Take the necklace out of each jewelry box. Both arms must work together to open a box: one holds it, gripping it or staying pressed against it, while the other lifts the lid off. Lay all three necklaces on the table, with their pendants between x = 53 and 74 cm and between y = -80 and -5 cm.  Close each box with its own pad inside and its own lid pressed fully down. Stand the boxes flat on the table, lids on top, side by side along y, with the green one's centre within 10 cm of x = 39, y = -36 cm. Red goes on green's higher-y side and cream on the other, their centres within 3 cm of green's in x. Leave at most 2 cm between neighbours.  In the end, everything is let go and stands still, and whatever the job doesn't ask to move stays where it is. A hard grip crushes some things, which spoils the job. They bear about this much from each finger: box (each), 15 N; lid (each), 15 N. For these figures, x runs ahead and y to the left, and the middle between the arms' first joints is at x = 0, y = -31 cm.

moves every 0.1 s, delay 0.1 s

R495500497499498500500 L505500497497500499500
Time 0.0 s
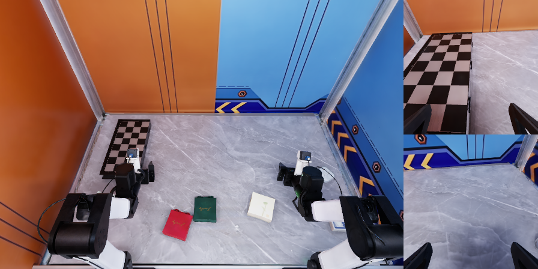C550 R590701382508539592599503490094 L434699383494538592600505504094

R489500495498497499500 L510500493495501499500
R476499488495492499500 L521500486489501497500
R464497483493488498500 L531496480485501496500
R452497475489484497500 L539497474479501495500
R445501470486481496500 L541500470475500494500
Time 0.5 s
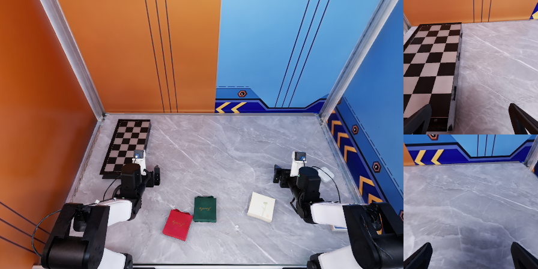C550 R582700379500542591600502499094 L443699379499548588600503499094

R441505467483480495500 L543508463469499494500
R442505468482480495500 L543514457465499494500
R448502473483482495500 L543514453463498495500
R455500475485485496500 L542512451463498495500
R468501480488490497500 L543512451463497496500
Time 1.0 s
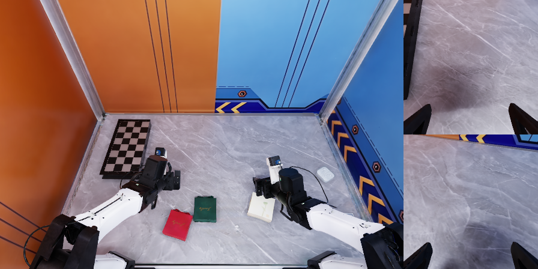C550 R558700367478558579596499527094 L466698368511573567599493491094

R478500485491493498500 L543514450462498496500
R489497492495497499500 L545513448462499496500
R494494498 L546509448462499495500
R496492501 L543506452465499495500
R496490503 L539504455467499496500
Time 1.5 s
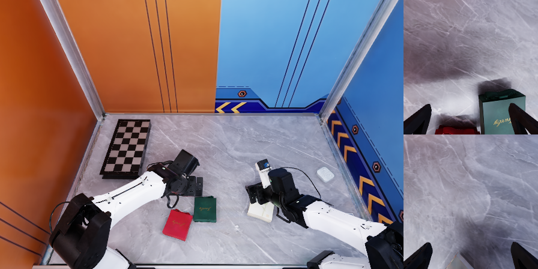C550 R551703362475567570593498536094 L487700354519593532598483492094

R496489504501501503500 L528503463474498497500
R495488504502501503500 L519502470480498498500
R496489504502500503500 L508500479486498499500
R497493502 L502499487491498500500
R499496501 L500498492494498500500
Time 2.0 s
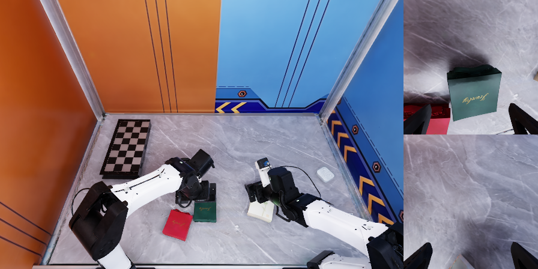C550 R550701362474566571594499535094 L498702344523597509597477496094

L500498495496499501500
L500498496497499501500
L500498497497499501500
L500499497
L499500497
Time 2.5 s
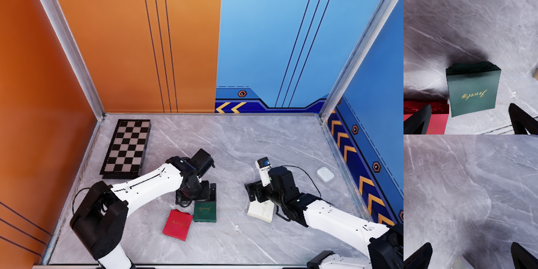C550 R550700362473565571594500535094 L498701343523597506597477498094

L499501498
hold
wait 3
L505502499
L510505498501502500500
L510514499
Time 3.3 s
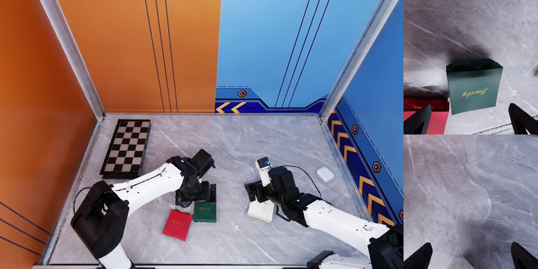C550 R550700362473565571594500535094 L498702342522598504598478499094

L508521502
L503524504
L500527502
L498520502
L499512503
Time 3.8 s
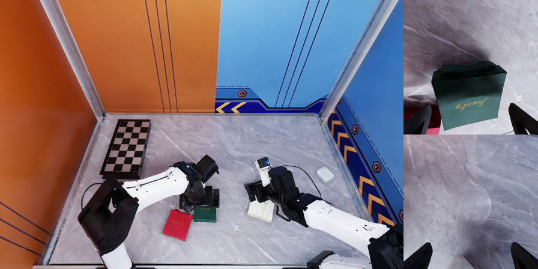C550 R550700362473565571594500535094 L501709341522598503598478497094

L499506503
L498505501
L501505500
L505504499501500502500
L508503500501500506500
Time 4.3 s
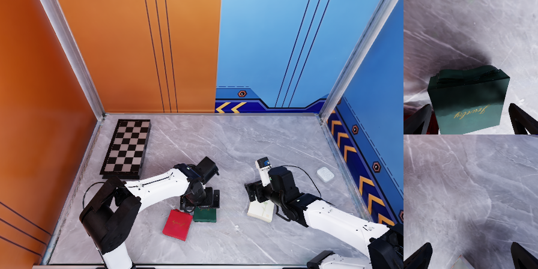C550 R550700362473565571594500535094 L501710341523597504597477497094

L510502501501500509500
L508501504502499513500
L503501504502498516500
L499502502502498517500
L495502501502498518500
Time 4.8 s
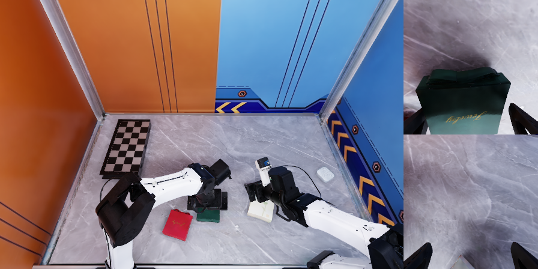C550 R550700362473565571594500535094 L507712341512599504599488495094

L492500501502498513500
L491499501501498509500
L491498502501498506500
L494497502501499505500
L495497503501499504500
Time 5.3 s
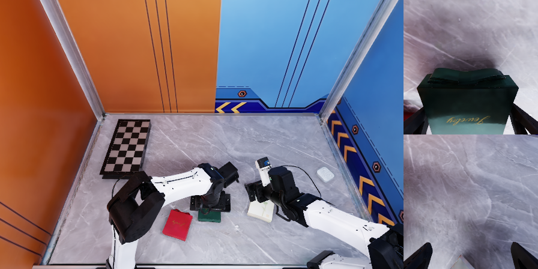C550 R550700362473565571594500535094 L507713341502600505600498496094

L496498503501500503500
L496499502
L497500500
hold
hold
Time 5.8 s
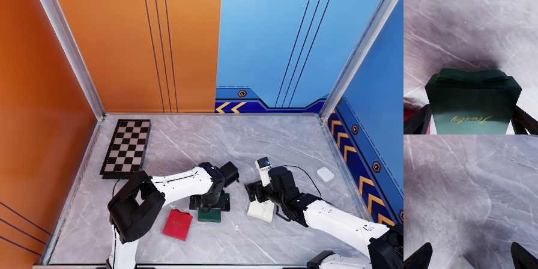C550 R550700362473565571594500535094 L506713341499600506600501496093

hold
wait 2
R500500500500500500495 L501500500500500500495
R500500500500500500495 L501500500500500500495
R500500500500500500495 L500500500500500500495
R500501500500500500495 L500500500500500500495
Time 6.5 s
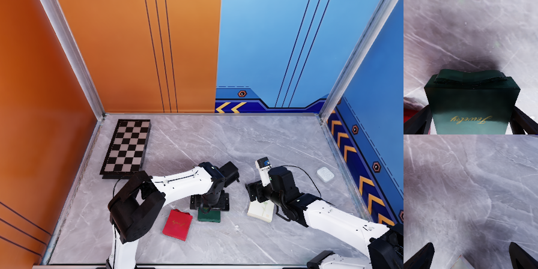C550 R550700362473565571594500535089 L506713342499600506600501496089

R500500500500500500495 L500500500500500500495
R500500500500500499495 L500500500500500500495
R500500500500500500495 L500500500500500500495
R500500500500500500495 L500500500500500500495
R500501500500501500495 L500500500500500500495
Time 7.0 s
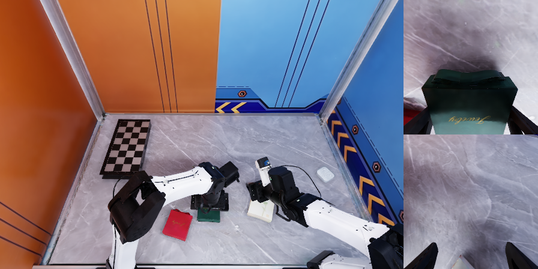C550 R550700362473565571594500535080 L506713342499600506600501496084

R500501500500500500495 L500500500500500500508
R500501500500500500495
R500501500500500500495
R500501500500500500495
R500501500500500500495
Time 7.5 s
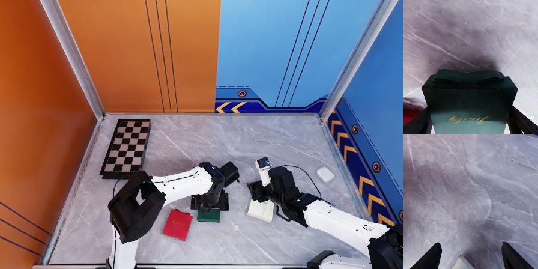C550 R550700362473565571594500535071 L506713342499600506600501496084

hold
hold
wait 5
R498501493
R496502485501500500500
R490504467504500501500 L499500505500497500500
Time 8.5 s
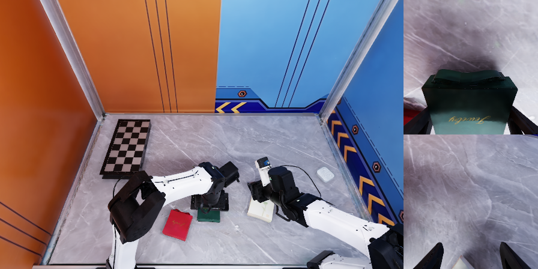C550 R549699362473565571593500536068 L506713342499600506600501496084

R488507452505501502500 L499499510500495500500
R476509450506502502500 L499499522500488500500
R467508458508504503500 L497499533500482500500
R460508477508507503500 L496500540500478500500
R460509492508509504500 L495500540500476500500
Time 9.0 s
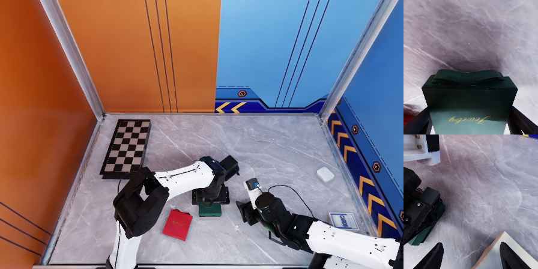C550 R535701343464559572589499546068 L506712349499600506600501506084

R458505508508511504500 L494500537500476500500
R450492518510510508500 L494500534499477501500
R453489520512507510500 L494499527499481501500
R464496518511506510500 L494499520499484501500
R482510514510505507500 L494499508499490501500
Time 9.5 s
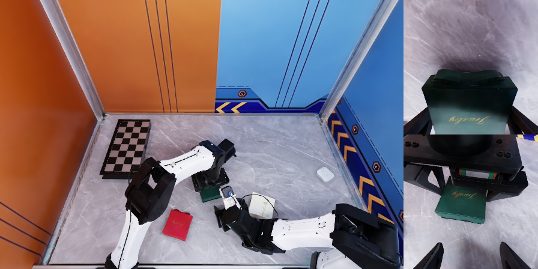C550 R516707343466553577591496542068 L506712364498600506595500532084

R489517512510504506500 L495499503499493501500
R493516510509503506500 L496500500499496501500
R497515508509502505500 L496501501499497501500
R501507505507502504500 L497501501
R502501503505502502500 L497501501
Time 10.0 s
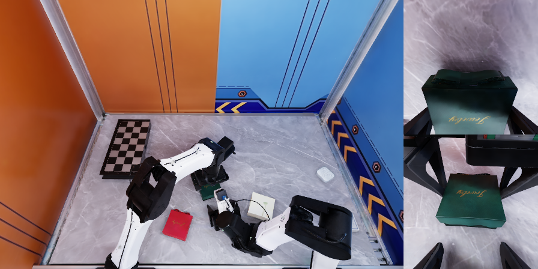C550 R511715347465545582592499540068 L505712365497600505593501537084

R504497502504502501500 L497501501
R505499501503502500500 L497501501
R507502500502502498500 L498500501
R508505499501502497500
R507507499500501496500
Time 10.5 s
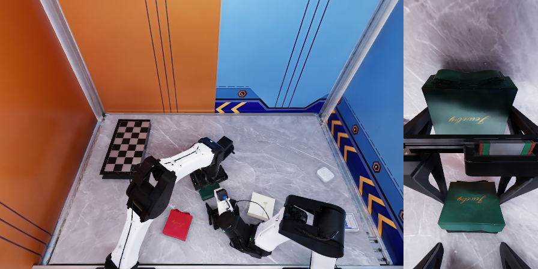C550 R511713348464540584592501539068 L504712365496600505592501539084

R505506498500501497500
R503505499
R502503499
hold
hold
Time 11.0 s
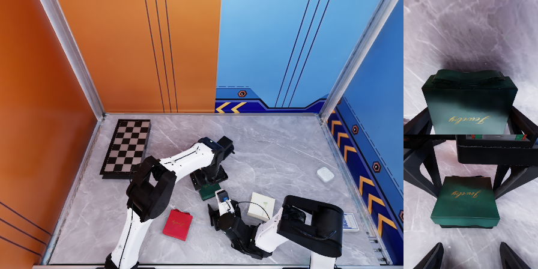C550 R512715348466541585593498538068 L504712365496600505592502539084

hold
R495502504
R492504508
R488505512499501501500
R484501515
R485499516
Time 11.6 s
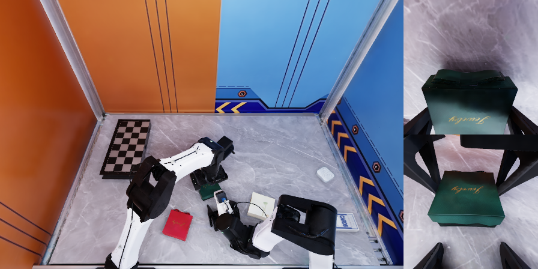C550 R511717349467542585593497538068 L504712365496600505592502539084

R490502515
R493501511
R493500507
R494500504 L500496500
R494500503 L500492500
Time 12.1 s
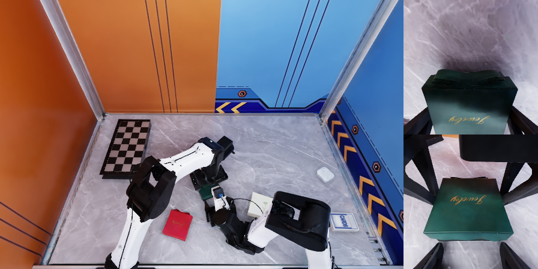C550 R509717352468541585593498536068 L504712365496600505592502539084

R494500503 L500492500
R494500503 L500495500
R495500503 L499498499
R498500502
hold
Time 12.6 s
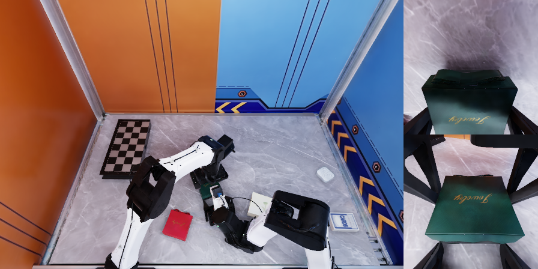C550 R508717353466541585593500537067 L504710365496600505592502539084

hold
hold
hold
hold
R500500500500500500526
R501499500500500500526
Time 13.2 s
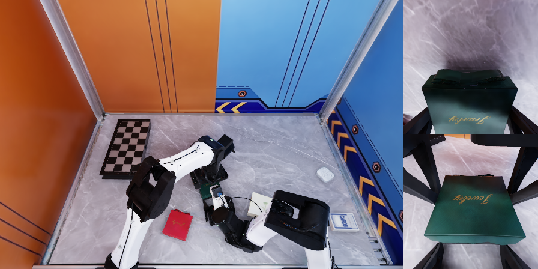C550 R508717353466541584593500538073 L504710365496600505592502539084

R500501502500500500514
R498502505
R498502504
R498502503
hold
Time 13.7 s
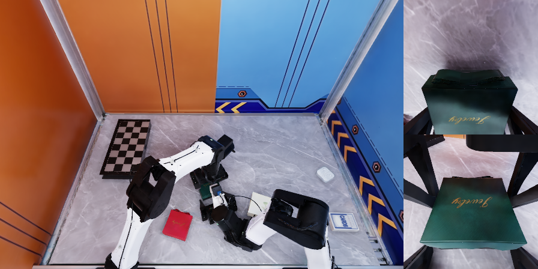C550 R507717354466541585593500537093 L504710365496600505592502539084

hold
hold
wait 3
R501502499
R501502499
R501502499
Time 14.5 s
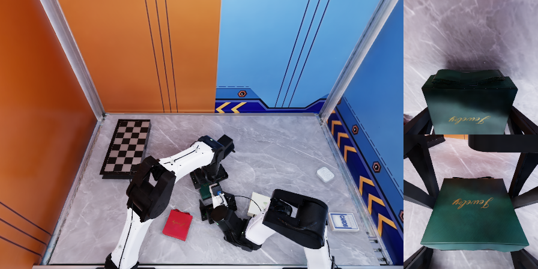C550 R507717355466541585593500537093 L504710365496600505592502539084

R501502499
R501501499
R501502499500500499495
R501502499500500499495
R502501499500500499495
R502501499500501499495
R502501499500501499495
R502501499500501499495
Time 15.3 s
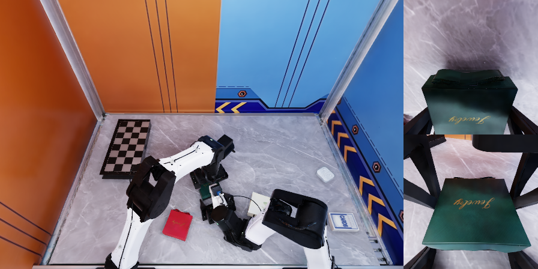C550 R507717355465541584593500538084 L504710365496600505592502539084

R503501500500501499495
R503501500500501499495
R502501500500501499495
R502502500500500499495
R502502500500501499495
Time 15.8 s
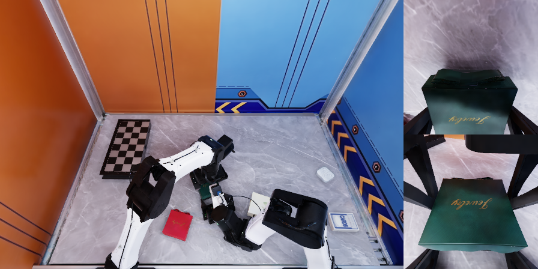C550 R507717355466541585593500538078 L504710365496600504592502539084

R502502500500501499495
R502501499500500499508 L502499501
R502501500
R502501500
hold
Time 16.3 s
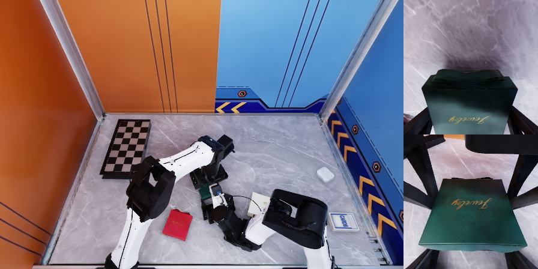C550 R507717355466540585593500537078 L504710365496600504592502539084

R501501500
R501501499
hold
R501502499
R502501500
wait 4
L500495501
L500490501
L500481501
L499474501
L495468502
R499502499 L490467503
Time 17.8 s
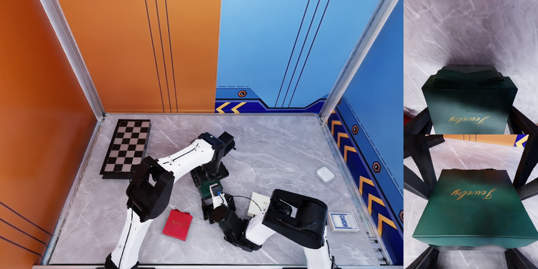C550 R507717355466540585593499537078 L505705366497600505592501538084

R499498499 L472477507
R499494500 L457489512497499503500
R499495500 L439499519497500503500
R498495500 L429504523496501503500
R497495500 L425506525497503503500
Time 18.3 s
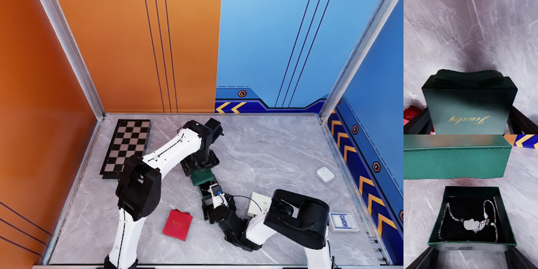C550 R508717355467541585593498537078 L493697373498600507591499542084

R497495501 L427505528498504502500
R497495501 L435505524498505501500
R497495501 L443505523498506500500
R497495500 L460505516498506500500
R497495501 L474505512498506500500
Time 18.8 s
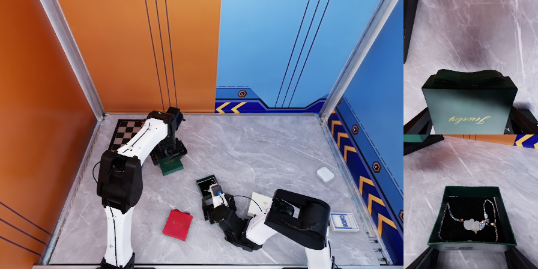C550 R508717354467542585593498537078 L463697384496600506590501544084

R496495501 L490506506498506499500
R496496501 L499509501497505499500
R496496501 L502511499496503500500
R496496501 L502511499496502500500
R496496501 L502511499496502500500
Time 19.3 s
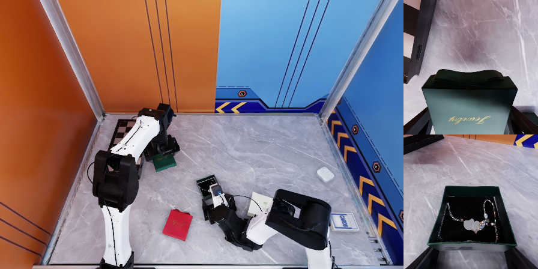C550 R508717354467542585593497537078 L459695386496600507591500541084

R496496501 L501512499496502500500
R496496501 L501511498496501500500
R496496501 L501510498497500500500
R496496501 L501505499
R497496502
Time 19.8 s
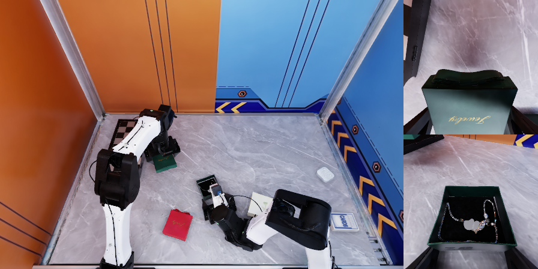C550 R508717354467542585593497537078 L459698386497600505592501539084

R497496502
R498496502
R498496501
R499496501
R499496501
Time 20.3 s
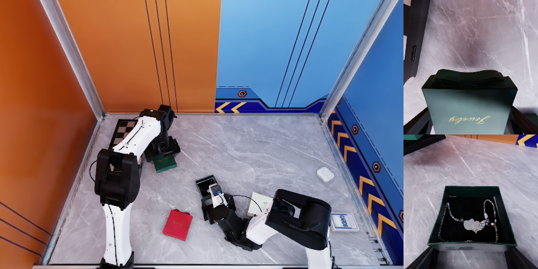C550 R507717354466542584592498538078 L459698386497600505592501539084

R499496502
R499496502
R500496502
R500497501
R500497501
R500498501
R500498501
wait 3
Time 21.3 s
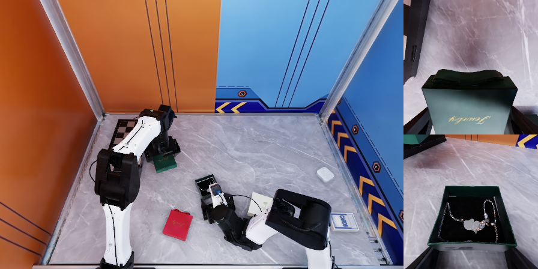C550 R507716354466541584592499538078 L459698386497600505592501539084

R501500500500501500515
R501500500500501500515
R501500500500501500510
hold
hold
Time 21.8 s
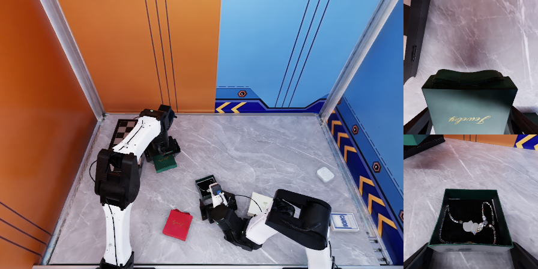C550 R507716355467541585593498537093 L459698386497600505592501539084

hold
R502495495
R504490490
R506480488497500499500
R507476486494499496500
R509477489489499493500
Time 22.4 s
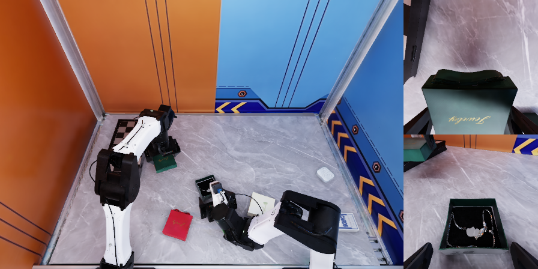C550 R507709354465539586593502537093 L459698386497600505592501539084

R509481492486499490500
R506485494484495486500
R506489494483491483500
R508504496484481477500
R508515496485472474500
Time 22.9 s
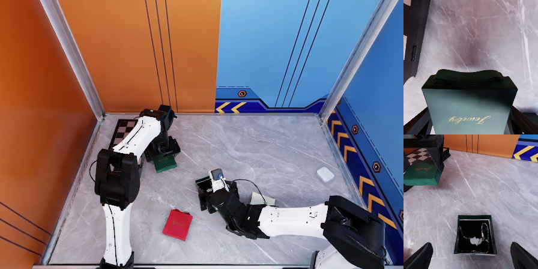C550 R506692354465548580592502539093 L459698386497600505592501539084

R506525495487464471500
R501525492488458471500
R495520491490454473500
R492517491490452475500
R494522490490452474500
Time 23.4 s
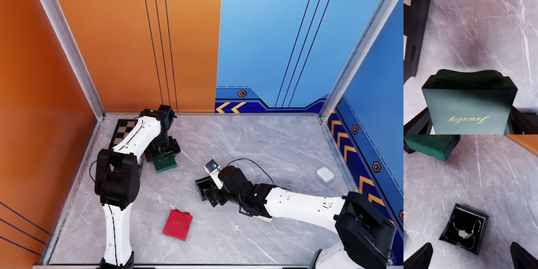C550 R509694358456567560571485569093 L459698386497600505592501539084

R497528488488451473500
R499529486488451473500
R501528485487452473500
R503527484487452474500
R506527482486452474500
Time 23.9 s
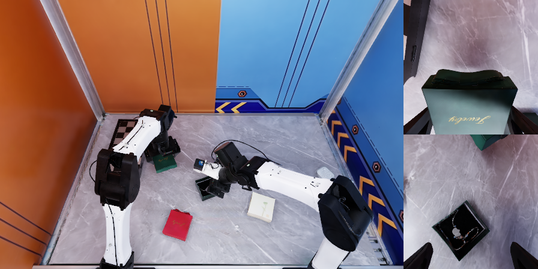C550 R506696362454583533523475594093 L459698386497600505592501539084

R509527481485453474500
R512526480484454474500
R514525479484457475500
R516524478484459475500
R518523476484466479500
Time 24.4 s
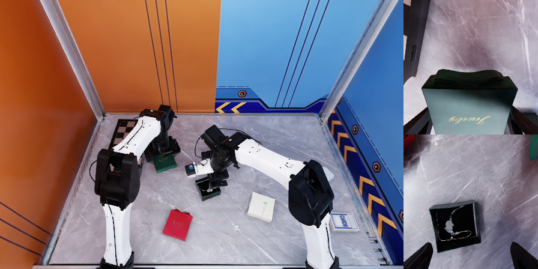C550 R504698366469595509469481593093 L459698386497600505592501539084

R518521476485473481500
R519519475486482485500
R517516476487488489500
R515515478488493492500
R512514481490495493500
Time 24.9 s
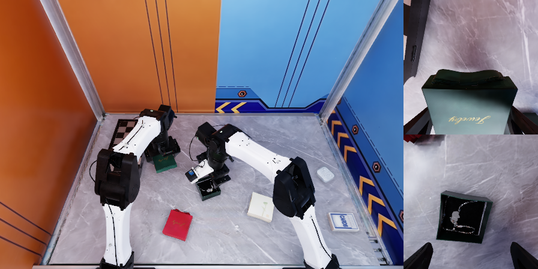C550 R506700365481598499446490584093 L459698386497600505592501539084

R509514483491496494500
R508514484491497495500
R507512486491497496500
R505509488493498497500
R502504492495499499500
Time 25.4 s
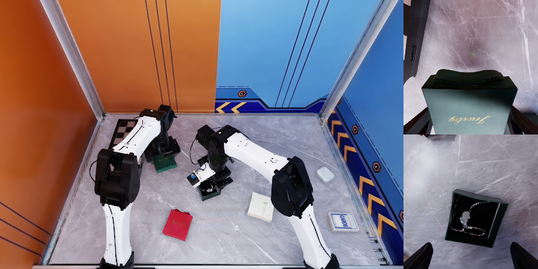C550 R508703362486599493443498582093 L459698386497600505592501539084

R500499496
R499498498
R499498500
R499499501
hold
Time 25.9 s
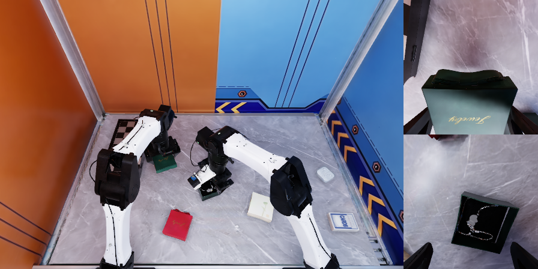C550 R509704360487599489442501582093 L459698386497600505592501539084

hold
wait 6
R499499501501500500460
R500499501501500500460
R500499501501500500460
R500499500501500500472
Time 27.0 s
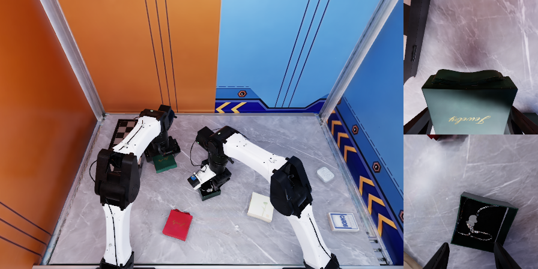C550 R509704360486598489442501582049 L459698386497600505592501539084

R500499500500500500481
R501499500500500500495
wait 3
R500505499
R500512499
R500519499
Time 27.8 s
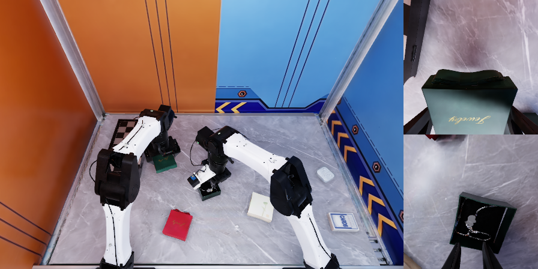C550 R508704361486598490442500582026 L459698386497600505592501539084

R500524498
R499523500
R498523500
R498520501
R499518500
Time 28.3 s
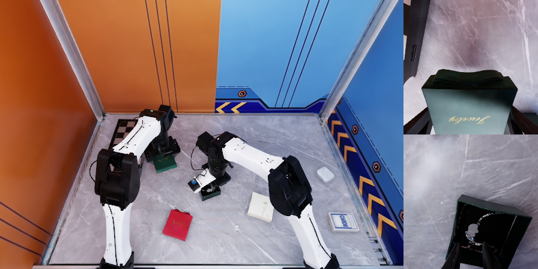C550 R509711360486598490442501582026 L459698386497600505592501539084

R499514500
R500512499
R501510498
R502510497
R502510496
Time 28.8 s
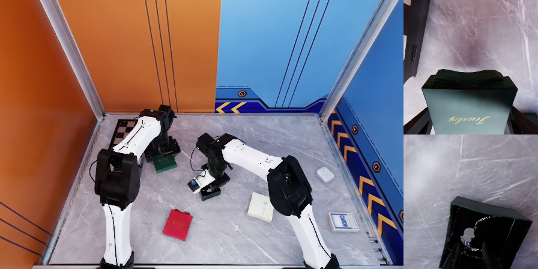C550 R508713361485598491442498582026 L459698386497600505592501539084

R502509497
R501507498
R500506498
R501505498
R500503499
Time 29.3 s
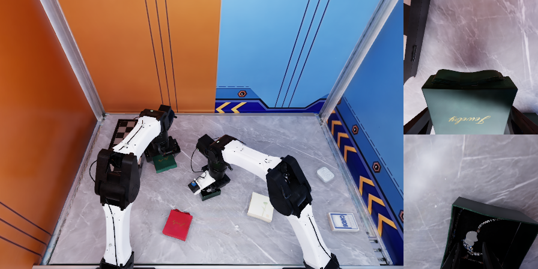C550 R508714361486598490442500582026 L459698386497600505592501539084

hold
hold
hold
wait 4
R500499500501500500495
R500499500501500500495
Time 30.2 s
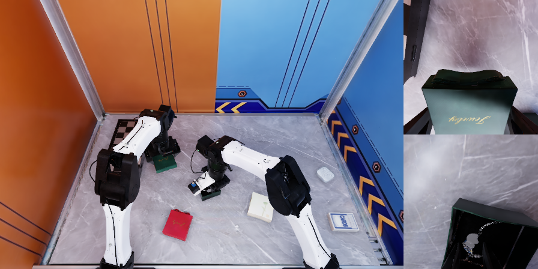C550 R508715360486598490442500582025 L459698386497600505592501539084

R500499500500500500494
R501499500500501500494
R501499501500501500494
R501499500500501500494
R501494500500501500495
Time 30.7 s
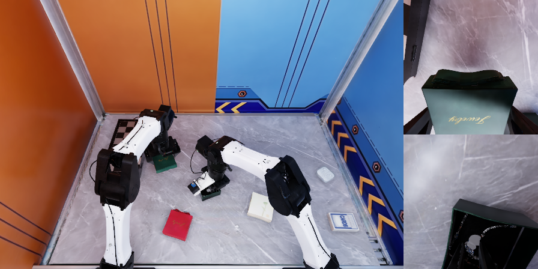C550 R508715360486599490442500581017 L459698386497600505592501539084

R501489500500501500495
R501479500500500500507
R500469501
R499457502
R500451501
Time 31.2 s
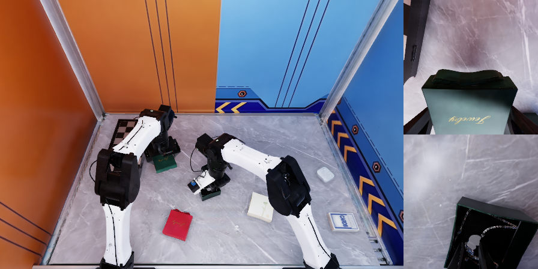C550 R508711360487599489442501582017 L459698386497600505592501539084

R502457499
R504465497
R505479496
R504487496
R502492498
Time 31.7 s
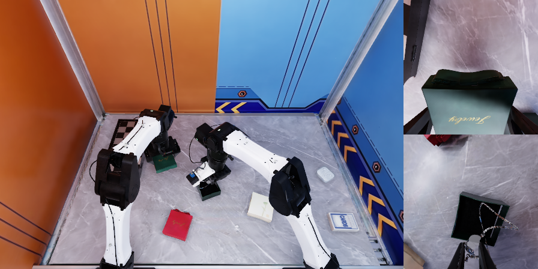C550 R508699361486599490442501582017 L459698386497600505592501539084

R501493500
R500493501
R500493501
R499493502
R499494502
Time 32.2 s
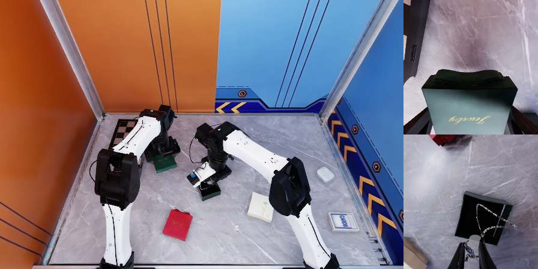C550 R509699360487599488442502582017 L459698386497600505592501539084

R499495502
R500496501
R500497501
R500497500
R500497500
R500498500
R500497500
R500498500
R500498500
R500498500
R500498500
hold
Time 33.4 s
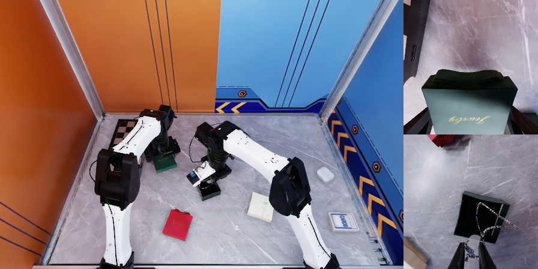C550 R508698360487599489442501582017 L459698386497600505592501539084

hold
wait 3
R501499503500504501500
R503497506499508502500
R506492514498518505500
R510487521497527507500
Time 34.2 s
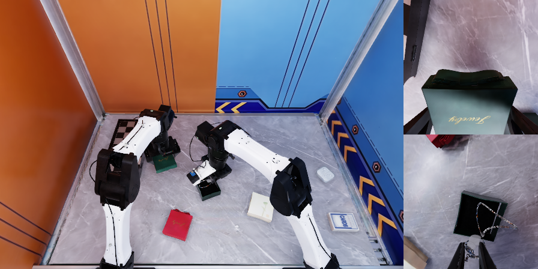C550 R508697361485598490444500583017 L459698386497600505592501539084

R515484530496537510500 L506500496501501499500
R516483534496542512500 L512500492502501499500
R518489540497543513500 L526498482505500497500
R518495545499543513500 L541490477511500496500
R519501551502542512500 L556481471517499493500
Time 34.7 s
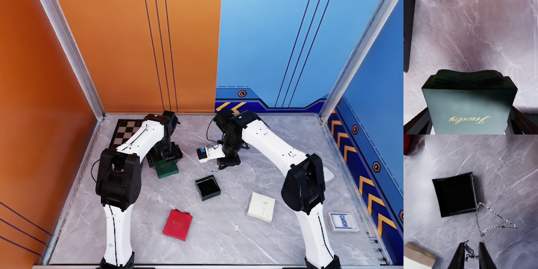C550 R517691373472596498485497599017 L463703381496600501592503538084

R520504554504541512500 L564475471521498492500
R520503558506541512500 L567477472522496491500
R521501561507541512500 L567480474522494490500
R522499563509541512500 L560484477520493490500
R524500564509541511500 L554484481518492491500
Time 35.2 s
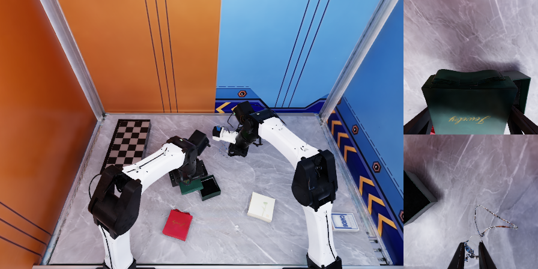C550 R527693392466592517535496594017 L489700363502598518594493532084

R526503564508542511500 L540483490516492492500
R527504566509542511500 L528483497514492492500
R528509567508543510500 L512484504510493494500
R528514568507543510500 L505484507508494495500
R527519567506541510500 L502484509507496496500
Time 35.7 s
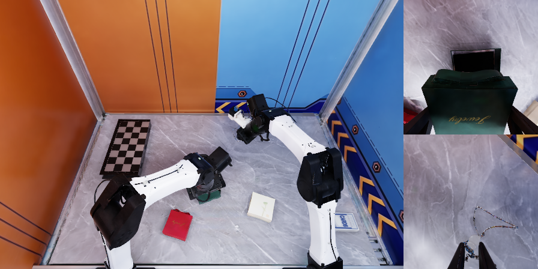C550 R538691412470586542575494566017 L502700355505596528593485534084

R527518565507539509500 L502484507506497496500
R521523554507531508500 L502485507506498496500
R515528545506524506500 L502485506505499496500
R507540534505516504500 L502487505505499496500
R502548529504511503500 L501491503503499498500
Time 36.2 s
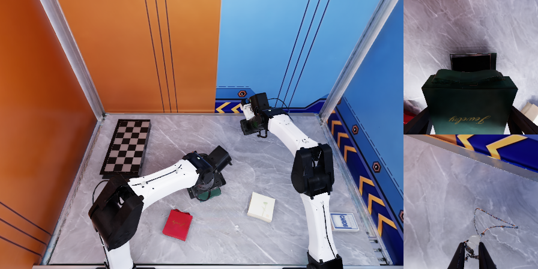C550 R546698428481582554594499534017 L502697357507594532592481536084

R500547524504507502500 L500497502
R501546519503505501500
R501542515502504501500 L500502500
R502538513502504500500
R502531511502504500500 L500502500
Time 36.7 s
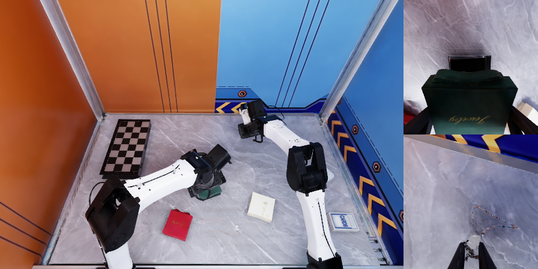C550 R546709433483581556596500530017 L503695358508594535591479536084

R502526509502504500500
R502523509502503500500
R502522508501503500500
R502520508501503500500
R502521507501503500500
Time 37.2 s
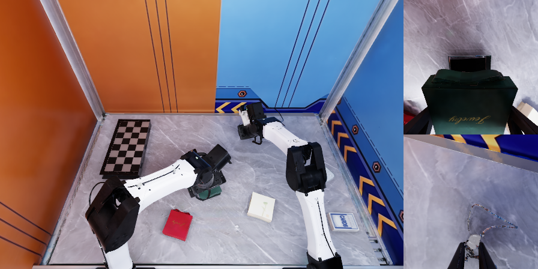C550 R546711434483580557596500529017 L503695358508594535591479536084

R502519505
R502513503
R501504502
R500498503
R500497502
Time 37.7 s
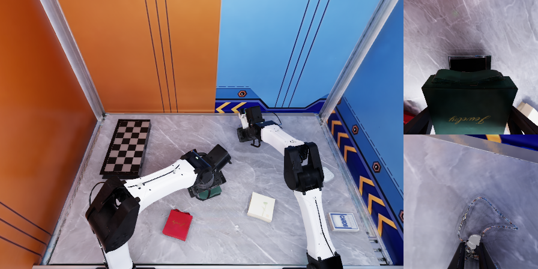C550 R546716435485580558596499527017 L503696358508594534591479536084

R500498500
hold
hold
hold
hold
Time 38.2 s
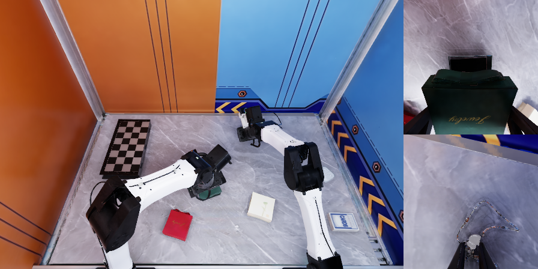C550 R546716436485580558596499526017 L503696358507594534591480536084

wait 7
R500499499499500500518 L498505503
R500499500499500500518 L496511507500501500500
R500499500499500500511 L496519508
R500498501 L497527506
R500490502 L499531501
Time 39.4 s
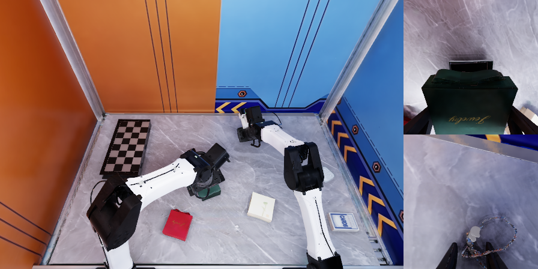C550 R546717435485581557596499526034 L501698360507594535591479537084

R500483503 L501529499
R499471503 L502519500
R499463503 L503511500501502498500
R501451497 L502506500501502498500
R502441492 L501505499
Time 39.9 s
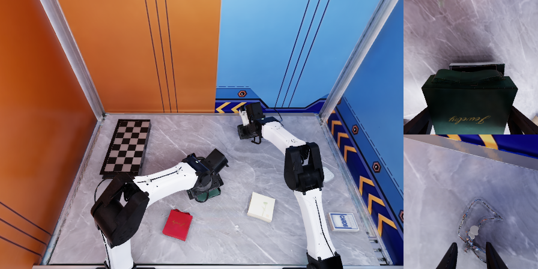C550 R546711436485581557596499526034 L501705360507594535591480537084

R505441477500501501500 L502505502
R507438467501502502500 L503505506498502500500
R508452451498505504500 L505505510497502500500
R508472440493509506500 L508502514497501500500
R507491432488511507500 L508500513495502501500
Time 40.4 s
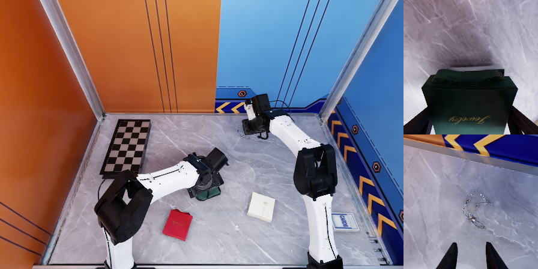C550 R549695425486582555597501524034 L502707363506594534591481537084

R506502428486513507500 L507500510494502502500
R505503424485514508500 L504504506490502503500
R503499423486514508500 L501507502488501505500
R502496424487515509500 L500508499486501505500
R503496424487515509500 L499508497485501506500
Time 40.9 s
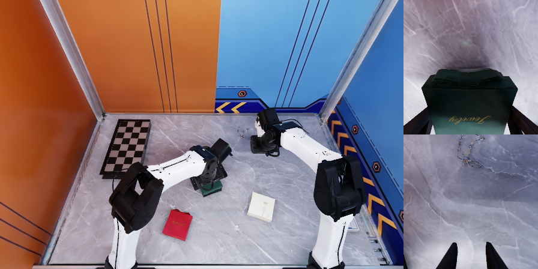C550 R554697396488591540599510506034 L505707369504596527591485538084

R503500423486515509500 L499508496484502506500
R504502421485515509500 L498508496484502506500
R504504420484515509500 L497509494484502506500
R504504419483515509500 L496510493485501506500
R504504426484514508500 L496512492489501504500
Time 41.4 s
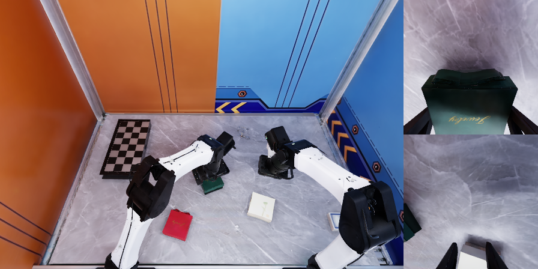C550 R557697367486595527597519484034 L506710372499599513592496539084

R503505431485512507500 L497513492492501503500
R502505446488509505500 L496510491494501502500
R501505457490507504500 L497507493495501501500
R500503474493504502500 L498503493496501501500
R499503483495502501500 L498500493496501501500
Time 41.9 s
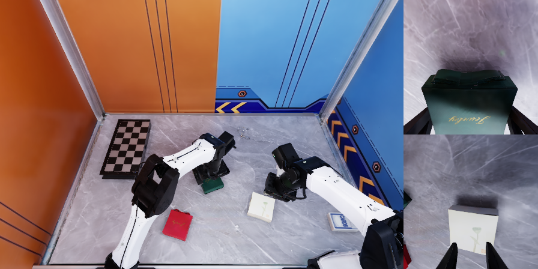C550 R559698347482597517592523469034 L506712372497600508592499539084

R499502488496501501500 L497501493496501502500
R499502490 L497501493496501502500
R499502490 L498501494496501501500
R499502490 L499502495497500501500
R500502491 L499502495497500501500
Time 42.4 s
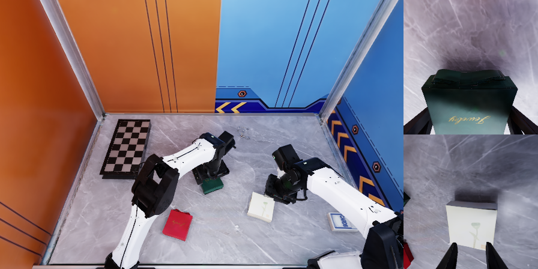C550 R559698345481597515591523466034 L506712371497600507592500539084

R500501494 L499502495
R500500498 L499501496
L500500498
L500500499
hold
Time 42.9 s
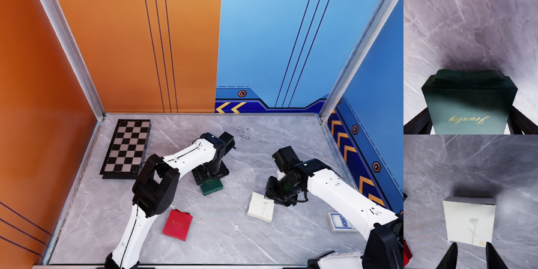C550 R559698343481597513591523466034 L506712370496600505592502539084

hold
R500500500501500500540 L504501501500505500500
R500500500501500500540 L507501502500511500500
R500500500501500500540 L513501505500522500500
R500499502501500500520 L518500507500531500500
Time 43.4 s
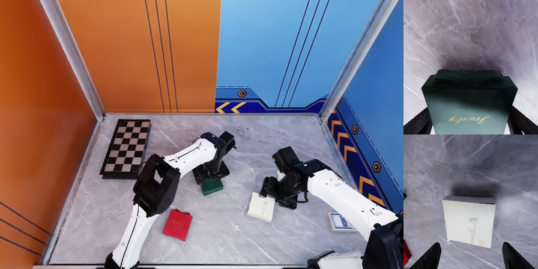C550 R559698343481597513592523467078 L506712371496600505594502534084

R500499502501500500511 L518499506500530500500
R500499502 L516499503500527500500
L509499499500519500500
L505499498500512500500
L503499498500506500500
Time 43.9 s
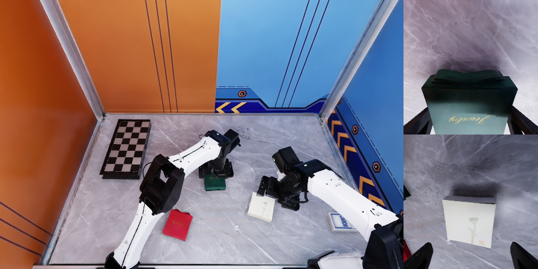C550 R559698343481597513592523467093 L512712374498600505600502506084

L503499499500504500500
L503499499
L503500499
L503500499
L502500500
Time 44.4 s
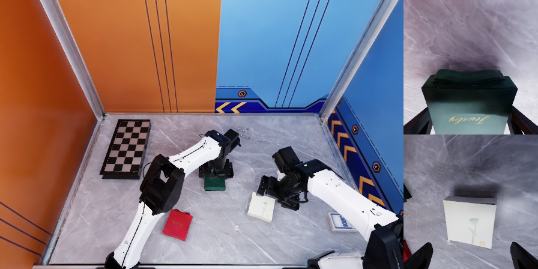C550 R559698343481597514591523467093 L512712373498600505600502502084

hold
hold
hold
R498504501 L500500501500499500514
R496509501 L500500501500499500509
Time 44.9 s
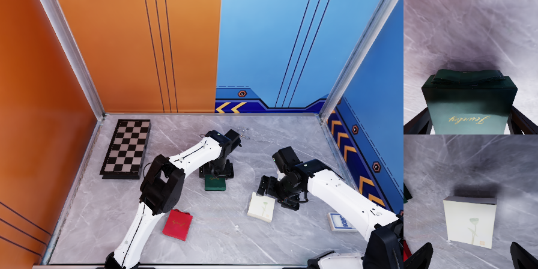C550 R559698343480597514591523467093 L512712373498600505600502501086

R494514501 L500500501500499500506
R494519501
R496525501 L499495500
R498531501 L499489499
R499532500 L499480499
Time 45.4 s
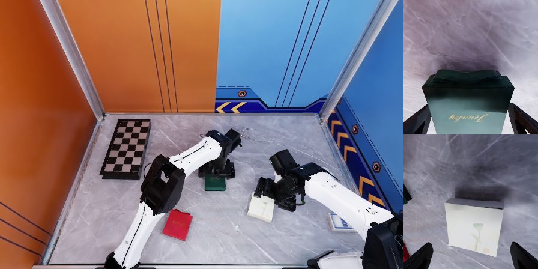C550 R557702344479597515592524468093 L513711374498600505600502501092

R499528502 L499474498
R498518504 L496470496502502499500
R499511503 L493469494504505499500
R500507501 L487477490508510497500
R500507499 L485475490514515494500
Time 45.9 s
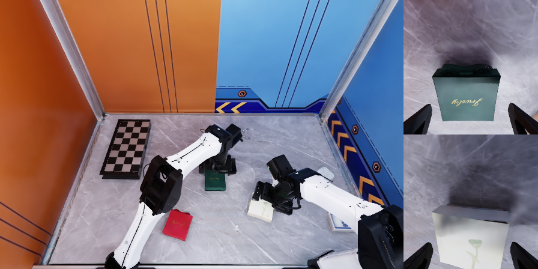C550 R557709344479597515591525468093 L512705373499600506600501499092

R497507499497500497500 L485475492522520490500
R493507500497500496500 L490476501528524486500
R492507502496501493500 L493479506533527484500
R492503506497501491500 L495480509536529483500
R494501508497502488500 L494479510539532481500
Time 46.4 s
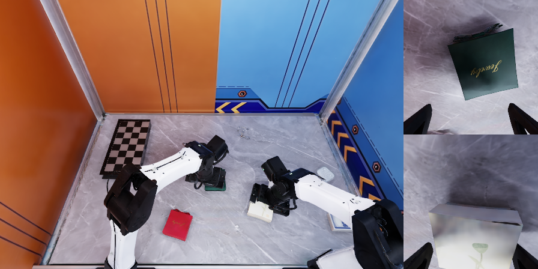C550 R554711343482598512593520468093 L503704363511597520596495473092

R497502506495502485500 L493475510541534479500
R501503504494503483500 L496472511541534479500
R503504502494503483500 L501469510540534479500
R506502500496503487500 L508468512534528482500
R507501499497502491500 L510469510529523485500
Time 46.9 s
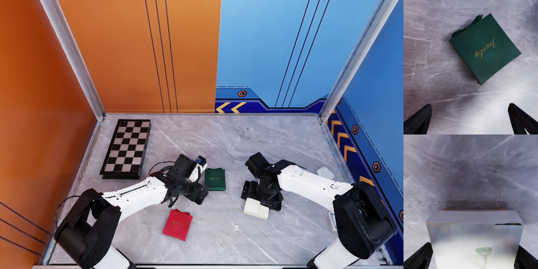C550 R550713346497600508595506468093 L494704359539582542579494439092

R507500499498502494500 L513471510522516489500
R506499500498501496500 L511474508516510491500
R504500500499501497500 L509477507512506493500
R504500501499501497500 L505480505509503494500
R504500501499501497500 L503483504508502495500
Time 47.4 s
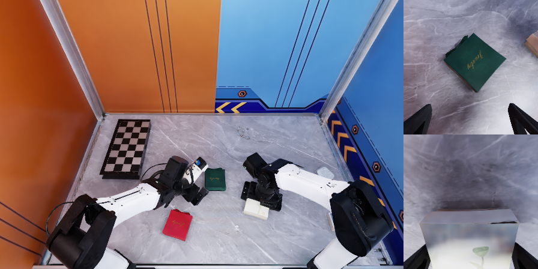C550 R551713346501600507594501467093 L496701361552572547568498427092

R503500500 L502484504507502495500
R502500499 L502485504506501495500
L502490503504501497500
L501496501
hold
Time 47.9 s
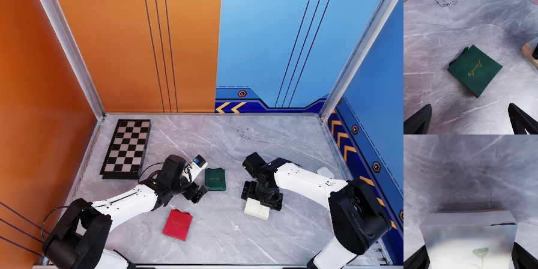C550 R552713346503600506594499466093 L497696362556566550567500426092

L499502499
L499502499
hold
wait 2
R500500500500500500495 L504502494501500499495
R500500500500500500495 L509503488501500499495
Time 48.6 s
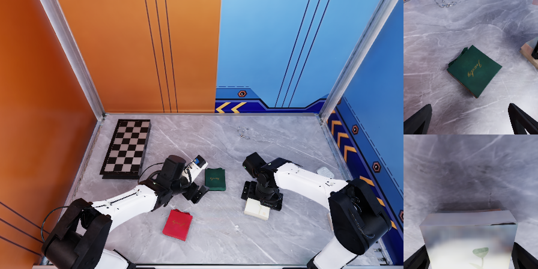C550 R552713346503600506594499466092 L497697361556566550567500425092

R500500500500500500495 L522505472503501497495
R500500500500500500495 L533504461505501495495
R500500500500500500495 L541505451506500492495
L544504449508497490495
R497499498500505500508 L545502453508495489495
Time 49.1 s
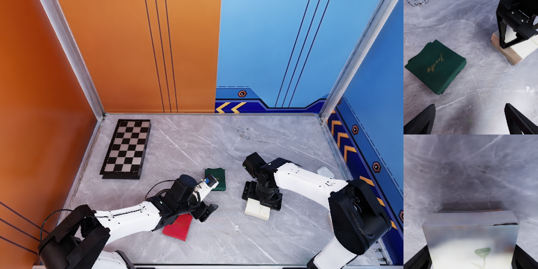C550 R552713346503600506594499466088 L508702344562564546559500419083

R494498497500509500500 L544499457509493487495
R487498493500520500500 L534502475508491488495
R481499490500529501500 L524509487507490489495
R478499489500536501500 L514515503506489489495
R478500488500540501500 L510518509507490489495
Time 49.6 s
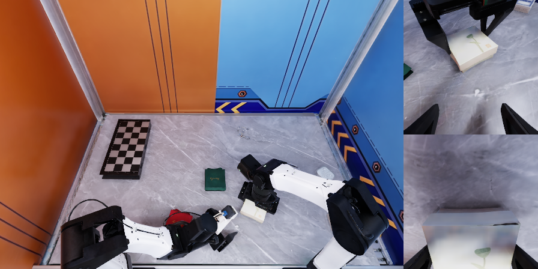C550 R548712343505600505587499451088 L524707325569554548556502417074

R483499491500536500500 L508516511506492489500
R487499493500530500500 L509511510506494488500
R494499496500521500500 L509498508505496489500
R498500498500513500500 L507492506504497491500
R500500499500507500500 L505490505503497493500
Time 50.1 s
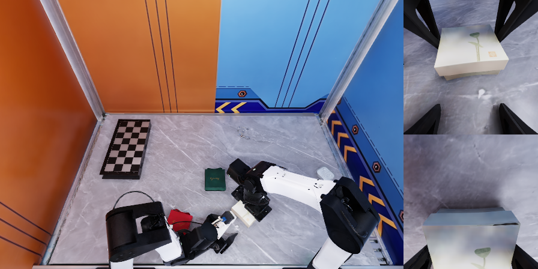C550 R542712340506600504565499424088 L525716327570547554560502420070

R500500499500503499500 L503495503502497496500
L500500502501497498500
L499503502501497500500
L498504501
L499504501
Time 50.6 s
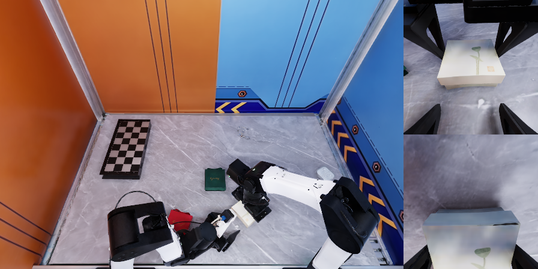C550 R542712340506600504561499421088 L526713328572542556561501421070

L499502500
hold
hold
hold
hold
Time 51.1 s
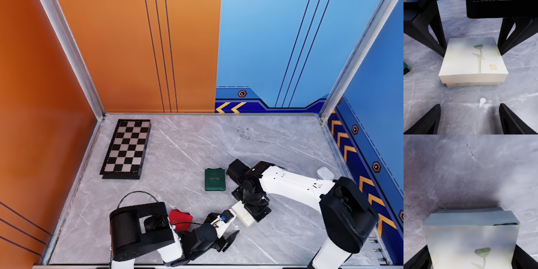C550 R542712340507600504561499421088 L526714328570542557562502422070

L504502502
L508504504500499500500
L513505506
L518502509500498499500
L519499510500498498500
L516500509
L512503508
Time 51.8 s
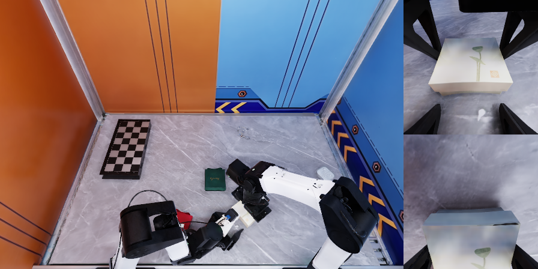C550 R542712340507600504561499421088 L531716330570542558564501423070

L509505508
L507503506
L504502504
R500496500 L501502503
R500492500 L501502503
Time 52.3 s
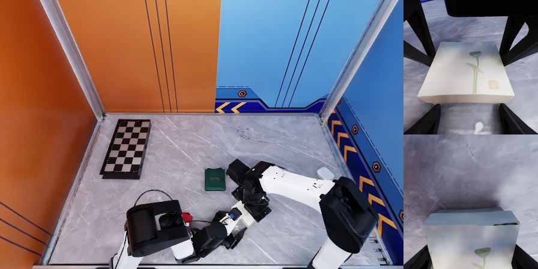C550 R542712340507600504561499421088 L533717331570541558564501423070

R500492500 L501502503
R500494500 L501502503
R501497499 L501502503
R500497500 L500502502
R500497500
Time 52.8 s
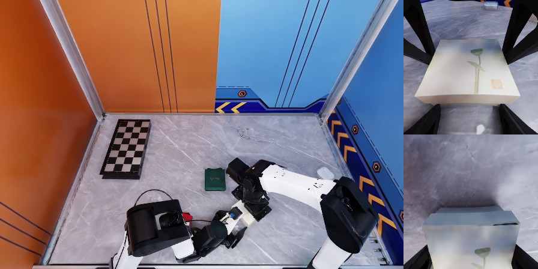C550 R542711340507600503561498421088 L534717332569542559564501423070

R500497500
R499498500
R499498500
R499498500
R499498500
R499498500
R499498500
R499498500
L499501500500500501523
L499501500500499501523
L499502500500499501513
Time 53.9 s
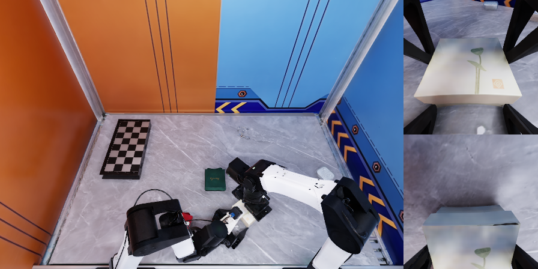C550 R542710340507600504561498421088 L534717332570542558564501423086

L499501499
L499501499
L499501499
L501502501
L503504502
L503504502
L501504501
L499504500
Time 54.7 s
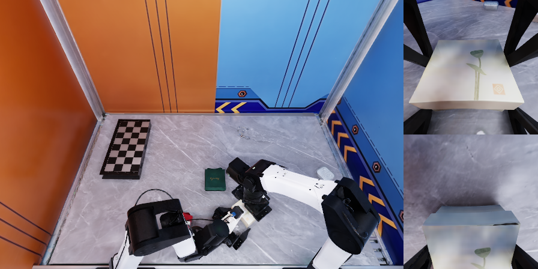C550 R542710340507600503561499421088 L535717333569542559564501423092

L499504500
L499504500
L499503500
L499503500
L499503500
L499504500
L499503500
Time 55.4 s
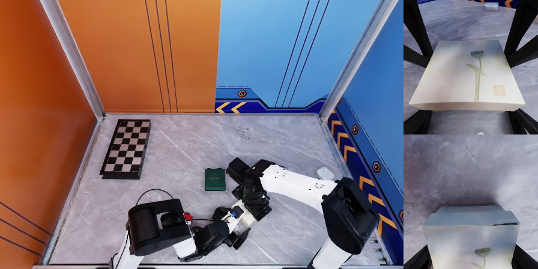C550 R542710340507600503561499421088 L535717333569541559564501424092

L499503499
L499503499
L498503499
L499503499499501501495
L499503499499501501495
L499503499499501501495
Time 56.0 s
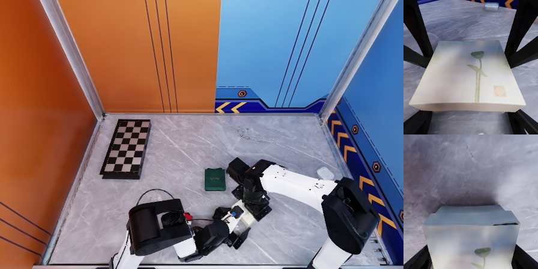C550 R542710340507600503561499421088 L535717333569541559565501424090

L499503499499501501495
L499503499499501501495
L498503499500500501495
L498503499500500501495
L498503500500500501495
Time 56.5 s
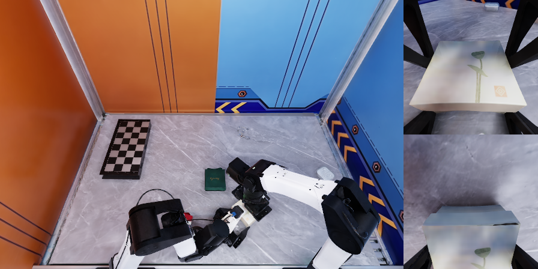C550 R542710340507600503561498421088 L535717333569541559565501424082

L499503499499500501495
L499503499499500501495
L498503499499500501508
L498503499
L498503499
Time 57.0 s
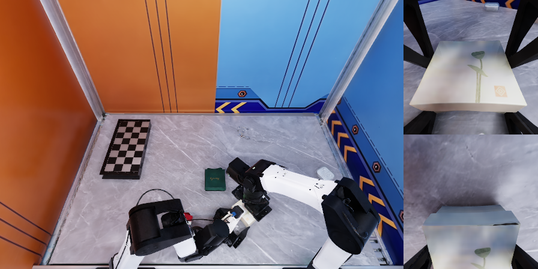C550 R542710340507600503561498421088 L535717333569541559565501424082

L498503500
L498503500
L498503500
L499502499
L499502499
L499502500
L499502500
L499502500
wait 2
R500496500
R500491501
R500482501
R500474501
R505468501
R511467499
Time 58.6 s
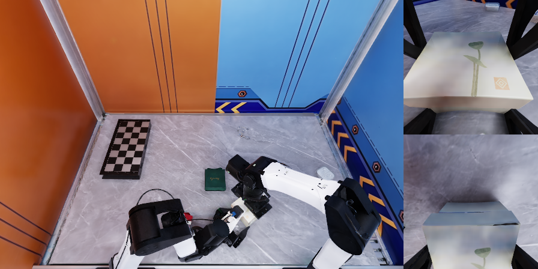C550 R541705341506600505561500421088 L535717333569541560565501424082

R532479497497500498500 L500498499
R548490498496500497500 L501495499
R568499501495500496500 L500495499
R579505500494498495500 L500495499
R583506500494496496500 L501495499
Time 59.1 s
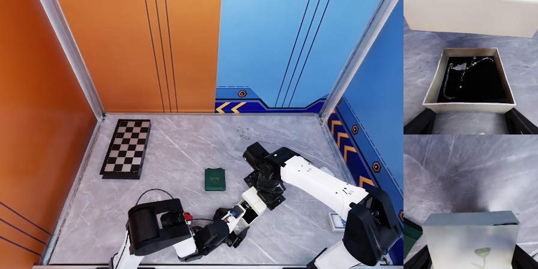C550 R554696346503600508558505419088 L535717333569542559565501424082

R582506501494494497500 L501495499
R573506500495492498500 L501495499
R564507499495491498500 L501495499
R545507496495490499500 L502495500
R531507496496491500500 L502495500
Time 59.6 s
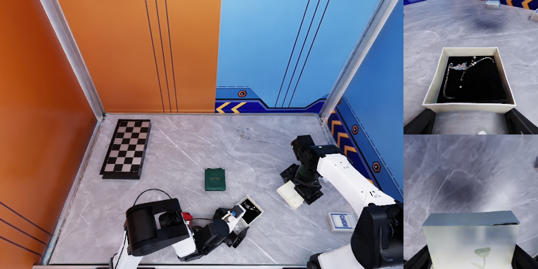C550 R586696350506600506555502416088 L534717333568543559565501424082

R514507495496492500500 L502495500
R506507495496494500500 L502495500
R502507494496496500500 L502496500
R502507494497498501500 L502497500
R501507494497499501500 L502497500
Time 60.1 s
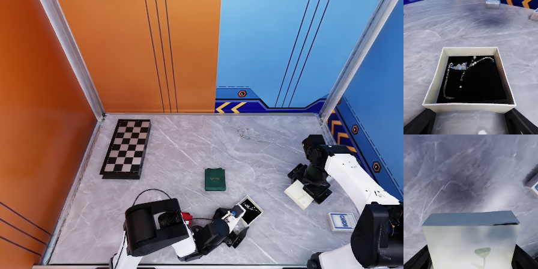C550 R590696350506600506561501421088 L534717333568543559565501424082

R501507494497499501500 L502497501
R501507494497500500500 L502497501
R501505495 L502497501
R501503497 L502497501
R501502499 L502497501
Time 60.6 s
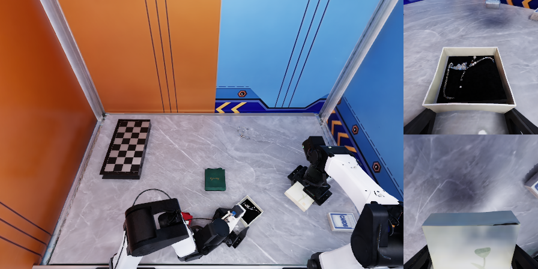C550 R591697349506600505561500421088 L534717333568543559565501424082

R500502499 L502497501
L502497500
L502497501
L502497501
L502497501
L502497500
L502497500
L501497501501500499514
L501497501501500499511
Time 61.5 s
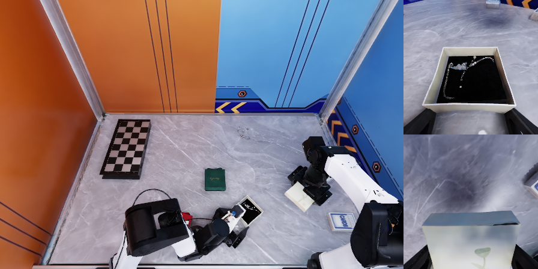C550 R591698349506600504561499421088 L534717333568543559565501424084

L502497501501500499507
L502498500
L502497500
L501497501
L497492497
L493486494
L491476492499500501500
L491466493497500502500
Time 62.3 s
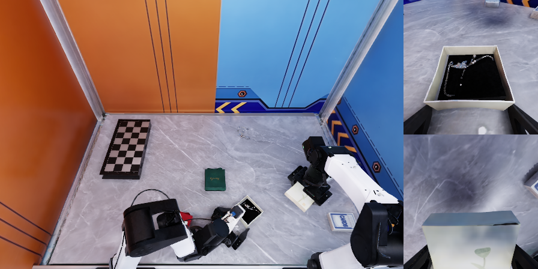C550 R591698349506600504561499421088 L533716332568545558564502424092

L496457497495499503500
L498458500493499506500
L502464501492502510500
L501470501490505513500
L500486504491514519500
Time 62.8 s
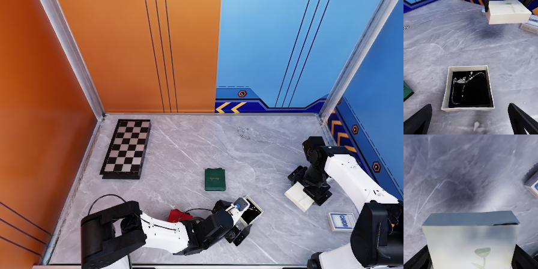C550 R591698349506600504561499421088 L534700331566551555562503422092

L500497507493522523500
L503506507494530525500
L507511504495536525500
L509516501495540526500
L508515500495541525500
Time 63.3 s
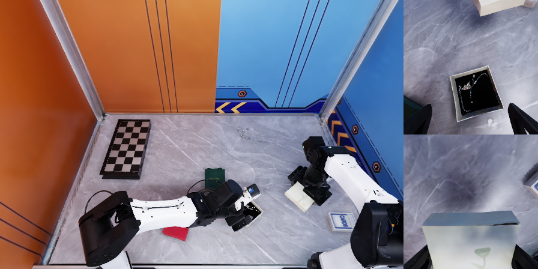C550 R591698349506600504561499421088 L537697338561572534538511408092

L507512499495541524500
L505509499495539522500
L501509498495536521500
L498509496494534520500
L495509496494531519500
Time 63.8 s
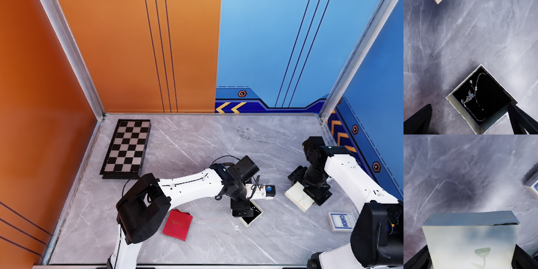C550 R591698349506600504561499421088 L543701342547588505490511401092

L495508497494528518500
L492507496495523516500
L491505496495519514500
L489503494495512510500
L490502495496507507500
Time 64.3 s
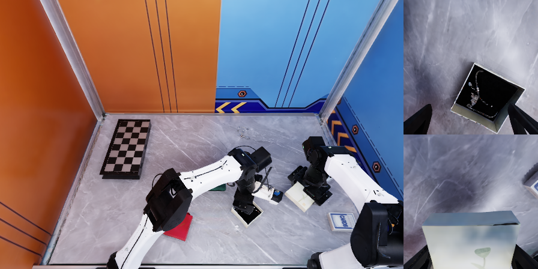C550 R591698349506600504561499421088 L545704344529595491459504409092

L490501495496503504500
L494500498497501502500
L498500500
hold
hold
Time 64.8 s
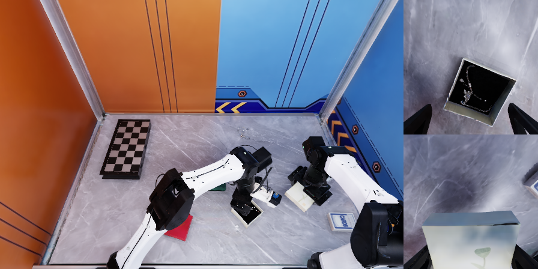C550 R591698349506600504561499421088 L543704342523596487454500411092

hold
hold
L501499499
hold
hold
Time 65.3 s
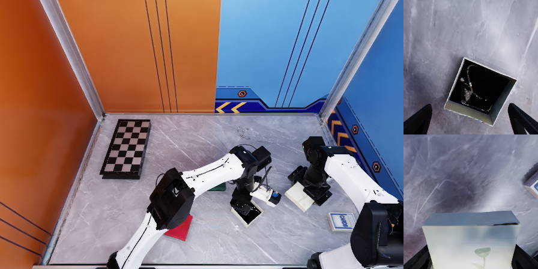C550 R591698349506600504561499421088 L543704342524596486454498411092

hold
L500500500500500500460
L500500500500500500460
L500500500500500500460
L500500500500500500478
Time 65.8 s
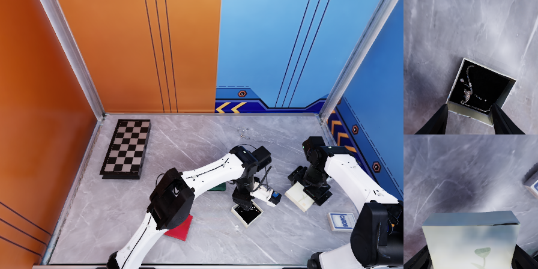C550 R591698349506600504561499421088 L543704342524596486454498411049

L500500500500500500487
hold
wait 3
L501506501
L501512502
L501519502
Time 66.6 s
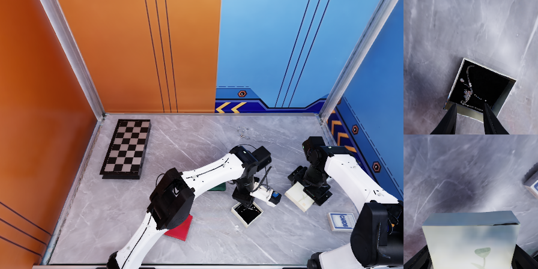C550 R591698349506600504561499421088 L543704342524596486454498411032

L501525502
L499527501
L500527501
L501522501
L501518501
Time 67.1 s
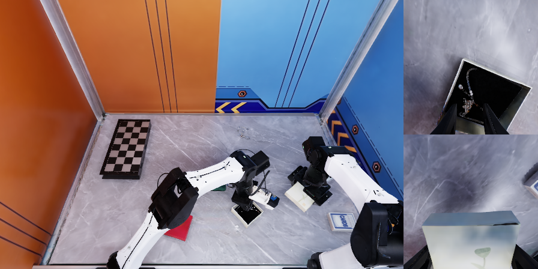C550 R591698349506600504561499421088 L543712342523596485454497411032

L501512501
L500509501
L500507501
L499507500
L498507499
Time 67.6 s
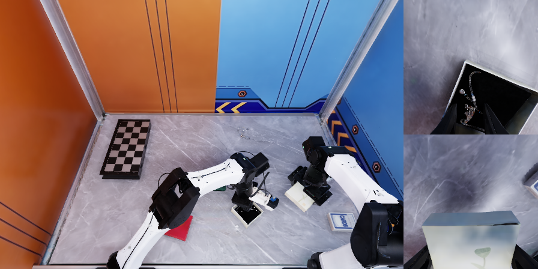C550 R591698349506600504561499421088 L544714343524596486454499411032

L498507499
L498506500
L497505500
L497504501
L496504501
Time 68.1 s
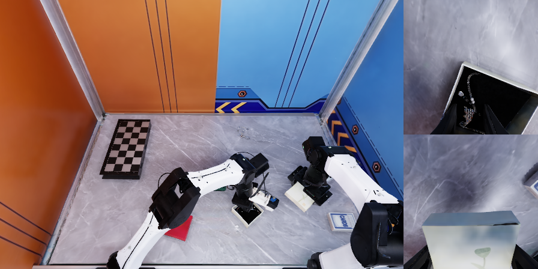C550 R591698349506600504561499421088 L544715342525596485454498411031

L496503501
L496503501
L496502501
L496502501
L496502501
L496502501
L496502501
L496502501
L497502501
L497501501
L496502501
L496501501501499502495
L497501501501499502495
L496501500501499502494
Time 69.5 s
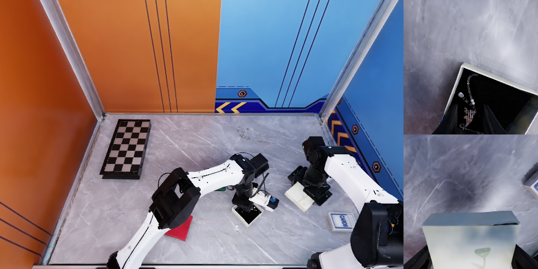C550 R591698349506600504561499421088 L544715342526595485454499411028

L497501500501499502494
L496500500500499502494
L496500499500499502494
L496495499500499502494
L496490498499500502494
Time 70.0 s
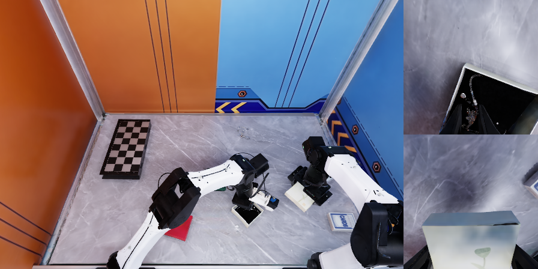C550 R591698349506600504561499421088 L545715343526596487454500411018

L497480498499500501494
L497470498499500501494
L501456498499500499495
L507445499500500496495
L511447500500501493495
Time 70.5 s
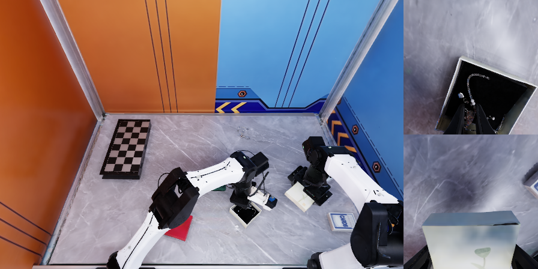C550 R591698349506600504561499421088 L541711343518597487455496411013

L511455498499501493507
L509468496498501494500
L509476497499501494500
L511483498499501493500
L512485499499501492500
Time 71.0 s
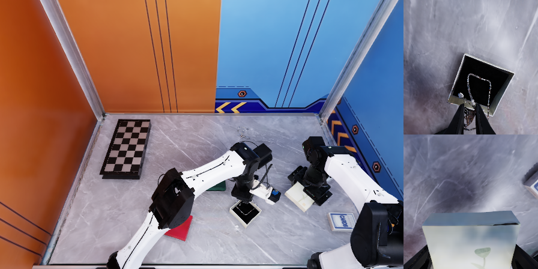C550 R591698349506600504561499421088 L540702343518598487456496410013

L514485499499501492500
L514485499500501492500
L514485499500501492500
L512488498499501493500
L509491498499501494500
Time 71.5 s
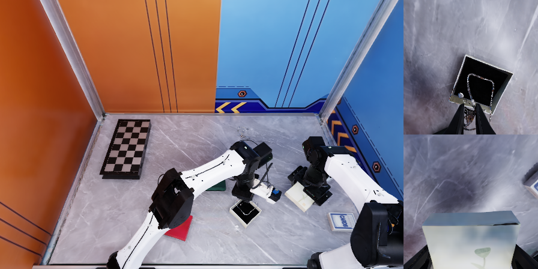C550 R591698349506600504561499421088 L541700343520597487456497410013

L507493499500501496500
L504495499
L502496500
L501497500
L501497500
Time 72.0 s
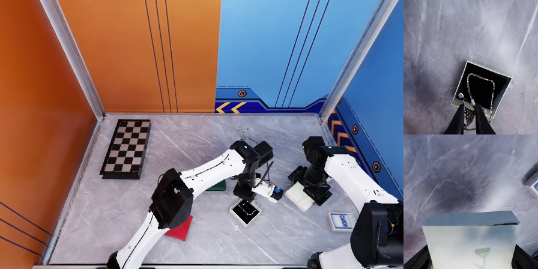C550 R591698349506600504561499421088 L543699343523596486455498411014

L500497500
L500498500
hold
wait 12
L497499504500497499500
L495497507499493498500
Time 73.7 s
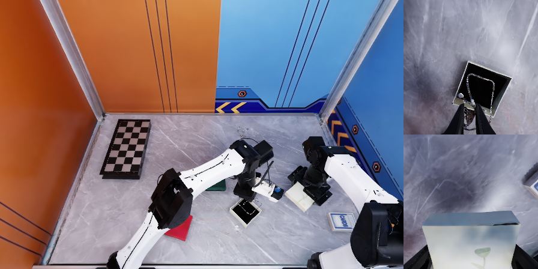C550 R591698349506600504561499421088 L543698343524596486455499411014

R494500499500499502500 L489491517498485495500
R488499497500499503500 L484486527497476493500
R471499494500499506500 L478483538497468490500
R455499490501499509500 L478481544497463488500
R439498485501499513500 L476487549498463488500
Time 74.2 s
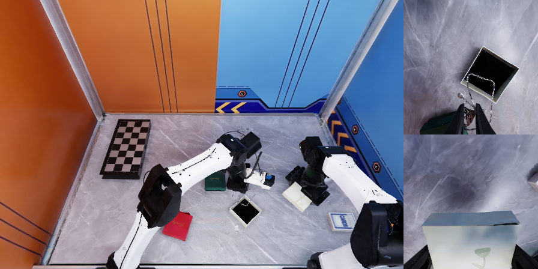C550 R587698349504600503563500422088 L536693351531595493476501403014

R431496482502500516500 L476493553499464489500
R426493484503502518500 L473502557500466490500
R424493485503503519500 L470506559501467491500
R429494488503504519500 L468507561502467492500
R436494490502504518500 L467505563504467493500
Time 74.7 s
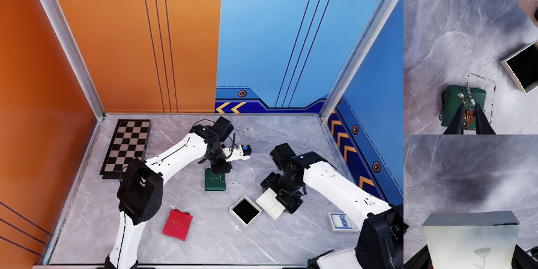C550 R560698341488599503567510427088 L522691372541591510520501402014

R452494494502505515500 L466503565505467493500
R463494497502505512500 L465503565505467494500
R478495500502504508500 L463506565505467494500
R487496500502503506500 L463510566504467495500
R493496501502502505500 L463514568504467495500
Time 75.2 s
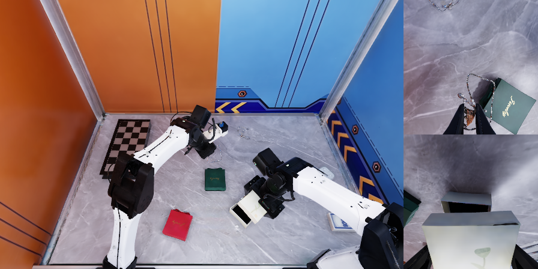C550 R545697338477597504564518425088 L507690394539587531557504418014

R494497500501501504500 L463518570503467495500
R495496500502501504500 L461520570503466495500
R495496500502500503500 L460518569503466495500
R496496500502500503500 L462518566503467495500
R496496500 L464519562503469496500
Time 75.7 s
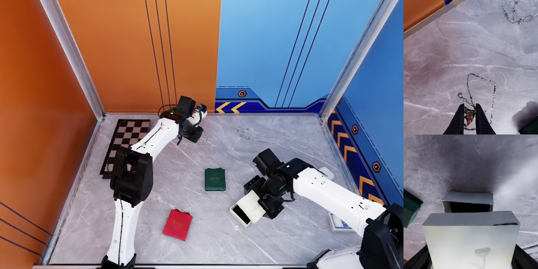C550 R545697338476597505562520424088 L491692417528583548584502446014

R498498500 L472529549502476497500
L479539537501482498500
L488552525499488499500
L495558522500492500500
L498556519501494500500
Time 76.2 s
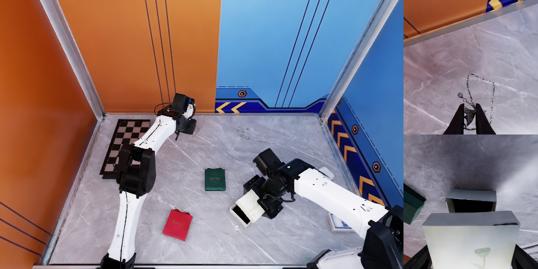C550 R544696338474596506562521424088 L483699431519581555594500467014

L497553515501496500500
L496547511500496500500
L497541509501497500500
L496534508500497500500
L496529507500497501500
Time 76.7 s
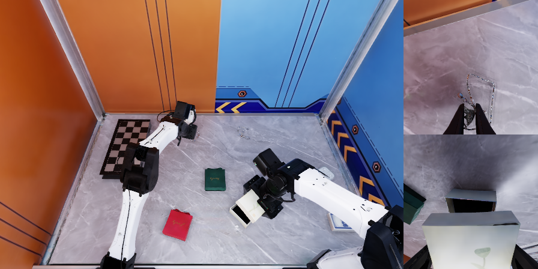C550 R544696338474596506562521424088 L484709434519580556595500469014

L496526507500497501500
L495525506499497501500
L495526505499497501500
L495526504499497501500
L495524503498497501500
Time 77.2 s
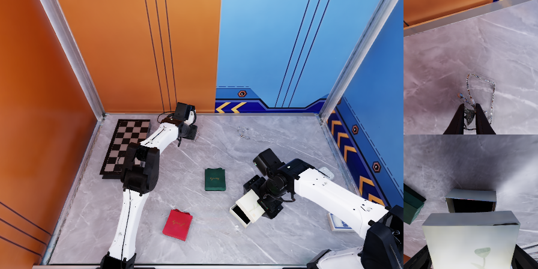C550 R544696338474596506562521424088 L484711435519580557595500469014

L495516502
L497506502
L498497502
L499496502
L500496501
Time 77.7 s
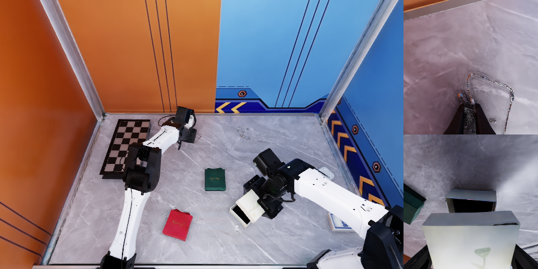C550 R544696338474596506562521424088 L483717435517581556596500471014

L501496501
L501496501
L501496501
L501496501
L501496501
L501497500
L501498499
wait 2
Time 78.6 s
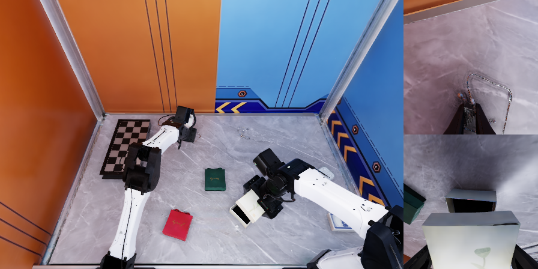C550 R544696338474596506562521424088 L483716435517581557596500472014

hold
R503505503500498500500 L500499499500501500518
R507511506500497500500 L500499499500501500518
R508519506500496500500 L500500499500501500511
R506525508500497500500
R502527507500497500500 L500492499
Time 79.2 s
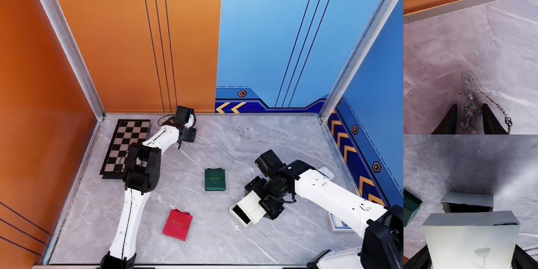C550 R546699338474596505563521425088 L483716435517581557596500472030

R500526507 L500485499
R499517507 L500471499
R499510508 L500456501
R498505508 L498439496
R499505506 L496431487
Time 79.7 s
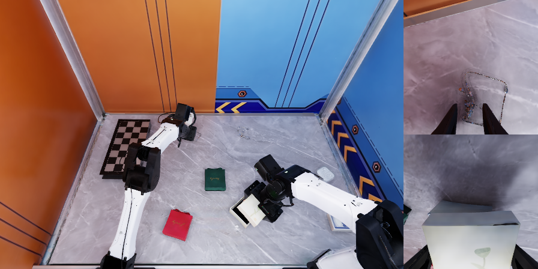C550 R546706339474596505564521426088 L482712435516582555596500472030

R496505504 L493438469499500500500
R492505504499499498500 L493447458498501500500
R487504504 L494470439492501499500
R482500505500500497500 L496492426488502499500
R481497508502501496500 L499505417484503499500
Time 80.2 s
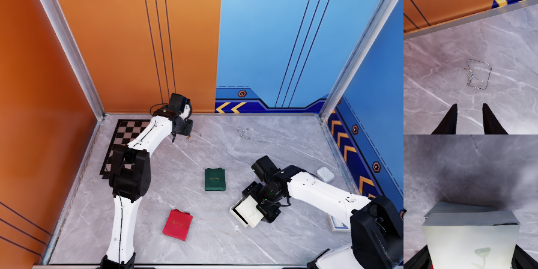C550 R544708338475597502566519427088 L479693422516583554596500472030

R483498508502502494500 L502507414484503498500
R489501508502503491500 L505502414484503497500
R492502508501503488500 L504500413485502496500
R495502508501503486500 L502499414485502496500
R497504506500503485500 L501502412484502496500
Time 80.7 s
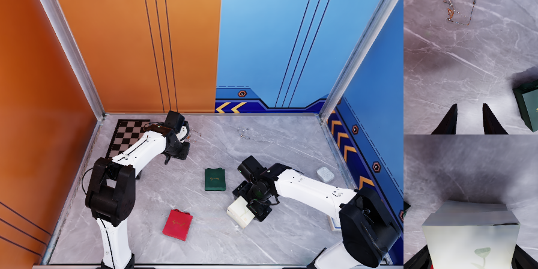C550 R537708339482598503568515429088 L478696389518592535595494469030

R499504505501503484500 L500504411483501497500
R499504504501503483500 L500506410481501497500
R499505504501503484500 L499507409481501497500
R500505504501503486500 L498507408480501498500
R502507504501504490500 L497507412481501498500
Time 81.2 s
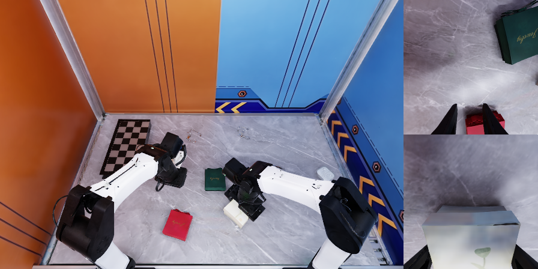C550 R534711340498600503570504429088 L477696356521596518594485468030

R503509504501503493500 L497507417482500498500
R503506504501503495500 L497506435484499499500
R502505503501502496500 L497506450487499500500
R502502503501502496500 L498504470490499500500
R502499503500502496500 L498505480492499500500
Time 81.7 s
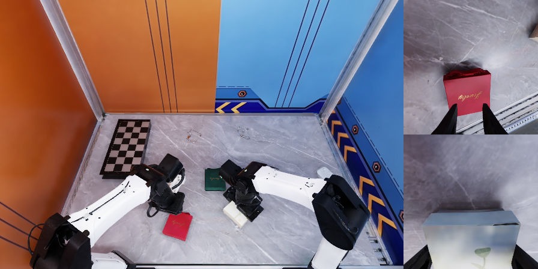C550 R534712340502600504569501428088 L477697332524597503593479469030

R502499503500502496500 L498503486494499500500
R502499503500501496500 L498503488495499501500
R502500502500501496500 L498503488495499501500
R502500503500501497500 L498503489495500501500
R502500503501501497500 L498503490496500501500
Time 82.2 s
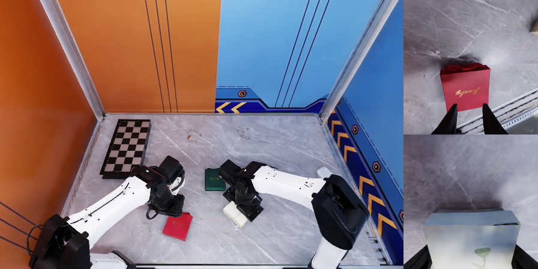C550 R534712340503600503569500427088 L477698330524597501593478471030

R502500503501501497500 L499501493
R502499503501501497500 L500501496
R501499502
hold
hold
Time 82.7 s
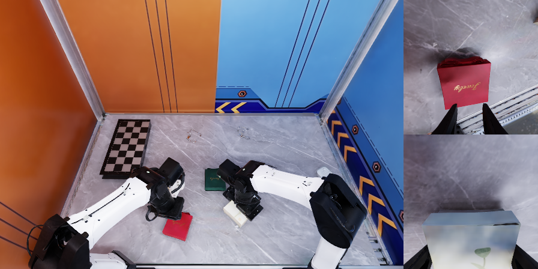C550 R535712341505600504568499427088 L477698328523597498593477472030

hold
hold
hold
hold
R501501505499496500500 L500500501501500500540
R503501511500492500500 L500500501501500500540
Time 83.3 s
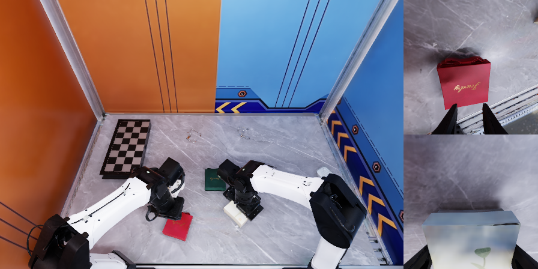C550 R535712341506600504568499427088 L477698328523597497593477472040

R506501523500483500500 L500500501501500500540
R509500533500475501500 L500499502501500499524
R511499541500469501500 L500499502501500500514
R511500542500465501500
R509500541500463501500
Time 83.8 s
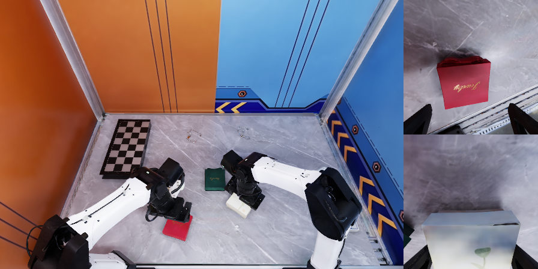C550 R538712351506600505581498442088 L477698327523597498593477472092

R508500541500461501500
R508500541500461501500
R509500540499461501500
R504500532499465501500
R500500525499470502500
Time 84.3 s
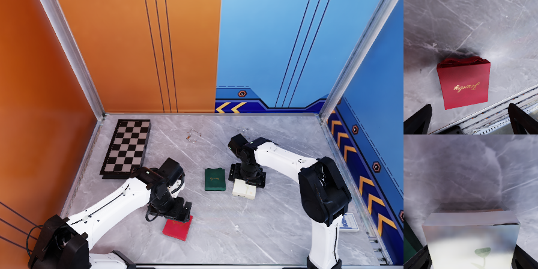C550 R542712367504600507598497478088 L477698327523597498593477471092

R489499513498478502500
R482499506498486503500
R484500502499492503500
R488500498499495503500
R493501498499496503500
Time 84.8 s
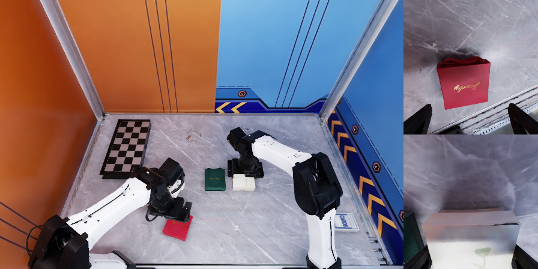C550 R540712373503600507600497497088 L477698327523597498593477471092

R496501500499497503500
R496501500499497503500
R496501500499498503500
R496501501499498503500
R497500501
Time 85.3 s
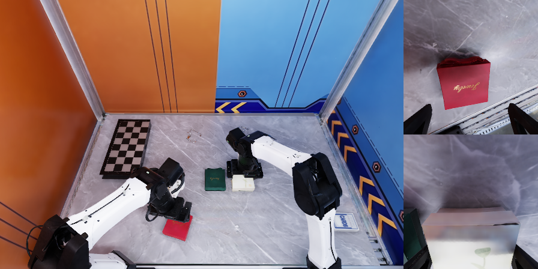C550 R539712372502600506600498500088 L477698327523597498593477471092

R498500501
R498500502
R499500502
R499500502
R499500502
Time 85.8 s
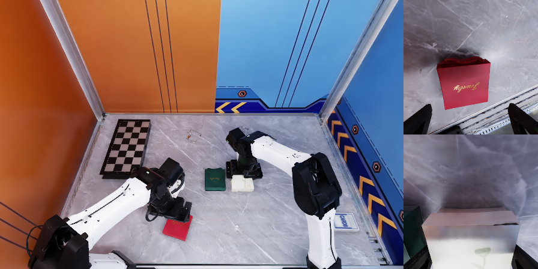C550 R538712372500600505600499501088 L477698327523597498593477471092

R500500502
hold
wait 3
R500500500500501499514 L500508500
R501500500500501499506 L499515500
L498525500499499500500
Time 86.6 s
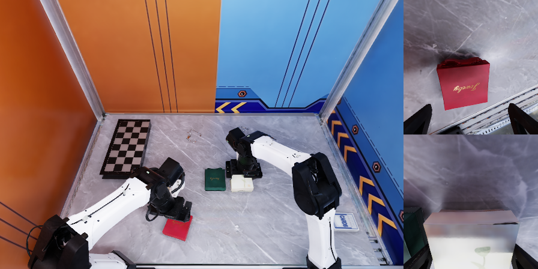C550 R537712372500600506600500501091 L477698328524597499593477471092

R502500499 L496535498
R501494499 L497536498498498501500
R501488499 L497533500
R502478499 L498521501
R503471498 L498513501
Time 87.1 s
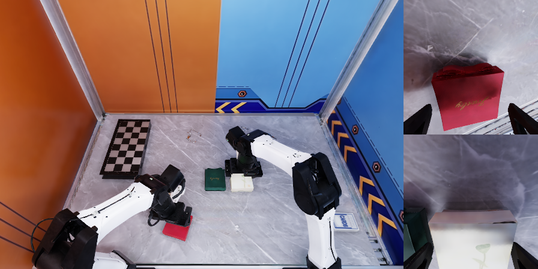C550 R537710373500600507600500501093 L477708327523597498593477471092

R503468493503497500500 L498508501
R503466489506493502500 L497508498
R503472481514485506500 L500508495498498502500
R501477477521477509500 L504507493498498503500
R496483476528470512500 L507505494500499506500
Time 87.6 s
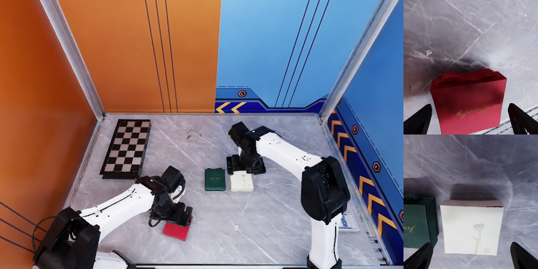C550 R539702370497599512600502507093 L477710328524597499593477472092

R488485483533466515500 L508504495501500508500
R482485489538463518500 L506504498503499512500
R479483490541461520500 L505503501505498514500
R477480492540461521500 L504502502505498515500
R476477494539462520500 L502501502505497515500
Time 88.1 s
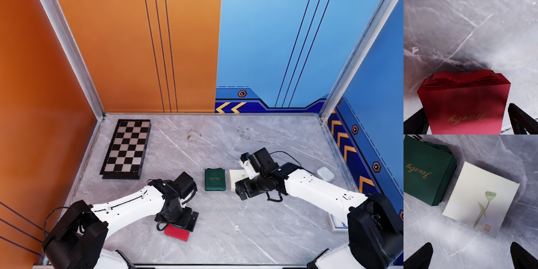C550 R541703356474589537588507546093 L481712326512599501595489470092

R477475499533469517500 L499500502504497511500
R481476501528476514500 L497498501503497507500
R483477504520484511500 L496497501502498504500
R487481503514490508500 L497497501501499503500
R491484503510494507500 L497497501
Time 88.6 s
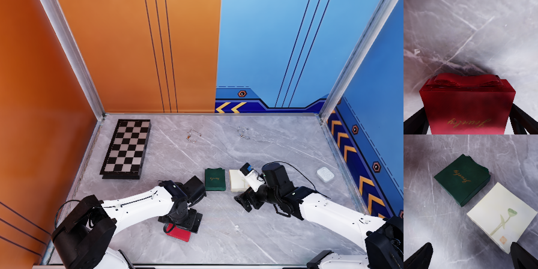C550 R536701353449572547570502572093 L482713327503600505596499471092

R494488501507496505500 L498497500
R496490499506496505500 L499497500
R497491499505497504500
R497492499504498503500
R498494500503499502500
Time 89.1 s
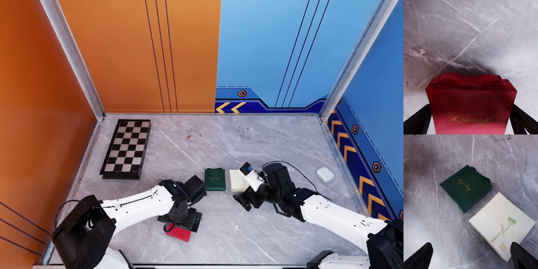C550 R535698354445567549567501574093 L481712327501600506596501472092

R499498500
hold
hold
hold
hold
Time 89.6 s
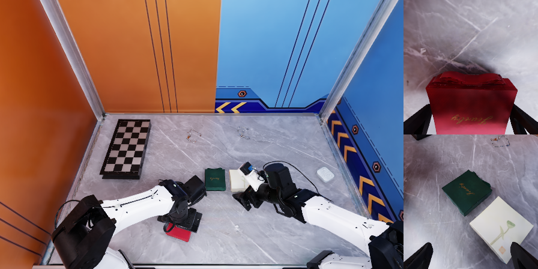C550 R534697354443565550566500575093 L481712327501600506596501472092

R496501496501499502495 L500501500500500500495
R492502492503499504495 L500501500500500500495
R483503484507497510495 L500501500500500500495
R474501478512496515495 L500501500500500500495
R465498473514496518495 L500500500500500500495
R459493474516496521495 L500501499499500500495
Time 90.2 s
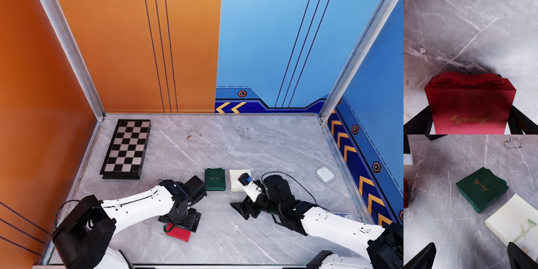C550 R530702346436559549561500579084 L481712327501600506596501472085

R451488472514496519495 L500499500499495500495
R447489469510497515495 L500498501500491500495
R448489469505498508495 L501498504500481500508
R453492471500500502495 L502498506500473500500
R466499486499504500495 L503499507500466500500
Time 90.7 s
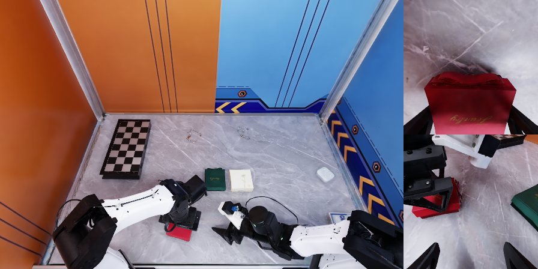C550 R511705326422546542547499589076 L481712327500600505598501482085

R474507497499506500495 L502499508500462500500
R487522505499507501495 L501499507500459500500
R491526509501506503500 L500499507500458500500
R490518509503505507500 L500499507500458501500
R490511508504504510500 L500499507500457501500
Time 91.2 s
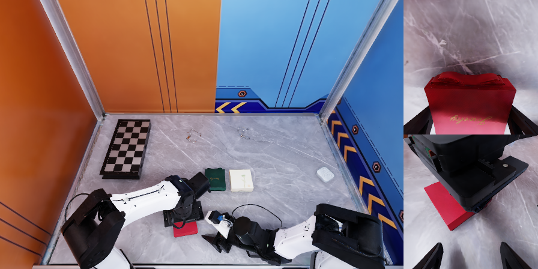C550 R503713322424549542547499588068 L483712330498600505597501526085

R492500506504503510500 L499499507500457501500
R493492506503503509500 L498499507500457501500
R495489505502503507500 L497499506500457501500
R497493504501503504500 L497499507499457502500
R499498503500503502500 L496499505499465502500
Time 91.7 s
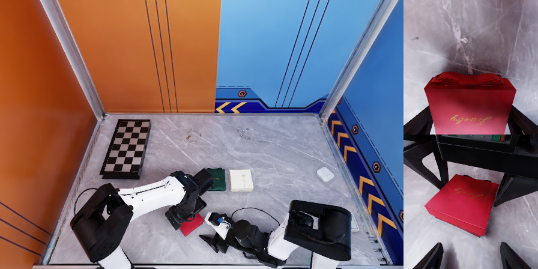C550 R501715323421542544548499588068 L484712333496600504573500569085

R499500503 L495498504499471502500
R500501502 L494499501499481502500
R500502501 L493499500499489502500
R500503500 L493500499499494502500
R500502500 L493500499499496502500
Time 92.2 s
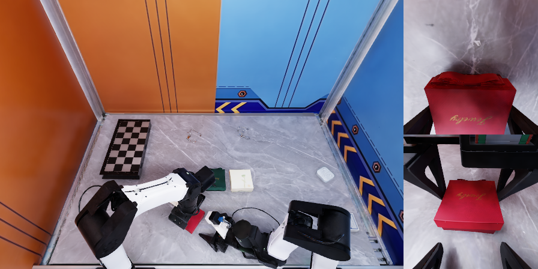C550 R501714324421541546550500587068 L485712334495600503552500585085

L493500499499497502500
L493500499499498502500
L494500499
L495500499
L497500499
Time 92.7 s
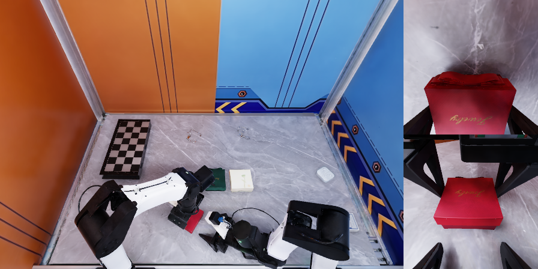C550 R501714324421541546550500586068 L484712334494600502550501587085

L498500499
hold
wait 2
R494502502
R488505503
R484507504500501500500
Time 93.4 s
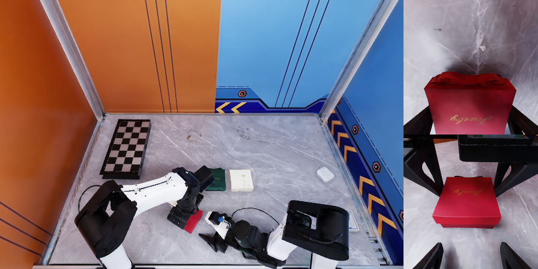C550 R500715324421541546550500586068 L483712334493600502550502587085

R483507504
R485504505
R487502506
R493501505
R497501503
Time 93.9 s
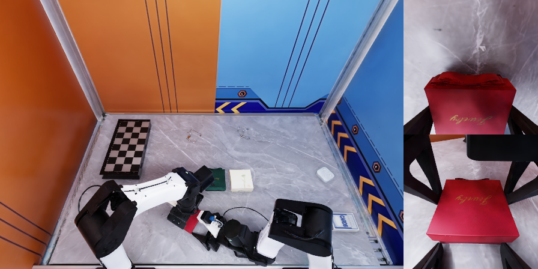C550 R494717326421541546550500586068 L483712334493600502550502587085

L500496500
L501491500
L501491501
L502492502
L504493503
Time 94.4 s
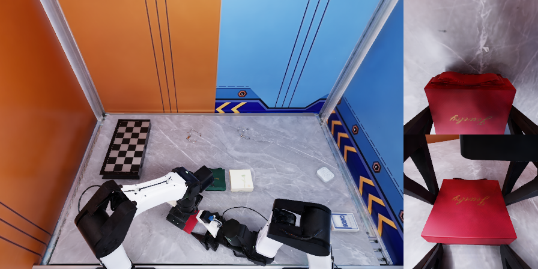C550 R494717326421541546550500586068 L482711333492600501549503587085

L504494503
L504494503
L504494503
L504494503
L503495503
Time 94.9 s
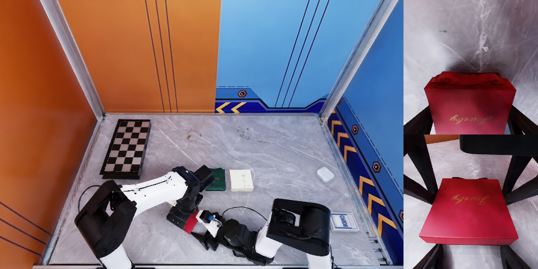C550 R493717326421541546551500586068 L483711333492600501549503587085

L503497502
L502499501
hold
hold
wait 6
R500500499500500499525
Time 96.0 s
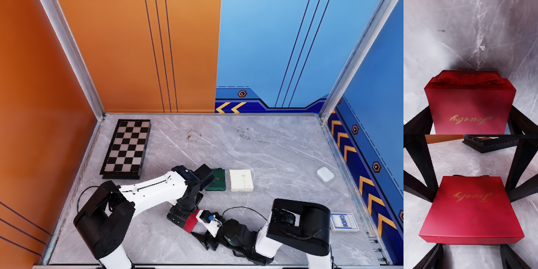C550 R493717327421541546551500586068 L483710334493600502549502587085

R500500499500500499525
R498501501500500499514
R496503501
R496503501
R498503500
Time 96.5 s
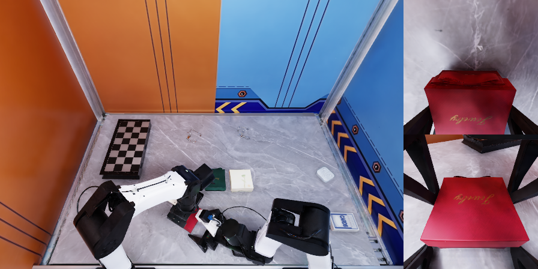C550 R493717327422541547551500586093 L483710334493600503549501587085

R500503500
R501503499
R501502499
R501503499
R501503499
R501502499
R501502499
R501503500
R501502499
R501502499
R501502499
R501502499500500499495
R501502499500500499495
R501502500500500499495
R501502500500500499495
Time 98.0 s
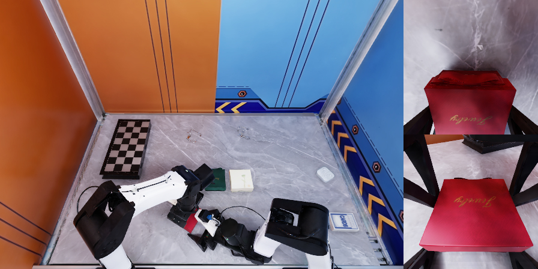C550 R492717327421541547551500586088 L483710334494600502549501587085

R501502500500501499495
R502502500500501499495
R502502501500501499495
R502502501500501499495
R502502501500501499495
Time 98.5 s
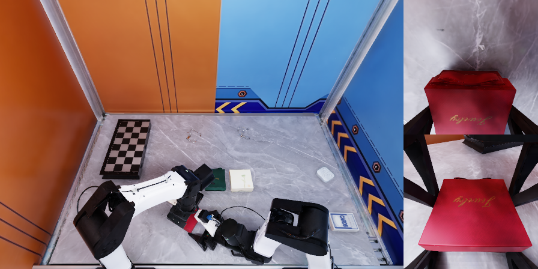C550 R492717327421541546551500586080 L483710334493600502549502587085

R502502501500501499495
R502502501500501499495
R502502501500501499495
R501502501500501499508
R502502501
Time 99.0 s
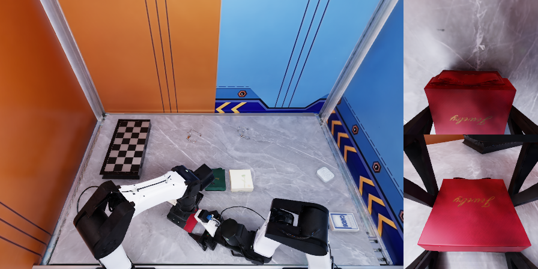C550 R492717327421541547551500586079 L483710334493600502549502587085

R502502501
R501502501
R501502500
R501502501
R501502501
R501502500
R501502500
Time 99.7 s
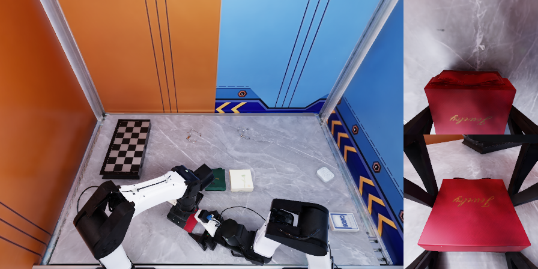C550 R492717327422541547552500586079 L483710334493600502549502587085

R501502500
R501502500
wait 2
L500495501
L499490500
L500479500
L500468500
L493463504
L485465506
R500497500 L463478513498500502500
R499493500 L447488521497500503500
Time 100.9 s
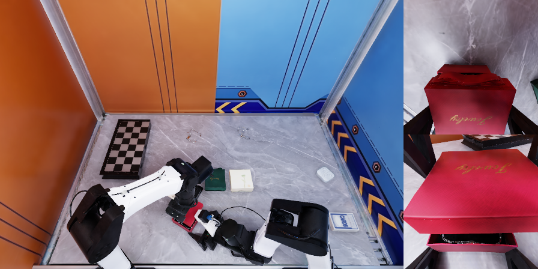C550 R492717327422541547552500586079 L482700337496600504549498587085

R499493500 L432494529497501503500
R499493500 L426497532497504502500
R499494500 L428499529497507502500
R499494500 L435499527497509502500
R499493500 L454500521498510501500
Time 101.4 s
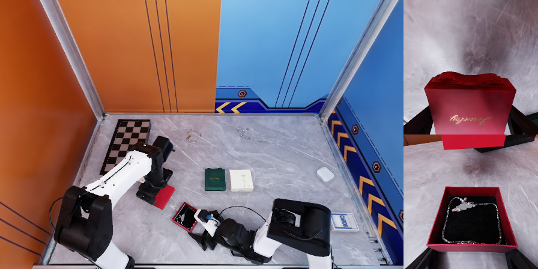C550 R492717327422542547552500586079 L454698350494600503542500591085

R499493500 L469500518498509501500
R499494500 L485500512499508500500
R499495499 L495499508499506500500
R499495499 L498499506500504500500
R499495499 L500499505
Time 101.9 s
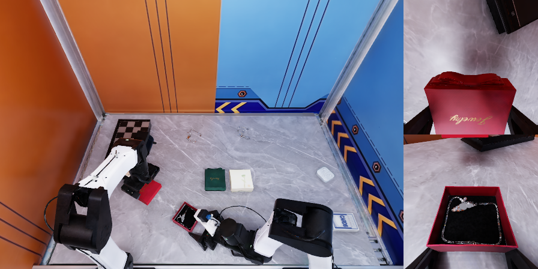C550 R492717327423543547552499585079 L444698354494600502548502588085

R499495500 L500499505
R498495500 L500499505
R498495499 L499499504
R498495499 L499500502
R498496499
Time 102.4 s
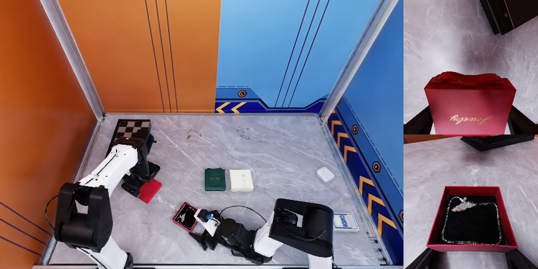C550 R493717327423543547552499585079 L444698355494600502549501587085

R498496500
R498496500
R498496500
R498496500
R497496500
R497496499
R497496499500499502515
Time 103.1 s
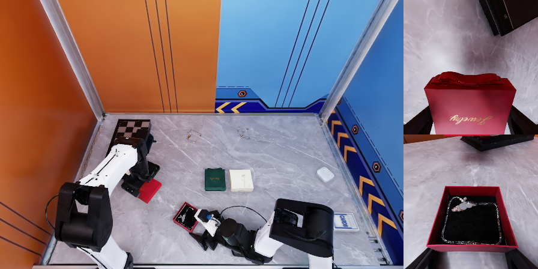C550 R493717327423543547552499585079 L444698355494600502549501587085

R497496500500499502515
R497496500500499502509
R497496500
R497496500
R498496500
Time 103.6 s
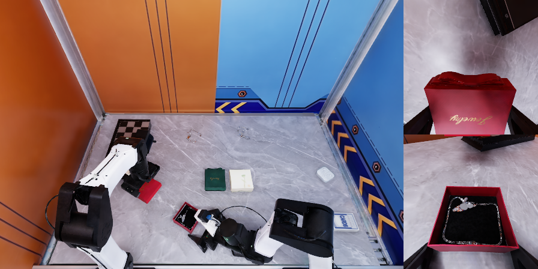C550 R493717327423543547552499586093 L444698355494600502549502587085

R502491498
R507486495
R510478495499500500500
R509474496498501497500
R506474497496501493500
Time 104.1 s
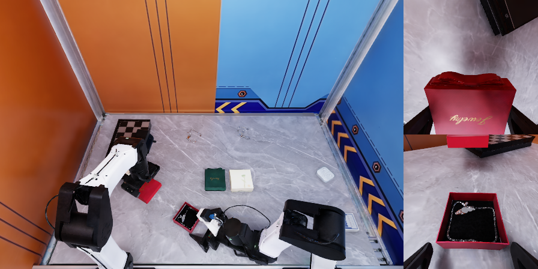C550 R494711326421540547551500586093 L444698355494600502549502587085

R506480497494501488500
R503484498491501485500
R502486498489501483500
R502494499485505481500
R502502500482509479500
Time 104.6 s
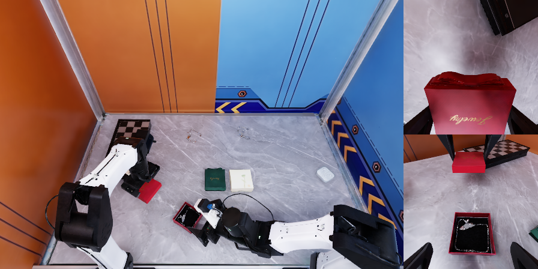C550 R493696326424546546552500586093 L444698355494600502549502587085

R500513501478515476500
R499521501475519475500
R500529502474523473500
R504535502473525472500
R508532502474525472500
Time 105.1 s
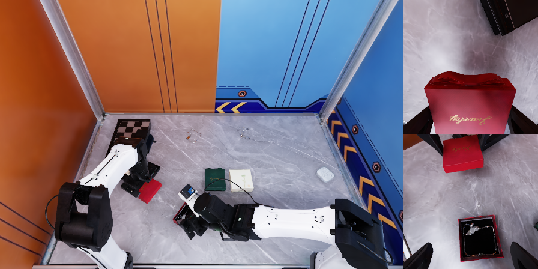C550 R485694328442570542564508576093 L444698355494600502549502587085

R508527501476524474500
R510523500477523475500
R511522499478523475500
R512521497478521476500
R514521497479521477500
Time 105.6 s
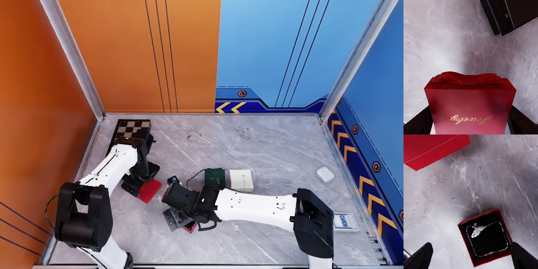C550 R479698331469590531582509556093 L444698355494600502549502587085

R518519497481518478500
R519517496484516480500
R521514494488511484500
R522511493492507487500
R520509493494505489500
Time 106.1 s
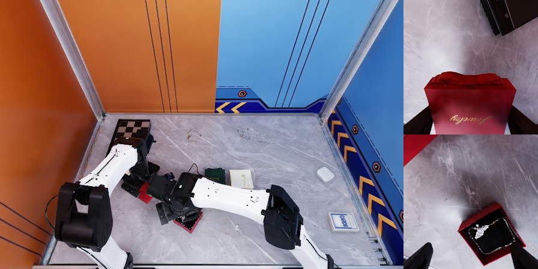C550 R477702332486597519591505541093 L444698355494600502549502587085

R516507496496504491500
R512506498497503493500
R511507499498503493500
R510507499498502494500
R508505500499502496500
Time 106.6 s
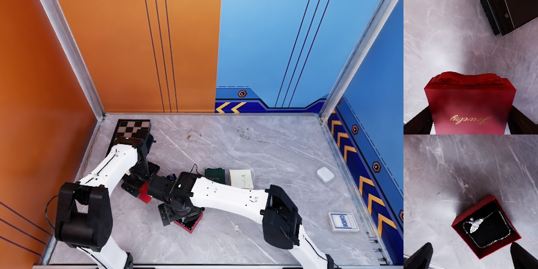C550 R480703330492598516592501538093 L444698355494600502549502587085

R505502500
R502500501
hold
hold
hold
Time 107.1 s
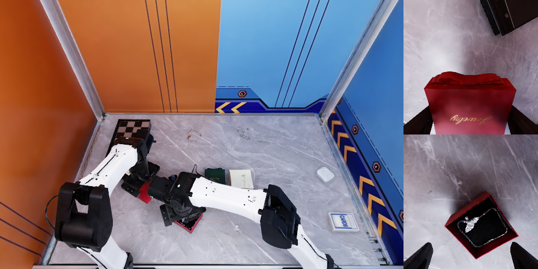C550 R482704330495599515593499537093 L444698355494600502549502587085

R500500501501500500460
R500500501501500500460
R500500501501500500460
R500500500500500500475
R500500500500500500485
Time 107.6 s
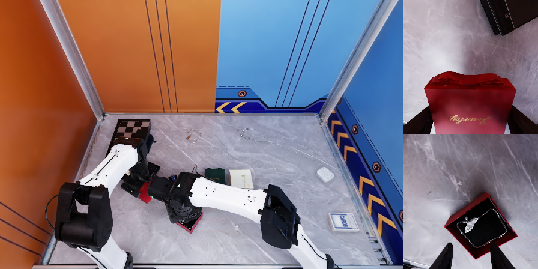C550 R482704330495599516593499537039 L444698355494600502549502587085

hold
hold
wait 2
R499502500500503500500
R499504500500506500500
R499506501500510500500
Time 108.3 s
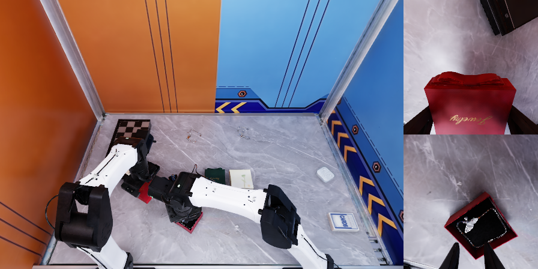C550 R482704330495599516594499535030 L444698355494600502549502587085

R499509501500513500500
R498511501500514500500
R497510501500515500500
R497509501501515500500
R496508502501515501500
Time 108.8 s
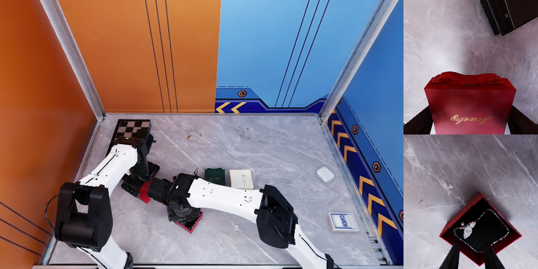C550 R482707331498599516598498521030 L444698355494600502549502587085

R497510502501513501500
R496512501501510501500
R496515501501506501500
R497518500500503500500
R500518499
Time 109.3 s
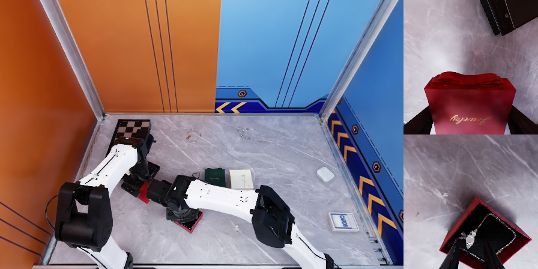C550 R481710332499599517600500507030 L444698355494600502549502587085

R501519499
R502515498
R501511498
R501508498
R501507498
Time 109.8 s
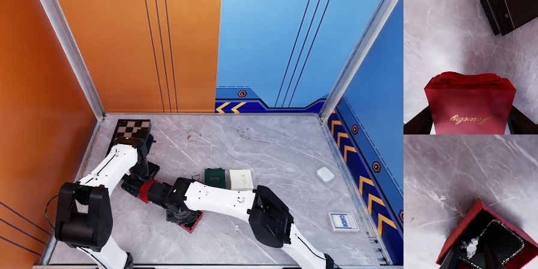C550 R481713332499599517600500507030 L444698355494600502549502587085

R502507498
R502507498
R502506498
R502505498
R501503499
R501502499
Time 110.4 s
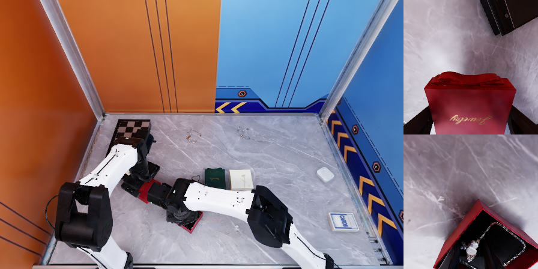C550 R481715332500599517600499506030 L444698355494600502549502587085

hold
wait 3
R500500499500500500495
R500500499500500500495
R500500499500500500494
R500500499500500500494
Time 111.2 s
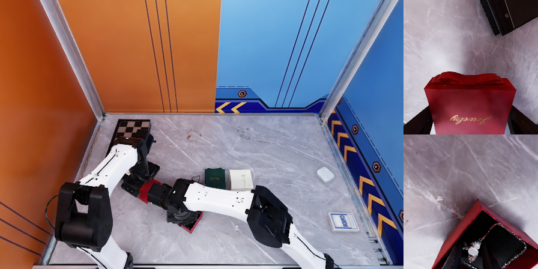C550 R481715332500599517600499506025 L444698355494600502549502587085

R500499500500500500494
R500499500500500500494
R500495500500500500494
R500490500500500500494
R500480500500500500494
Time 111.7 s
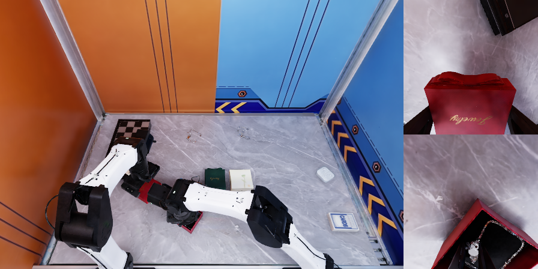C550 R481715332500599517600499507015 L444698355494600502549502587085

R500469500500500500495
R498457501501500501495
R498450501501500501495
R501456500500500500495
R504465499500500499507
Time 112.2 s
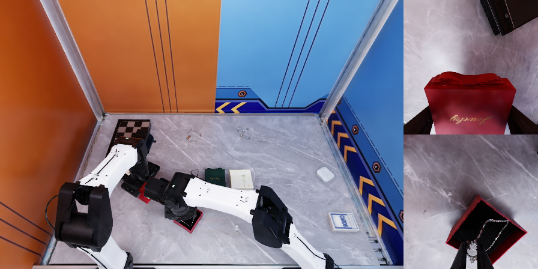C550 R480704332499598517600500507013 L444698355494600502549502587085

R506481498
R506491498
R503495499
R501494500
R499492501
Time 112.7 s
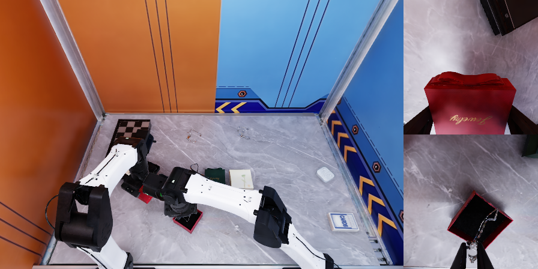C550 R482700332502599516600497507013 L444698355494600502549502587085

R498491502
R498493502
R499496501
hold
hold
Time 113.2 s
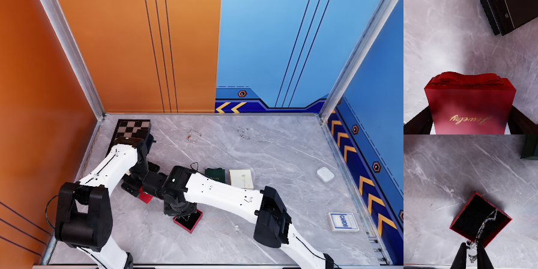C550 R481698332501599517600498507013 L444698355494600502549502587085

hold
hold
hold
hold
hold
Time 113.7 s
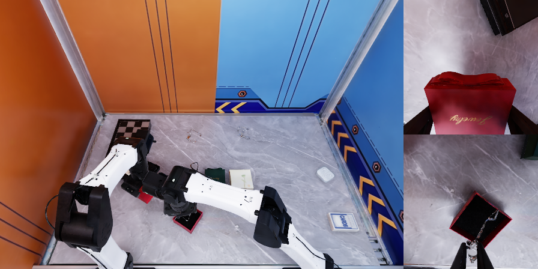C550 R481698332501599517600498507013 L444698355494600502549502587085

hold
R505496505501500500500
R509494511503500501500
R521487524506499501500 L505499497500500499500
R530477537510499502500 L510499494500500497500
R538469554513498505500 L524499485501501494500
R543467564515497506500 L536498476502500491500
R546477567515496505500 L550496465503501488500
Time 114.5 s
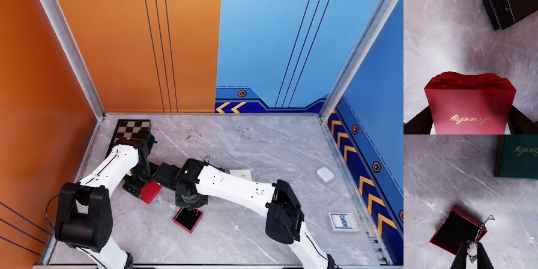C550 R493696342503597523600496505013 L447698353496600501550501586085

R546486568514495504500 L557494462505499485500
R545494567512494503500 L561494461505498484500
R543496568512493503500 L562495461504497483500
R543495568512492504500 L557497465503496484500
R543493568513492504500 L551497470503495484500
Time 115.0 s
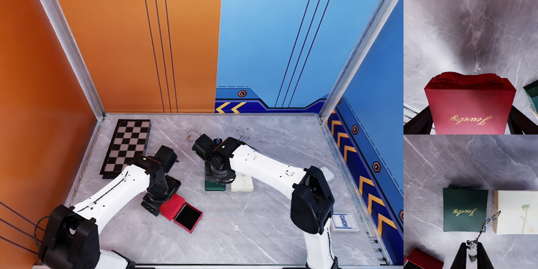C550 R516694367503594533600496503013 L469697338512599506555489583085

R543491568513492505500 L537498479502494487500
R541491568513491505500 L527498486502494490500
R541491567513491505500 L516498493501495493500
R540492567513491505500 L509499496501496496500
R540496567512491504500 L505500498501498497500
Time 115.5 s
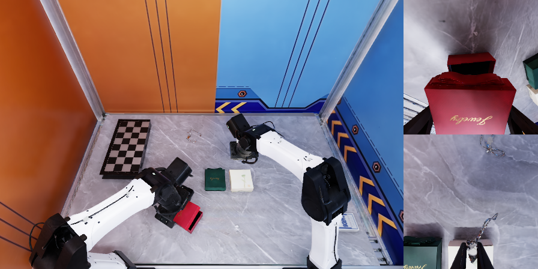C550 R539694392502590543600497503013 L481696331522597508550481584085

R540501569511491503500 L503500497
R540503572511491503500 L502500497
R539502573512491503500 L502500497
R537500570512491503500 L502500498
R534499567512491503500 L502500499
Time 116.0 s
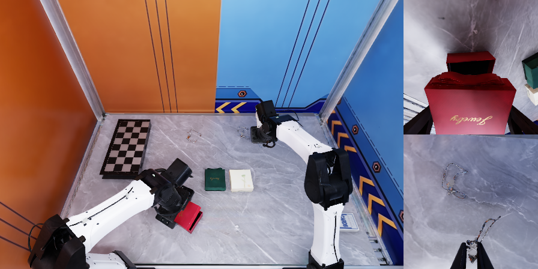C550 R561697416500586551600498504013 L482696331523597509549480585085

R521507554511491503500
R511517542509492503500
R500529530506492503500
R492536526506493503500
R491532523506494503500
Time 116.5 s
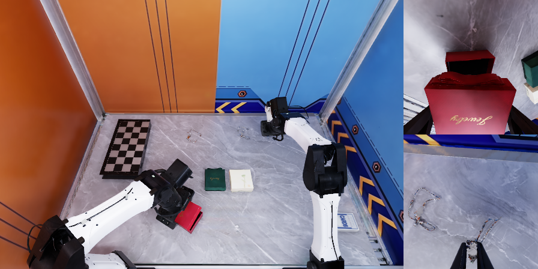C550 R572704431498583555600498507013 L482696331524596510549479585085

R492528520507495502500
R494524515506496502500
R495523511505496502500
R495518509504497502500
R495512508503497502500
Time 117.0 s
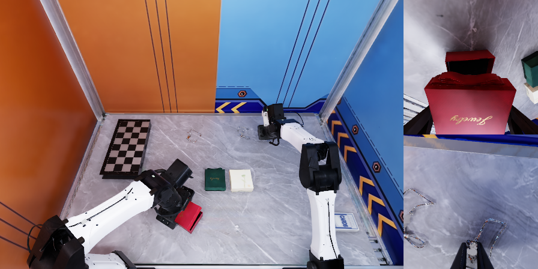C550 R571713434497582558600498509013 L482696331524596510549479585085

R495508508503497502500
R495507508503497502500
R495507508503497502500
R495508507503497502500
R496507506502497502500
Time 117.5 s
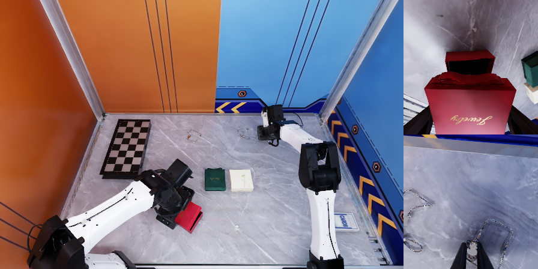C550 R571714435496581559600498509013 L482696331524596510549479585085

R497504503501498501500
R498501501
R499499501
hold
hold
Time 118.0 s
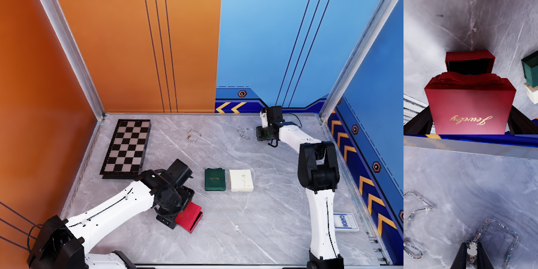C550 R569716436494580560599499511013 L482696331524596510549479585085

hold
R501500500500500500518 L496504501
R501500500500500500518 L493507503
R501500500500500500511 L490513505500502500500
L489515508
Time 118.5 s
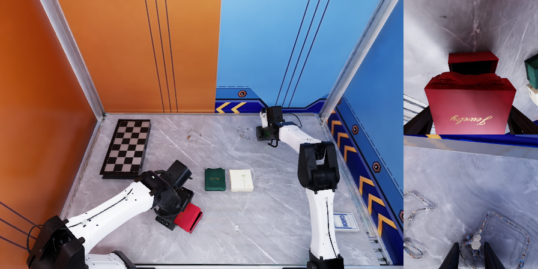C550 R569716436494580560599499512030 L481698330524597509549480585085

R500493500 L493518507501503499500
R500486499 L498520506501503499500
R500473500 L501519505502503499500
R500460500 L502518506
R500442496 L502513506
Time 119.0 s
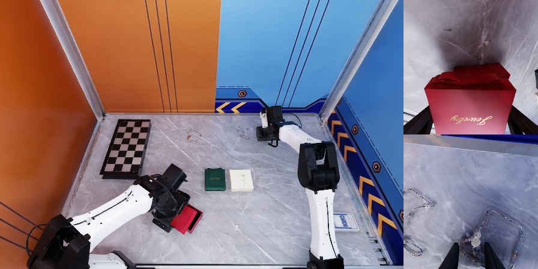C550 R569715436494581558599499512031 L478705330524597508550480584085

R501431489 L502507507
R503429471503499501500 L502503506
R503426460506498501500 L501503505
R503439447508497502500 L504503505
R502456442509496502500 L509503505499500501500
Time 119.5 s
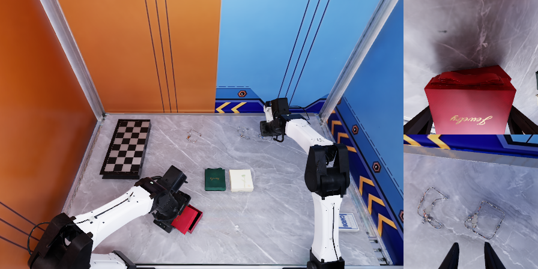C550 R570699427493581558599500513031 L479707331525596509551479584085

R502469441511496502500 L513502506499500502500
R501473442513495502500 L518498508500499502500
R500469444515495502500 L519495510501499503500
R500463446517495503500 L516497509501498505500
R500462448518495503500 L510500509500497509500
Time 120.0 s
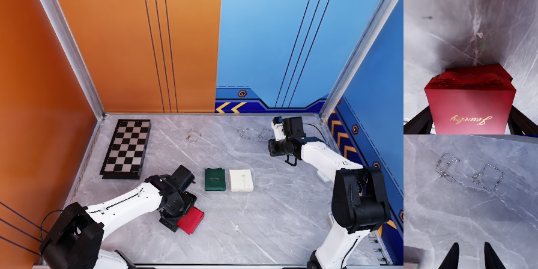C550 R572695399489578561598500518031 L484708332523597506553482583085

R500466447517495503500 L506502507499497512500
R499471449515495503500 L503503506498497515500
R500475450513495503500 L502504504498497516500
R500479461511496502500 L500505503498497517500
R500483470509496502500 L498504503498497517500
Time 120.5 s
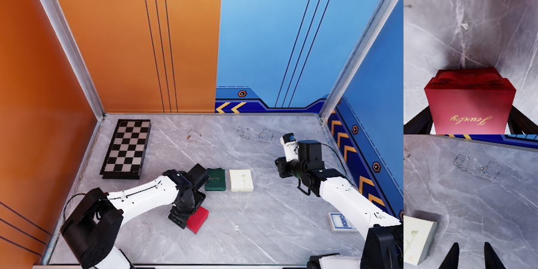C550 R572687376482568571597500524031 L489709334511599504556490583085

R500489484506498501500 L497505503499497515500
R500494492503499501500 L497505503499497514500
R500496497 L496508502500497511500
R500495497 L497509502500497508500
R501495498 L496507502500497506500
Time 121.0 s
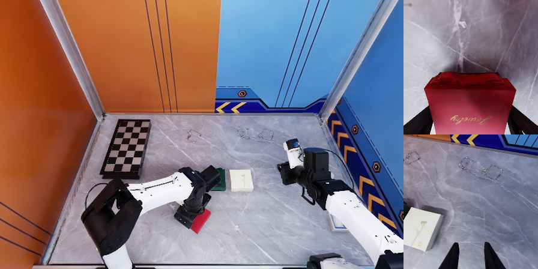C550 R572684371480564574597500526031 L490712334498600502556500583085

R501495498 L496504503501498505500
R501496498 L496501502500498504500
R501496498 L496498502500499504500
R500497499 L496498502500499504500
L496499502500499504500
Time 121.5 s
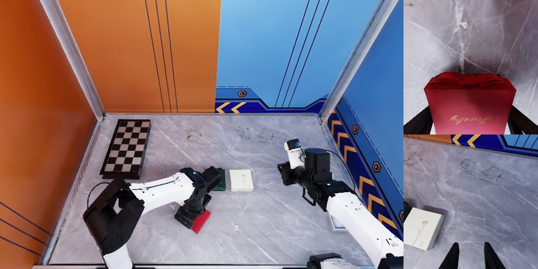C550 R572683370480563575597500526031 L490712334497600502555500584085

L496499502500499504500
L496499502500499504500
L496499502500499504500
L496499502500499504500
L496500501500499504500
L497500501500499503500
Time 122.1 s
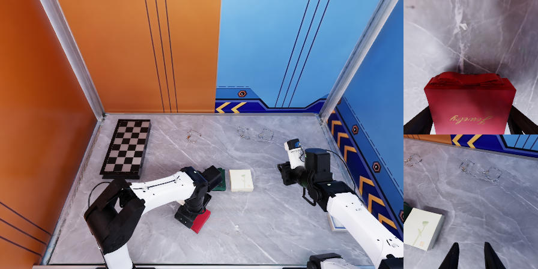C550 R572683370479563575597500526031 L490712335496600502555501584085

L497500500
hold
hold
hold
hold
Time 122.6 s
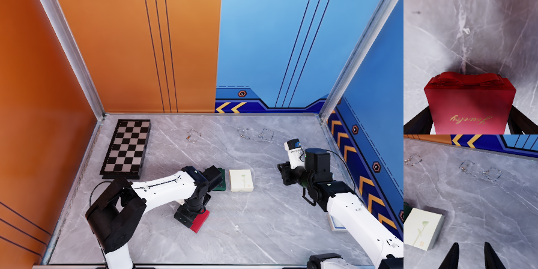C550 R572683370479563575597500526031 L489712335493600502554502584085

hold
R500500500500500500540 L500500505500504499500
R501500500500500499540 L499500510500508499500
R501500500500500499540 L497500522500517499500
R500500500500500500523 L495501532500524499500
R500500500500500500514 L493501539501531499500
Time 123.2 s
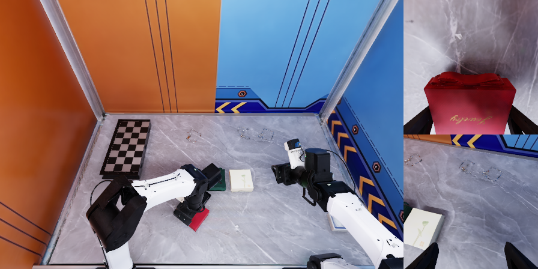C550 R572683370479563575597500526085 L489712338493600502560502580085

L494501540501535499500
L495500542501538499500
L496500543501539499500
L496500543501539499500
L495500541501540499500
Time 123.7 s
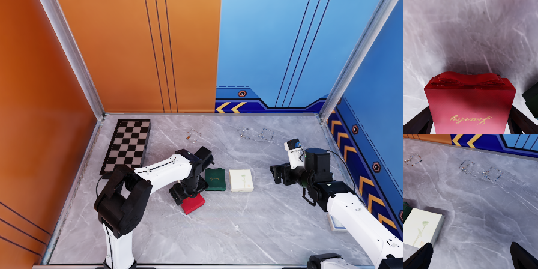C550 R572683370479563575597500526093 L485712354495600503584503554085

L495500540500540499500
L494501539500539499500
L499501533500534498500
L504501525499530498500
L514500514499521498500
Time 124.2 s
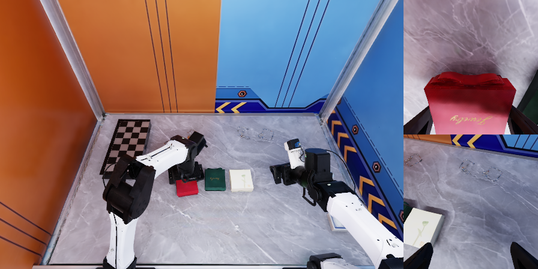C550 R572683370479563575597500526093 L483712370496600506599503516085

L520499507499514497500
L517500502499508497500
L513500500499505497500
L509501500499504497500
L507501501500503497500
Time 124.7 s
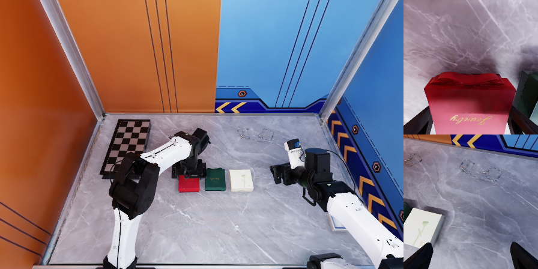C550 R572683370479563575597500526093 L485712372496600505600504504085

L507501501500503497500
L507501501500503497500
L507501501500503497500
L506501502500502497500
L505501502
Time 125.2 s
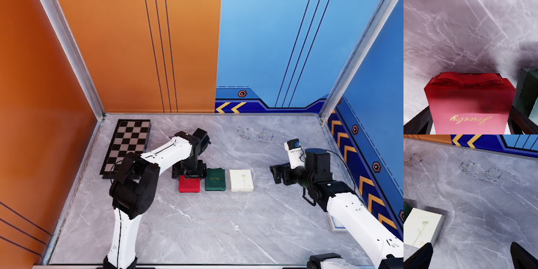C550 R572683370479563575597500526093 L486712372497600504600503502085

L503500502
L502500502
hold
hold
hold
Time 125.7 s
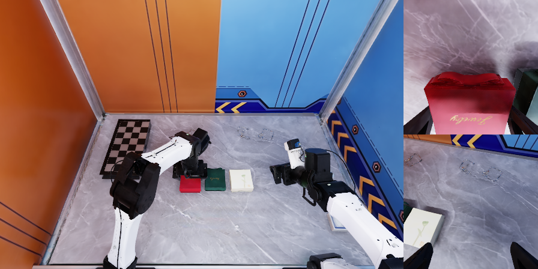C550 R572683370479563575597500526093 L487712372498600504600502501085

hold
L499499500500500500514
L499500500500500500508
L499500500500500500506
hold
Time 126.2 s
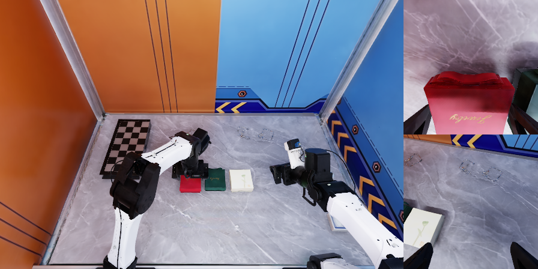C550 R572683370479563575597500526093 L487712372499600504600501501092

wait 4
L499498499500500496500
L499496499500500491500
L499494498500500485500
L497489499501499480500
L502483502503499481500
L509482504504500483500
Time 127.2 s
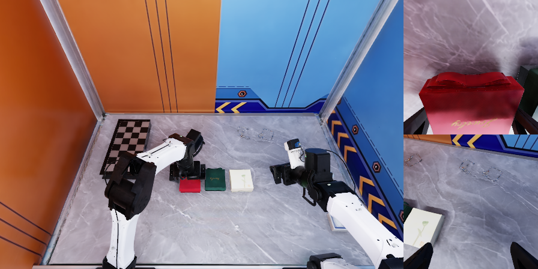C550 R572683370479563575597500526093 L486714371510599502599490502092

L516486503503501488500
L517491500502501493500
L517493499501501496500
L519493500502500497500
L521493501502499497500
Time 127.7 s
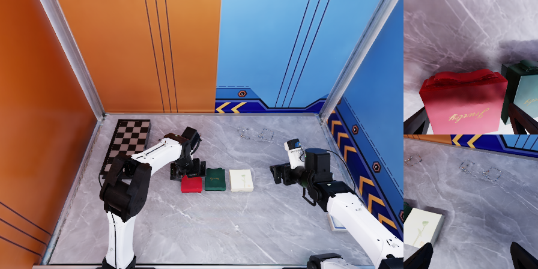C550 R572683370479563575597500526093 L489711372520598504598480501092

L520495502501498497500
L518497503500498498500
L518499503500498498500
L514497501
L511493500
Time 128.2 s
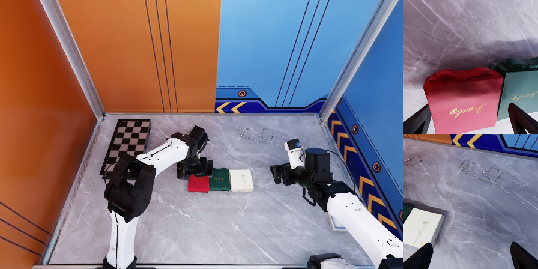C550 R572683370479563575597500526093 L496709373522597506598478499092

L505482499
L500474498500498500500
L496468486505503503500
L493463476510507505500
L490453463518513508500
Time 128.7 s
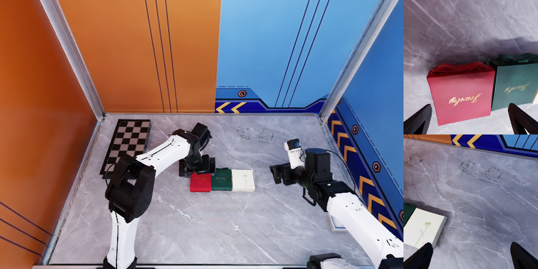C550 R572683370479563575597500526093 L498704371521597506598479498092

L487447457524517510500
L484450460525517511500
L484456466525516512500
L484470478520511511500
L484482486515507510500
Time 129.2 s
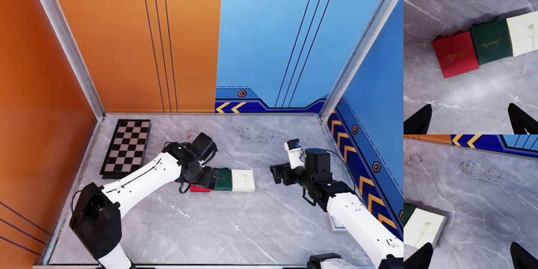C550 R572683370479563575597500526093 L498685354518594528595491471092

L486492495509503507500
L488497500505500505500
L491497501504499503500
L493497501503499502500
L493497500503499502500
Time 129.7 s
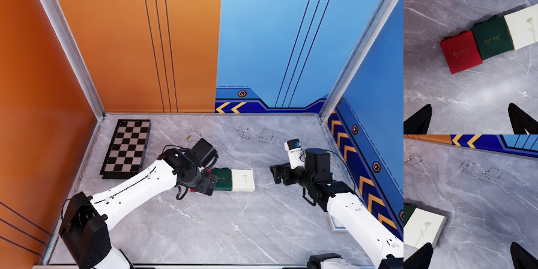C550 R572683370479563575597500526093 L495682352514593534594499466092

L494497500503499502500
L495497500
L496497500
L498498500
hold
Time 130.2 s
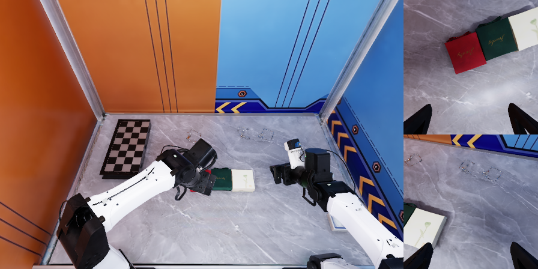C550 R572683370479563575597500526093 L494681352512592537594501467092

hold
hold
hold
hold
hold
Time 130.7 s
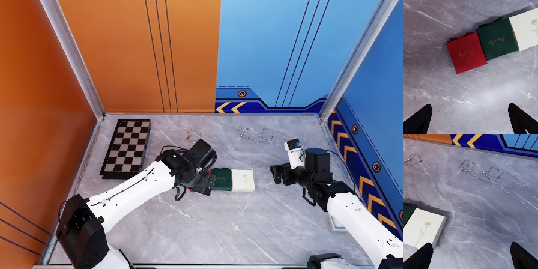C550 R572683370479563575597500526093 L493681352511592537594502467092

hold
hold
hold
hold
hold
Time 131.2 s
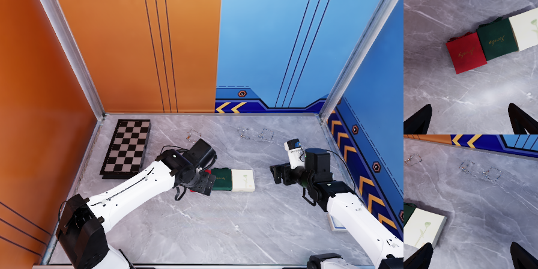C550 R572683370479563575597500526093 L493681352511592537594502467092

hold
hold
hold
hold
hold
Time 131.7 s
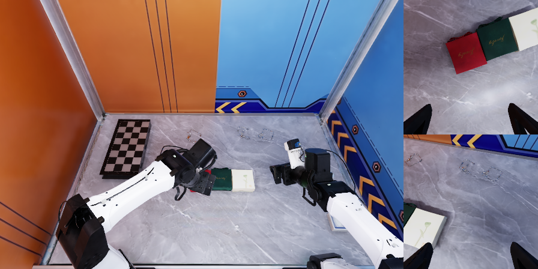C550 R572683370479563575597500526093 L494681352511592537594502467092

done
